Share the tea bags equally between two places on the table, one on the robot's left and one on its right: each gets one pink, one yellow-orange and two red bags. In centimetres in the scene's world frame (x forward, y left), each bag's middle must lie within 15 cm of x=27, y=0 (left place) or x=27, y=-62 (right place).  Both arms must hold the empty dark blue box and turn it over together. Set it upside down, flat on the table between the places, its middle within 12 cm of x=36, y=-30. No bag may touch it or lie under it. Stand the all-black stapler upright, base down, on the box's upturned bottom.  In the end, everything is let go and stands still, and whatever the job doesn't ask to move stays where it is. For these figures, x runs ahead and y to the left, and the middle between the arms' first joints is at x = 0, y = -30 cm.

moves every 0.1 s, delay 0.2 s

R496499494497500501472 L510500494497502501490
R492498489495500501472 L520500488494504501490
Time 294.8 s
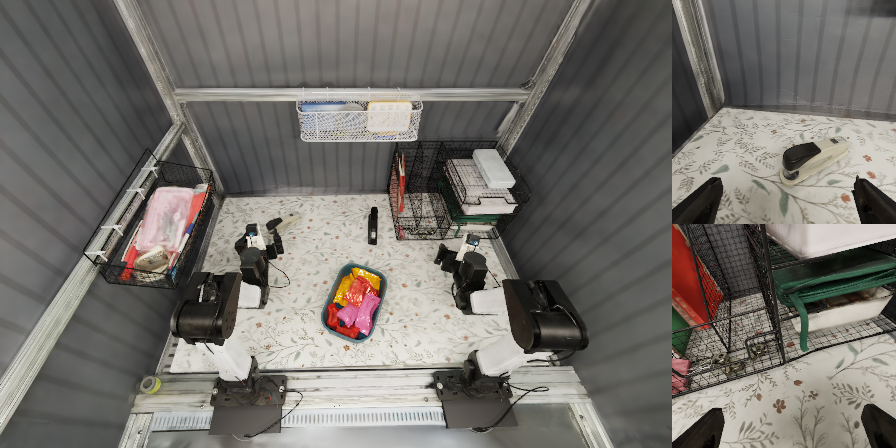C551 R600701383521534592597508475088 L432688391482510598598499519089

R484495477489501503485 L539501475487508502495
R477493468484502504500 L555499465482512504500
R475497459475504505500 L562504457474515506500
R477503455468507506500 L561515454467516508500
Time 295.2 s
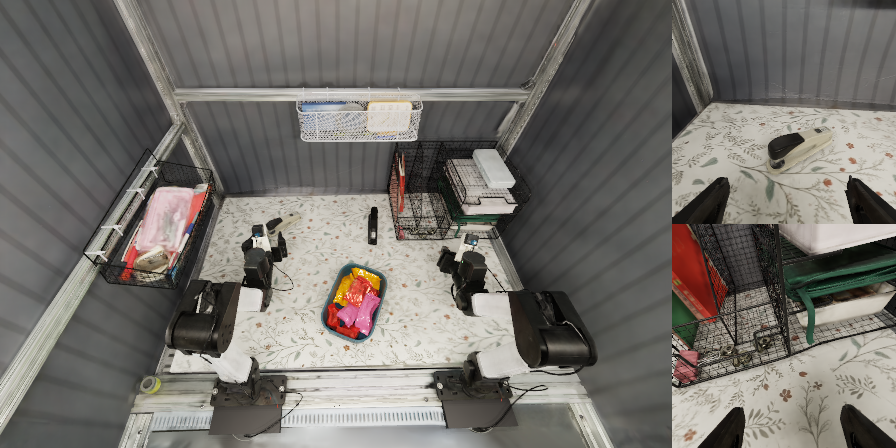C551 R596699380518539590597508477061 L440687387489515598599500511079

R480509452463508506500 L559524452460516510500
R483515447460509505500 L559525452457517511500
R485517442459509504500 L557525448456518512500
R485513441460509504500 L554525443456518513500
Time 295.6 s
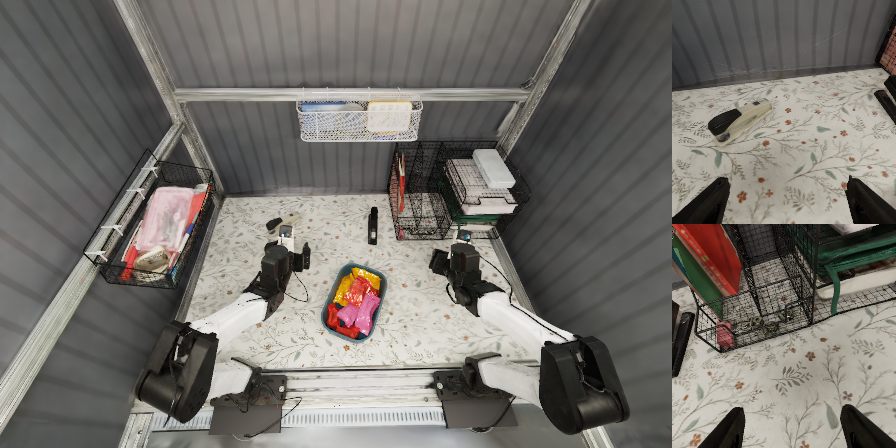C551 R586693372514555582597510476061 L461683377507534594599505491079

R484508440461508504500 L554526440457518513500
R483506439461508503500 L555526439457518512500
R482505439463507503500 L552523439460516511500
R481503440467507503500 L550517440464515510500
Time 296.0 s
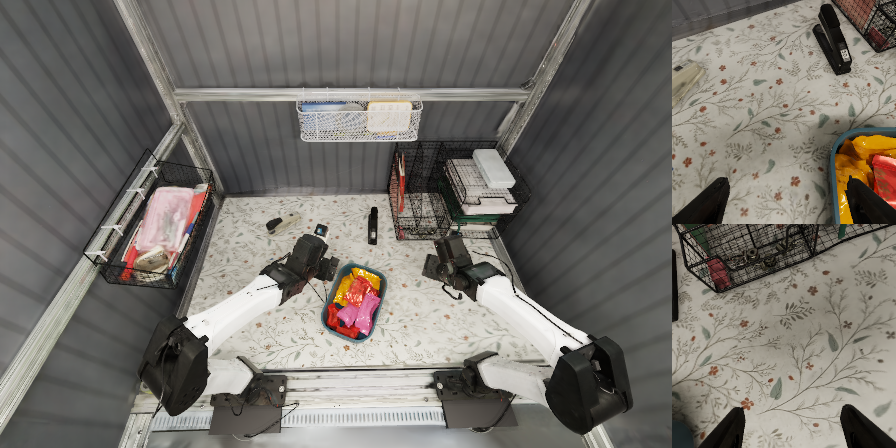C551 R576693358513583555595506470061 L487685363522569569593506464079

R487502449474506502500 L538512449472510508500
R491500458480506501500 L527508458479507506500
R498499471487505500500 L509505473486502505500
R501498482492504499500 L499502484491500503500
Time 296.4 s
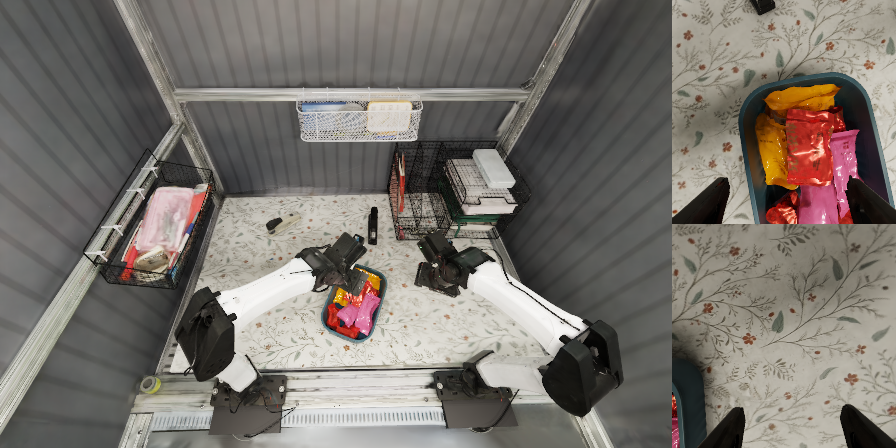C551 R569693345510595529594500466061 L506689349526588540584499446079

R503498489495503499500 L496500491495499502500
R502497493497502499500 L496499494497499502500
R501497495 L497498496498499501500
R501497496 L498497496
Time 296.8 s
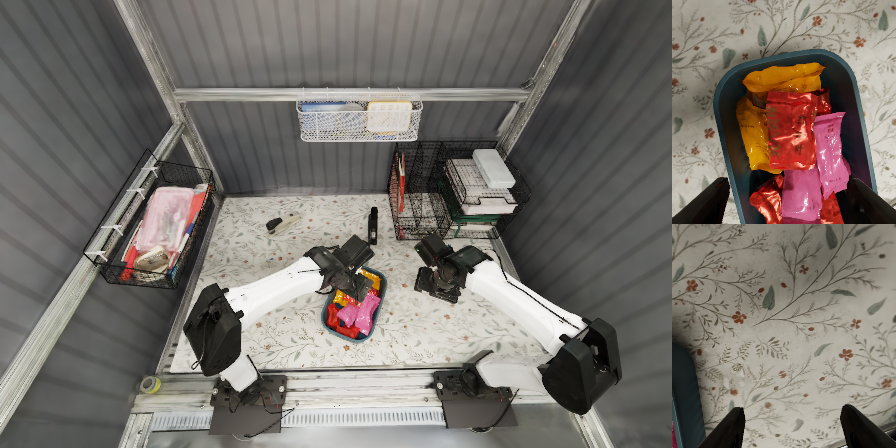C551 R568694340511597522593498464061 L508690345524591533584498446079

R501498497 L499497497
R501499497 L500497498
R501500498 L501498499
hold
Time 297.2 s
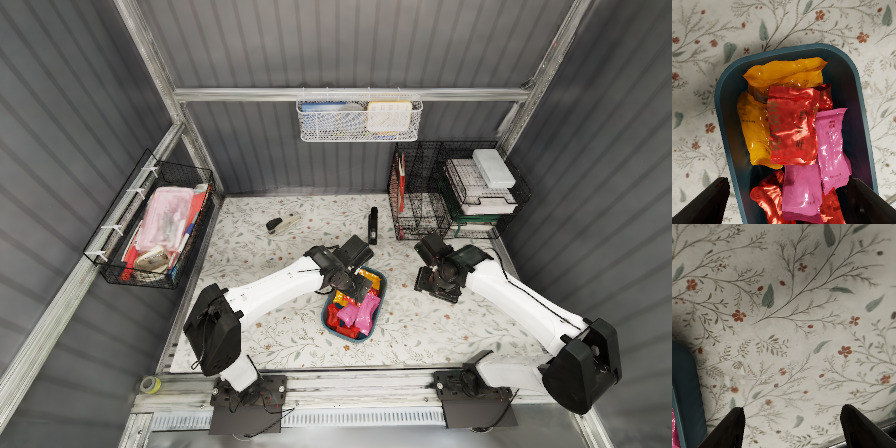C551 R568693339511597521593498463061 L507690344523592532584498446079

hold
hold
hold
hold
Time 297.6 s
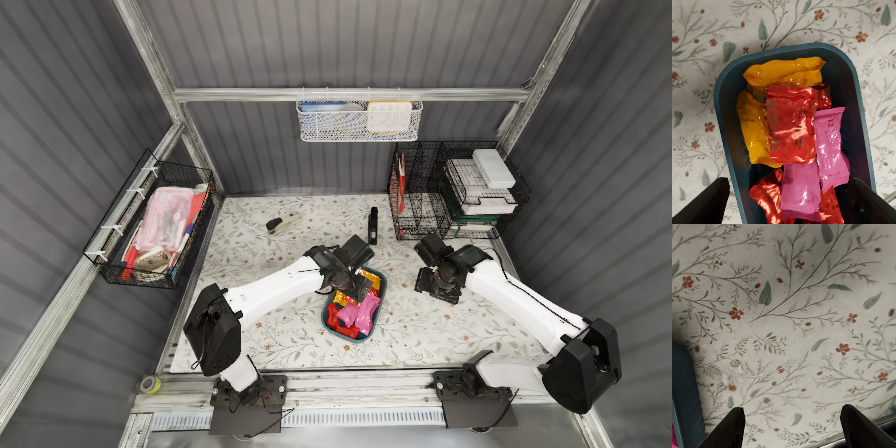C551 R568693339511597520593497463061 L507690344523592532584498446079

L504506503499500501500
L507513505498500502500
L513524509496499505500
L516533510494499506500
L516536510494499507500
L513535509494499506500
L508531506495499506500
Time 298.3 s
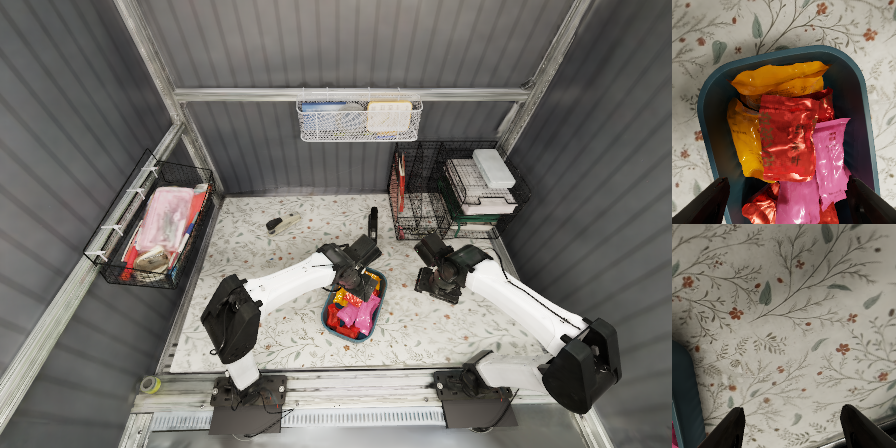C551 R568693339511597520593497463061 L511697346518594527585499447079

L504529503495500506500
L501526501496500505500
L500524501496500505500
L499519501497500504500
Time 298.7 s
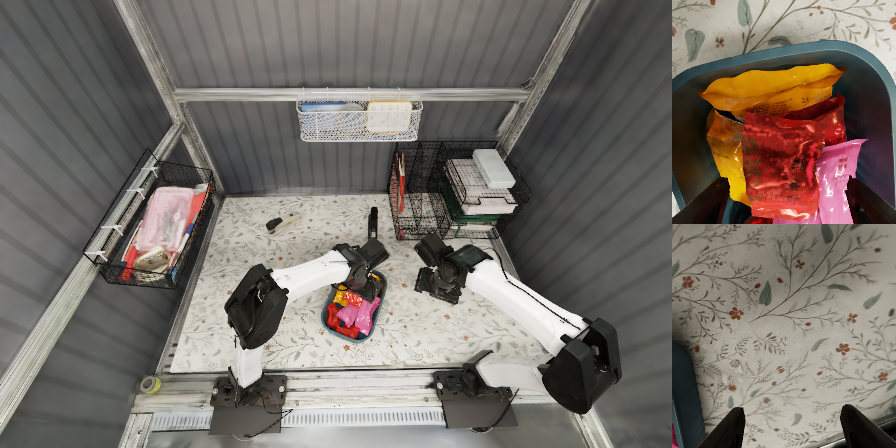C551 R568693339511597520593497463061 L514705348513597522585501447079

L500516501497500503500
L499512501498500502481
L499508501499500501481
L498507501499500501471
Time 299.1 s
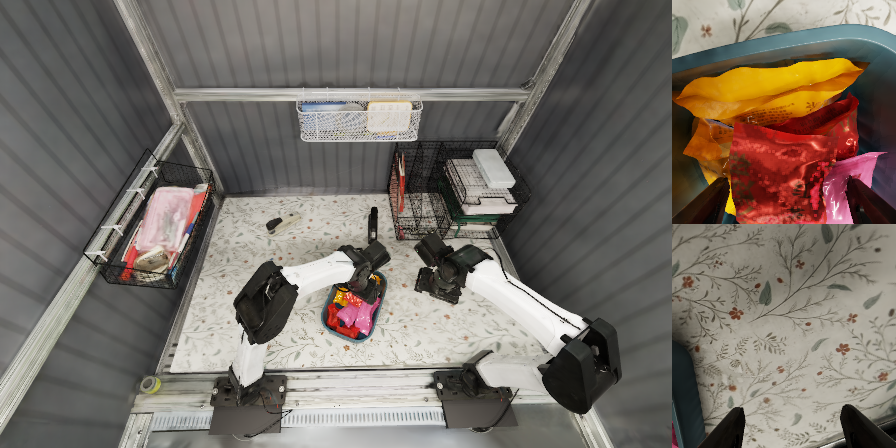C551 R568693339511597520593497463061 L514711348509598519585503447075

L498507501499500501480
L498507501499500502460
L498507501499500502460
L498493500501500499460
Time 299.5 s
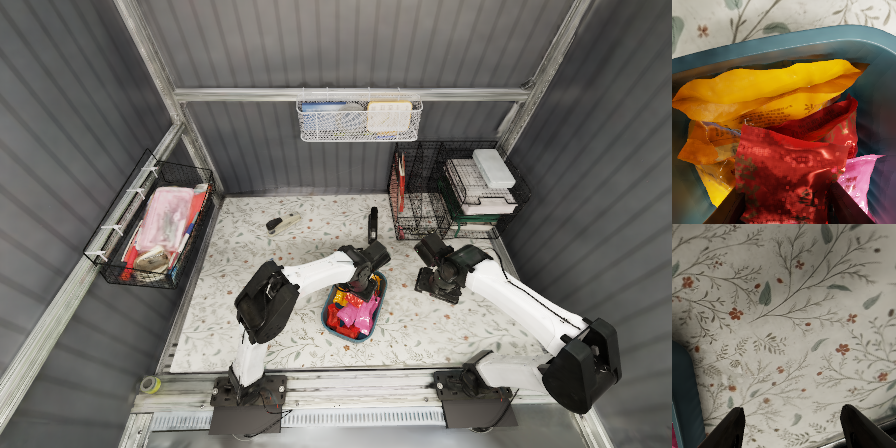C551 R568693339511597520593497463061 L515711348509598518585502447048

L497477499503500496460
L492450498507500491490
L486424498511500486490
L459426501509495491490
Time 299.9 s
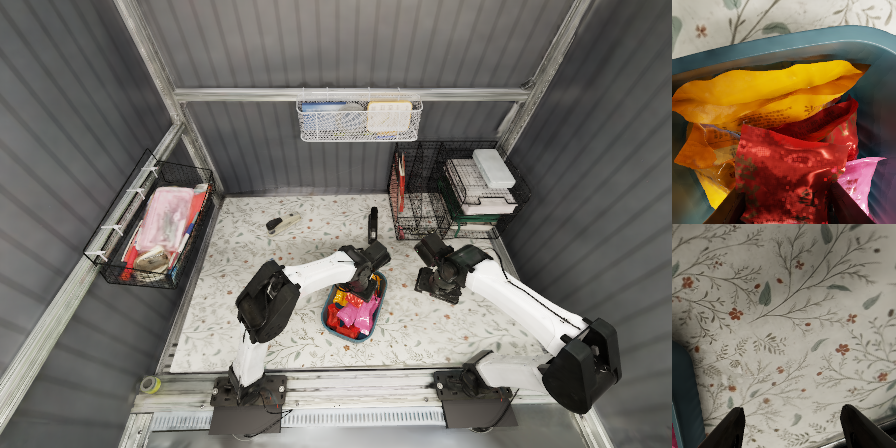C551 R568693339511597520593497463061 L515710348510598519585502447048

L432444506505490498490
R493500499 L409481509498485507490
R487500498500500501500 L399507508493483512490
R473500495501500503500 L399515505492483513490
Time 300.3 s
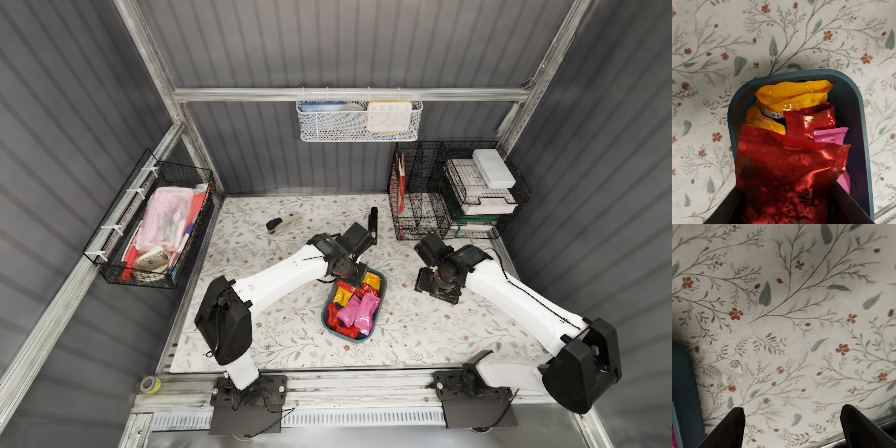C551 R568693339511597520593497463061 L504687351520593531588496453047

R465500493502502505500 L402512506494484512490
R454499492503503508500 L404506507496485511490
R449499493504505510500 L405504507496485511490
R445499494505506512500 L405505507496485511490
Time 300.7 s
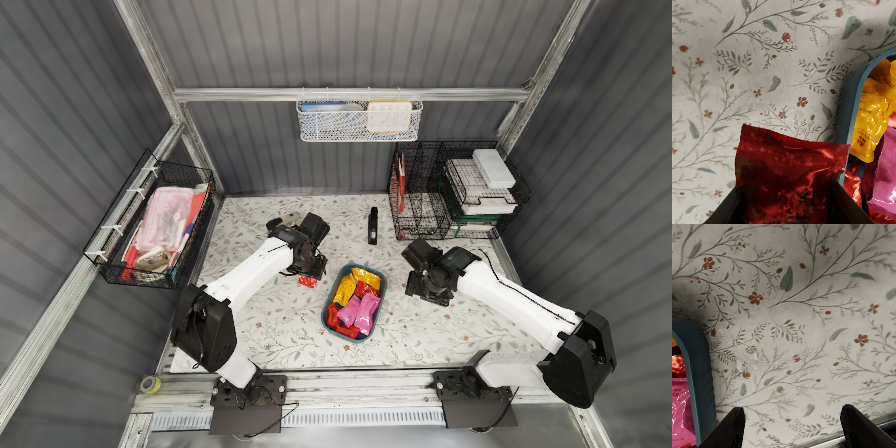C551 R559693336509597521595499467061 L473691356504597525597502475047

R443499494505506513500 L405507505495486512490
R442499494505507513500 L408516504494486512490
R441498495505507513500 L411525505493486512490
R446498496505507512500 L433545503489492509490
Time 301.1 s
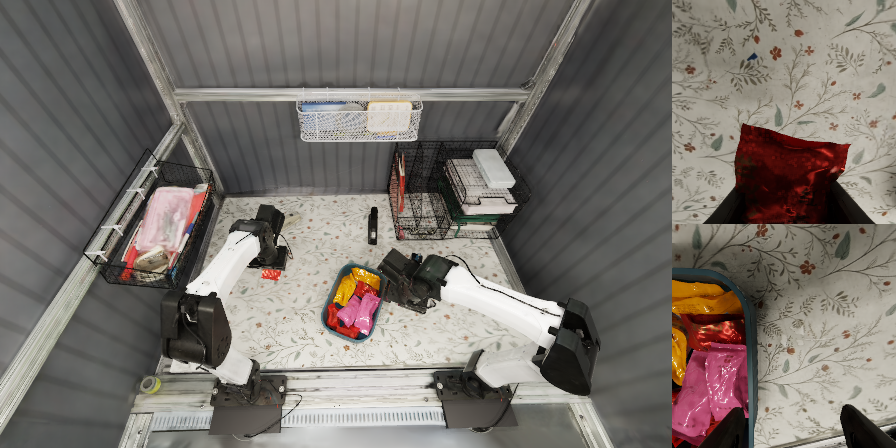C551 R542693332500597525595508469061 L442692361491597523599510497047

R451498498504506511500 L452559503488498506490
R463498500503506508500 L476561500488503503490
R472498502503505506500 L489557498489504502490
R484499503502505504500 L494541498493503501490
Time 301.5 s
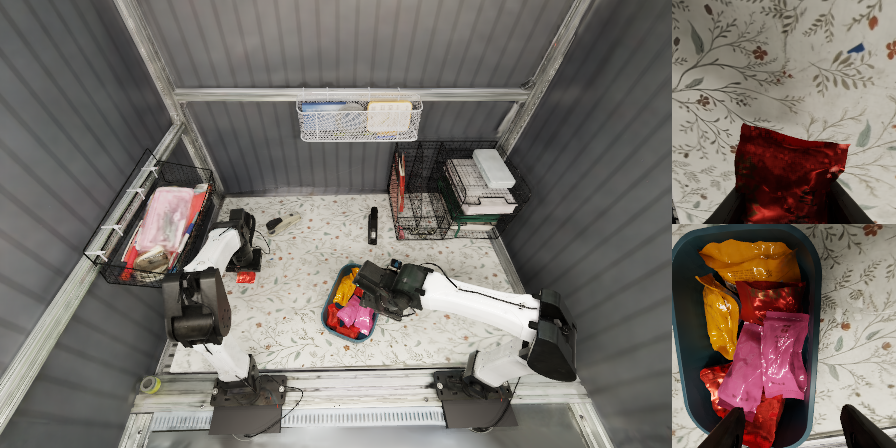C551 R525693329491596528593518468061 L421706363483598509598516507047

R493500503502504503500 L495529499496502502490
R497500503501503502500 L495516497498501502490
R498500503 L495509496
R498500502 L495505493
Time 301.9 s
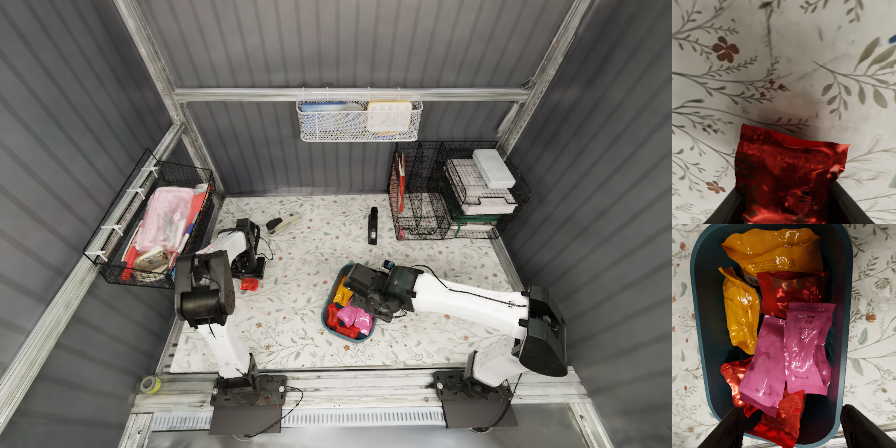C551 R520693329489595530592522466061 L421719363484599502599516503047

R499500502 L495504492497500502490
R499500502 L496505491497500501490
L496504490496500501490
L496504491497500501490
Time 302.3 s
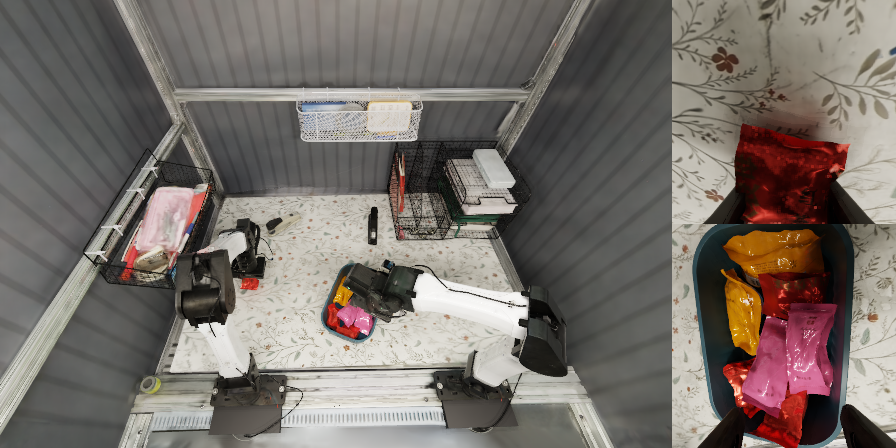C551 R519693329488595530591523465061 L421720364483599504599516503047

L497502494
L498501495
L499500498
hold
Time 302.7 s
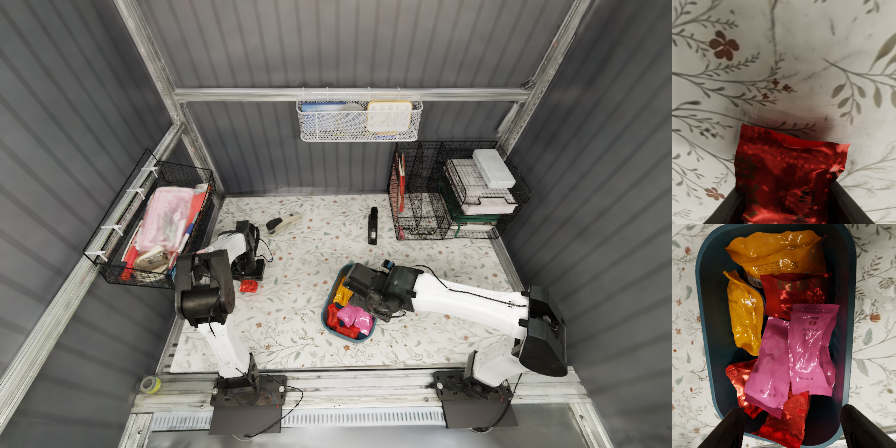C551 R519692330488594530591523465061 L420721362483598501598517503047

hold
hold
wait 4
R502507506 L500500500500500500528
R504513512500500499500 L500500500500500500528
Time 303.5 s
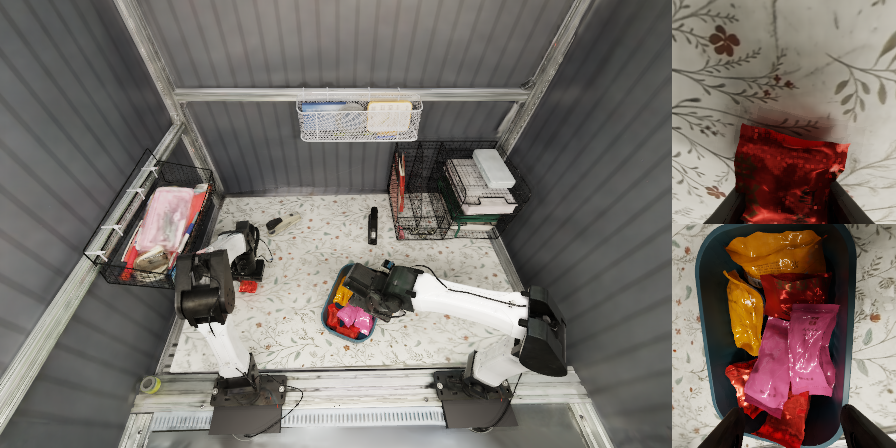C551 R519693330488594530591523465061 L420721362482598501598518503047

R506524520499499498500 L500499500500500500524
R508533524498498497500
R505539518496497494500 L500494500502500500500
R500540508493496492500 L500488501504500501500
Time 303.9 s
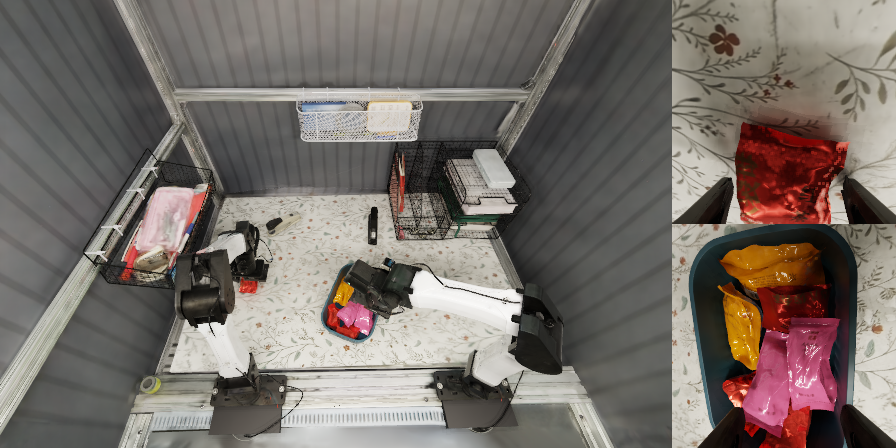C551 R521697334490595531590522463061 L420721362482598501598517503074

R496538501492496492500 L500477501508500501500
R496534498492497493500 L500465503512500502500
R495525499494498495500 L500451505516500502500
R496520498494498496500 L500445506519500502500
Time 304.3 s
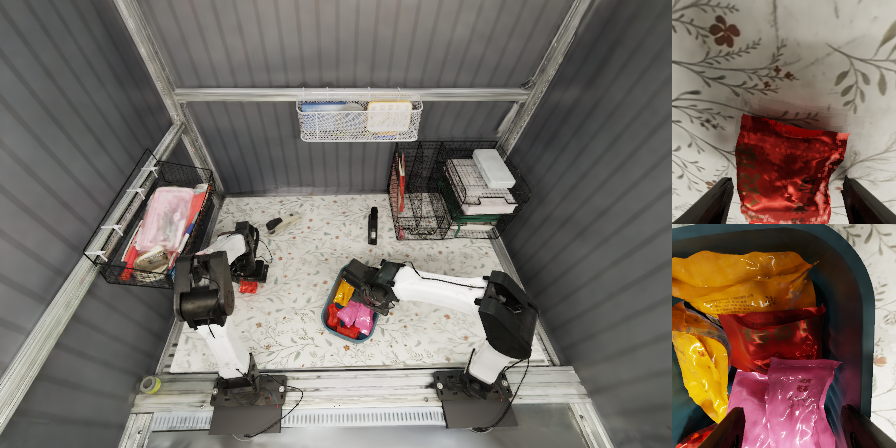C551 R523710339500597526592510462060 L420719361482598502598518503074

R498516497494498496500 L507447499518501502500
R499514497495498497500 L513450493517502502500
R500510495495498498481 L524461484510509499495
R501508494495498498481 L533470479504515496495
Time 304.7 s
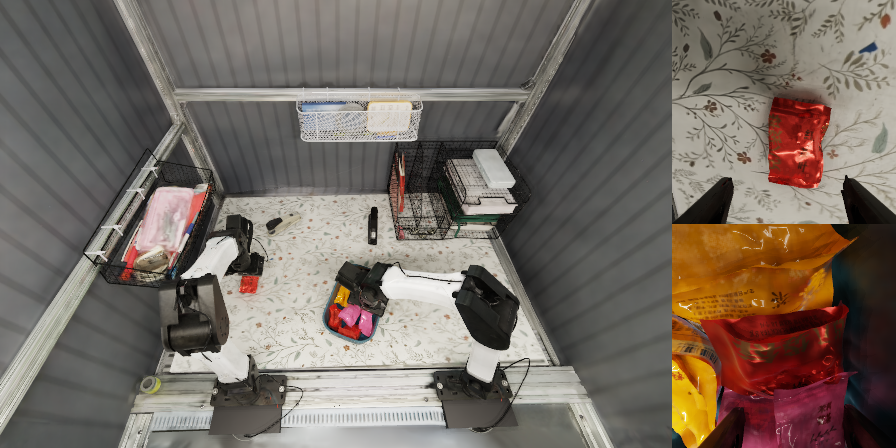C551 R521716340504597523592505462060 L420703361480596520598519506074

R502508493495498498470 L540483474500520494500
R501506494496498499480 L544491470497524493500
R500503494496498500467 L547494467497525492500
R499503494497498500467 L547493468498526491500
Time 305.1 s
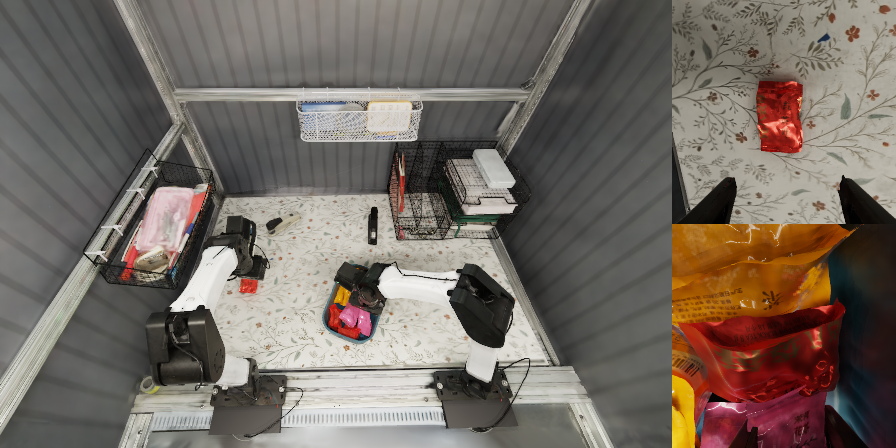C551 R522718340506597522592503462034 L427695355484595526598518494070

R499491495499498502467 L547493469498526491500
R498478496501499505490 L547493469498525490500
R498452498505499510490 L543494472498523491500
R496426499509499516490 L539494474498520491500
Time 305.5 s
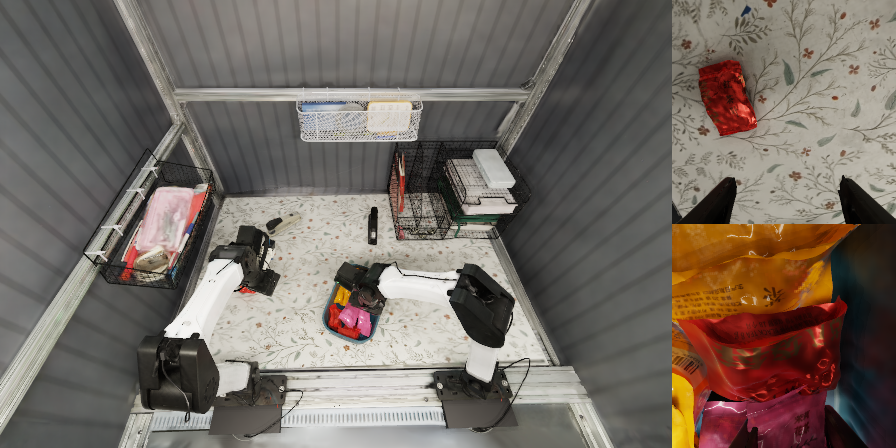C551 R521718339506598521593503463034 L440694344496597524595512469070

R507410506512498519490 L531495480499516493500
R518407512512498518490 L525495485500512493500
R545437519507494508490 L523496490501508494500
R566467525502491499490 L523496494502505494500
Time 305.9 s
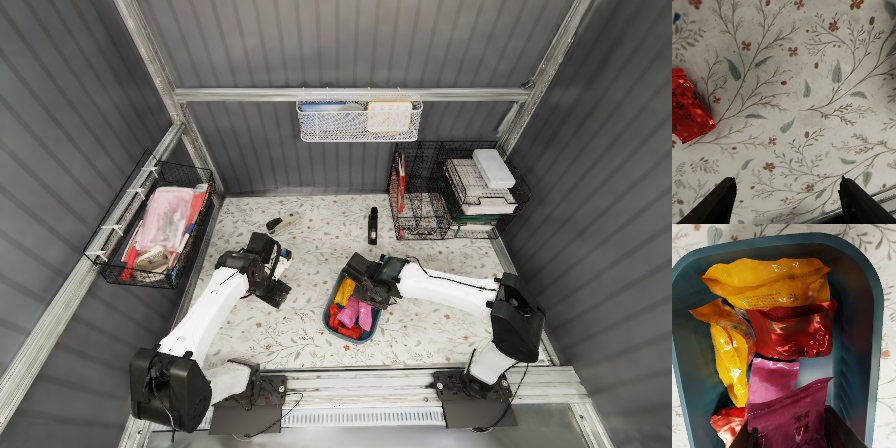C551 R521699340491595528592519465034 L450693337505598521587506452070

R579493525499487492490 L531496495503504494500
R581506520497483489490 L537495495503501493500
R578508518497480490490 L546495495504500492500
R575505520498478491490 L550494496505498491500
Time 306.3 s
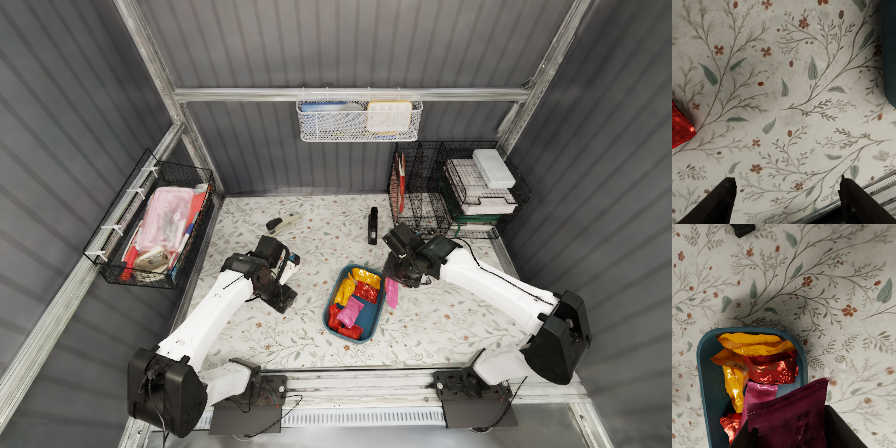C551 R543688351489594531592522466033 L456693334508598519584504445070

R573503522499477492490 L553495497506497491500
R572503523500476492490 L554495498507496490500
R571505525499476491490 L554496499507495490500
R571505529499476491490 L554496500507494490500
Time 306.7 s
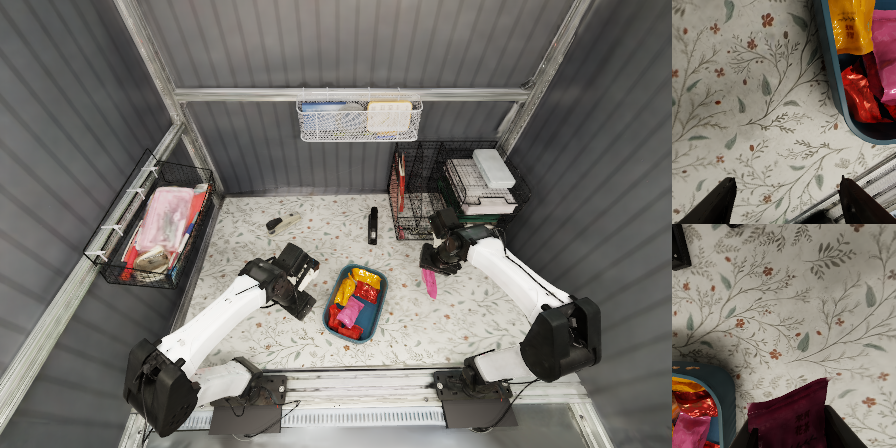C551 R571691359495597525596511475033 L471693330514597520581500441070

R568511531500477491490 L554496501506494490500
R567519530501477491490 L555494501506495490500
R548535523498482495490 L552491504507495490500
R532546520496486499490 L550487506507495489500
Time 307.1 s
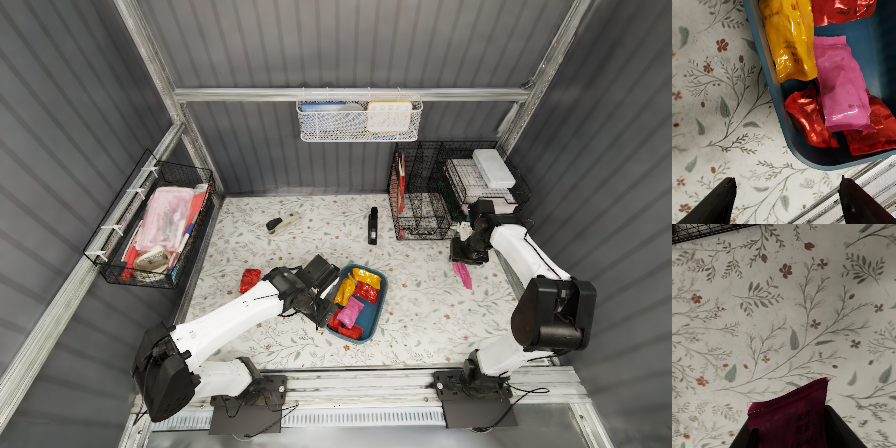C551 R594694367500598520599502488033 L484694327518596522581499441070

R513546515496490502490 L542485508507495490500
R503542513497493503490 L535485507506496491500
R499529510500496502490 L525486507505496492500
R498522507501498502490 L518486507505497493500
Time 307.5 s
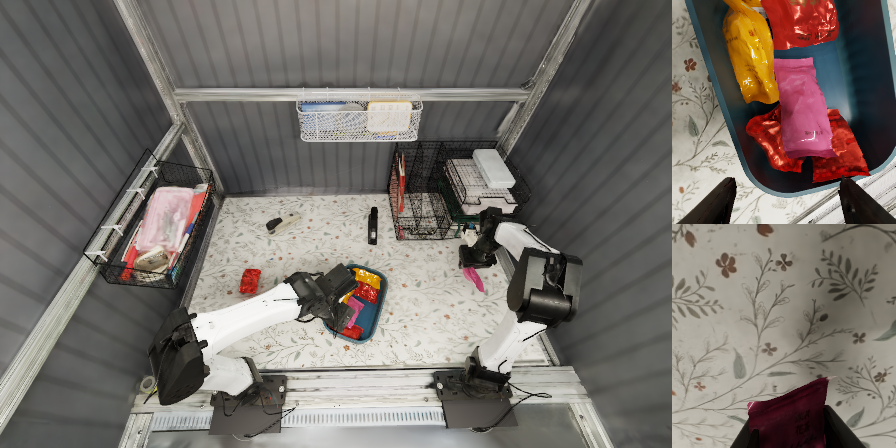C551 R609712371500600509600500501032 L496696325521595525581498442070

R498512504 L514487507504498494500
R498505503 L514487506504499494500
R497502502 L514487506504499494500
R497501501 L514488506504499494500
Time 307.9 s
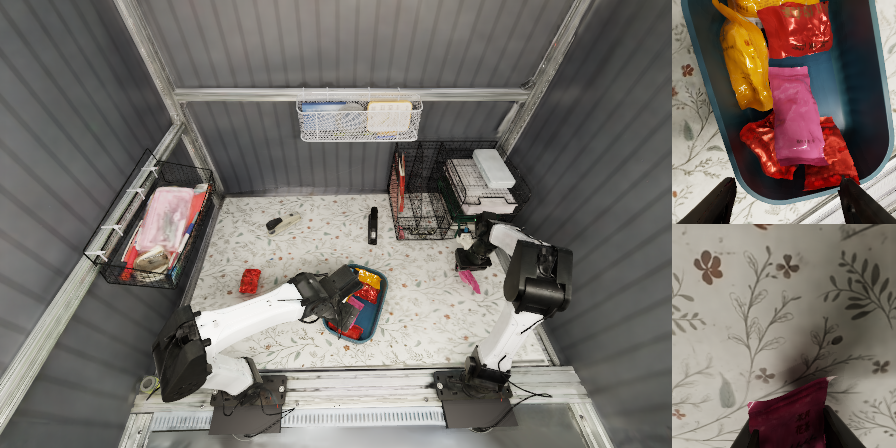C551 R609719372499600508600500503032 L498696326521594526582497443070

R497501500 L512489505503499495500
R496501500 L508493503502500496500
R497501499 L504497501
R498500500
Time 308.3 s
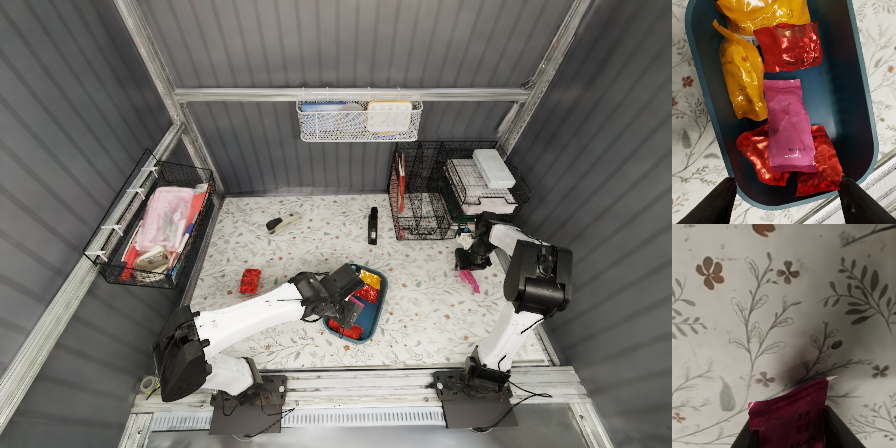C551 R609719373499600509600501503032 L501693327525592529583495444070

hold
hold
L499501499
hold
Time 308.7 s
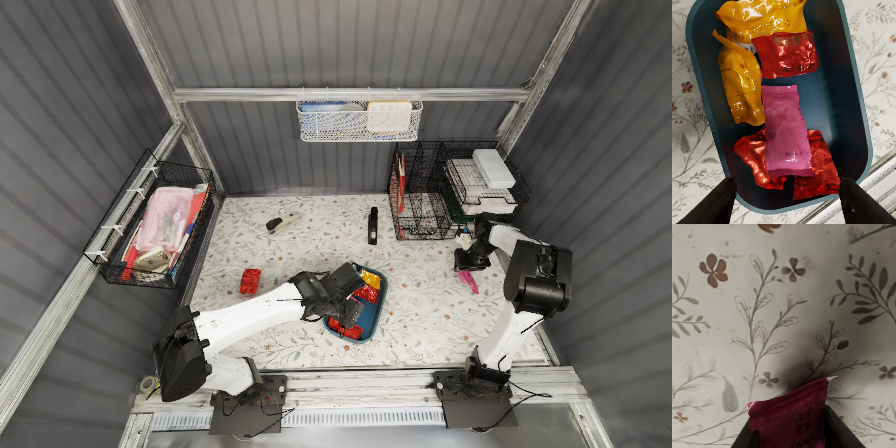C551 R608719373498600509600502504032 L502692327526592530583495444070

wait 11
R500499500500500499528 L503507503499499501500
R500499500500500499528 L507514507
R501499500500500499524 L513525512498499502500
L517535515497498503500
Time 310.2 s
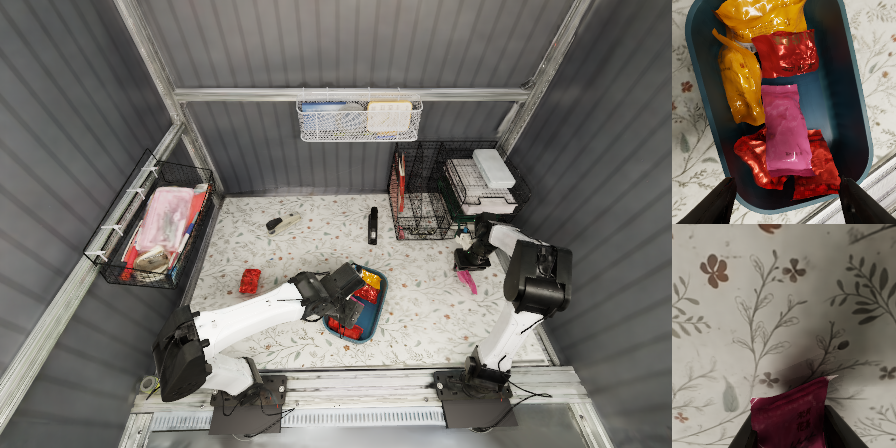C551 R608719373498600509600502504046 L502693328526592530583495444070

R501494500502500499500 L514540512495499506500
R501489501503500499500 L510540510494499507500
R501479501507500498500 L505535508494499508500
R501471500510500497500 L504530508495498507500
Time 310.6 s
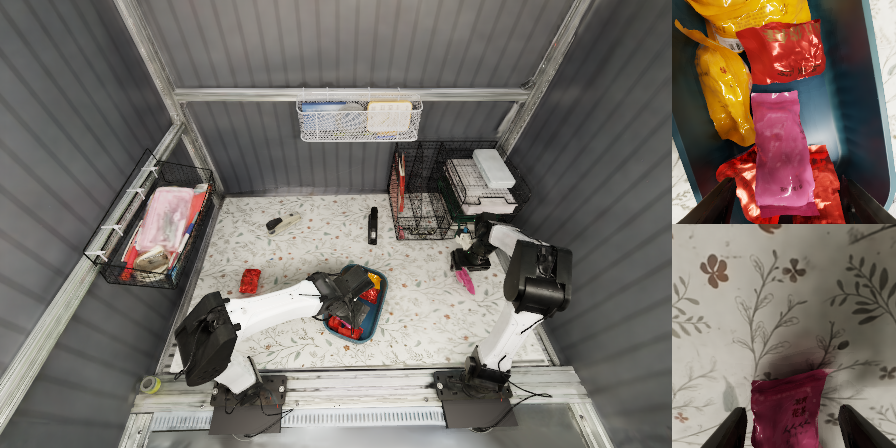C551 R608719373498600509600502504058 L506704330520594526583497444070

R500462500513500496500 L505522508496499506500
R500456501515500496500 L506518508497499504500
R497456499516500496500 L505513508498499503500
R493457494516500495500 L503511507498499503500
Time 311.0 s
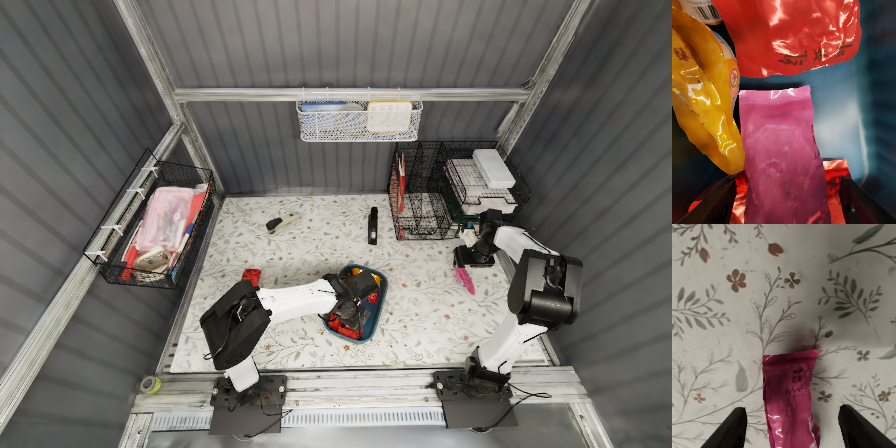C551 R608710373500598520600499504058 L506714330511597520583502444070

R483466486510493497510 L502507506498499502480
R475473481503486498510 L502504506499499502480
R469485475497481499506 L501502505499499501471
R465495468493477500500 L501501505499499501481
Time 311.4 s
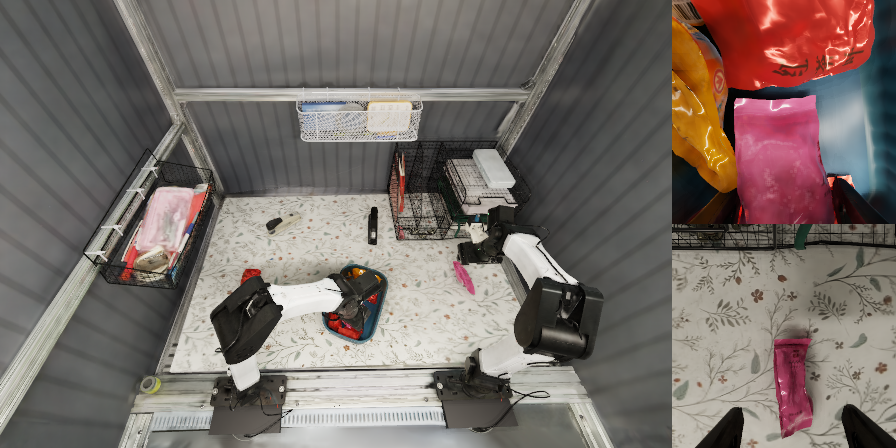C551 R606696370503594535600494506065 L507718331510598518583502444055

R462499465493476501500 L501502505499499501460
R460500463493475501500 L501502505500499501462
R461499464493475501500 L501488504501499498462
R462499465493475501500 L500475503503499496462
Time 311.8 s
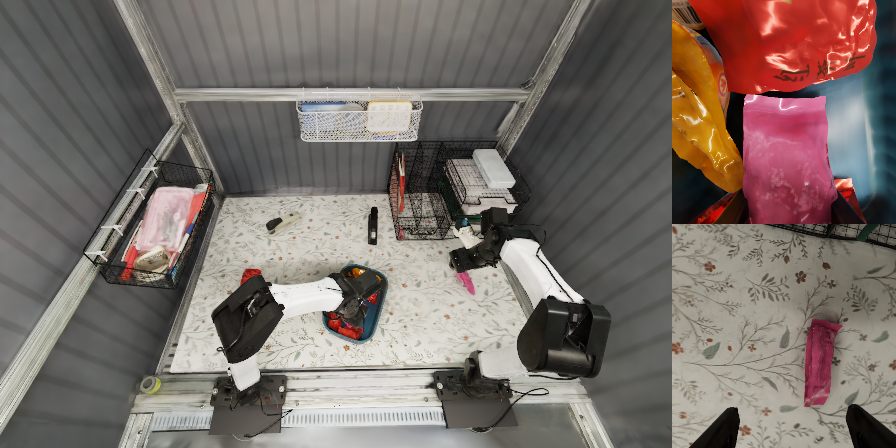C551 R597692364499595532597493524068 L507718331510598518583502445039

R467500468493478501500 L501447504507499490490
R471501470494481501500 L503421505511499484490
R478501476495485501500 L491407506512498482490
R483501481496489501500 L476409505511496484490
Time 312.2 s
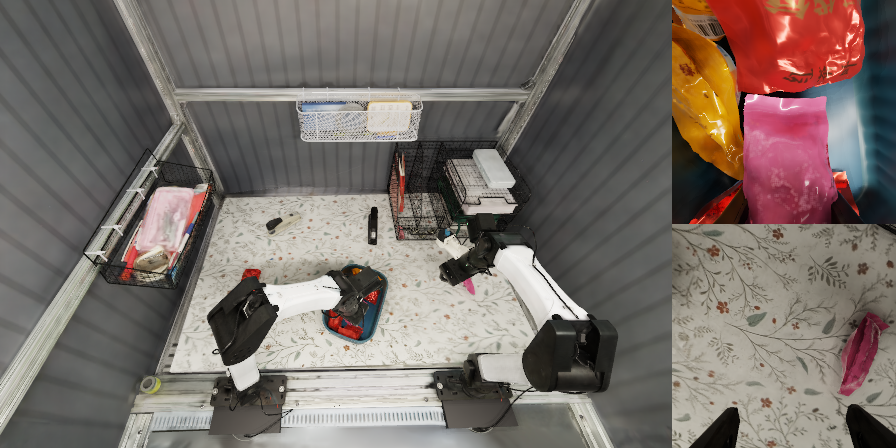C551 R586691354492596526588495547068 L507714332511597519584502445039

R482502488497491501500 L444444501504490496490
R479502491499493502500 L421477496498485506490
R469502494502490501500 L408503492493482512490
R461502495504489501500 L401518488490482515490
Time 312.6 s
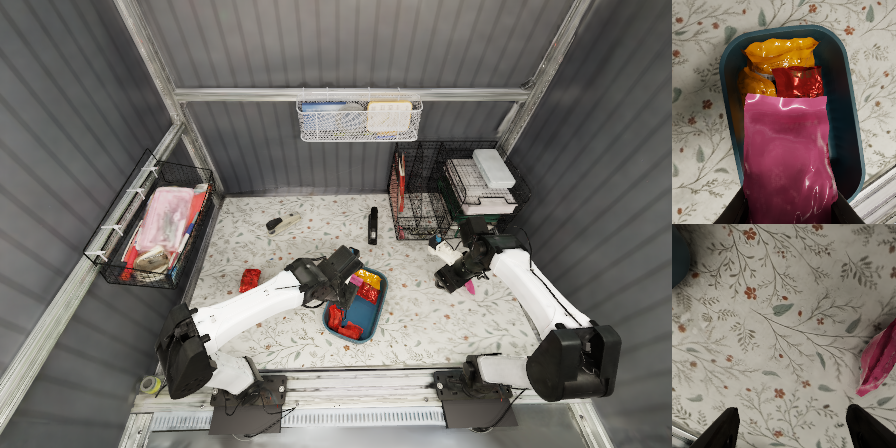C551 R579691349489597521580496559068 L500684336527590534587492452039

R451500498508485501500 L401521487490482516490
R448500501511484500500 L403519488491482515490
R446500504513483500500 L405517488491483515490
R446499506514482500500 L406516488491484515490
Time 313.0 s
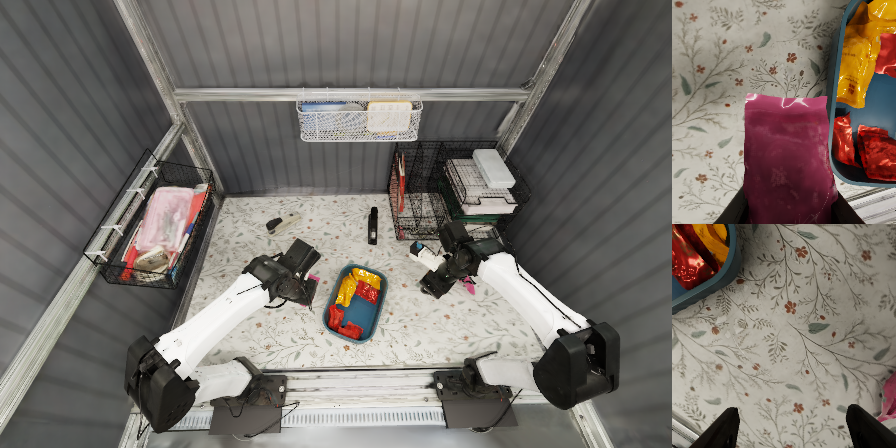C551 R565691346485596522569494573068 L469687335509595530597499475039

R446499508515482500500 L408520488491485515490
R445501508514482500500 L411523488491487515490
R448503508512485500500 L428538488487493511490
R452502509511487500500 L445550492485498508490
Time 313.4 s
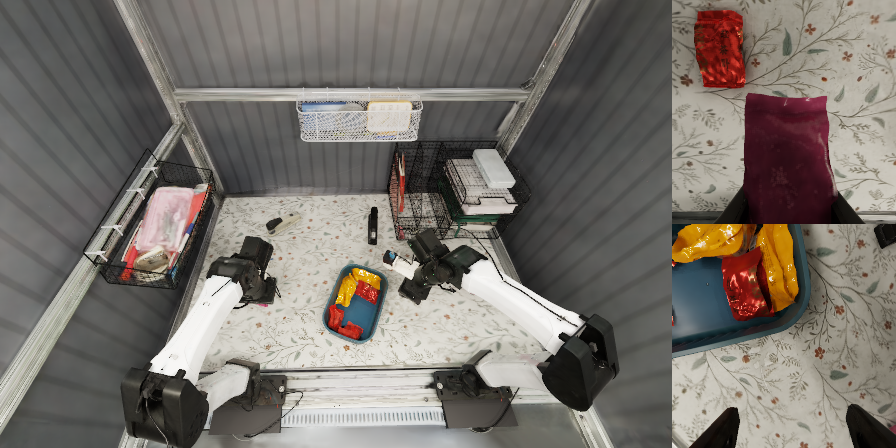C551 R547690345479593530550484585068 L438692334491597522600509501039

R462498511510491501500 L470556496483503503490
R468494512509494502500 L485553499485505501490
R479493513507497502500 L494538502490505500490
R486494511505499502500 L496529502493504501490
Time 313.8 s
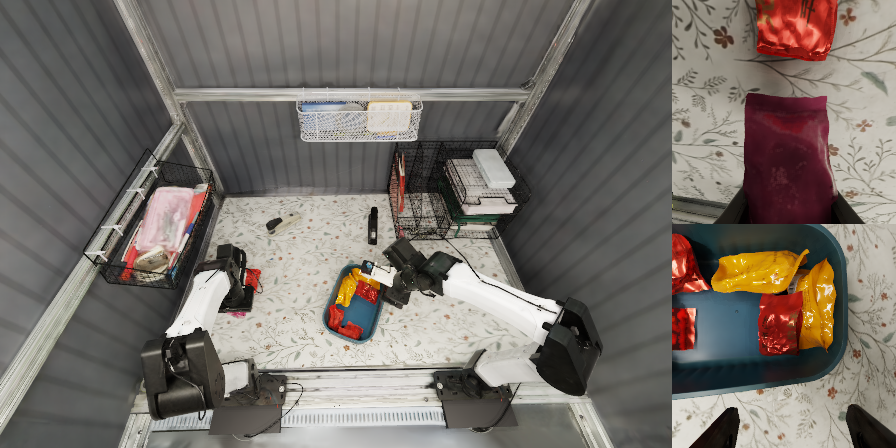C551 R534693344475591532536478591068 L422707330485599502599515507039

R492495509504500501500 L497516500497502501490
R493496507503500501500 L497509498
R493496507503499501500 L498504495
R493496507503499501500 L498503494
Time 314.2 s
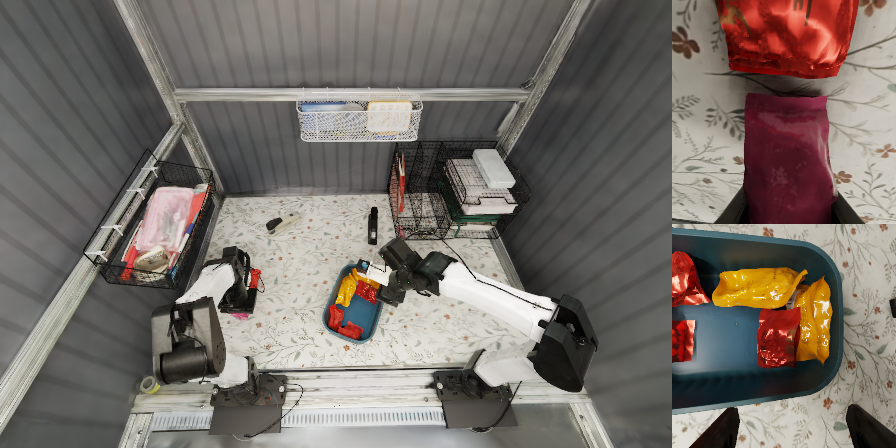C551 R531692345474590534535476591068 L421715332486599495599514502039

R494497505 L499503493
R496499503 L499503493
R498500502 L499502493
L499501494
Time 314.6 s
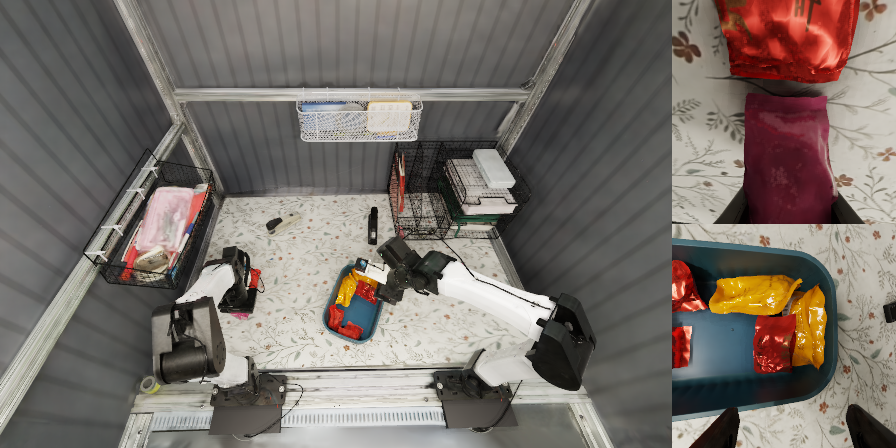C551 R530691347473589536535474590068 L421716332486599496599514502039

L499501494
L499501494
L499501494
L499501494
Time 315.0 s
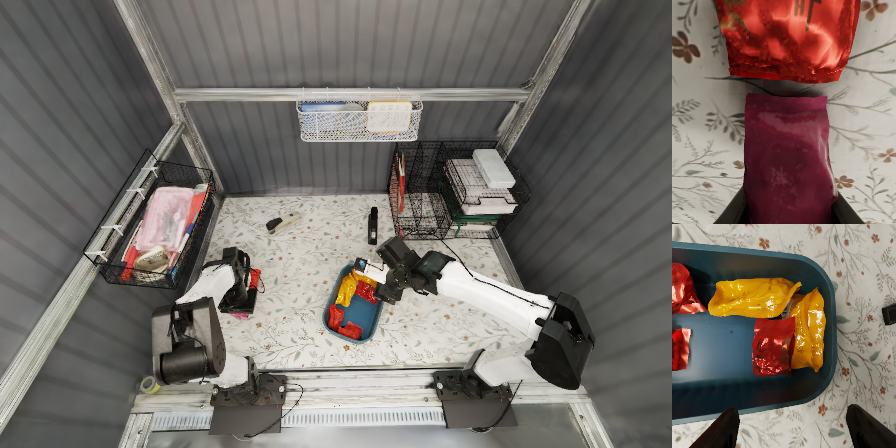C551 R530691347473589536534474590068 L421716332486599496599514502039

L499501494
L499501495
L499501495
L499501495
R495506502500501500500 L500500495498500501528
R490511504500502500500 L500500496498500501528
R482521507500503501500 L500500496498500500524
R477526509500504502500 L502497508503500499500
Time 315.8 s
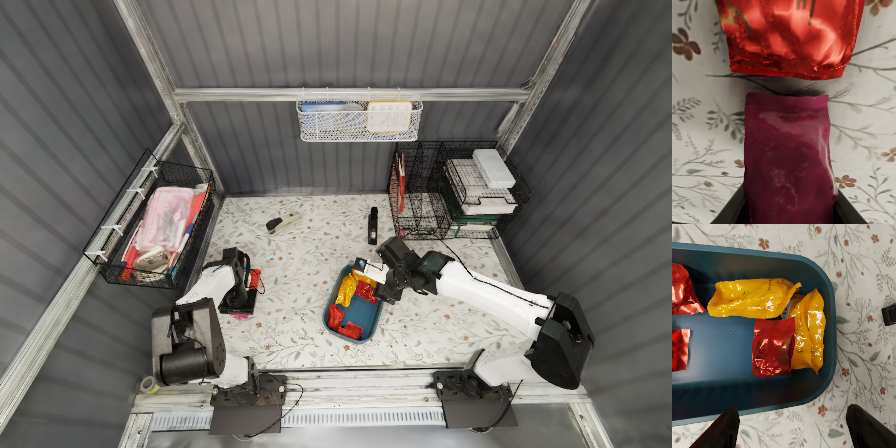C551 R529692347473589537534473590068 L421716330484599494599516501053

R479532508498504500500 L502494514507500498500
R485537506496504497500 L502491514508500499500
R491538501494503495500 L502484514511500499500
R493535498494502494500 L502478514513500500500
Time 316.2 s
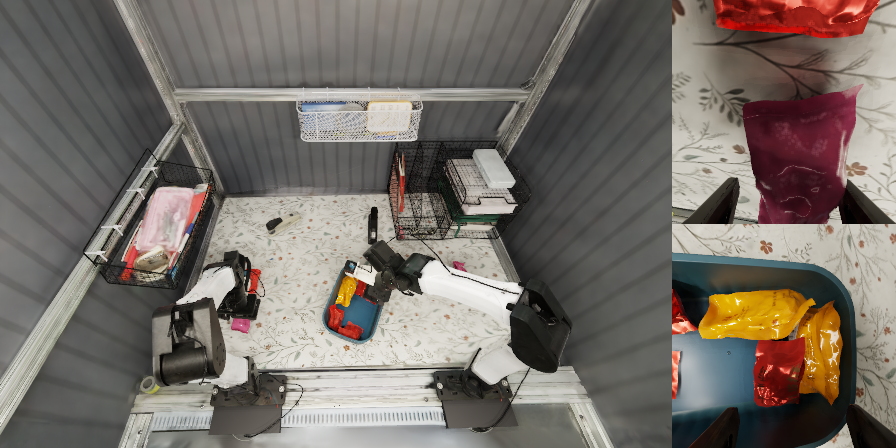C551 R524699349474590536535474590068 L420717327483598490599517500065

R494529497495501494500 L502472514515500500500
R495526496495500495500 L502469512515500500500
R497523496495500495500 L504464512517500500500
R498521495495500495500 L506460513518500501500
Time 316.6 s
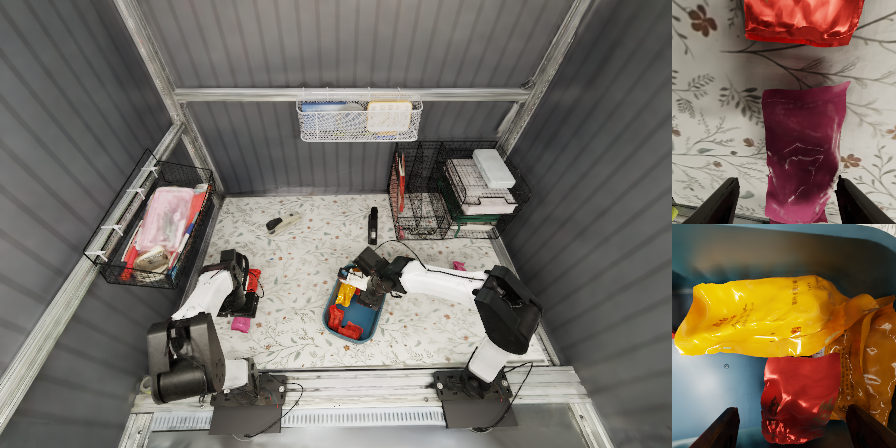C551 R521713349482594529533478592068 L420711328481598498598519502065

R498517494496500496500 L512460515518501500500
R500516493496500496500 L518462516517502499500
R502513493497501497500 L526469517512506497500
R503509495498501498500 L531474518508508494500
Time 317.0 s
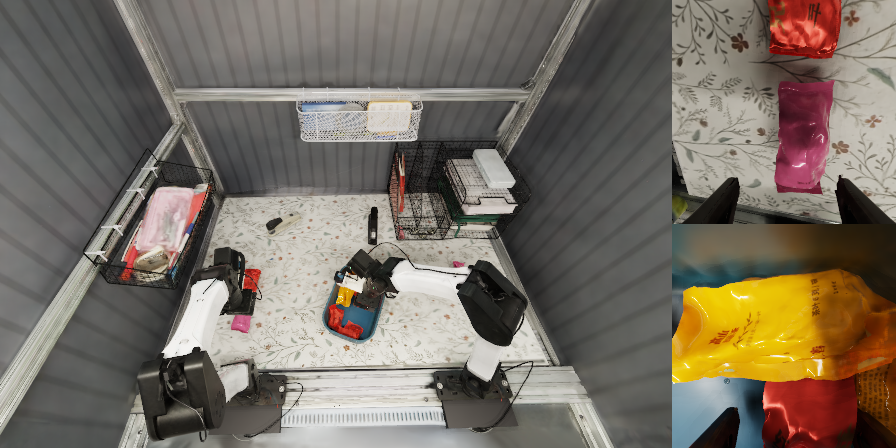C551 R520718349486596526531480593068 L421701329479597512598520504065

R503506496498502499481 L535480519506510493500
R503506496498502499481 L538485519505511491500
R503506496498501498471 L541490519504512490500
R504507496498501498480 L542491520504512489500
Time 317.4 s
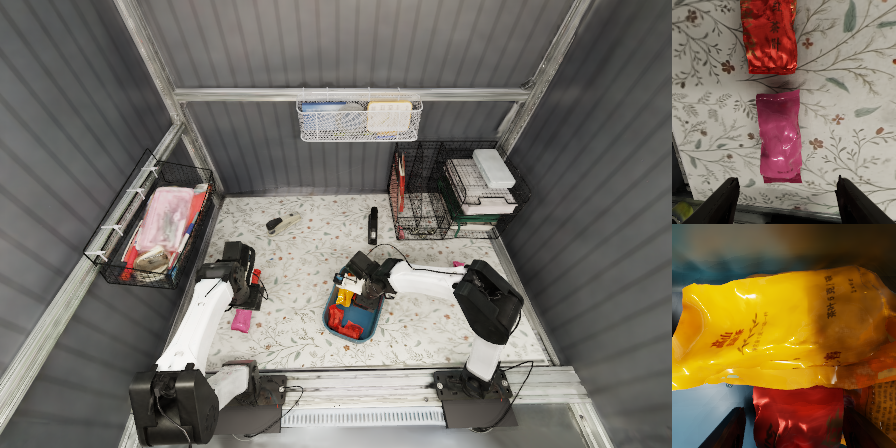C551 R519719349486596525531480593055 L429695332482597518598519495065

R504506496498501498460 L543490521505512489500
R504506496498501498461 L544489521505512489500
R503493495500501501461 L542489521505511489500
R502481495502500503461 L541489521505510489500
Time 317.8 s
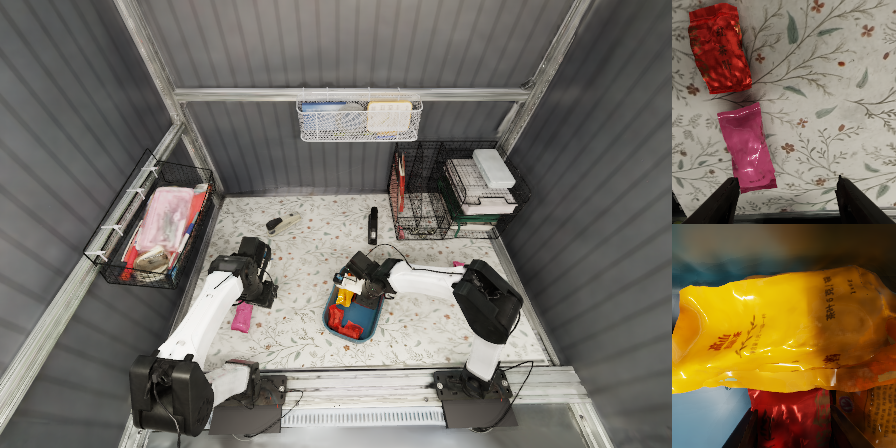C551 R519720349486596525532480593039 L439695335490598518597514480065

R501456494506499507490 L536489519506508489500
R499431494510499512490 L533489519506507489500
R505411495513499517490 L528489518506506490500
R513406496515499518490 L526490518506505491500
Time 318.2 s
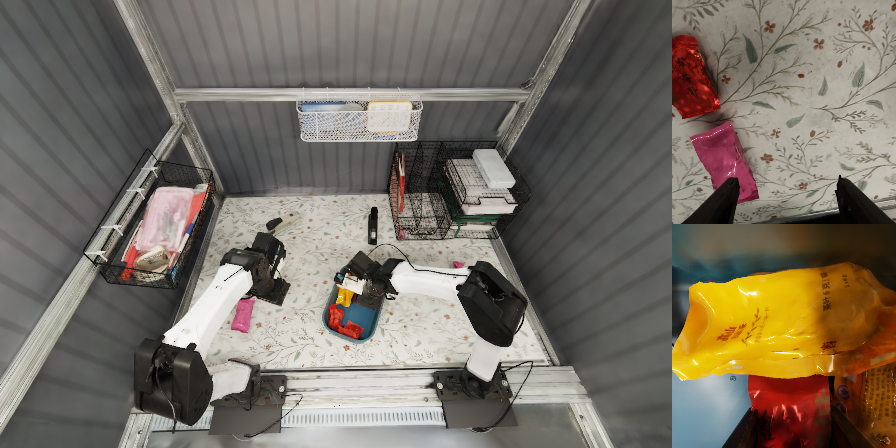C551 R520715348485595527533479592039 L448694337497598518595509470065

R541432493507511513490 L527490516507504492500
R565460491498521507490 L528490515507503493500
R585490490490531502490 L535490515508501493500
R590505486486534502490 L541490515508500494500
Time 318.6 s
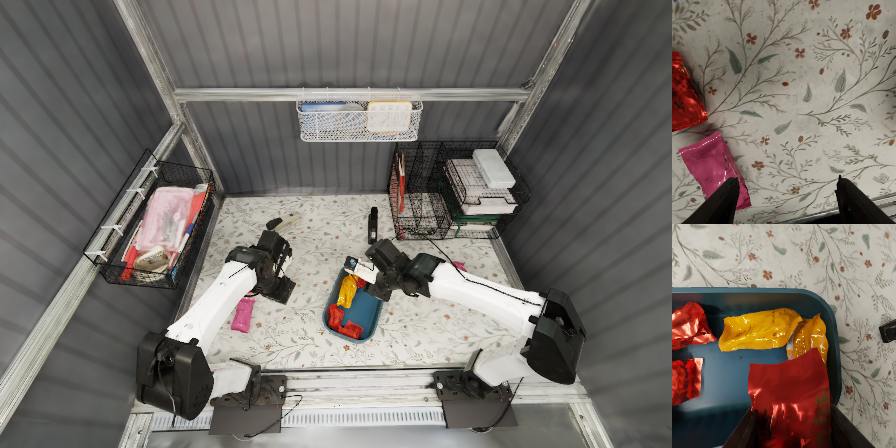C551 R524688347470586541541473587039 L452694339500598518594506466065

R588510483486535503490 L549490515509499494500
R586508483487535504490 L554490517511498495500
R583506484488535505490 L556490518512496495500
R581506483489534505490 L557489518512495495500
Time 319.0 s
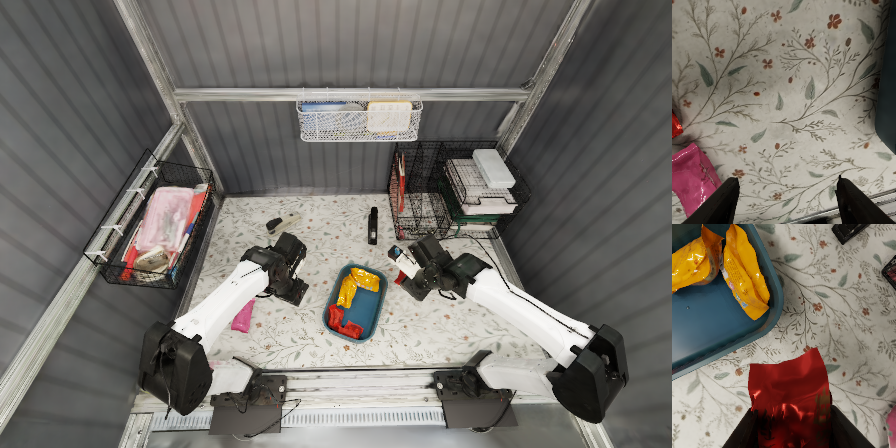C551 R554689346485591540572482567039 L463695338502598519592506462065

R579508482489532505490 L557489518513495495500
R577509481489531506490 L558488518513495494500
R571519483489528506490 L558489517512495494500
R565529485488525506490 L558489516512495494500
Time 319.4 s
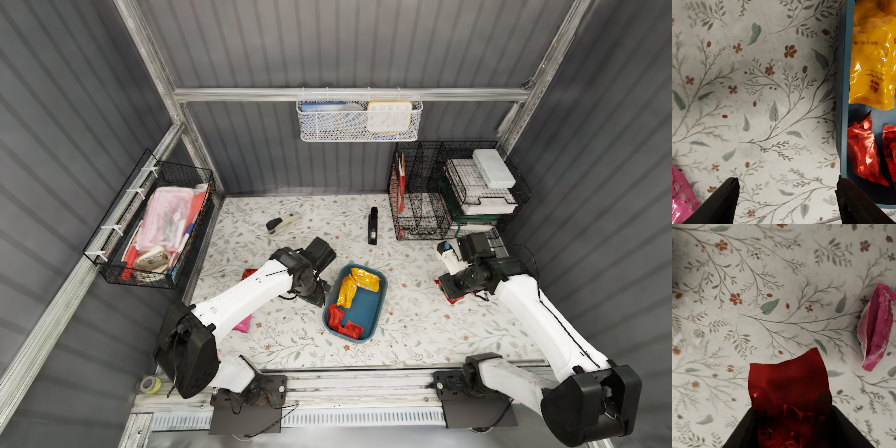C551 R581691344497594534593490535039 L476695339500597524591509460065

R543546488485512507490 L553489515511495494500
R525554494485502508490 L548490513509495494500
R507551499488496508490 L538489512508495494500
R501544503491495507490 L532490511507496494500
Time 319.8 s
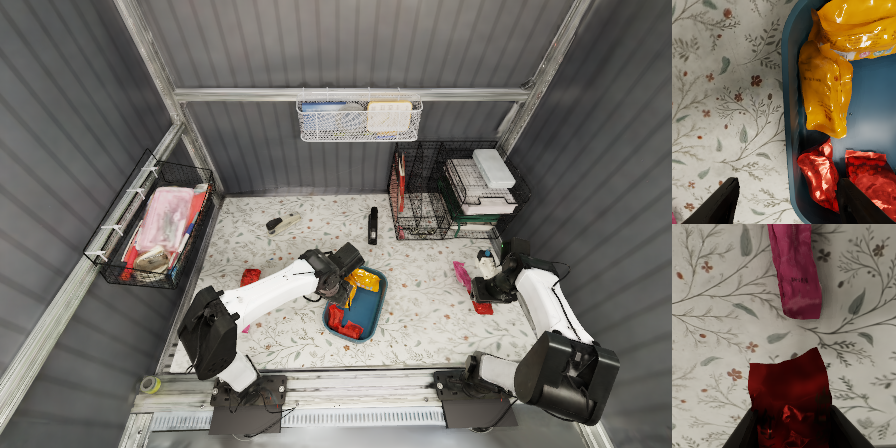C551 R606700338503598517600498499039 L491695341499595530591513461065

R499530505496496505490 L523490509506497494500
R499521505498497504490 L518491508505498494500
R498510504501497503490 L515491507504499494500
R498504503502497503490 L515491507504499494500
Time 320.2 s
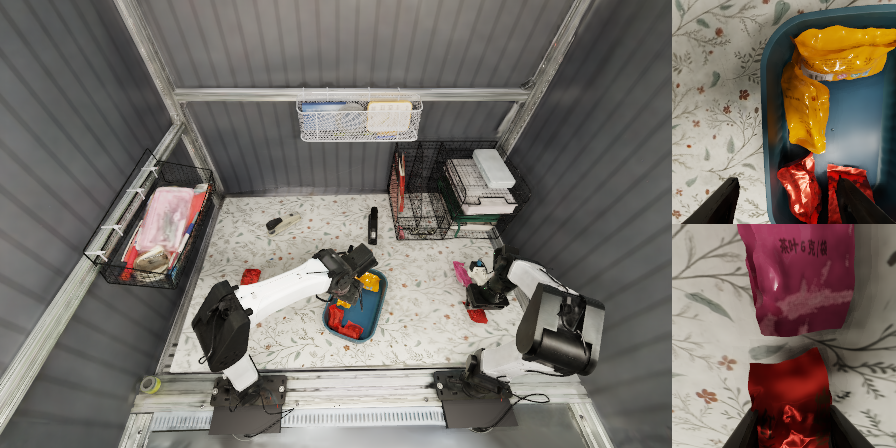C551 R608717337495600500600505501039 L498694342498594534592515464065

R498504502502498503490 L515491507504499494500
R498503502502498503490 L515491507504499494500
R498503502502498502490 L513493505503500495500
R498503502502498502490 L509496503502500496500
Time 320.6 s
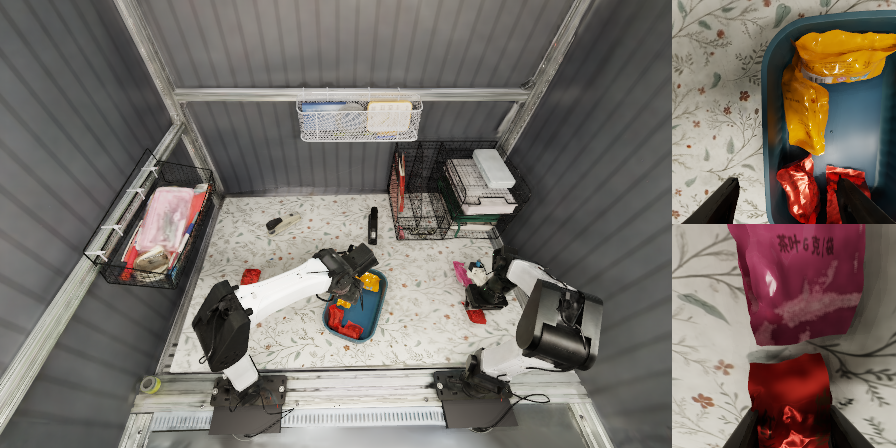C551 R608718337494600499600506501039 L499694343499594535593514465065

R498503502502498502490 L505499502
R498503502502498502490 L502500501
R498503502502498502490
R498503502502498502490
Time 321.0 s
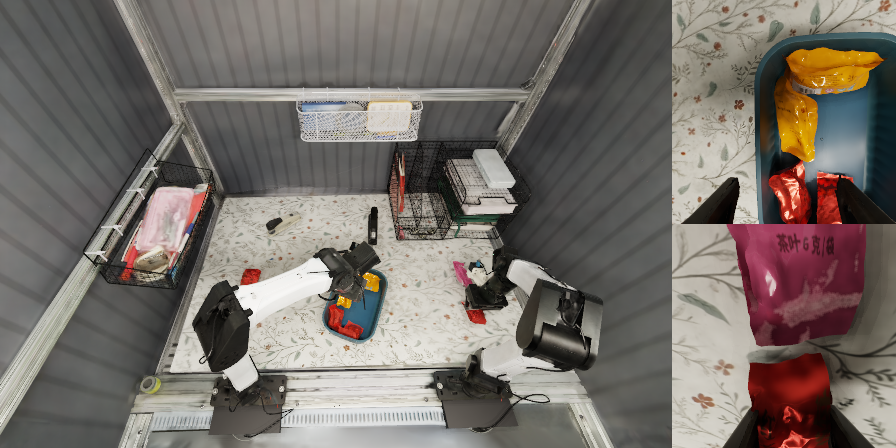C551 R608718337494600499600506501039 L501692344502593537593511466065

R498503502502498502490
R498503502502498502490
R498503502502498502490
R498503502502498502490
R498503502502498502490
R498503502502498502490
R498502502502498502490
R498502502502498502490
R498502502502498502490
R498502502502498502490
R498502502502498502490
R498502502502498502490
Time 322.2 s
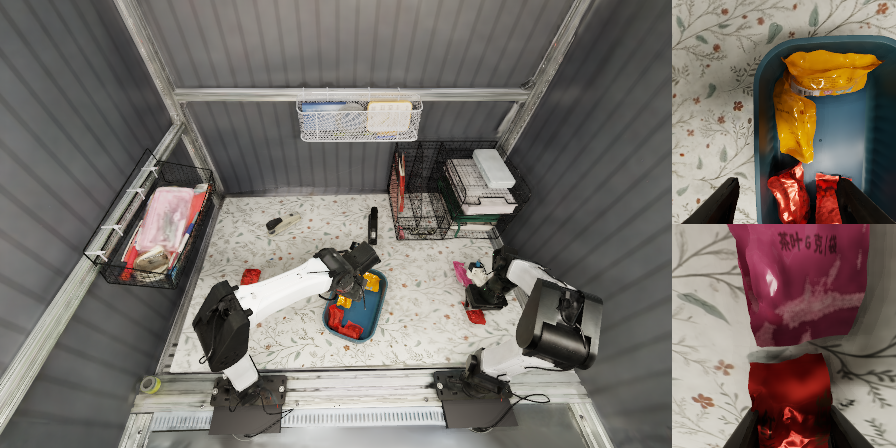C551 R608719337493600498600507501039 L502692344503593538593511466065

R498502502502499502528 L502507503
R498502502502499502528 L505512508
R498501502502499502525 L510522514499499501500
R498499499 L514529519499498501500
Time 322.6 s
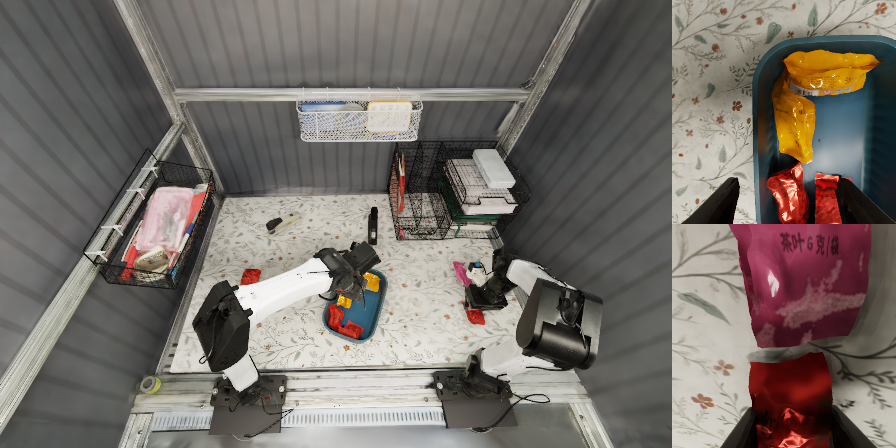C551 R608719338493600499600507502053 L502693344503593537593511466065

R499494498502499500500 L511534520498498503500
R499489497503500499500 L510532519497498503500
R500481498505500498500 L509528514497499503500
R500473499507500496500 L509527510497500504500
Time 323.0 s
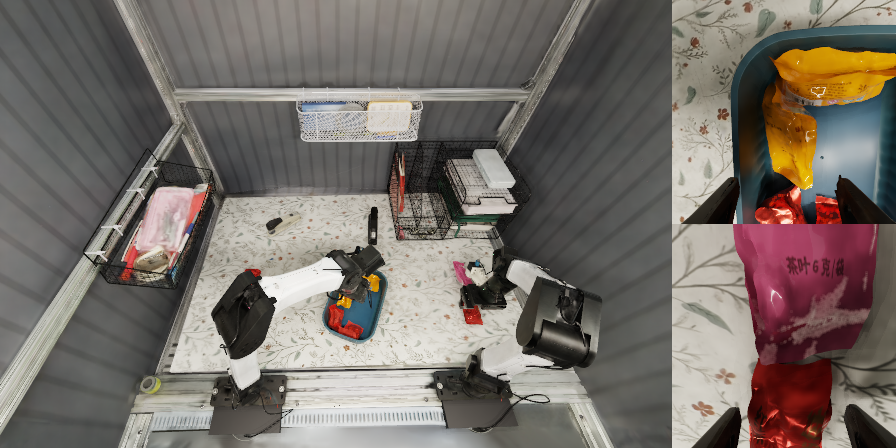C551 R607720338492600501600508503066 L504704347498594533593514467065

R500465499509500495500 L507524507497500504500
R500460498511500495500 L506523506497501504500
R498456498512500494500 L505519506498501504500
R495454500513500494500 L505516505498500503500
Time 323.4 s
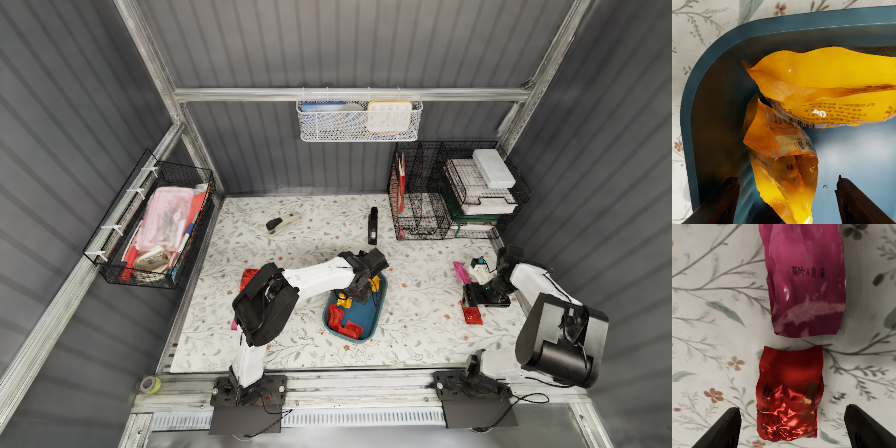C551 R607713339495599510600504504066 L506714349493596529593517466065

R487456501511503495500 L504512505
R480459501508506496500 L503509505499500502500
R471469500504512497500 L502506504499500501482
R468476499501518498500 L502504504500500501482
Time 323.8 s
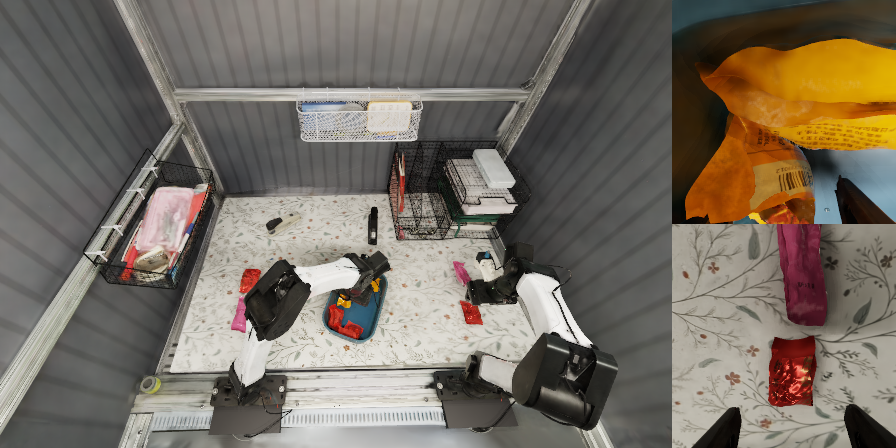C551 R605700339500597523600499505066 L507719350489596526592520466065

R466484498499522499500 L501501504500500500472
R468486499500526498500 L501500504500500500480
R470488500501528498500 L501501504500500500460
R470489502501529498500 L501501504500500500460
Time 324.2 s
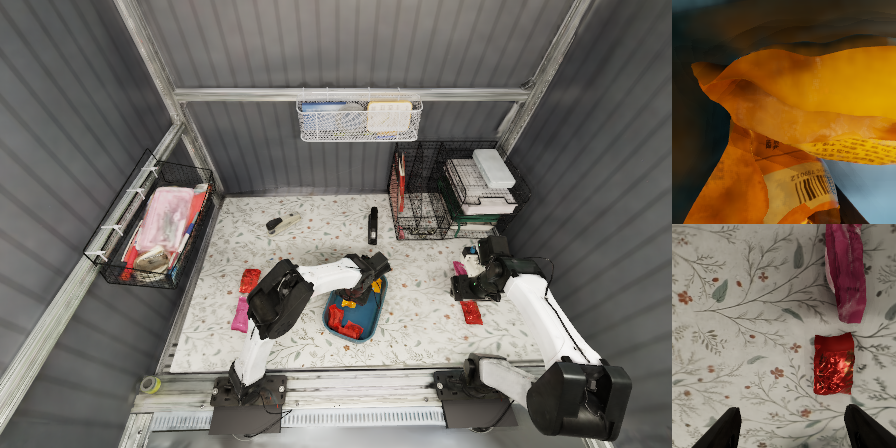C551 R591695339501597523600500499066 L507721350489596525592520465042

R472490503501529498500 L501487503502500498460
R473489504502528497500 L501473501504500495490
R478489505503526497500 L502445499508501490490
R482489505503523497500 L502418498511501486490
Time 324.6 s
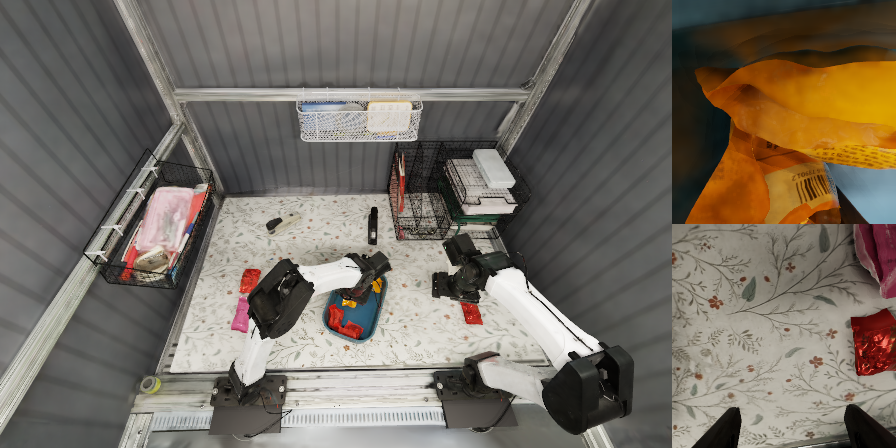C551 R577694338505598519598499482066 L508721350489596526592520465042

R490490505504520497500 L488404498512500484490
R494490504504516497500 L472407498511499485490
R488491499504512498500 L445441503504494492490
R479491495504508498500 L421474508497489497490
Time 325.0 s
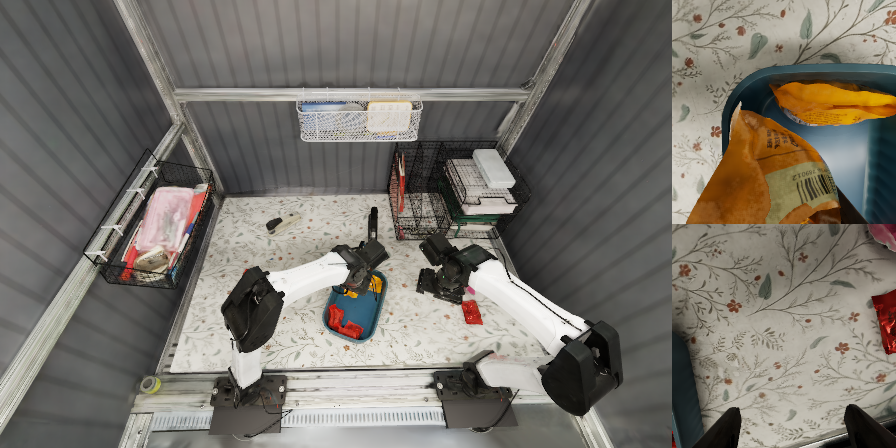C551 R569694338508598517594499466066 L508698351503593536594510467042

R459491487504506501500 L407505509491487502490
R446491481504506503500 L406518506488487503490
R435491477504507506500 L412516505490489501490
R432492476503509508500 L416511507492490498490
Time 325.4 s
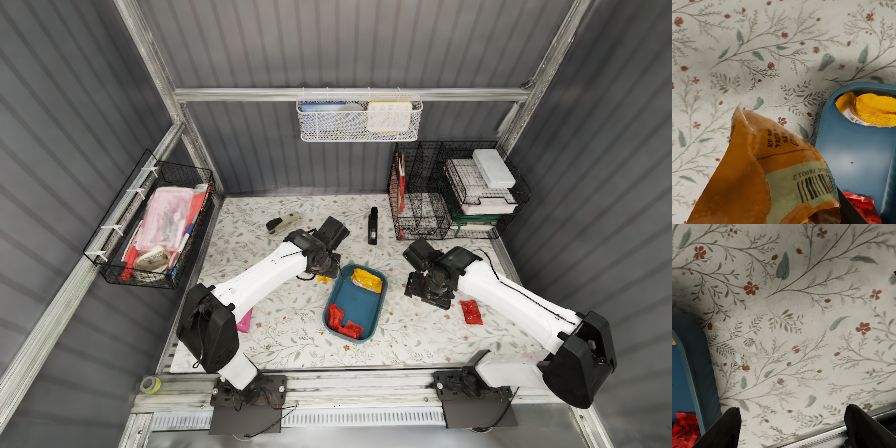C551 R558693334507598516593500464066 L483688357502593536598505483042

R430493476503510510500 L419514508493491498490
R427493477503510512500 L422519508493491498490
R425492477503510512500 L441538504490496499490
R424492477503510512500 L460556503488500499490
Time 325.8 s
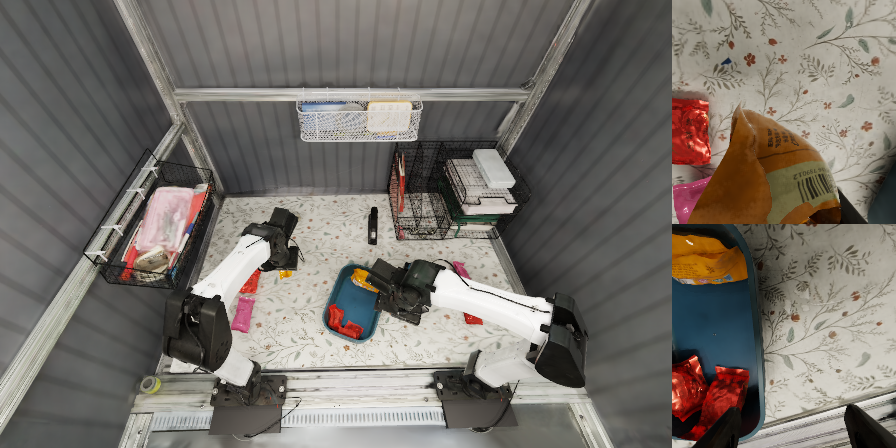C551 R535693323500599516594505466066 L452693362495596527600504502042

R438492483503509510500 L483564499487504498490
R452492488503508508500 L497558498489504498490
R475492497503508505500 L503540501495504498490
R487492502503506504500 L502528502498502499490
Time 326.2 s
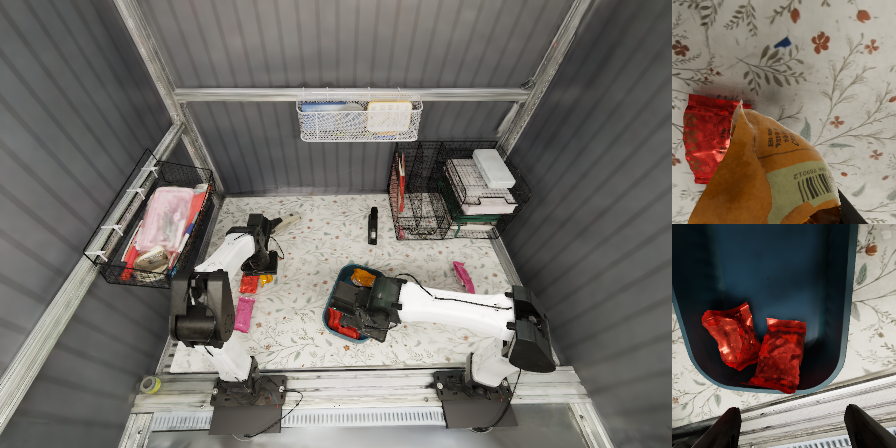C551 R513694314492598515592514464066 L437710362494599512600505507041

R496493503503505502500 L502515500
R497493503503503501500 L501508499
R498493503503503501500 L501504497
R497493503503502501500 L501504495
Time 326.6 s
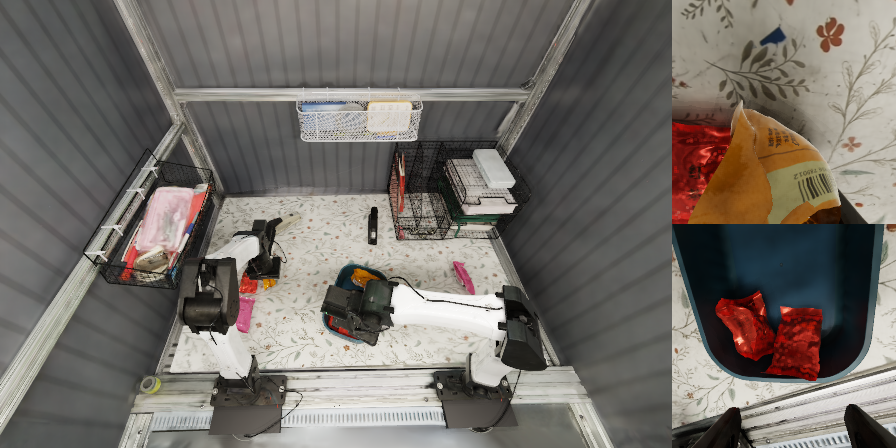C551 R509694313490598515590516460066 L437718364495599509600505505041

R498494503503502501500 L501504494
R500496503503501500500 L501504494
R502498503 L501503494
R502498503 L501501497
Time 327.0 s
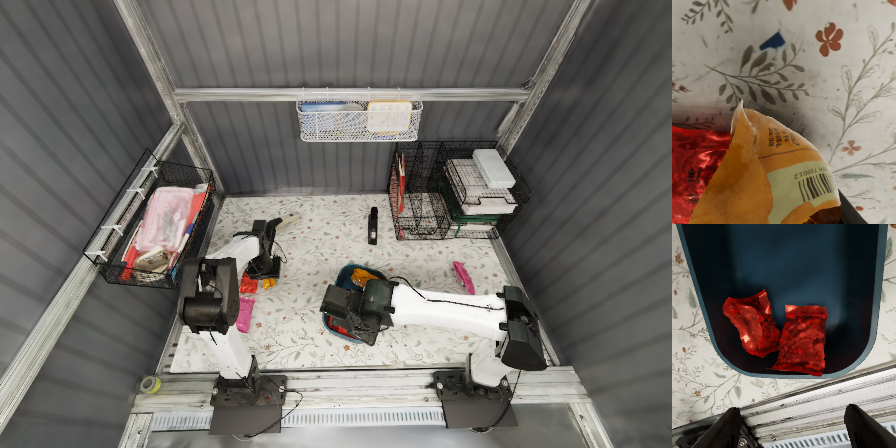C551 R507692313488598516589518459066 L437718364495599510600504504041

R501499502
hold
hold
hold
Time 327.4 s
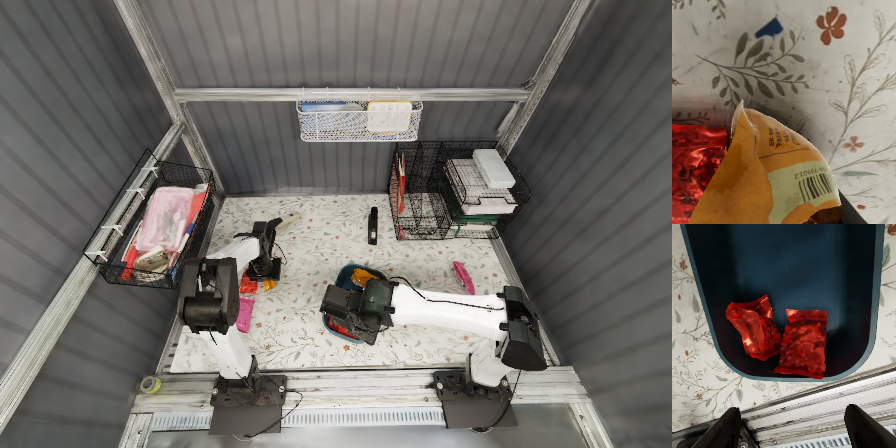C551 R508692314489598518589518458066 L438719363496600509600504504041

hold
R501506504497499501500 L500499500500500500528
R502512508494499503500 L500499500500500500528
R504522515489498505500 L500499500500500500525
R505531518485497507500
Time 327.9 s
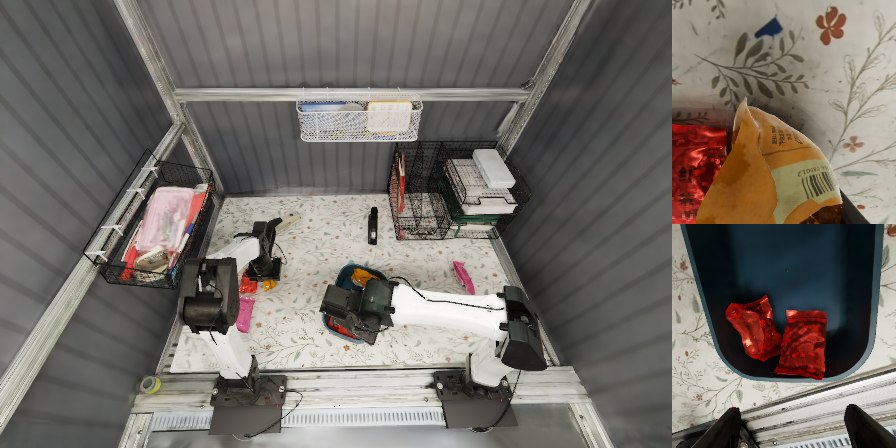C551 R508692314489598518589518458066 L438719363496600509600504504055

R502537513485496504500 L500495500501500500500
R496540504486495501500 L500492500502500500500
R493542497488494497500 L500485501505500500500
R495542492490495494500 L500479501507500499500
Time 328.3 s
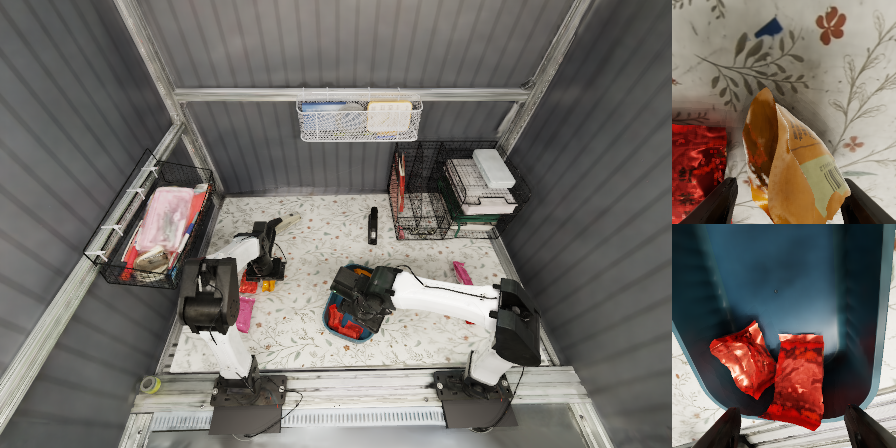C551 R511700322487599508587515454066 L438719363496600509600504504068

R498537493491497494500 L500472500509500499500
R499532495493498494500 L500469501511500499500
R499527496493498495500 L500467499512500500500
R498523497494499496500 L500465498513500500500
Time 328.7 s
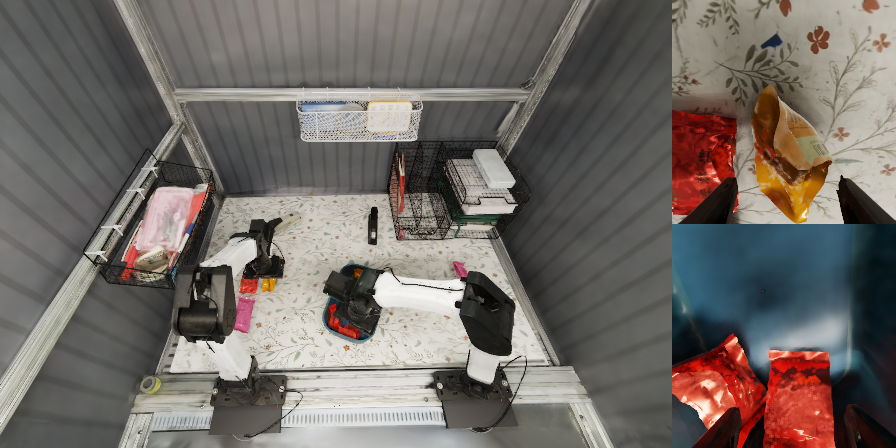C551 R510712321495600500590505456066 L438713363496599516600503504068

R497517498495499498500 L501465494513500500500
R497513498496499499500 L503465491513500500500
R498508498496499500480 L505471482507504500508
R498506498497499501480 L507477476501509501508
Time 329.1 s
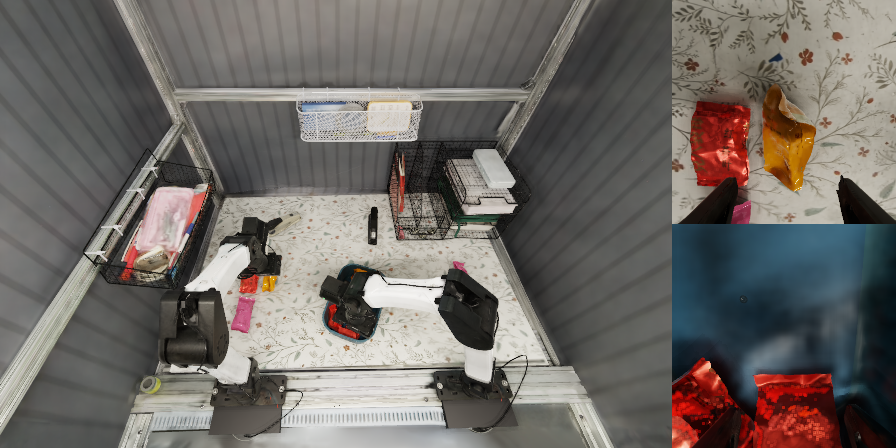C551 R511719321501600496590498456066 L438703362497596528600502505068

R498504497497499501470 L509486469497512501500
R498504497497499501480 L512492464494515501500
R499505497497500501460 L513496460493516501500
R499505497497500501460 L513497460493517501500
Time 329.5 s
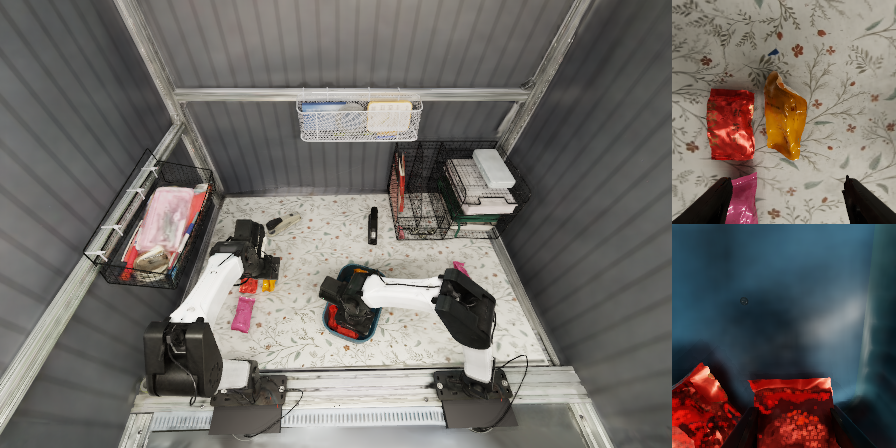C551 R510720321501600496590497456040 L438694355498594534600502499075

R499492499498500503460 L512499462493516501500
R500480500500500506490 L512499464494515501500
R500454503504500511490 L510499469494513501500
R500428506507501516490 L509499473495511501500
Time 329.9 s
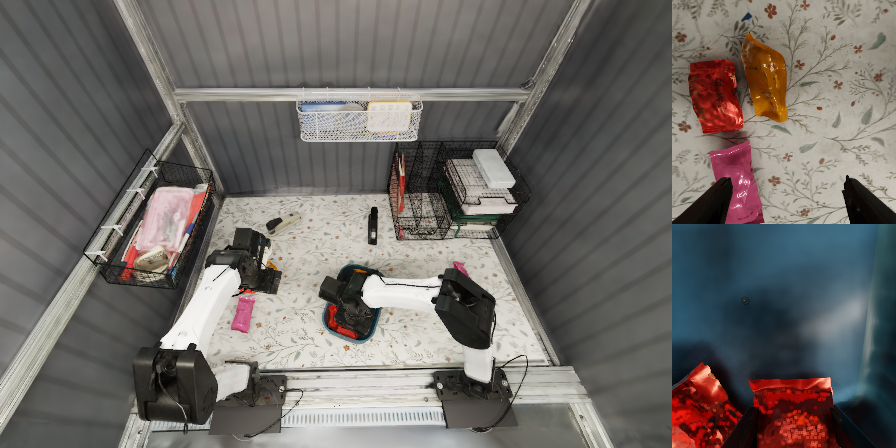C551 R510720321501600495590497457041 L441692344502596529599503484075

R511412514510501519490 L507500480496509500500
R522410520511501518490 L506501483496507500500
R546437530512496508490 L511501487498505500500
R563463535513491497490 L516501490499503500500
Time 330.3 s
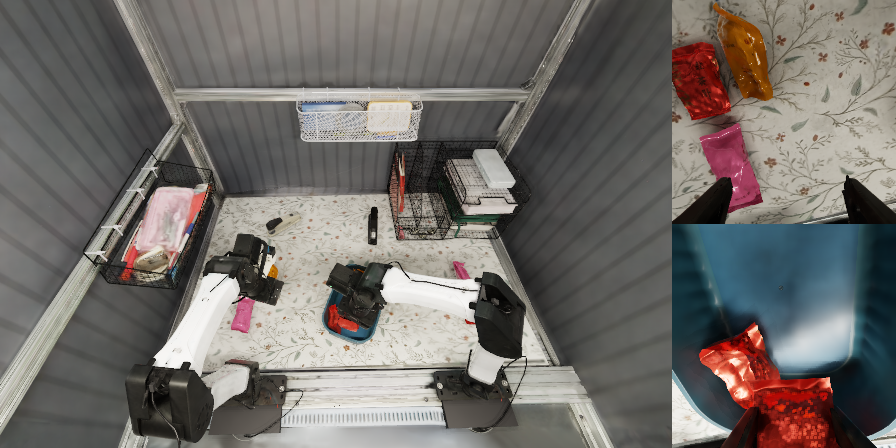C551 R510701324484599502589515456041 L443692337504597525597503474075

R576489537515487489490 L527500490
R582503537516484485490 L532500490501499499500
R583507538517482484490 L540500488502497499500
R580503542519481485490 L542500487503495499500
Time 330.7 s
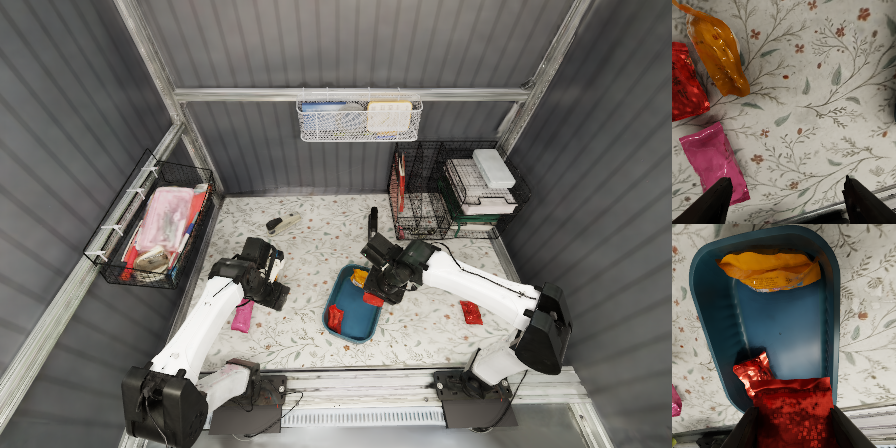C551 R528689336482597513590522461041 L450692334507597524594501467075

R577501544521480486490 L545499489504493500500
R575500546522479486490 L545499491505491499500
R573500548522478485490 L546499494506490499500
R572499550523478485490 L547498496507489499500
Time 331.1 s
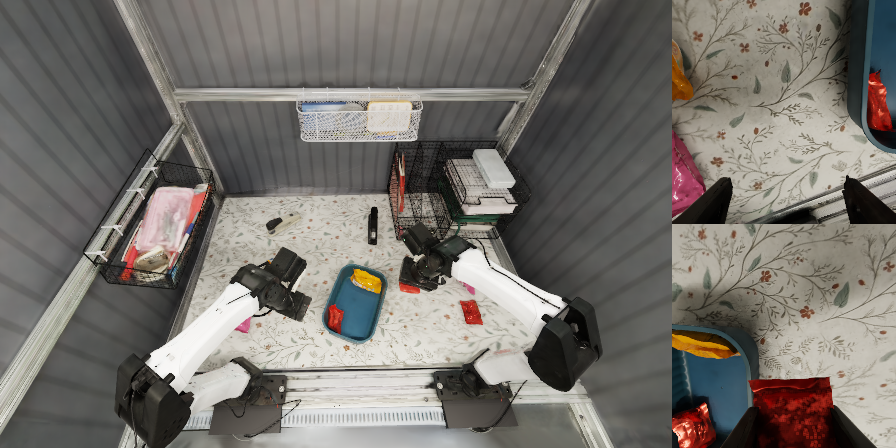C551 R555693349493597524596513474040 L466692327509597523593501462075

R567510548521478486490 L549495498508489498500
R562519546520478487490 L551492501509490497500
R540535537512481491490 L548491502509490496500
R521547530504485495490 L544492503508491496500
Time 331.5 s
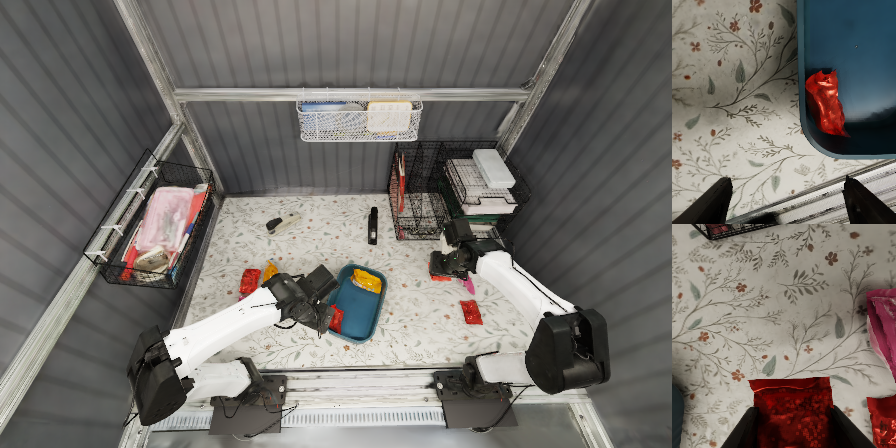C551 R581697361502593537599503488040 L481694322507597525593503463075

R505548521499489498490 L534492504507492497500
R498542515499493500490 L526492505507493497500
R497528512501496501490 L516493507506494498500
R498519510502498501490 L509493507506495498500
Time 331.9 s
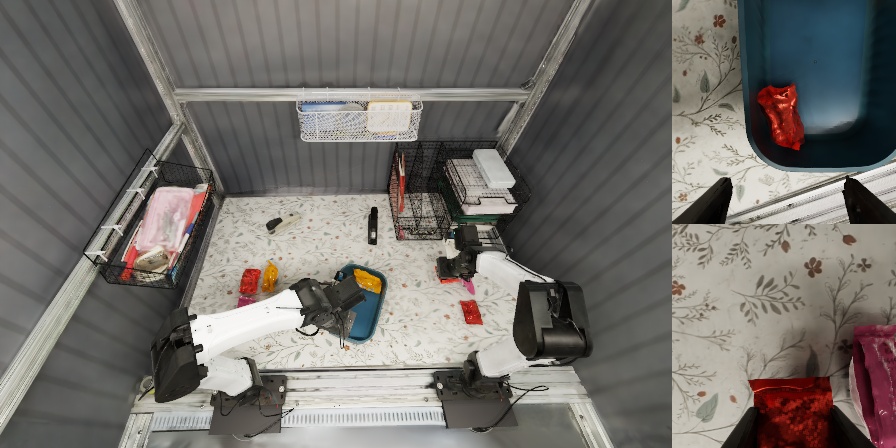C551 R590714367503594534600497501040 L494694320508596528594502466075

R498509508503499501490 L506494508505496499500
R499503506504499501490 L505494507505497499500
R499501504503499501490 L505494506504497499500
R499501502 L505494506504498499500
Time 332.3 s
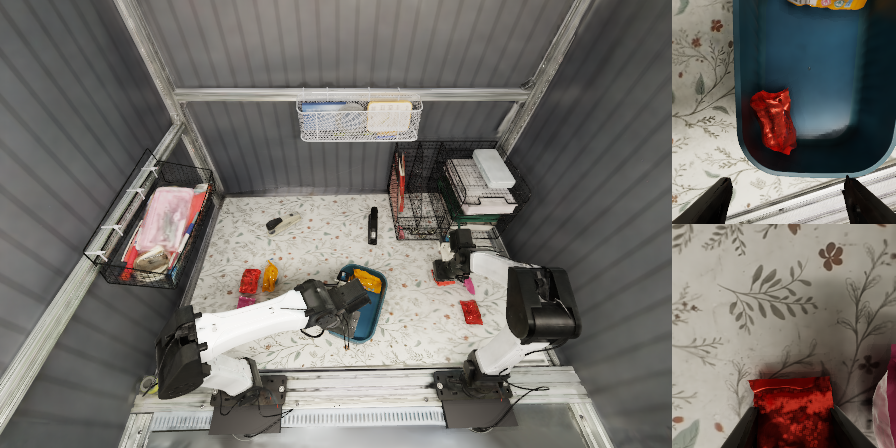C551 R590721369502594533600497503040 L495694320508595530595502469075

R499501501 L505495505503498500500
R499501501 L503497504
L501499502
hold
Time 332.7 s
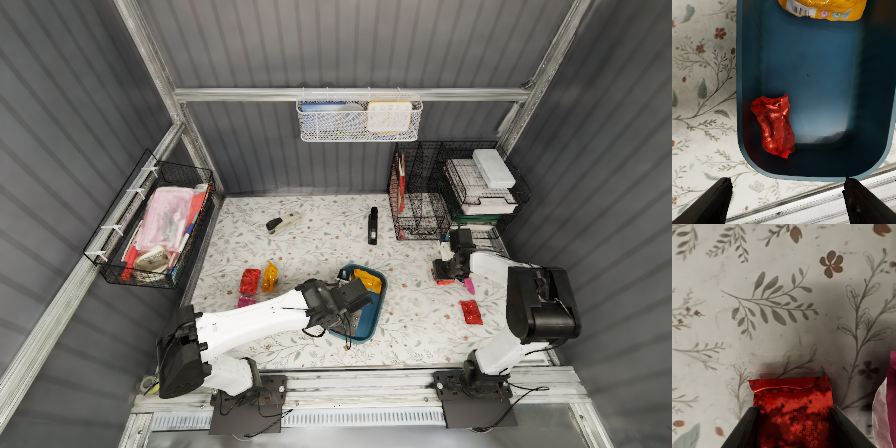C551 R590721370502594534600497504040 L497692321508594533595502470075

hold
hold
hold
R499500500501500500528 L502509504500499499500
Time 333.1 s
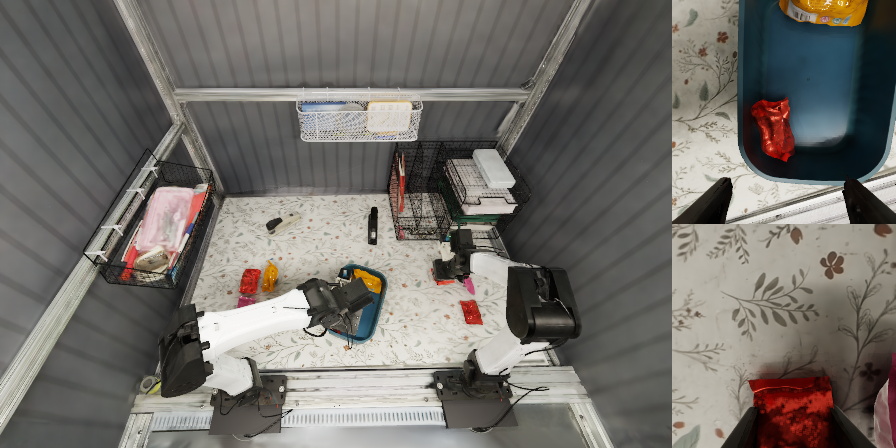C551 R590721370501594534600498504040 L497692321507594534596503471075

R499500500501500500528 L504517509500498498500
R499500500501500500525 L504531513498497500500
R500498500 L503544515497496502500
R500493502502501500500 L502549511494497507500
R500488501503501500500 L503549505492499510500
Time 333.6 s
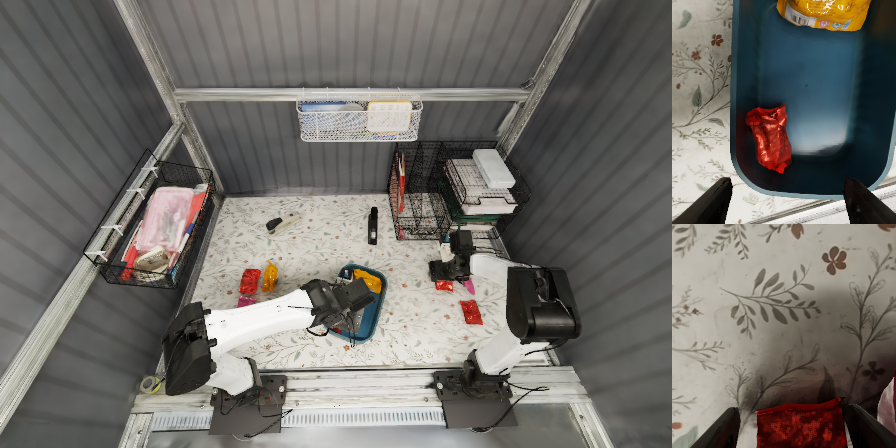C551 R590722369501594535600498504067 L498695323508594534596502472075

R501480502506500500500 L504544500492501511500
R501472502508500500500 L504538499492501510500
R500464501511500500500 L507528499494501507500
R500460500512500500500 L508523499494502505500
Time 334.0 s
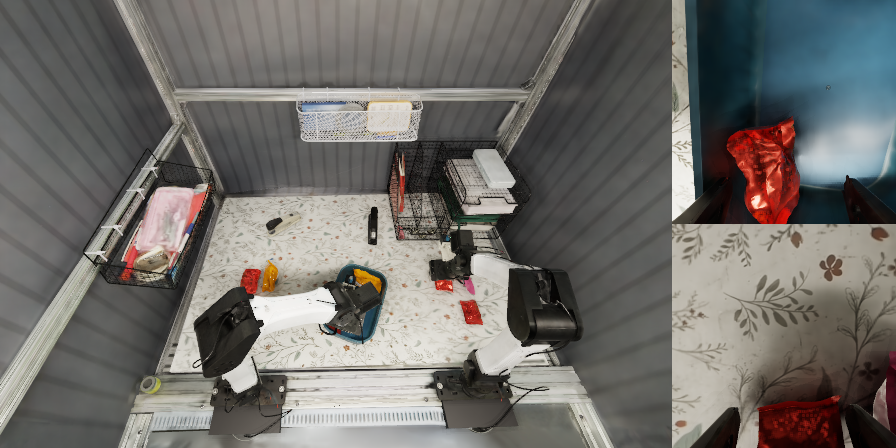C551 R590719370501593538600498504067 L499712326494596528596513475075

R499457497513500500500 L506518497495502504500
R498456496513500500500 L505515497495502504500
R493460492510499500506 L503510496496502502500
R490465489508497499506 L501506495496502501500
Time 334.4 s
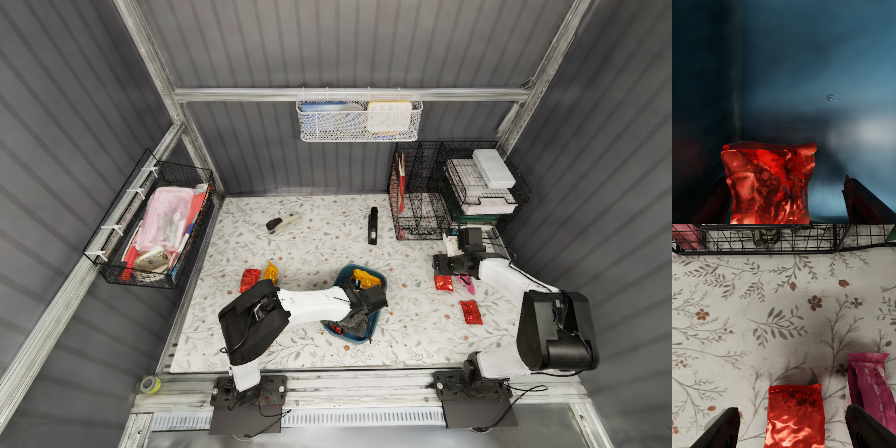C551 R590707371501586551600497503067 L501719327488596524595518474075

R487476486500492498500 L499504495497502501481
R486483485493488497500 L499504494497501501481
R486488484489484496500 L499504494497501501471
R484487485488481496500 L499504495497502501481
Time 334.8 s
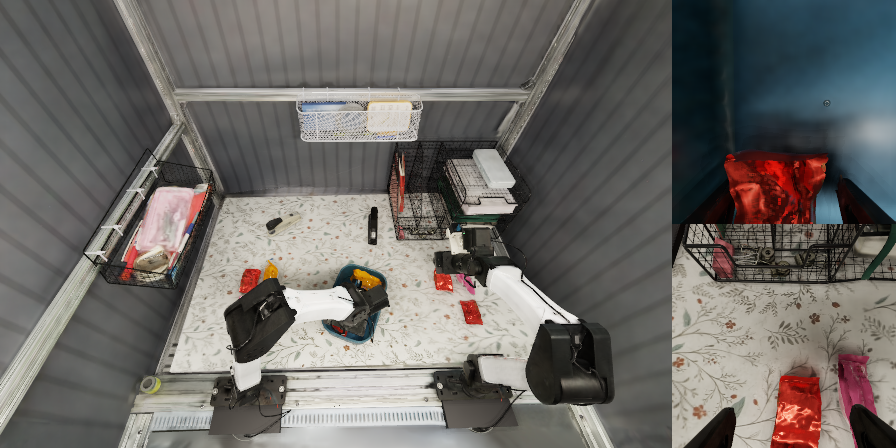C551 R587697368499582557600496507073 L501720327487596524595519474062

R482493483486480495500 L499504495497501501470
R482497481485479495500 L498504496497501501476
R482498479485479495500 L498504497497501501460
R483497479485479496500 L499503497498501501460
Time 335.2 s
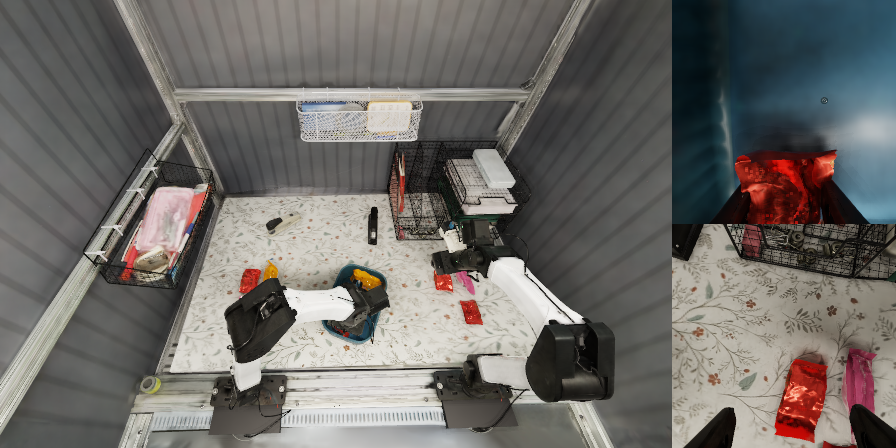C551 R583693365493588548597494524073 L502721326487596523594519473043

R483497480486480496500 L499491498499500498460
R483497480486480496500 L500478500501500495490
R485497481487482496500 L501452502504499490490
R487497483489485497500 L503428505507499485490
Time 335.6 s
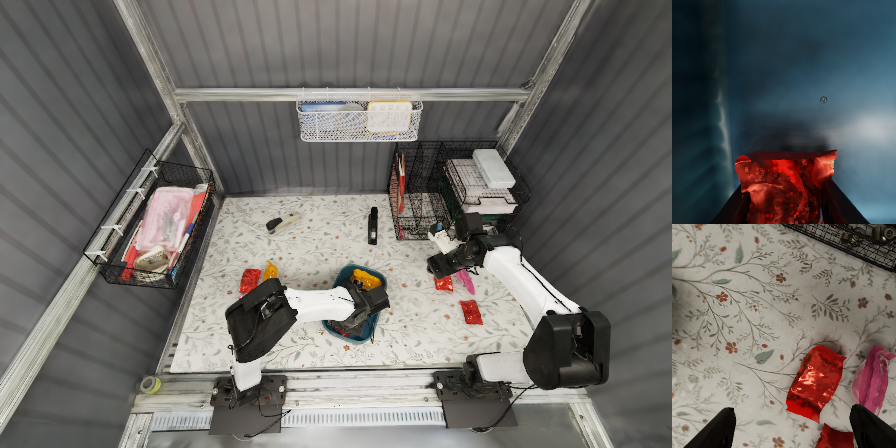C551 R578692361489593534590494543073 L502721326487597523594519472043

R491496486491488498500 L498410509511498481490
R493497488493491498500 L491405512512498480490
R487496491496492499500 L460432510507500489490
R480496493498492499500 L433459510502502497490
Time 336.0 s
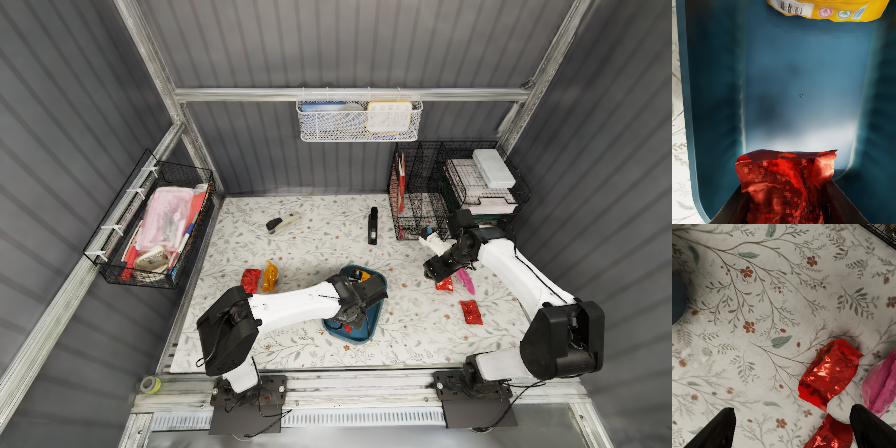C551 R575692358488596524583496556073 L504701327503596528596505472043

R466496495502488499500 L414489506498505503490
R456496498505485499500 L409507500495508506490
R447496500509481499500 L412514497495511506490
R444497503512479498500 L417513499496513505490
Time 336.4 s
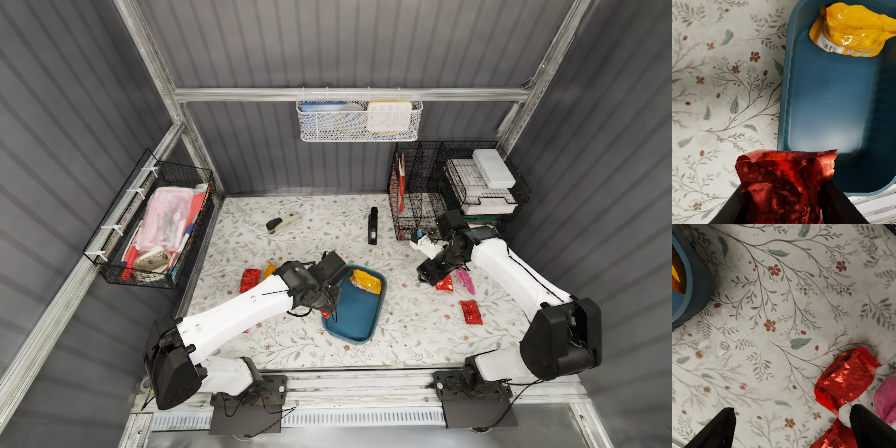C551 R567692355486597521575497566073 L484688331509595531597498475043

R442497504513477498500 L424521499496514504490
R441498505514476498500 L429529499496516503490
R445498506513479498500 L451544497490516502490
R447495508513481498500 L470553499486515500490
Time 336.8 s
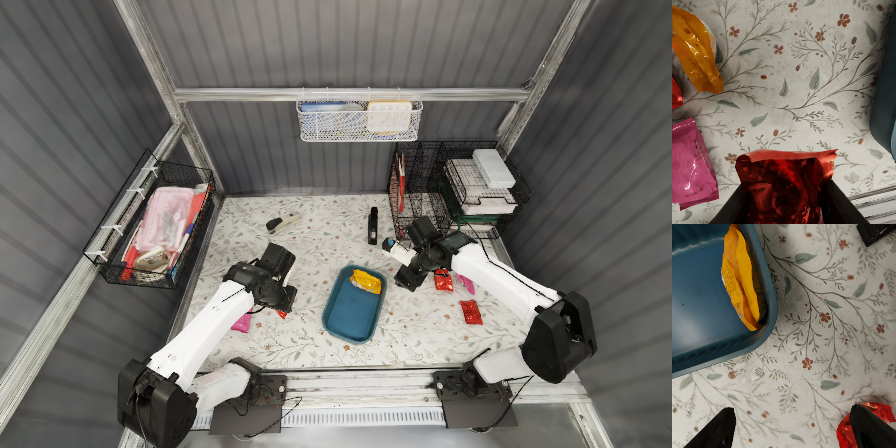C551 R547692354480594526556489582073 L454694331504597523597502474043

R458492511512487499500 L491551503486513499490
R467491511510491500500 L497547505489508499490
R483491510507496500500 L499532507495504499490
R491492509505499500500 L500523507498502499490
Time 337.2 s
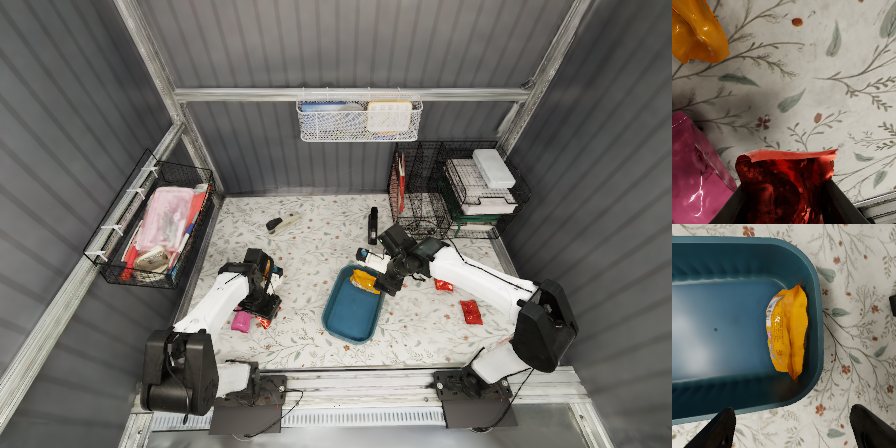C551 R531694353475592529537482591073 L443711329505600501593496465043

R496493507504500500500 L499513506
R497494506503500500500 L499506505
R497494505 L498502503
R497494505 L498501501
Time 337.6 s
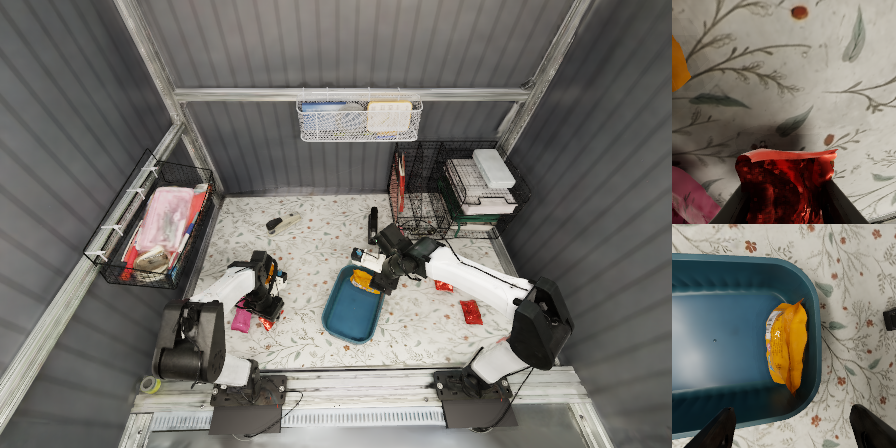C551 R528693354474591531535479591073 L443718330505600495592493462043

R497495504 L498501500
R498497502
hold
hold
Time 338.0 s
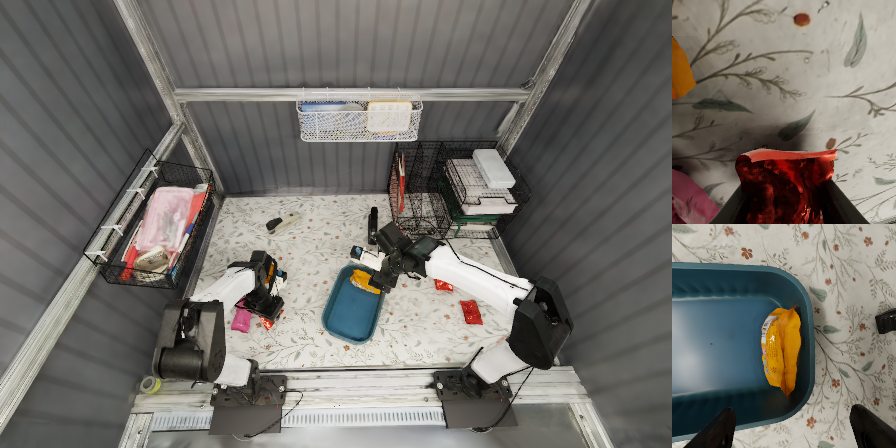C551 R527692355474591533536477591073 L443719330505600496592494462043

hold
L500498501
hold
hold
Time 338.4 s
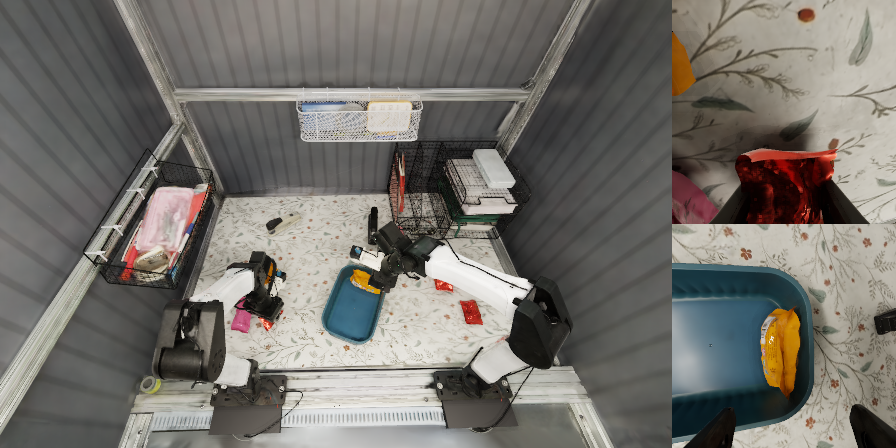C551 R527691356474591533535477591073 L443719330505600496592493462043

hold
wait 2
R496507500 L500500500500500500528
R491513500500502500500 L500500500500500500528
R484522501500503501500 L500500500500500500525
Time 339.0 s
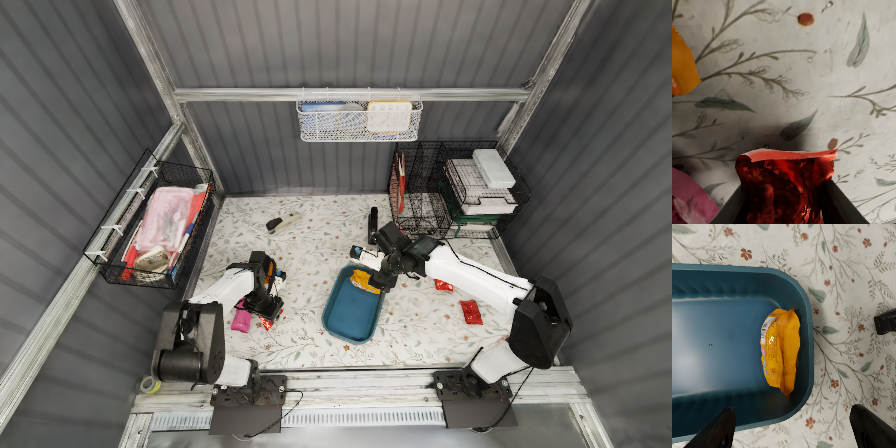C551 R527692355474591533535477591073 L443719331506600497592494462044

R479529502500505502500
R484537503498506500500 L500497500
R490542503496506497500 L500495500501500500500
R496541502494504495500 L500491500503500500500
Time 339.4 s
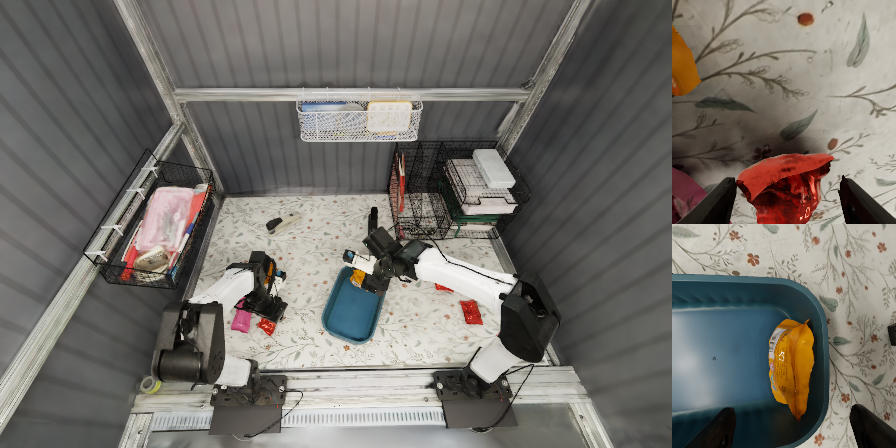C551 R522698355474591532535477591073 L443719331506600497592494462070

R498538499494503494500 L500487499504500500500
R499532497495502495500 L500484498504500500500
R497527498496501496500 L500483497504500500500
R498524498495501497500 L500480497505500500500
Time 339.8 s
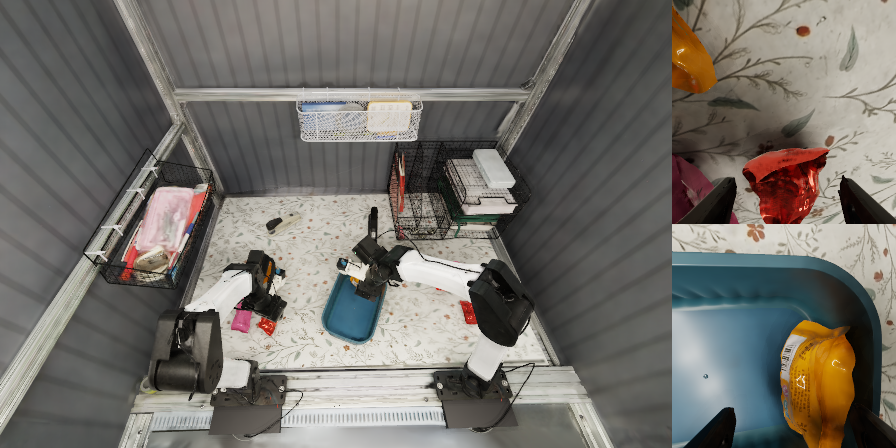C551 R520711355482594527535481592073 L443716331506600502592495462070

R498521499496501497500 L500476498506500500500
R498515500497502498500 L500473500508500500500
R497511501 L501470502508500499500
R498506501 L501469507509500499460
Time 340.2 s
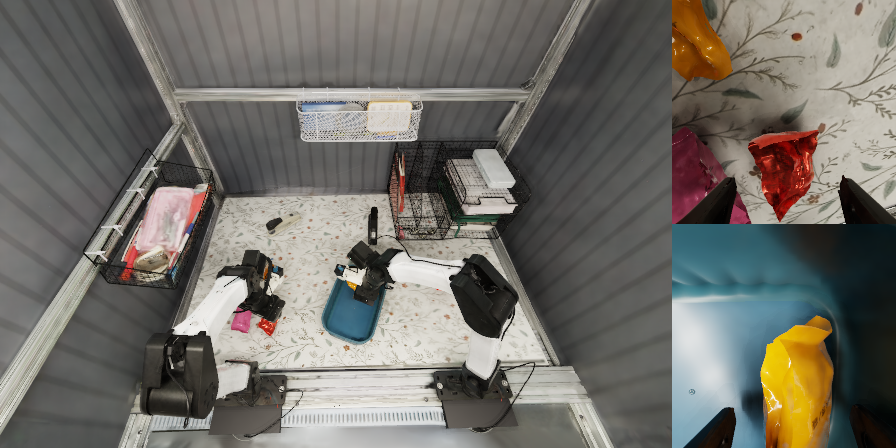C551 R520719354487597523534483593073 L443710331506599509592498462070

R499504500 L502468510510500499460
R499502500499501500481 L503471514508501500460
R500502500499501500481 L504472518506502500470
R500503500499501500471 L505476524504505500481
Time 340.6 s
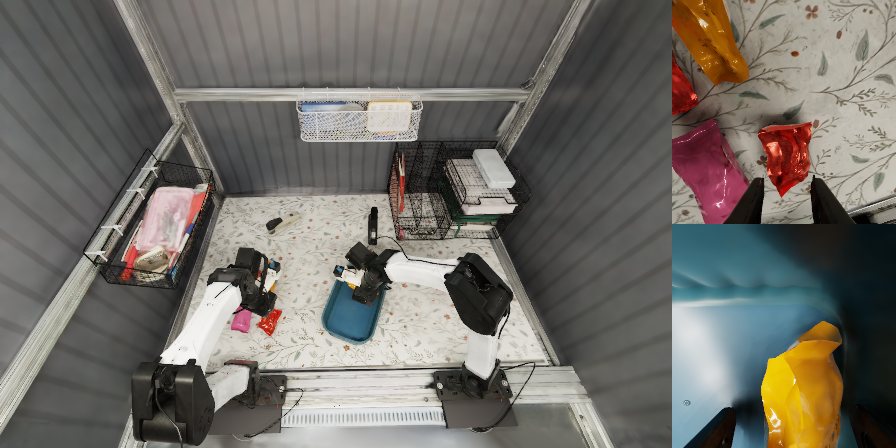C551 R520720355488597522534483593069 L443701332507598519592501462025

R501503498499501500481 L506481527501507500500
R502504498499501500460 L507488526500509500500
R502504498499501500464 L508491526499510500500
R501491498501501502473 L508492524500509500500
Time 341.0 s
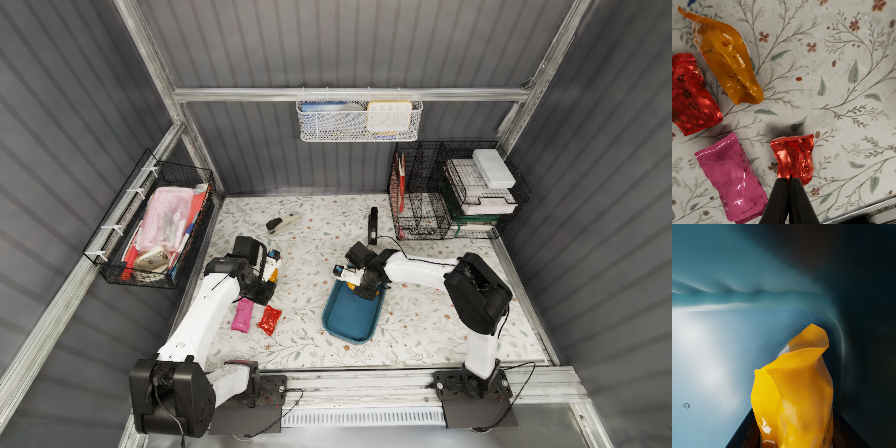C551 R519720355487597522534483593036 L443695338508597523592502460000

R500478497503500504473 L508493524500509500500
R499451495507500508473 L508494520501508500500
R497425493511499513490 L508495518501507500500
R505407491514498516490 L507495515501506500500
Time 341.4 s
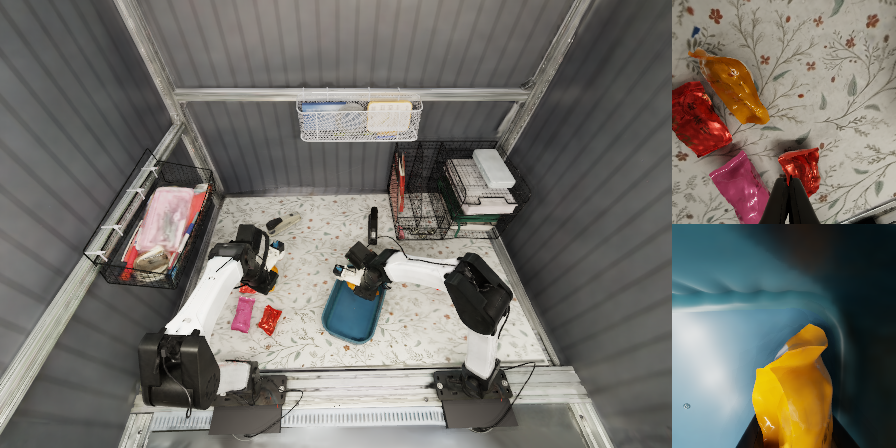C551 R519719355487597523535483592027 L444693345509597521588502453000

R515405489514498516490 L506495514501505500500
R544437483504501509490 L513498511502509497500
R568469478494502501490 L519501508503514494500
R587500475487503495490 L529504507505523488500
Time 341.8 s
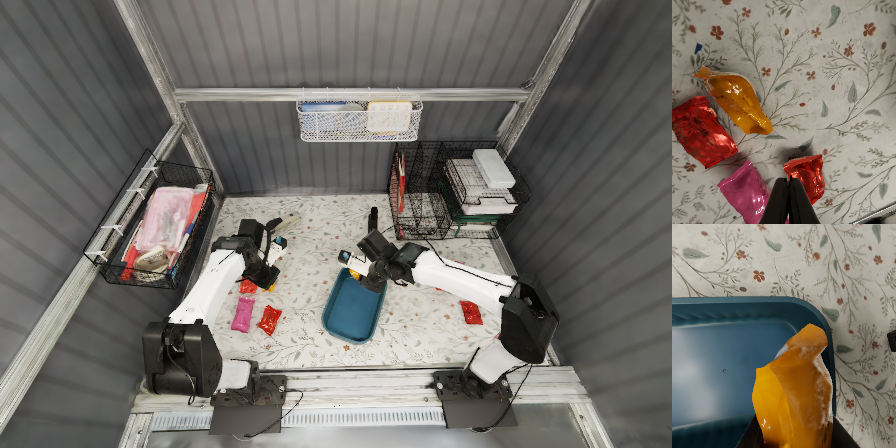C551 R520691353470588537538476589027 L445693348510597521586502449000

R590513472484502493490 L536507506507530483500
R587516468483500495490 L539510505508536480500
R583513468484499497490 L540509505510539478500
R578519468485497498490 L540507506511541477500
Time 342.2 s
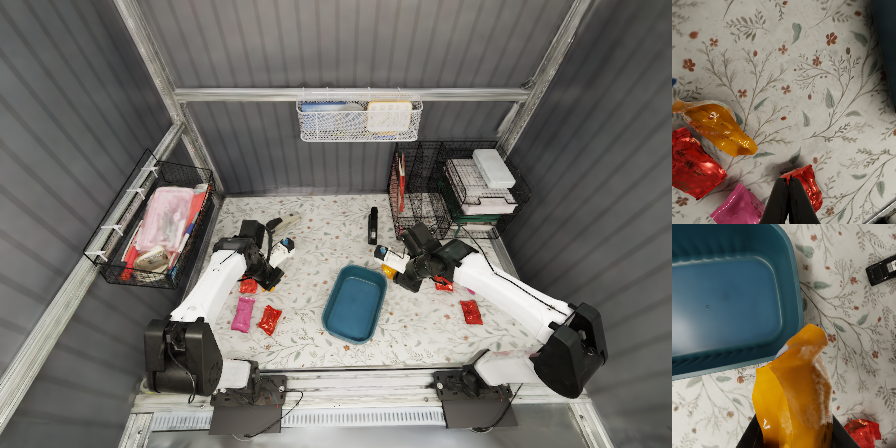C551 R547689350477592530546483587027 L452694349525595521574495433000

R573526468485496498490 L539506506512541475500
R552542471482493500490 L539505505512542475500
R533552476480491502490 L539504503512542474500
R512555483480490503490 L540502504513541474500
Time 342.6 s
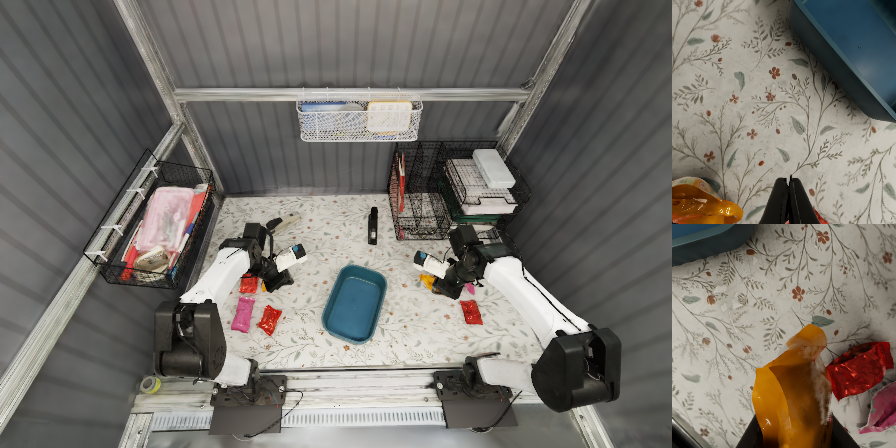C551 R575696344483597517554495584027 L462698350551585513542489410000

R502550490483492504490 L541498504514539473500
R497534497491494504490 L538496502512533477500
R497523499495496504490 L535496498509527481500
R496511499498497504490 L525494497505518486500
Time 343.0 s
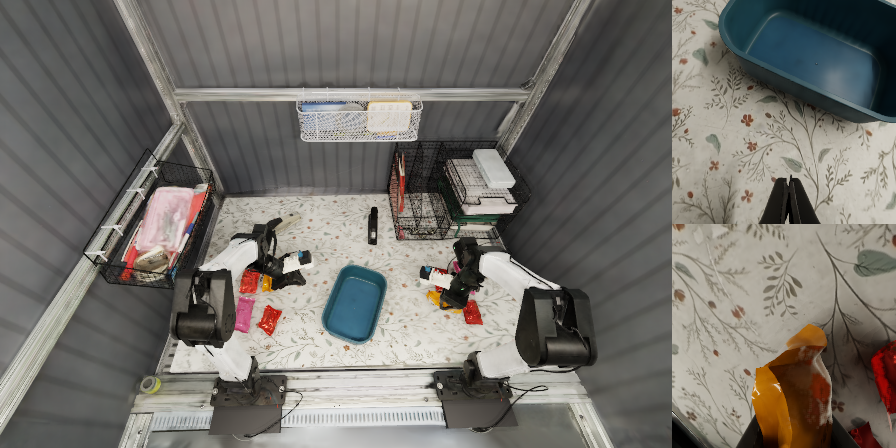C551 R582714339483598493550515585027 L471702352570571497504493400000

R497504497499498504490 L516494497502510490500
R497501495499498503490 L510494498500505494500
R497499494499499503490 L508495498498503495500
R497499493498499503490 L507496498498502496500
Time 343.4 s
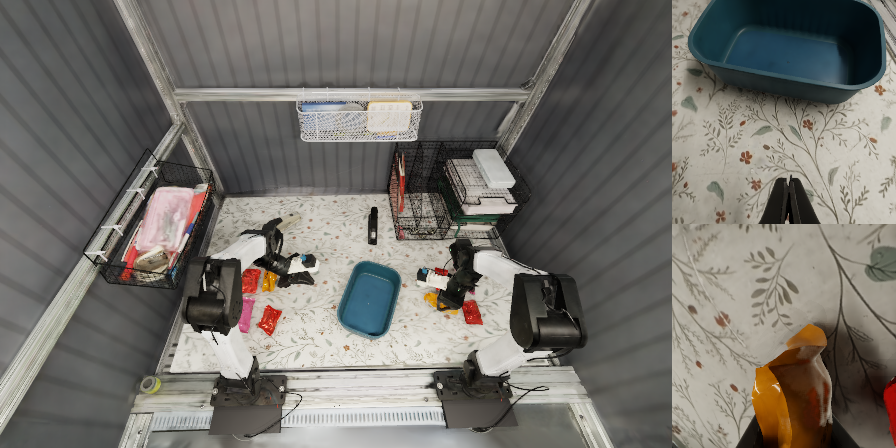C551 R582718340482598490548517586027 L477702352576564490486501401000

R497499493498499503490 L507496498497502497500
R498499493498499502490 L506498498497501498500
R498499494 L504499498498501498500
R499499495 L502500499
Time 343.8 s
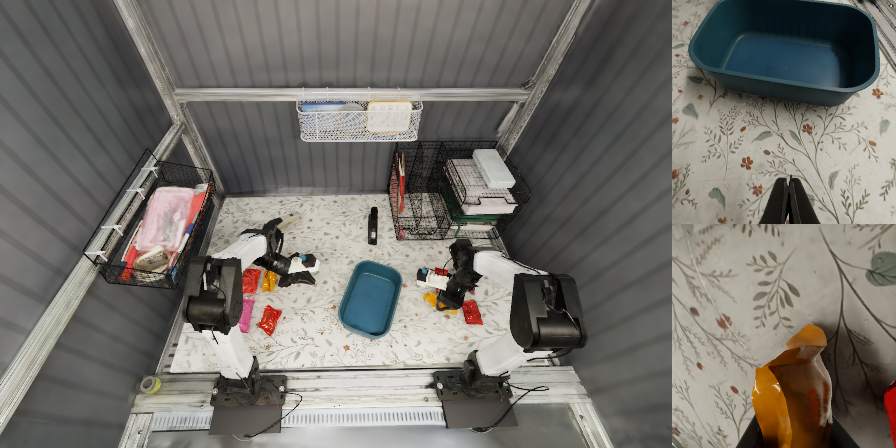C551 R581719340481598490547518586027 L478701352577562489485501401000

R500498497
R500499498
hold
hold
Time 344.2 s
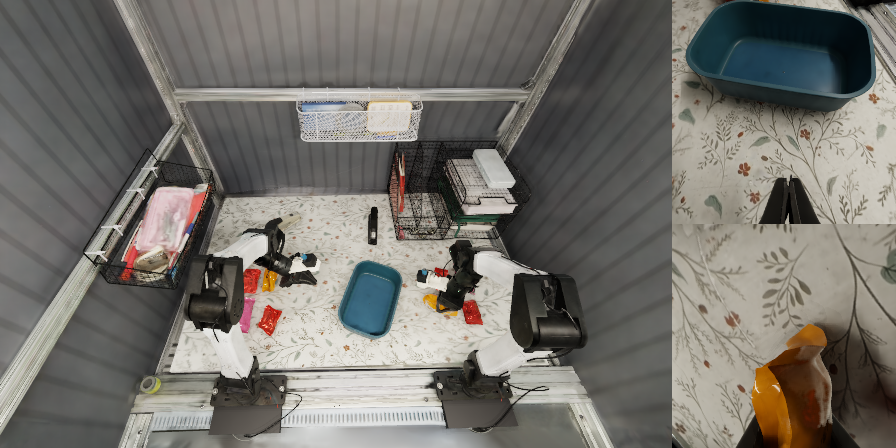C551 R581719338480597489547520586027 L479701351578561487484500401000

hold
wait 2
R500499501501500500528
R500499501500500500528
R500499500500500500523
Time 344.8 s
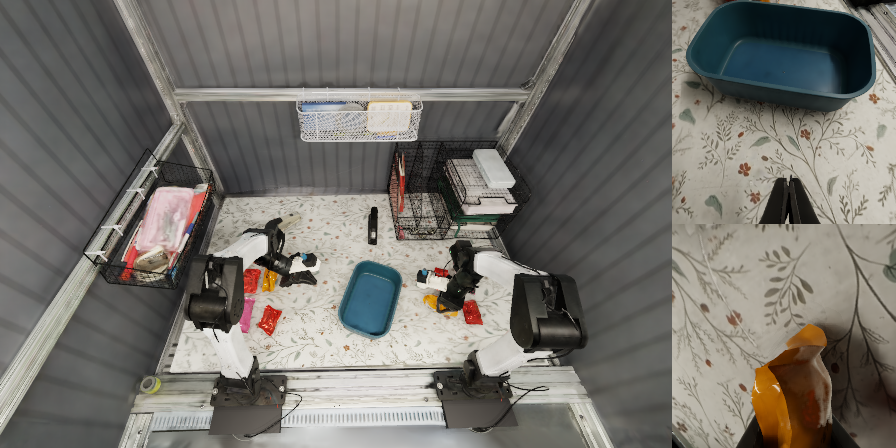C551 R581718338480597488547520586029 L479701351578561487484500401000

hold
R500487501505500500500
R500475502510500500500
R497451501519500500534 L506500502500502501500
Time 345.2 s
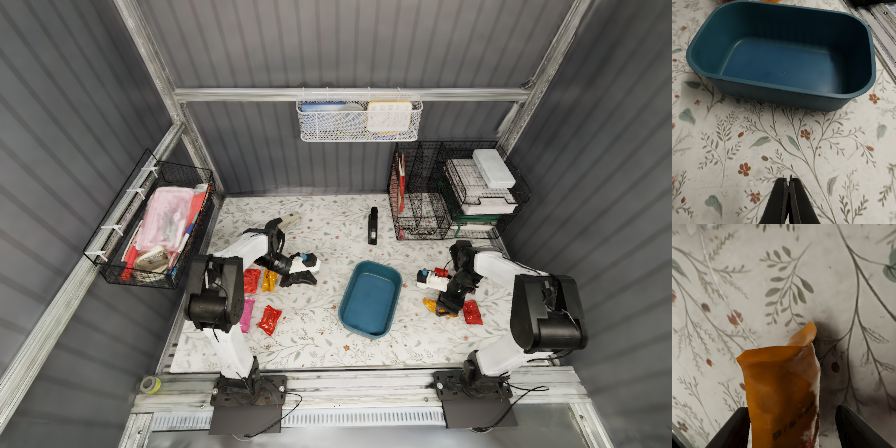C551 R581718338480597489547520586054 L479701351578561487484500401000

R494436499524500500534 L513501505500504501500
R476447492523499512518 L525503508500507501500
R460464488520498524500 L533506509499509501500
R448490487515495534500 L534513508498508500500
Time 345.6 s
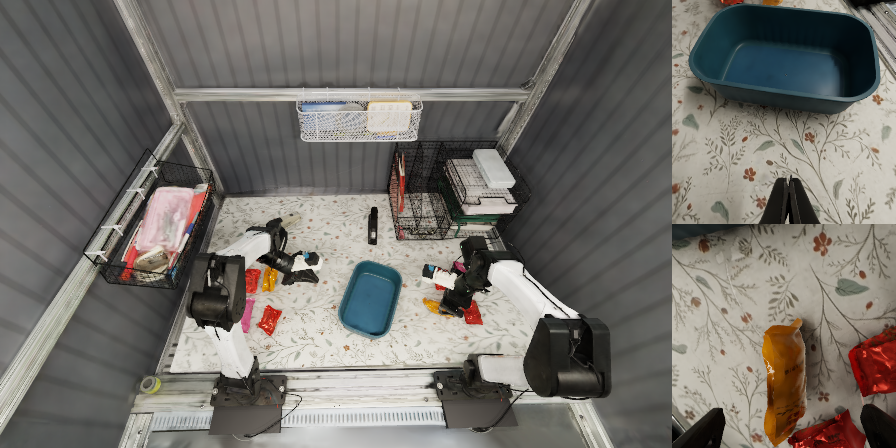C551 R580702339479597512546499589087 L482700353578561486481501402000

R444505488514493539500 L532518506497506499500
R446509497516493540500 L523524502497502497500
R449506504519494540500 L518527501497500495500
R455510513518496532500 L516525500498499494500
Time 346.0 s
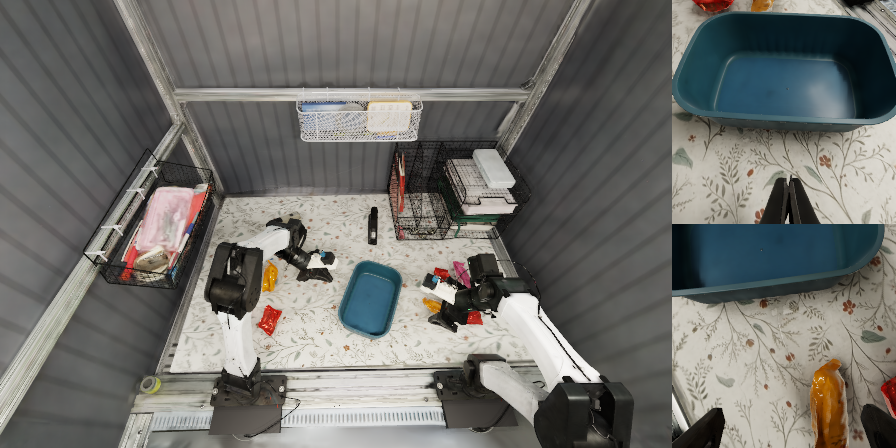C551 R569700331456587523544499590087 L492704355576561477471500404000

R460515518516497524500 L517525496498499493500
R465514524514499517500 L519520493498499495500
R470511529514501514500 L520515492499499496500
R472503532512502510500 L519510494500498497500
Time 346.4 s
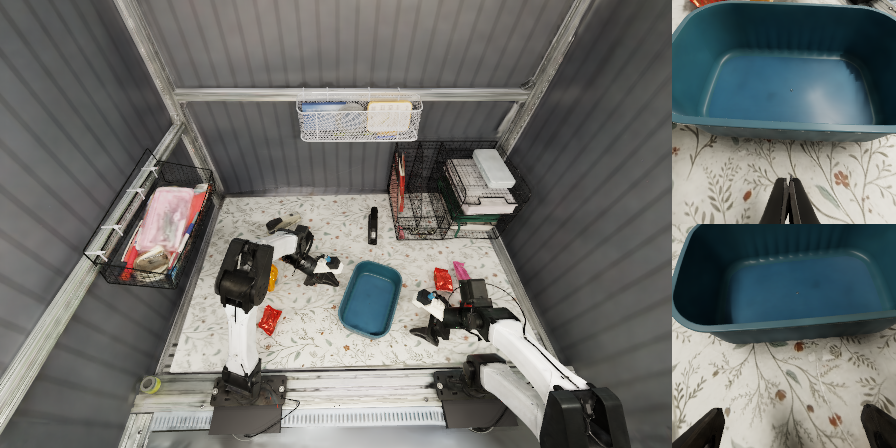C551 R556710327431567527540504592087 L497712355578557475470499405000

R472495534513503508500 L517507494
R475487533513503506500 L514505495
R481487531512504504500 L512501496
R485481527512503505500 L513494494498499495500
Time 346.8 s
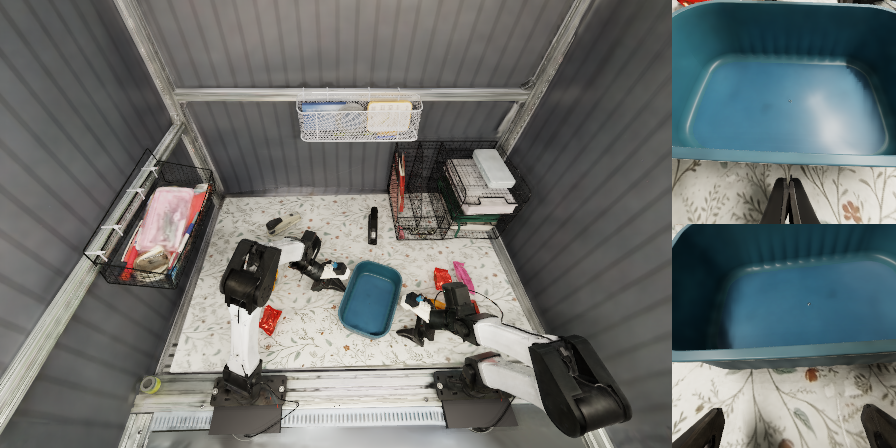C551 R547718330424560526536506593087 L503716352580555474469500405000

R485474526514501507500 L514487490496501492500
R485468525516499509500 L515483488495502489500
R483465524517497510500 L516481486494503488500
R484465524517497510500 L515481486494503488500
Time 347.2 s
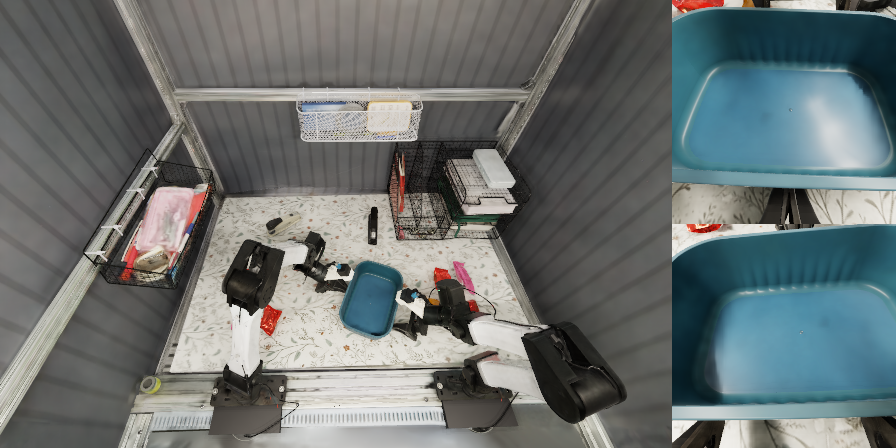C551 R543716333423556530537502593087 L506716351581553474470499405000

R484465524517497510500 L515481485494503488500
R484465524517497510500 L515481485494503489500
R484465523517497510500 L515482485494503489500
R484465523517497509500 L515482485494503489500
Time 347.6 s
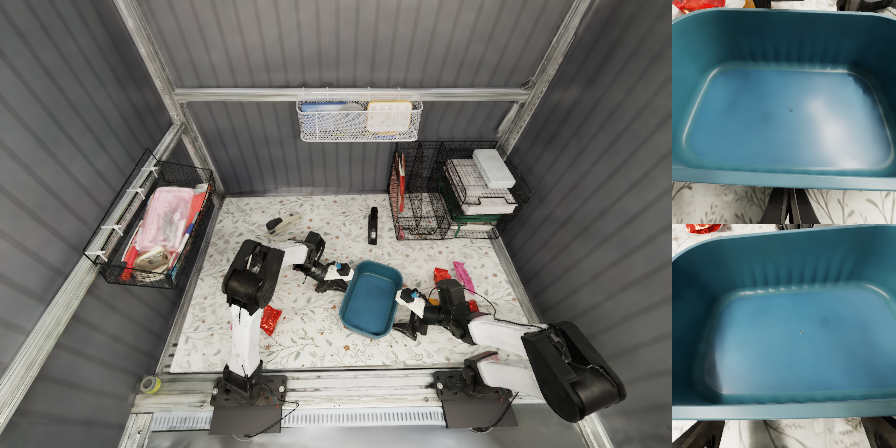C551 R543716333423556530537502593087 L506716352581553474470500405000

R484465523517497509500 L515482485494503489500
R484465523517497510500 L515482485494503489500
R484465523517497510500 L515482485494503489500
R482459516515494511500 L516472484493503487500
R479452510513490513500 L517462483492503485500
R476436509517483519500 L518448494495500479500
R472423509520476525500 L519435507500497473500
R476430518516473530500 L512431513502492468500
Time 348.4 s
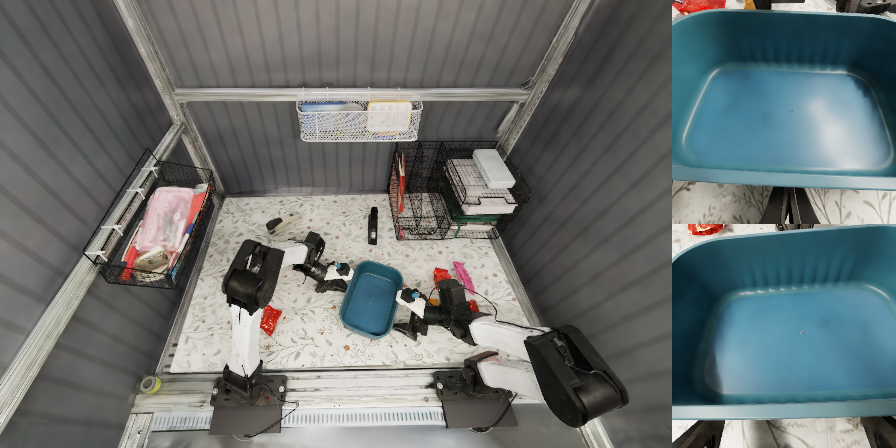C551 R543714333422556529537503593087 L506715351581552473470498405000

R480443519510469532500 L506433513502489465500
R481458517501468532500 L501442503497488467500
R482466516496471531500 L499448499494488470500
R481461522497476529500 L498452495490490475500
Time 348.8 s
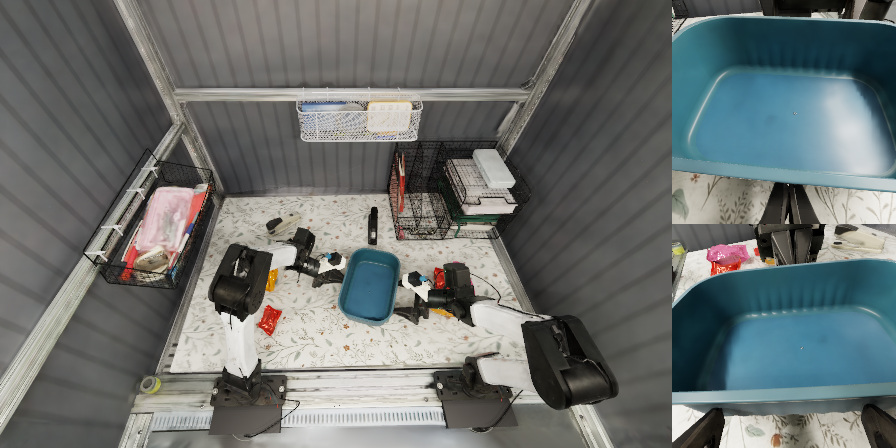C551 R542704342411541522527507596087 L503706356591538487486500401000

R479457531498480526500 L497454493487493478500
R478457536499484522500 L498455498486496481500
R477460539499488517500 L499457500484500483500
R479470528494493511500 L501457501485503484500
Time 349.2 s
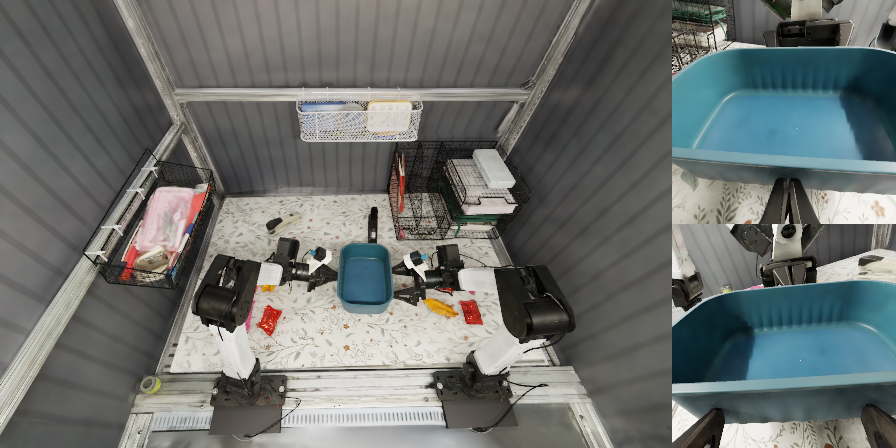C551 R538697352402520503507521598087 L498701357597522503507485401000

R481479519489496507500 L502460501485504485500
R483486510482498504500 L503465498483505487500
R483490505477499503500 L503472496480504490500
R484492501472499502500 L504475494477503492500
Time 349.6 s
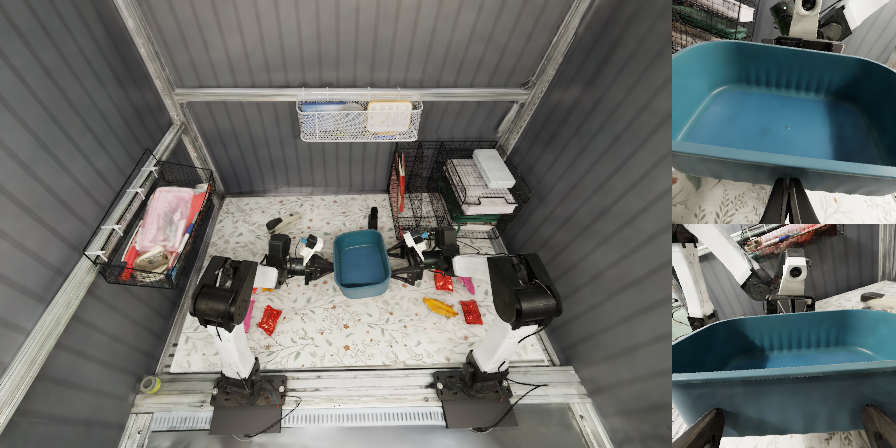C551 R535687361400507498499528596087 L496694361599511507511464407000

R485490499469499502500 L505476493475503493500
R486488498466499501500 L506478492472502493500
R486488497464500501500 L507479491469501494500
R486490497460501501500 L507480492465500494500
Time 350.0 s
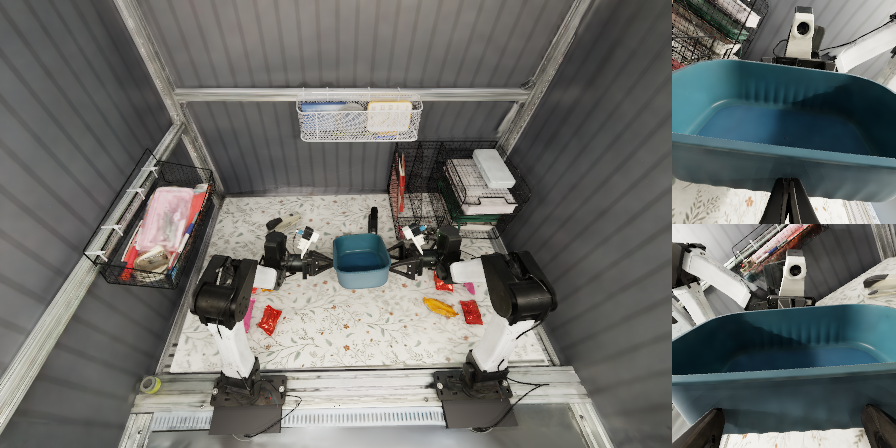C551 R534685362400504498500555584087 L495689362600506506508439422000

R487493497456502502500 L507480495463498495500
R487498498451504502500 L507485497458495495500
R487502500448506501500 L507491498454493496500
R487507499445509500500 L508499497450489497500
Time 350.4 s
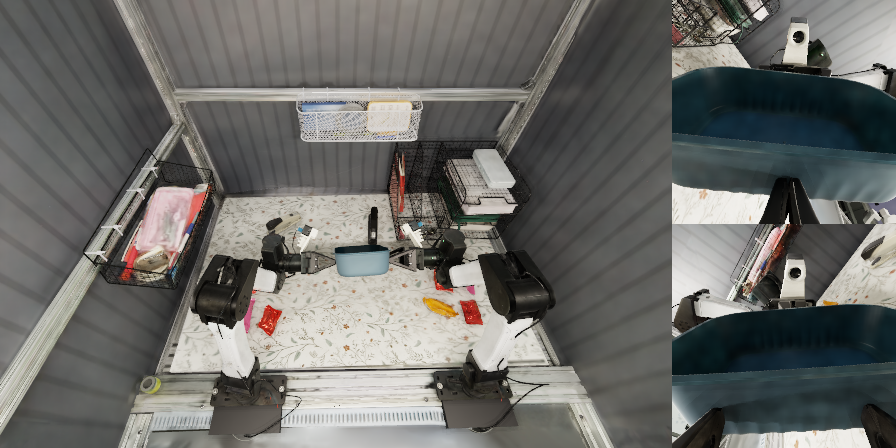C551 R534683361400502499501584554087 L495686361600503505505413452000

R488510499443511499500 L508504496447487499500
R488509495443513497500 L509504490447486502500
R489507493444514495500 L508501487447486505500
R489503490448514493500 L507495487452486508500
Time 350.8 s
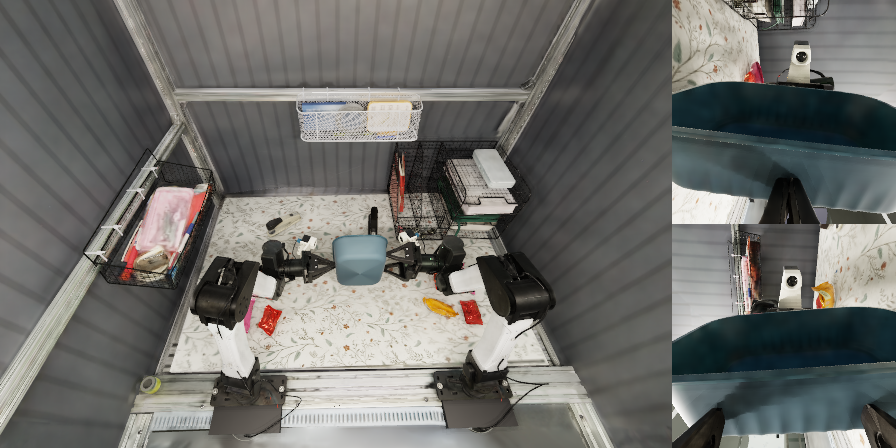C551 R534687360400505507505600499087 L495690359599508513507400507000

R489504488450513492500 L507495486455486510500
R490511487452514489500 L507499486457487514500
R491515487453514486500 L507502487458488516500
R489514489456512484500 L509501491462490518500
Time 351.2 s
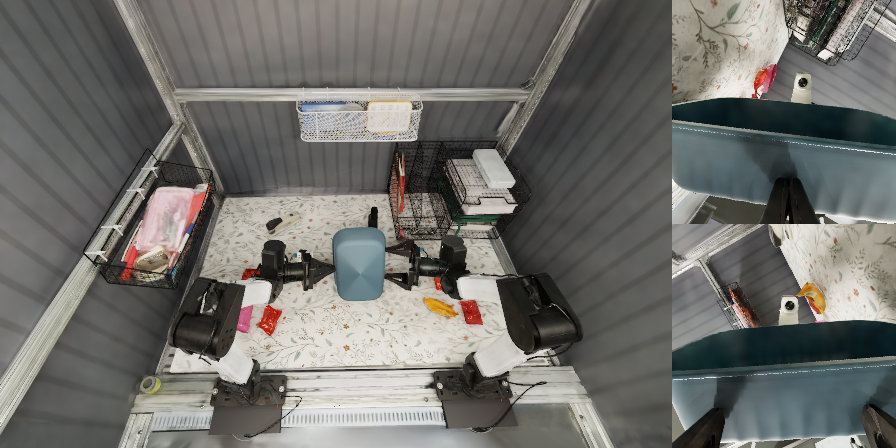C551 R534686358403518518506586450087 L495689355595523520509417554000

R486511489458510482500 L510498492466492518500
R484512490461507482500 L513497494470495518500
R482512488463505482500 L516498495472498516500
R479514489465502483500 L520503499474501515500
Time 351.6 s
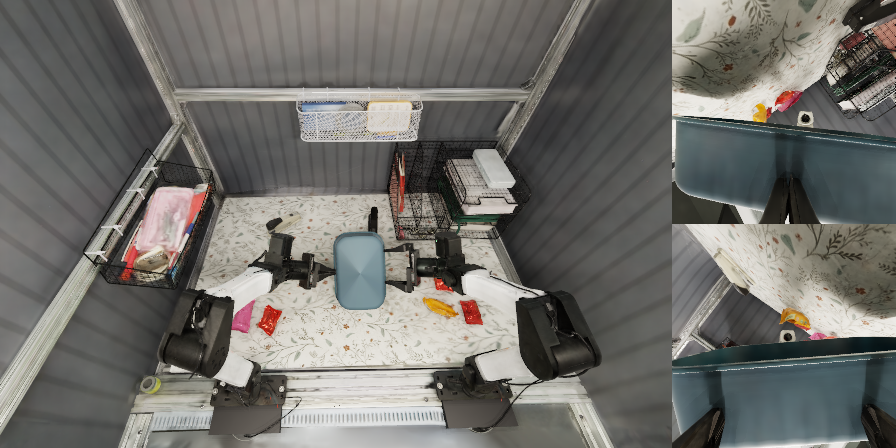C551 R534689357412542522506556417087 L495692355585550517513449585000

R475518490465499484500 L523507501475502513500
R470519496470496488500 L529505506480504508500
R465516502476494492500 L535501511486505504500
R462514504484493498500 L539499513493506497500
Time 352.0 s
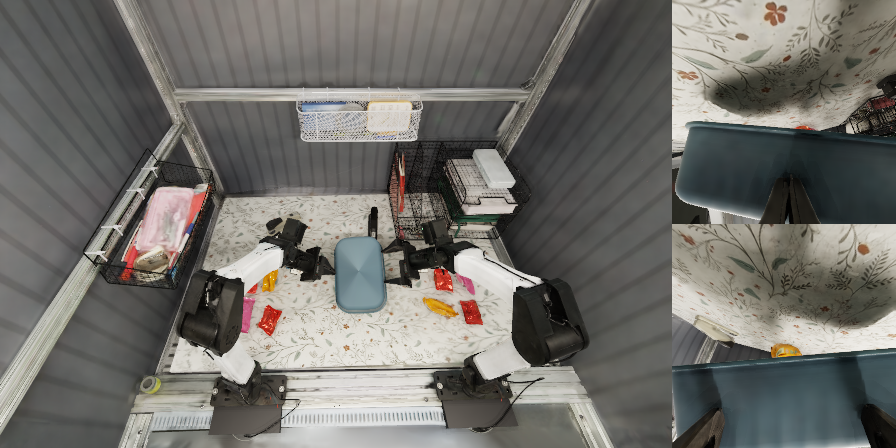C551 R534693360426567512505524403087 L494698357570572501515484597000

R458512504491492503500 L542498514499506492500
R459512497495491507500 L542497507503507488500
R460511494498490510500 L542495504505507485500
R462507493500490511500 L541490503507507484500
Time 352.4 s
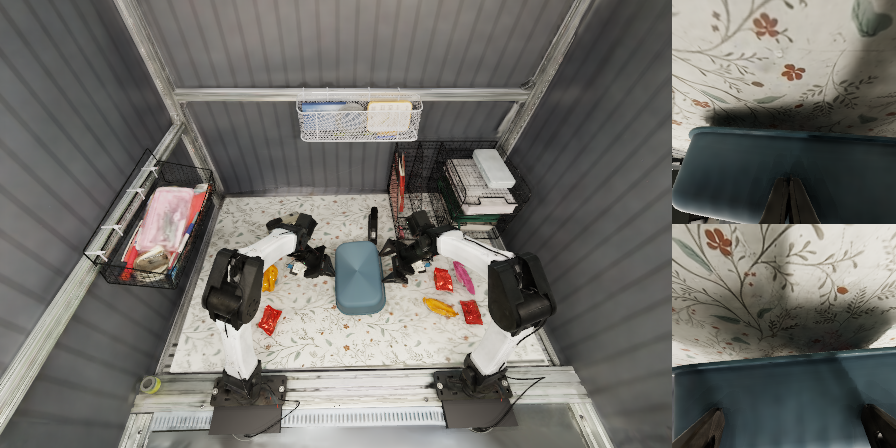C551 R534701363437578501504504400087 L494706360559580490514502599000

R463506492500491511500 L539489503508507484500
R468505492501491509500 L534490502508506487500
R472505492501492506500 L529492502507506490500
R482508494501494502500 L517496503507504495500
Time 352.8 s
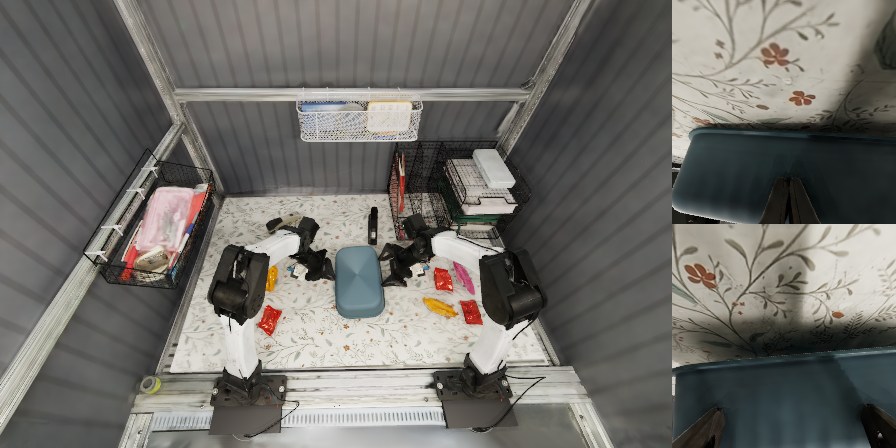C551 R534708362440580497504499400087 L494712359556581486514507599000

R492512496501496498500 L506503503506502501500
R499515496499498497500 L498507502504501503500
R505518497499499495500 L490512502503499505500
R505516499499500496500 L489511501502499505500
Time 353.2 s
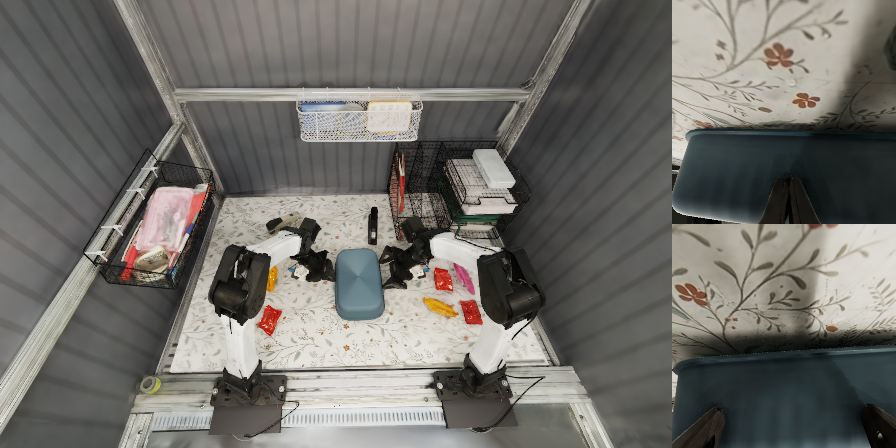C551 R534710361443582496504498400088 L495712359556582486515506599000

R504515500499500496500 L490511500501499505500
R504514501499500496500 L492509500502499504500
R503514501499500496500 L492509500502499504500
R503513501500500496500 L492509500501499504500
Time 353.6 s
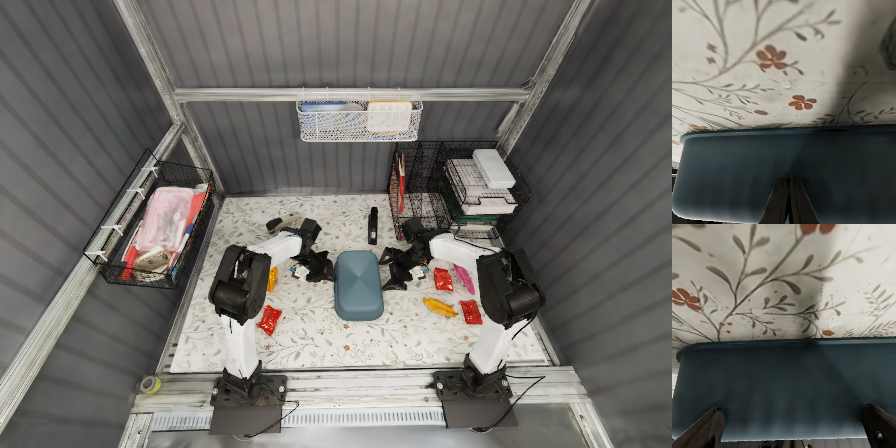C551 R535711361443582495505498400088 L495713359555582487516505599000

R503513502500500496500 L492507501501499504500
R502511502 L493505502501499504500
R501506503 L494504501501499503500
R500502503 L496503501
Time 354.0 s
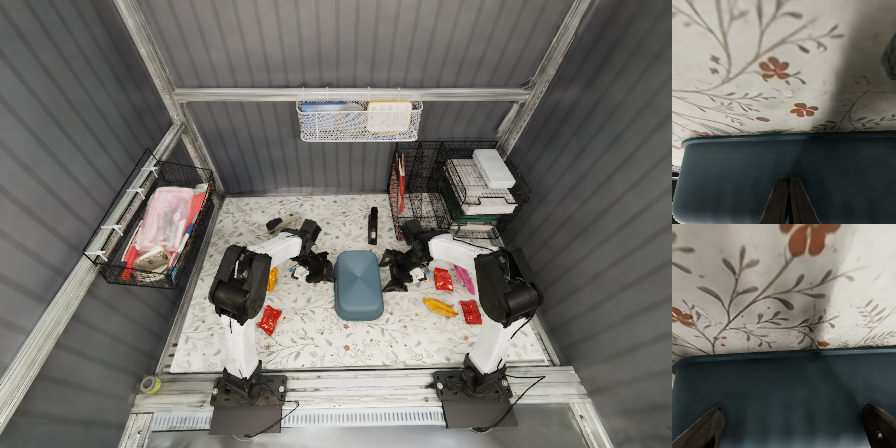C551 R535713360445584494504496400088 L494714359554583487516505599000

R499500502 L497501501
L499499502
hold
hold
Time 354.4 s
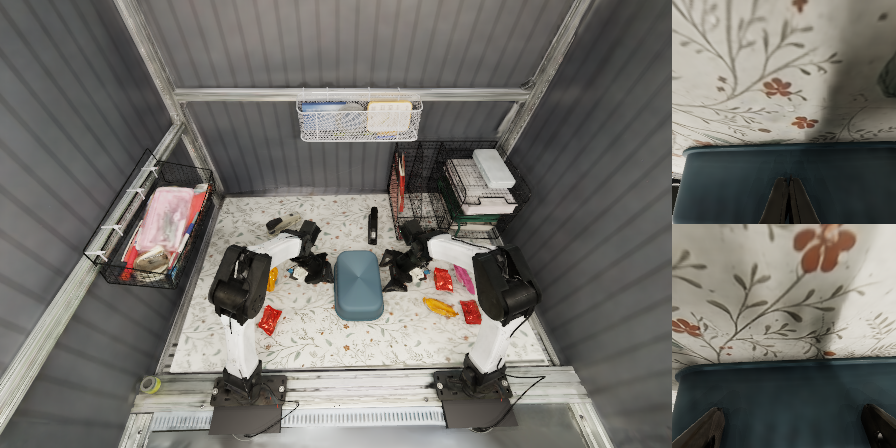C551 R536715361447584495504497400088 L493715359552585488515505599000

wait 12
R501487500 L498486500
R504475500 L496472500
R504450506 L485449499
R503428513 L475430496
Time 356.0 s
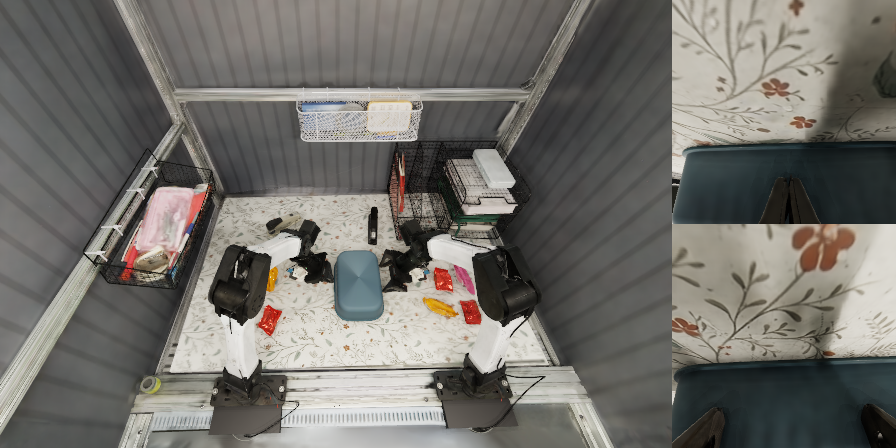C551 R536714360447585494505496400088 L493715359552585488515505599000

R500432516509487494479 L464434491507512511540
R500449512515475486479 L459449484513524522540
R500474507518465477488 L453470477516534532540
R499494505518461471500 L446483476517538538521
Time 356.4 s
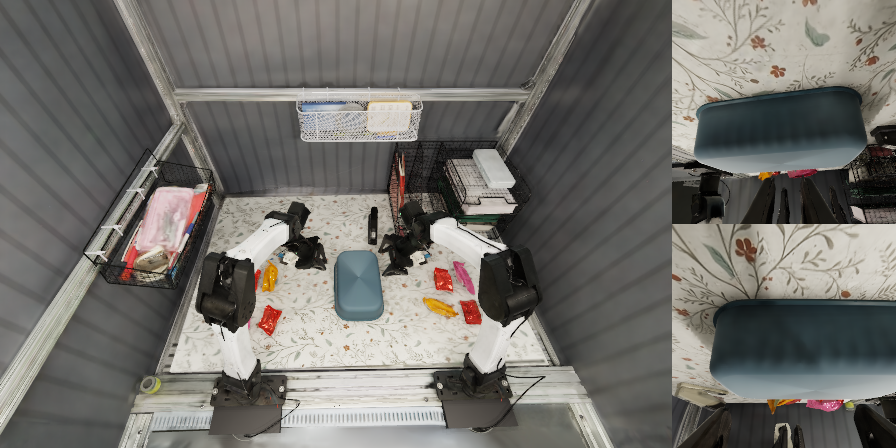C551 R534697368448585498511504401073 L486695363550586494518496598028

R500505509519459469500 L442486478520540541513
R504504515521459468500 L440484484523541541500
R507500522524458469500 L440483488524541541500
R508497526526458469500 L439485489524540542500
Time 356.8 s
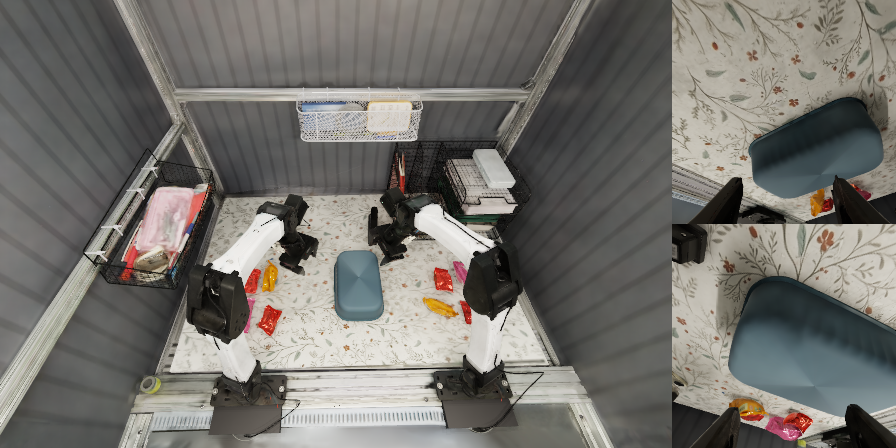C551 R529693371468595500550516415067 L473688359520598501552488585061

R509497539526459470500 L449489494520534537500
R508496552525461471500 L459490501517528531500
R513498570524463473500 L474493507512518521500
R518499580523466474500 L485497507508511514500
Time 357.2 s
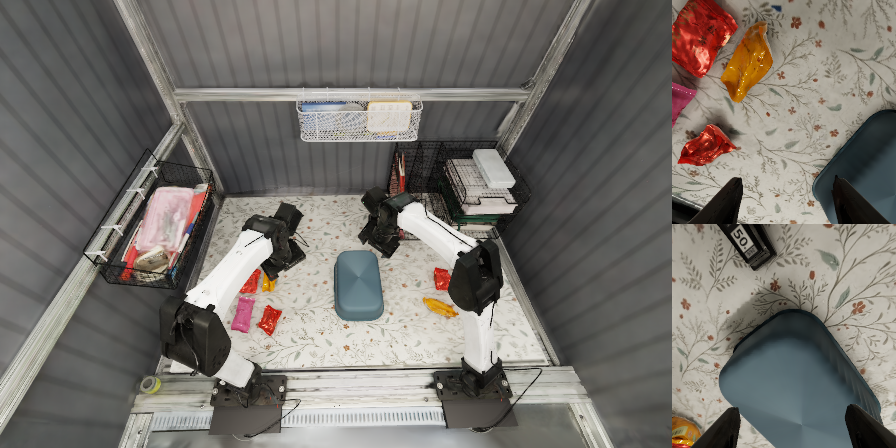C551 R528694378491599514584515448067 L457683353491597521581495558061

R520498570519472479500 L492499506505506509500
R521495560516478483500 L494499504504503506500
R517492537511486488500 L496499502503502505500
R509489523508492492500 L496499501503502504500
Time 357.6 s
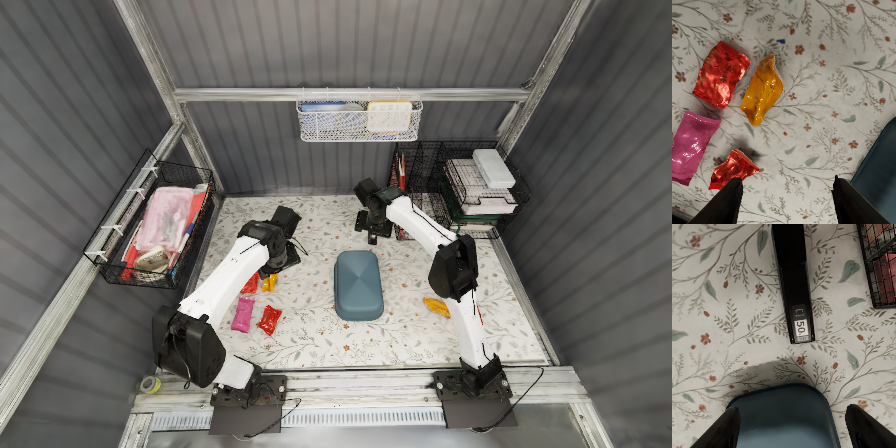C551 R529696399502595531598504481067 L453682354483595528587501548061

R506490513506496495500 L497499501502501503500
R504492509505499497500 L498499501
R504495507504500498500
R504495506504501498500
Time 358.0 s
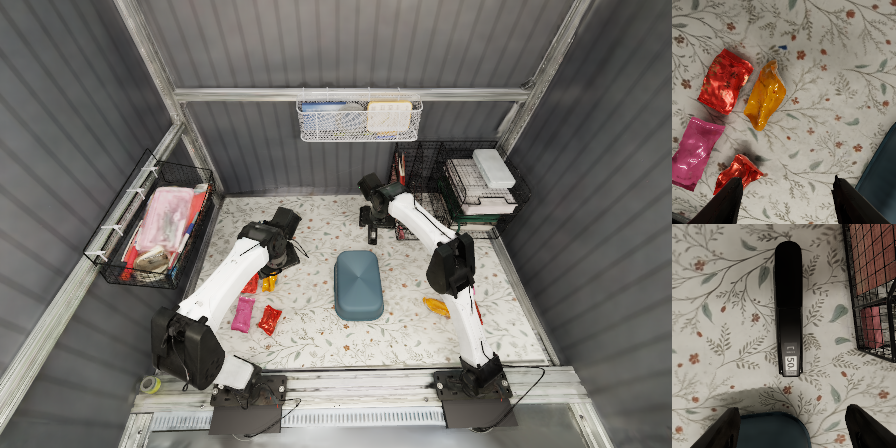C551 R532695405505593537600498490067 L452682355481593530588503547061

R503495506503501499500
R502496504
R501496503
R501497503
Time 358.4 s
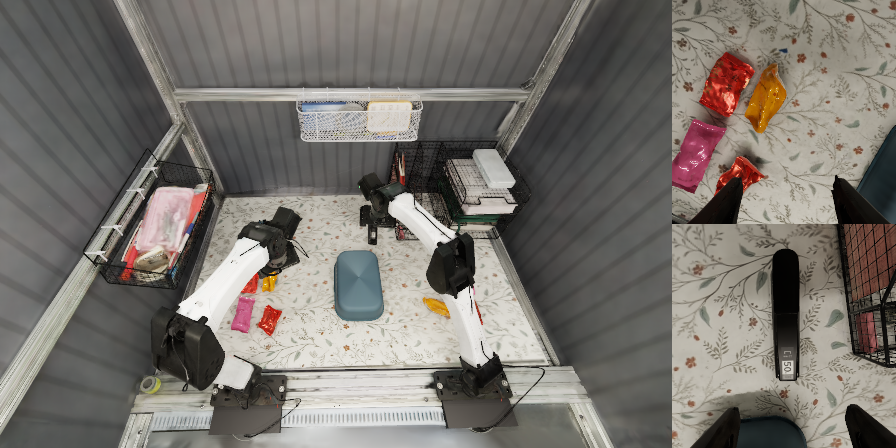C551 R533695406507592538599496491067 L452682355480593531588504547061

R500497502
R500497502
R500498501
hold
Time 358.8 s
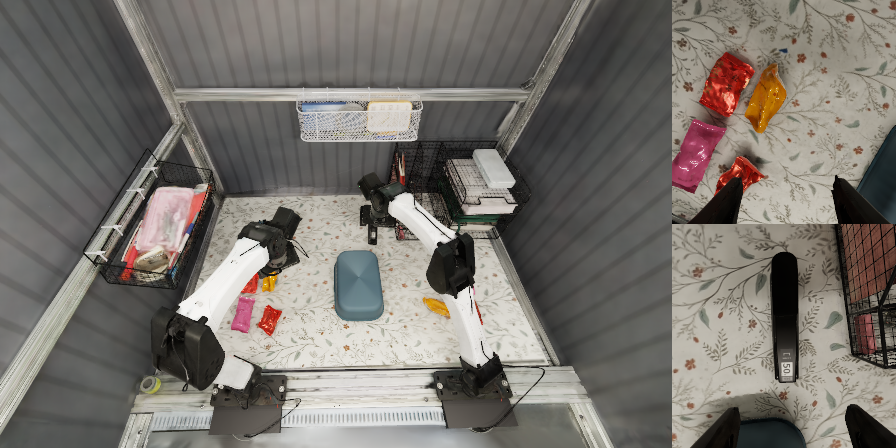C551 R533695406507592539599496491067 L452682355480593531588504547061

hold
hold
R500505505501500500500
R500511511
R501521520504500500500
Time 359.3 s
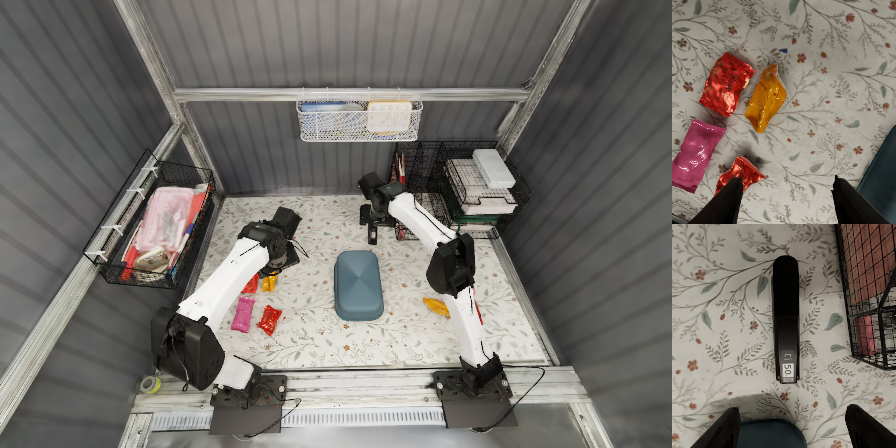C551 R533694407507591540599496491067 L452682355480593531588504547061

R502530527504500499500
R504536530505500499500
R505538529504501498500
R504535525504500498500
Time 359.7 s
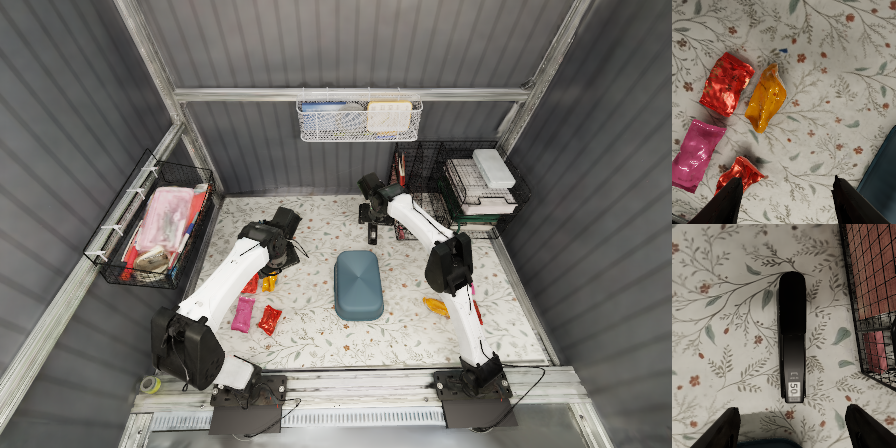C551 R532698412506590544600498490067 L452682355480593531588504547061

R502532522503500499500
R501529518
R502527515
R502523512
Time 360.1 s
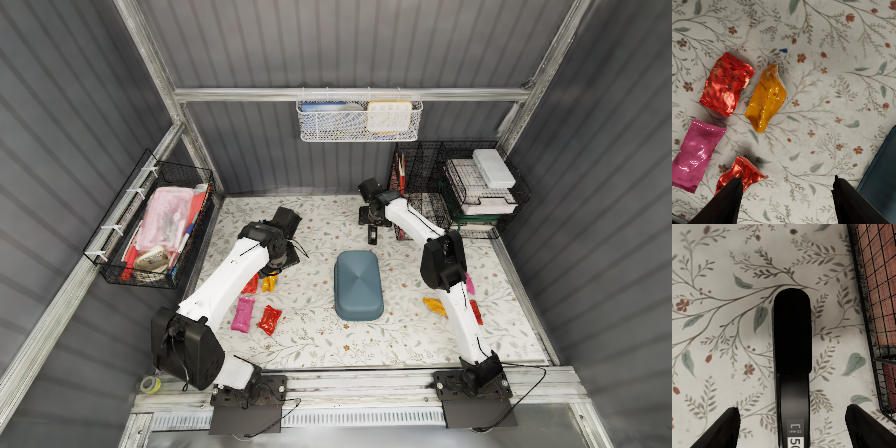C551 R533708419507588546599497490067 L452682355480593531588504547061

R501518510
R501515508
R500514506
R501512504500500499480
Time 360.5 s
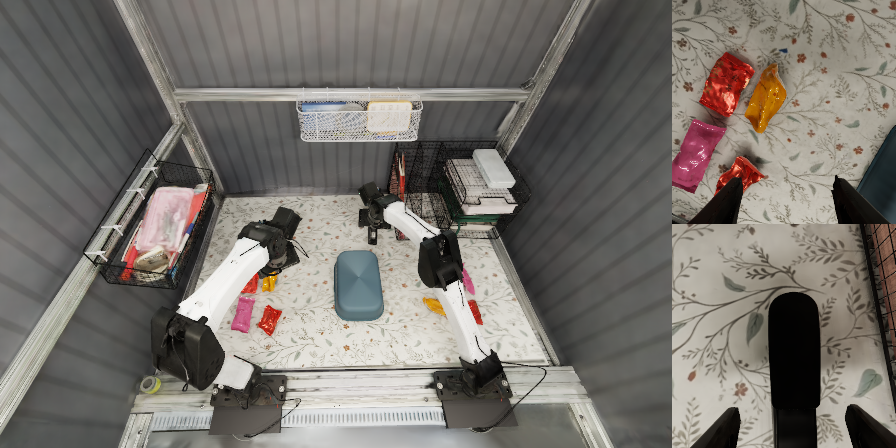C551 R534714422507588547599497490067 L452682355480593531588504547061

R501511503500500499480
R502509502500500499471
R501507502500500500481
R502508501499500499471
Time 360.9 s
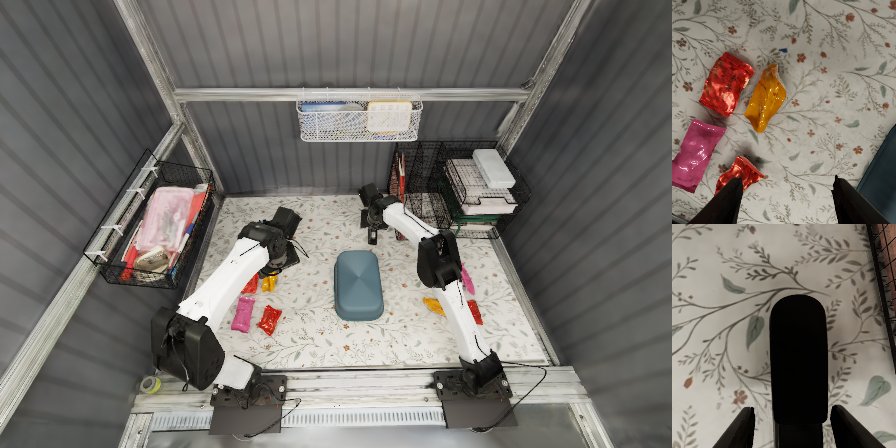C551 R534716423507588548599497490043 L452682355480593531588503547061

R501508500499499500481
R501509500499499500474
R500509500499500500474
R500499499500500500474
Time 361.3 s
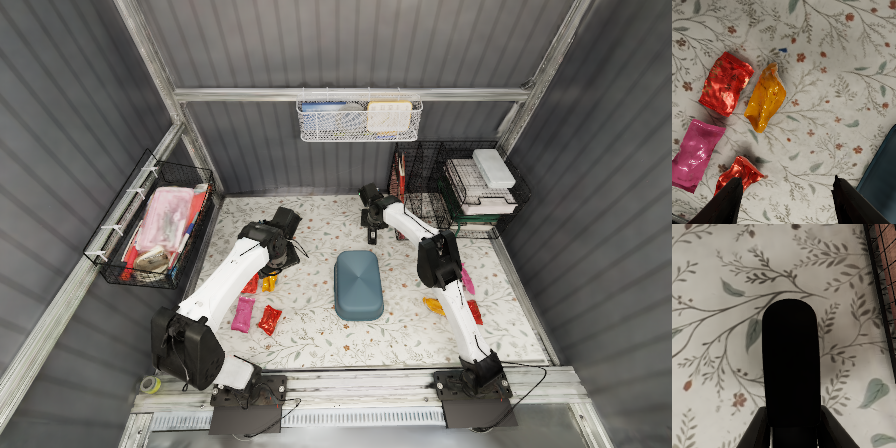C551 R534716423508587548599497490027 L452682355480593531588503547061

R500490499502500501490
R500470498504500503490
R500451497507500504490
R500428496510500505490
R499405497513499507490
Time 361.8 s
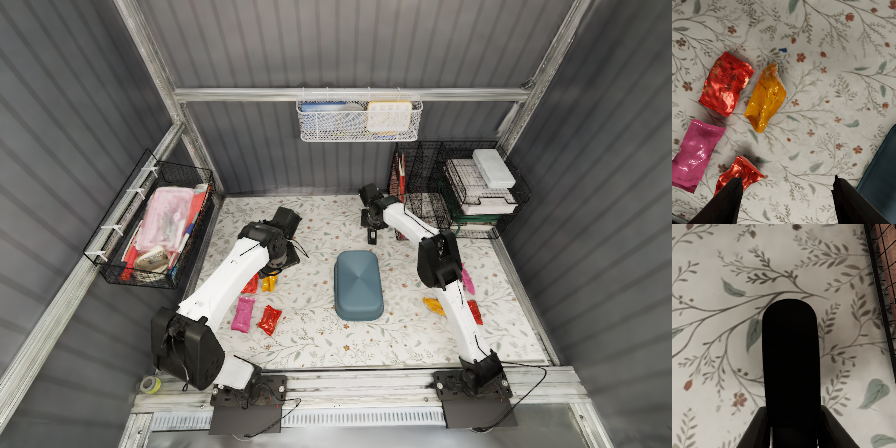C551 R534716423507587548599497490027 L452682355480593531588503547061

R494390489516498508490
R490385479517497509490
R485407458512493506490
R480433441506490503490
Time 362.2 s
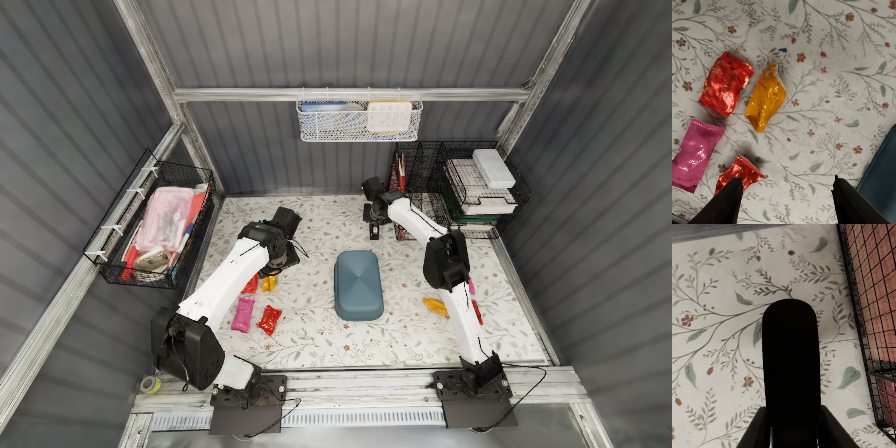C551 R535702421505585552600500490027 L452682355480593531588503547061

R475460430502486500490
R474474429500485500490
R476477431501486500490
R477472435502486502490
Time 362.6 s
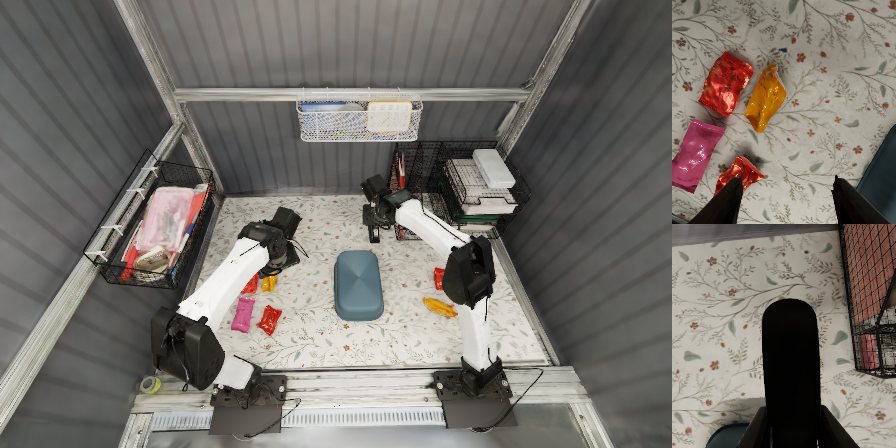C551 R530688402500585553600499501027 L452682355480593531588503547061

R478469437503487503490
R478469438503487503490
R481478443502488503490
R485488446501489502490
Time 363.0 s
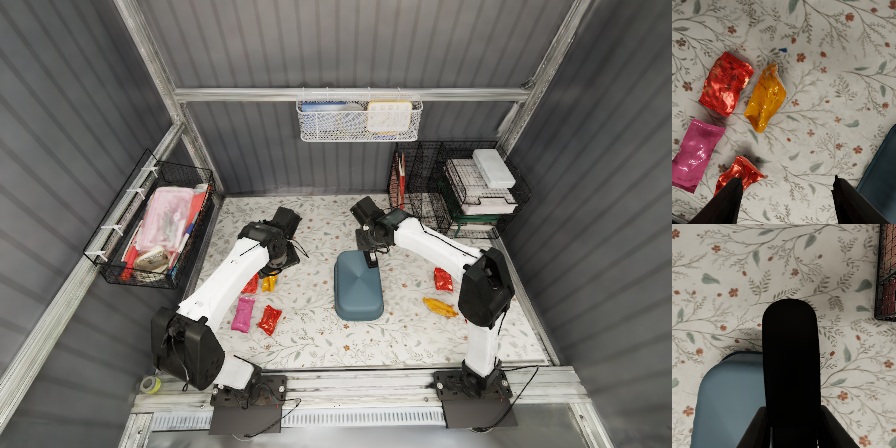C551 R523689380496588547598495517027 L452682355480593531588503547061

R491502459501493502490
R493511470502497504490
R494512485504500506490
R494510495506502507490
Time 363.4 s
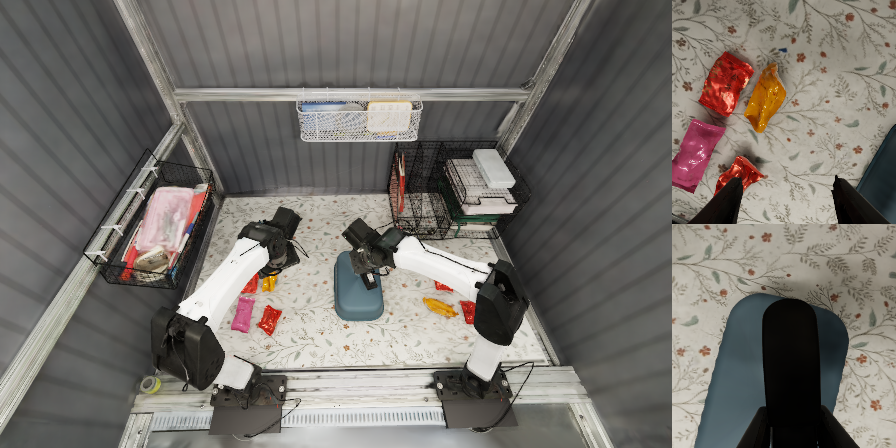C551 R519693363494590543595492530027 L452682355480593531588503547061

R493504501507502508490
R495508500505502506490
R498511497502501504490
R499514495
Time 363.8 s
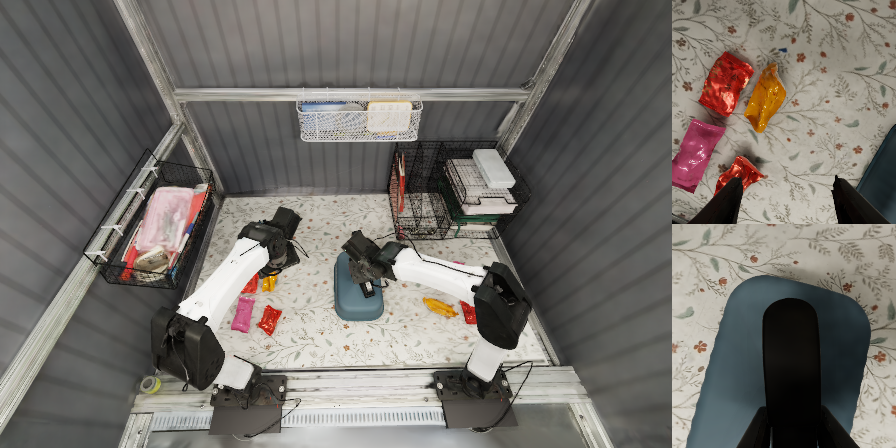C551 R518699361491588546595494529027 L452682355480593531588503547061

R499513494
R500513493
R501513492496500500490
R502513491496500499490
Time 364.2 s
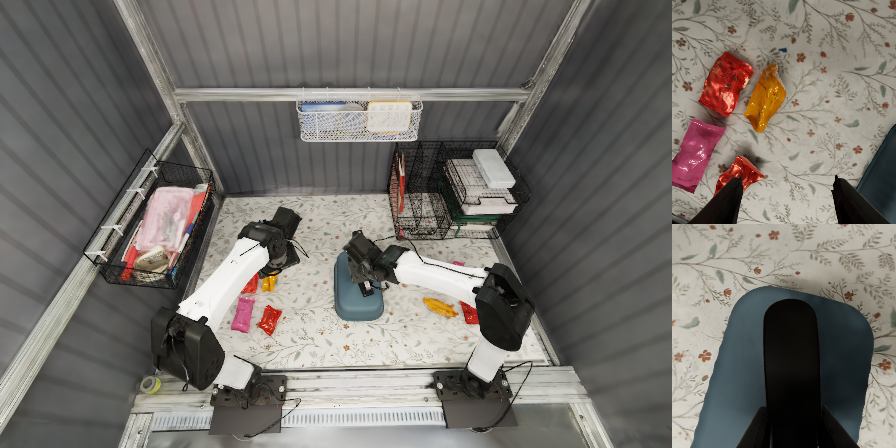C551 R517699362488586550596496529027 L452682355480593531588503547061

R502513491496500499490
R502513491496500499490
R502513491496500499490
R502513491496500499490
R502513491496500499534
R502513491496500499534
R502513491496500499528
R500505493
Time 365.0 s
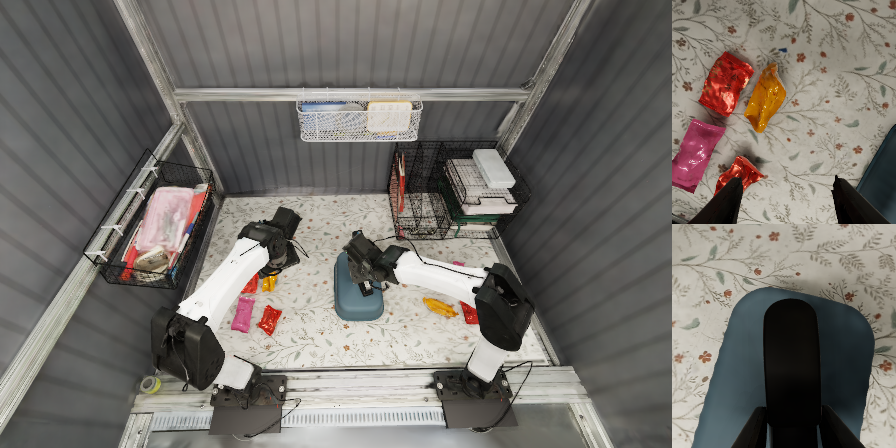C551 R517700362489586550596496528045 L452682355480593531588503547061

R498484493501500504500
R499469492503499505500
R504443488505499508500
R509420484508499510500
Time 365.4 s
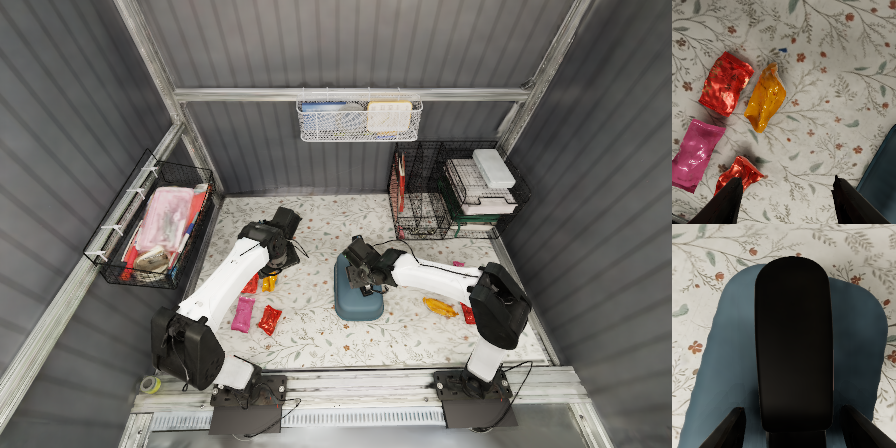C551 R518704360490588547596496529059 L452682355480593531588503547061

R529414484506499508500
R546419485504500504500
R568443487499500497500
R582464488495501492500
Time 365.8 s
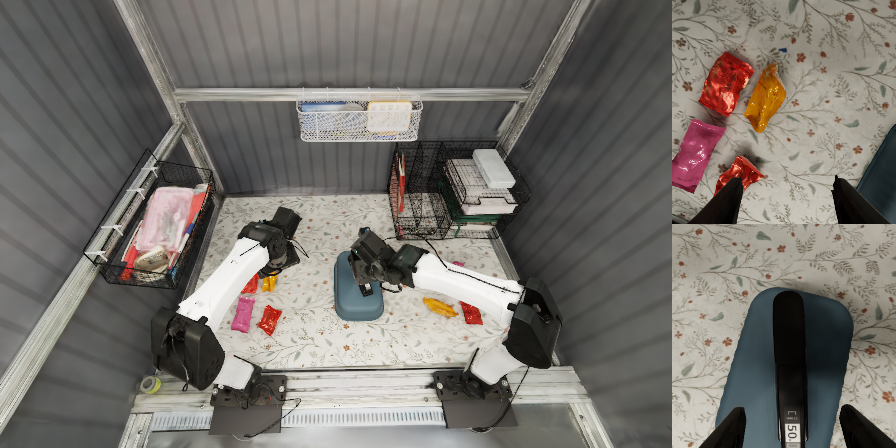C551 R520684356481584552595503530059 L452682355480593531588503547061

R573479488493499490500
R556486486493497491500
R531491487495495494500
R514491490498494497500
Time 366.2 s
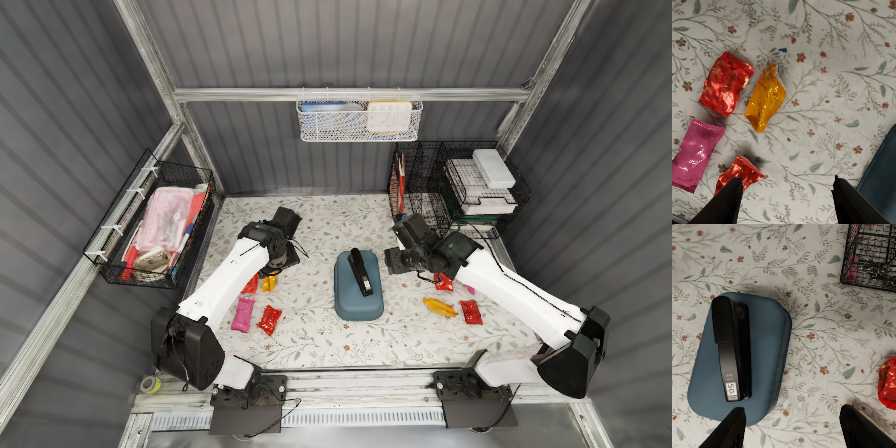C551 R543672355488586550597500524059 L452682355480593531588503547061

R505489494501495500500
R503487497502497501500
R503486498503498501500
R503486498503498501500
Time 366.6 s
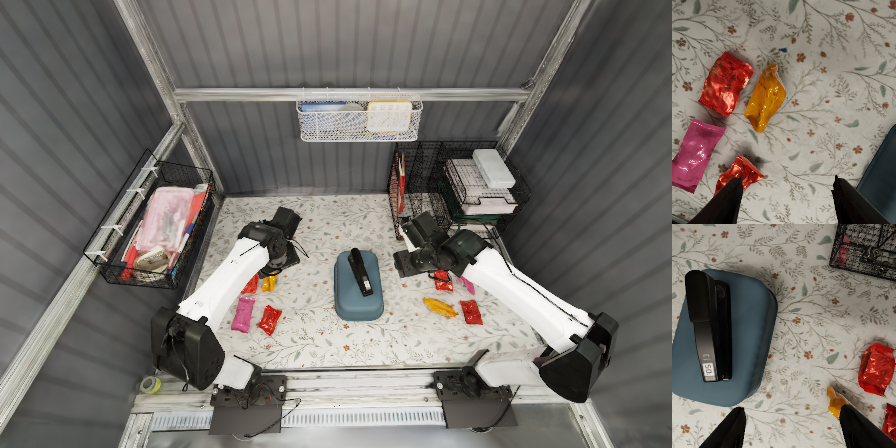C551 R548673352490589545596497527059 L452682355480593531588503547061

R502487499503499501500
R501491500
R501497500
R501501501
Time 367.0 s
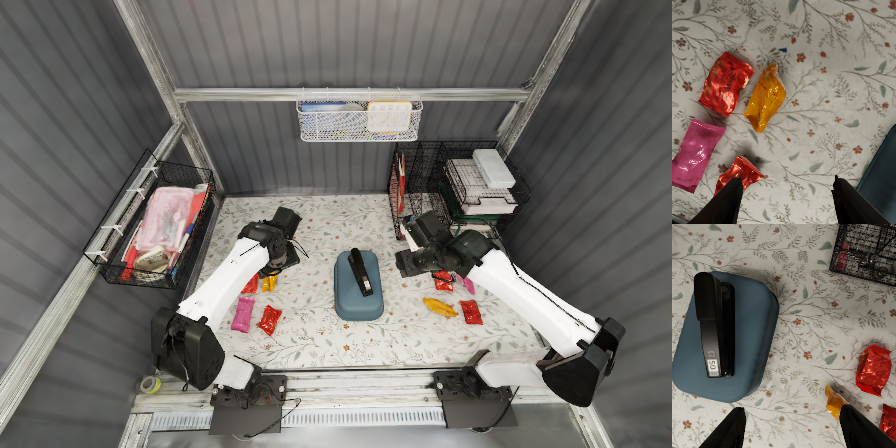C551 R548670352488588547596497529059 L452682355480593531588503547061

hold
hold
hold
hold
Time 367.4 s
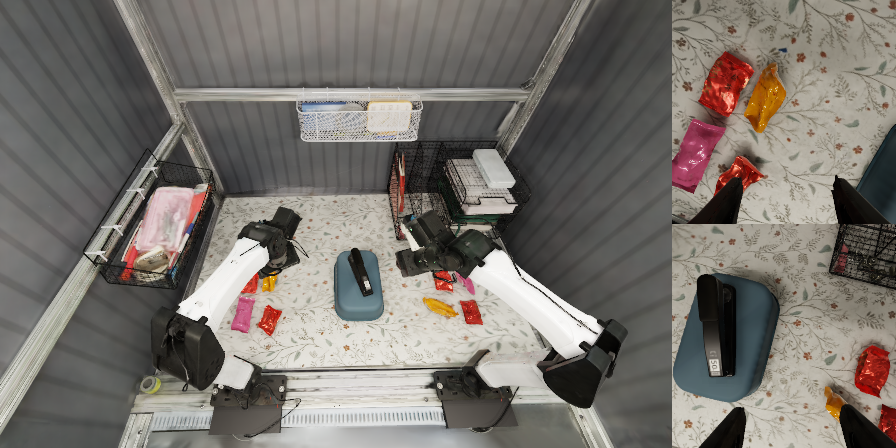C551 R548669352488587547596497529059 L452682355480593531588503547061

hold
hold
hold
hold
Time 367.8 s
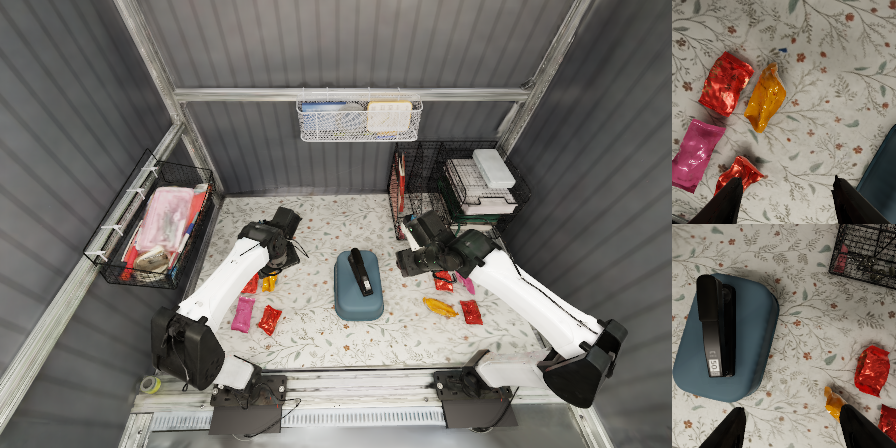C551 R548669352488587547596497529059 L452682355480593531588503547061

hold
hold
hold
hold
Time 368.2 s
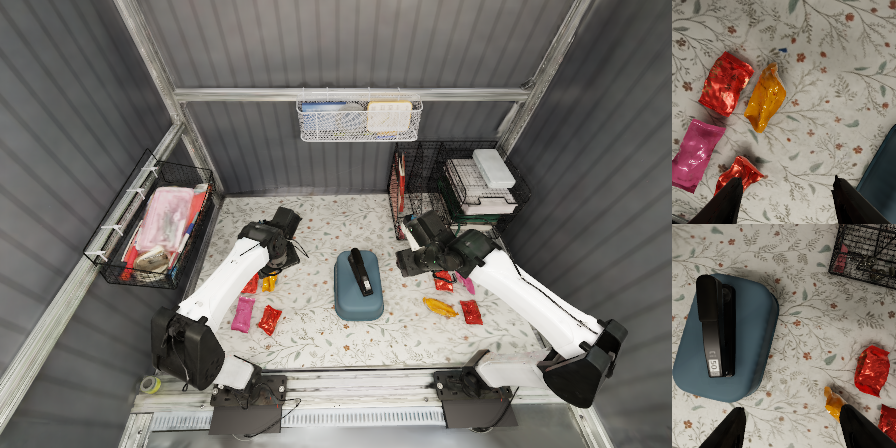C551 R549669352488587547596497529059 L452682355480593531588503547061

done
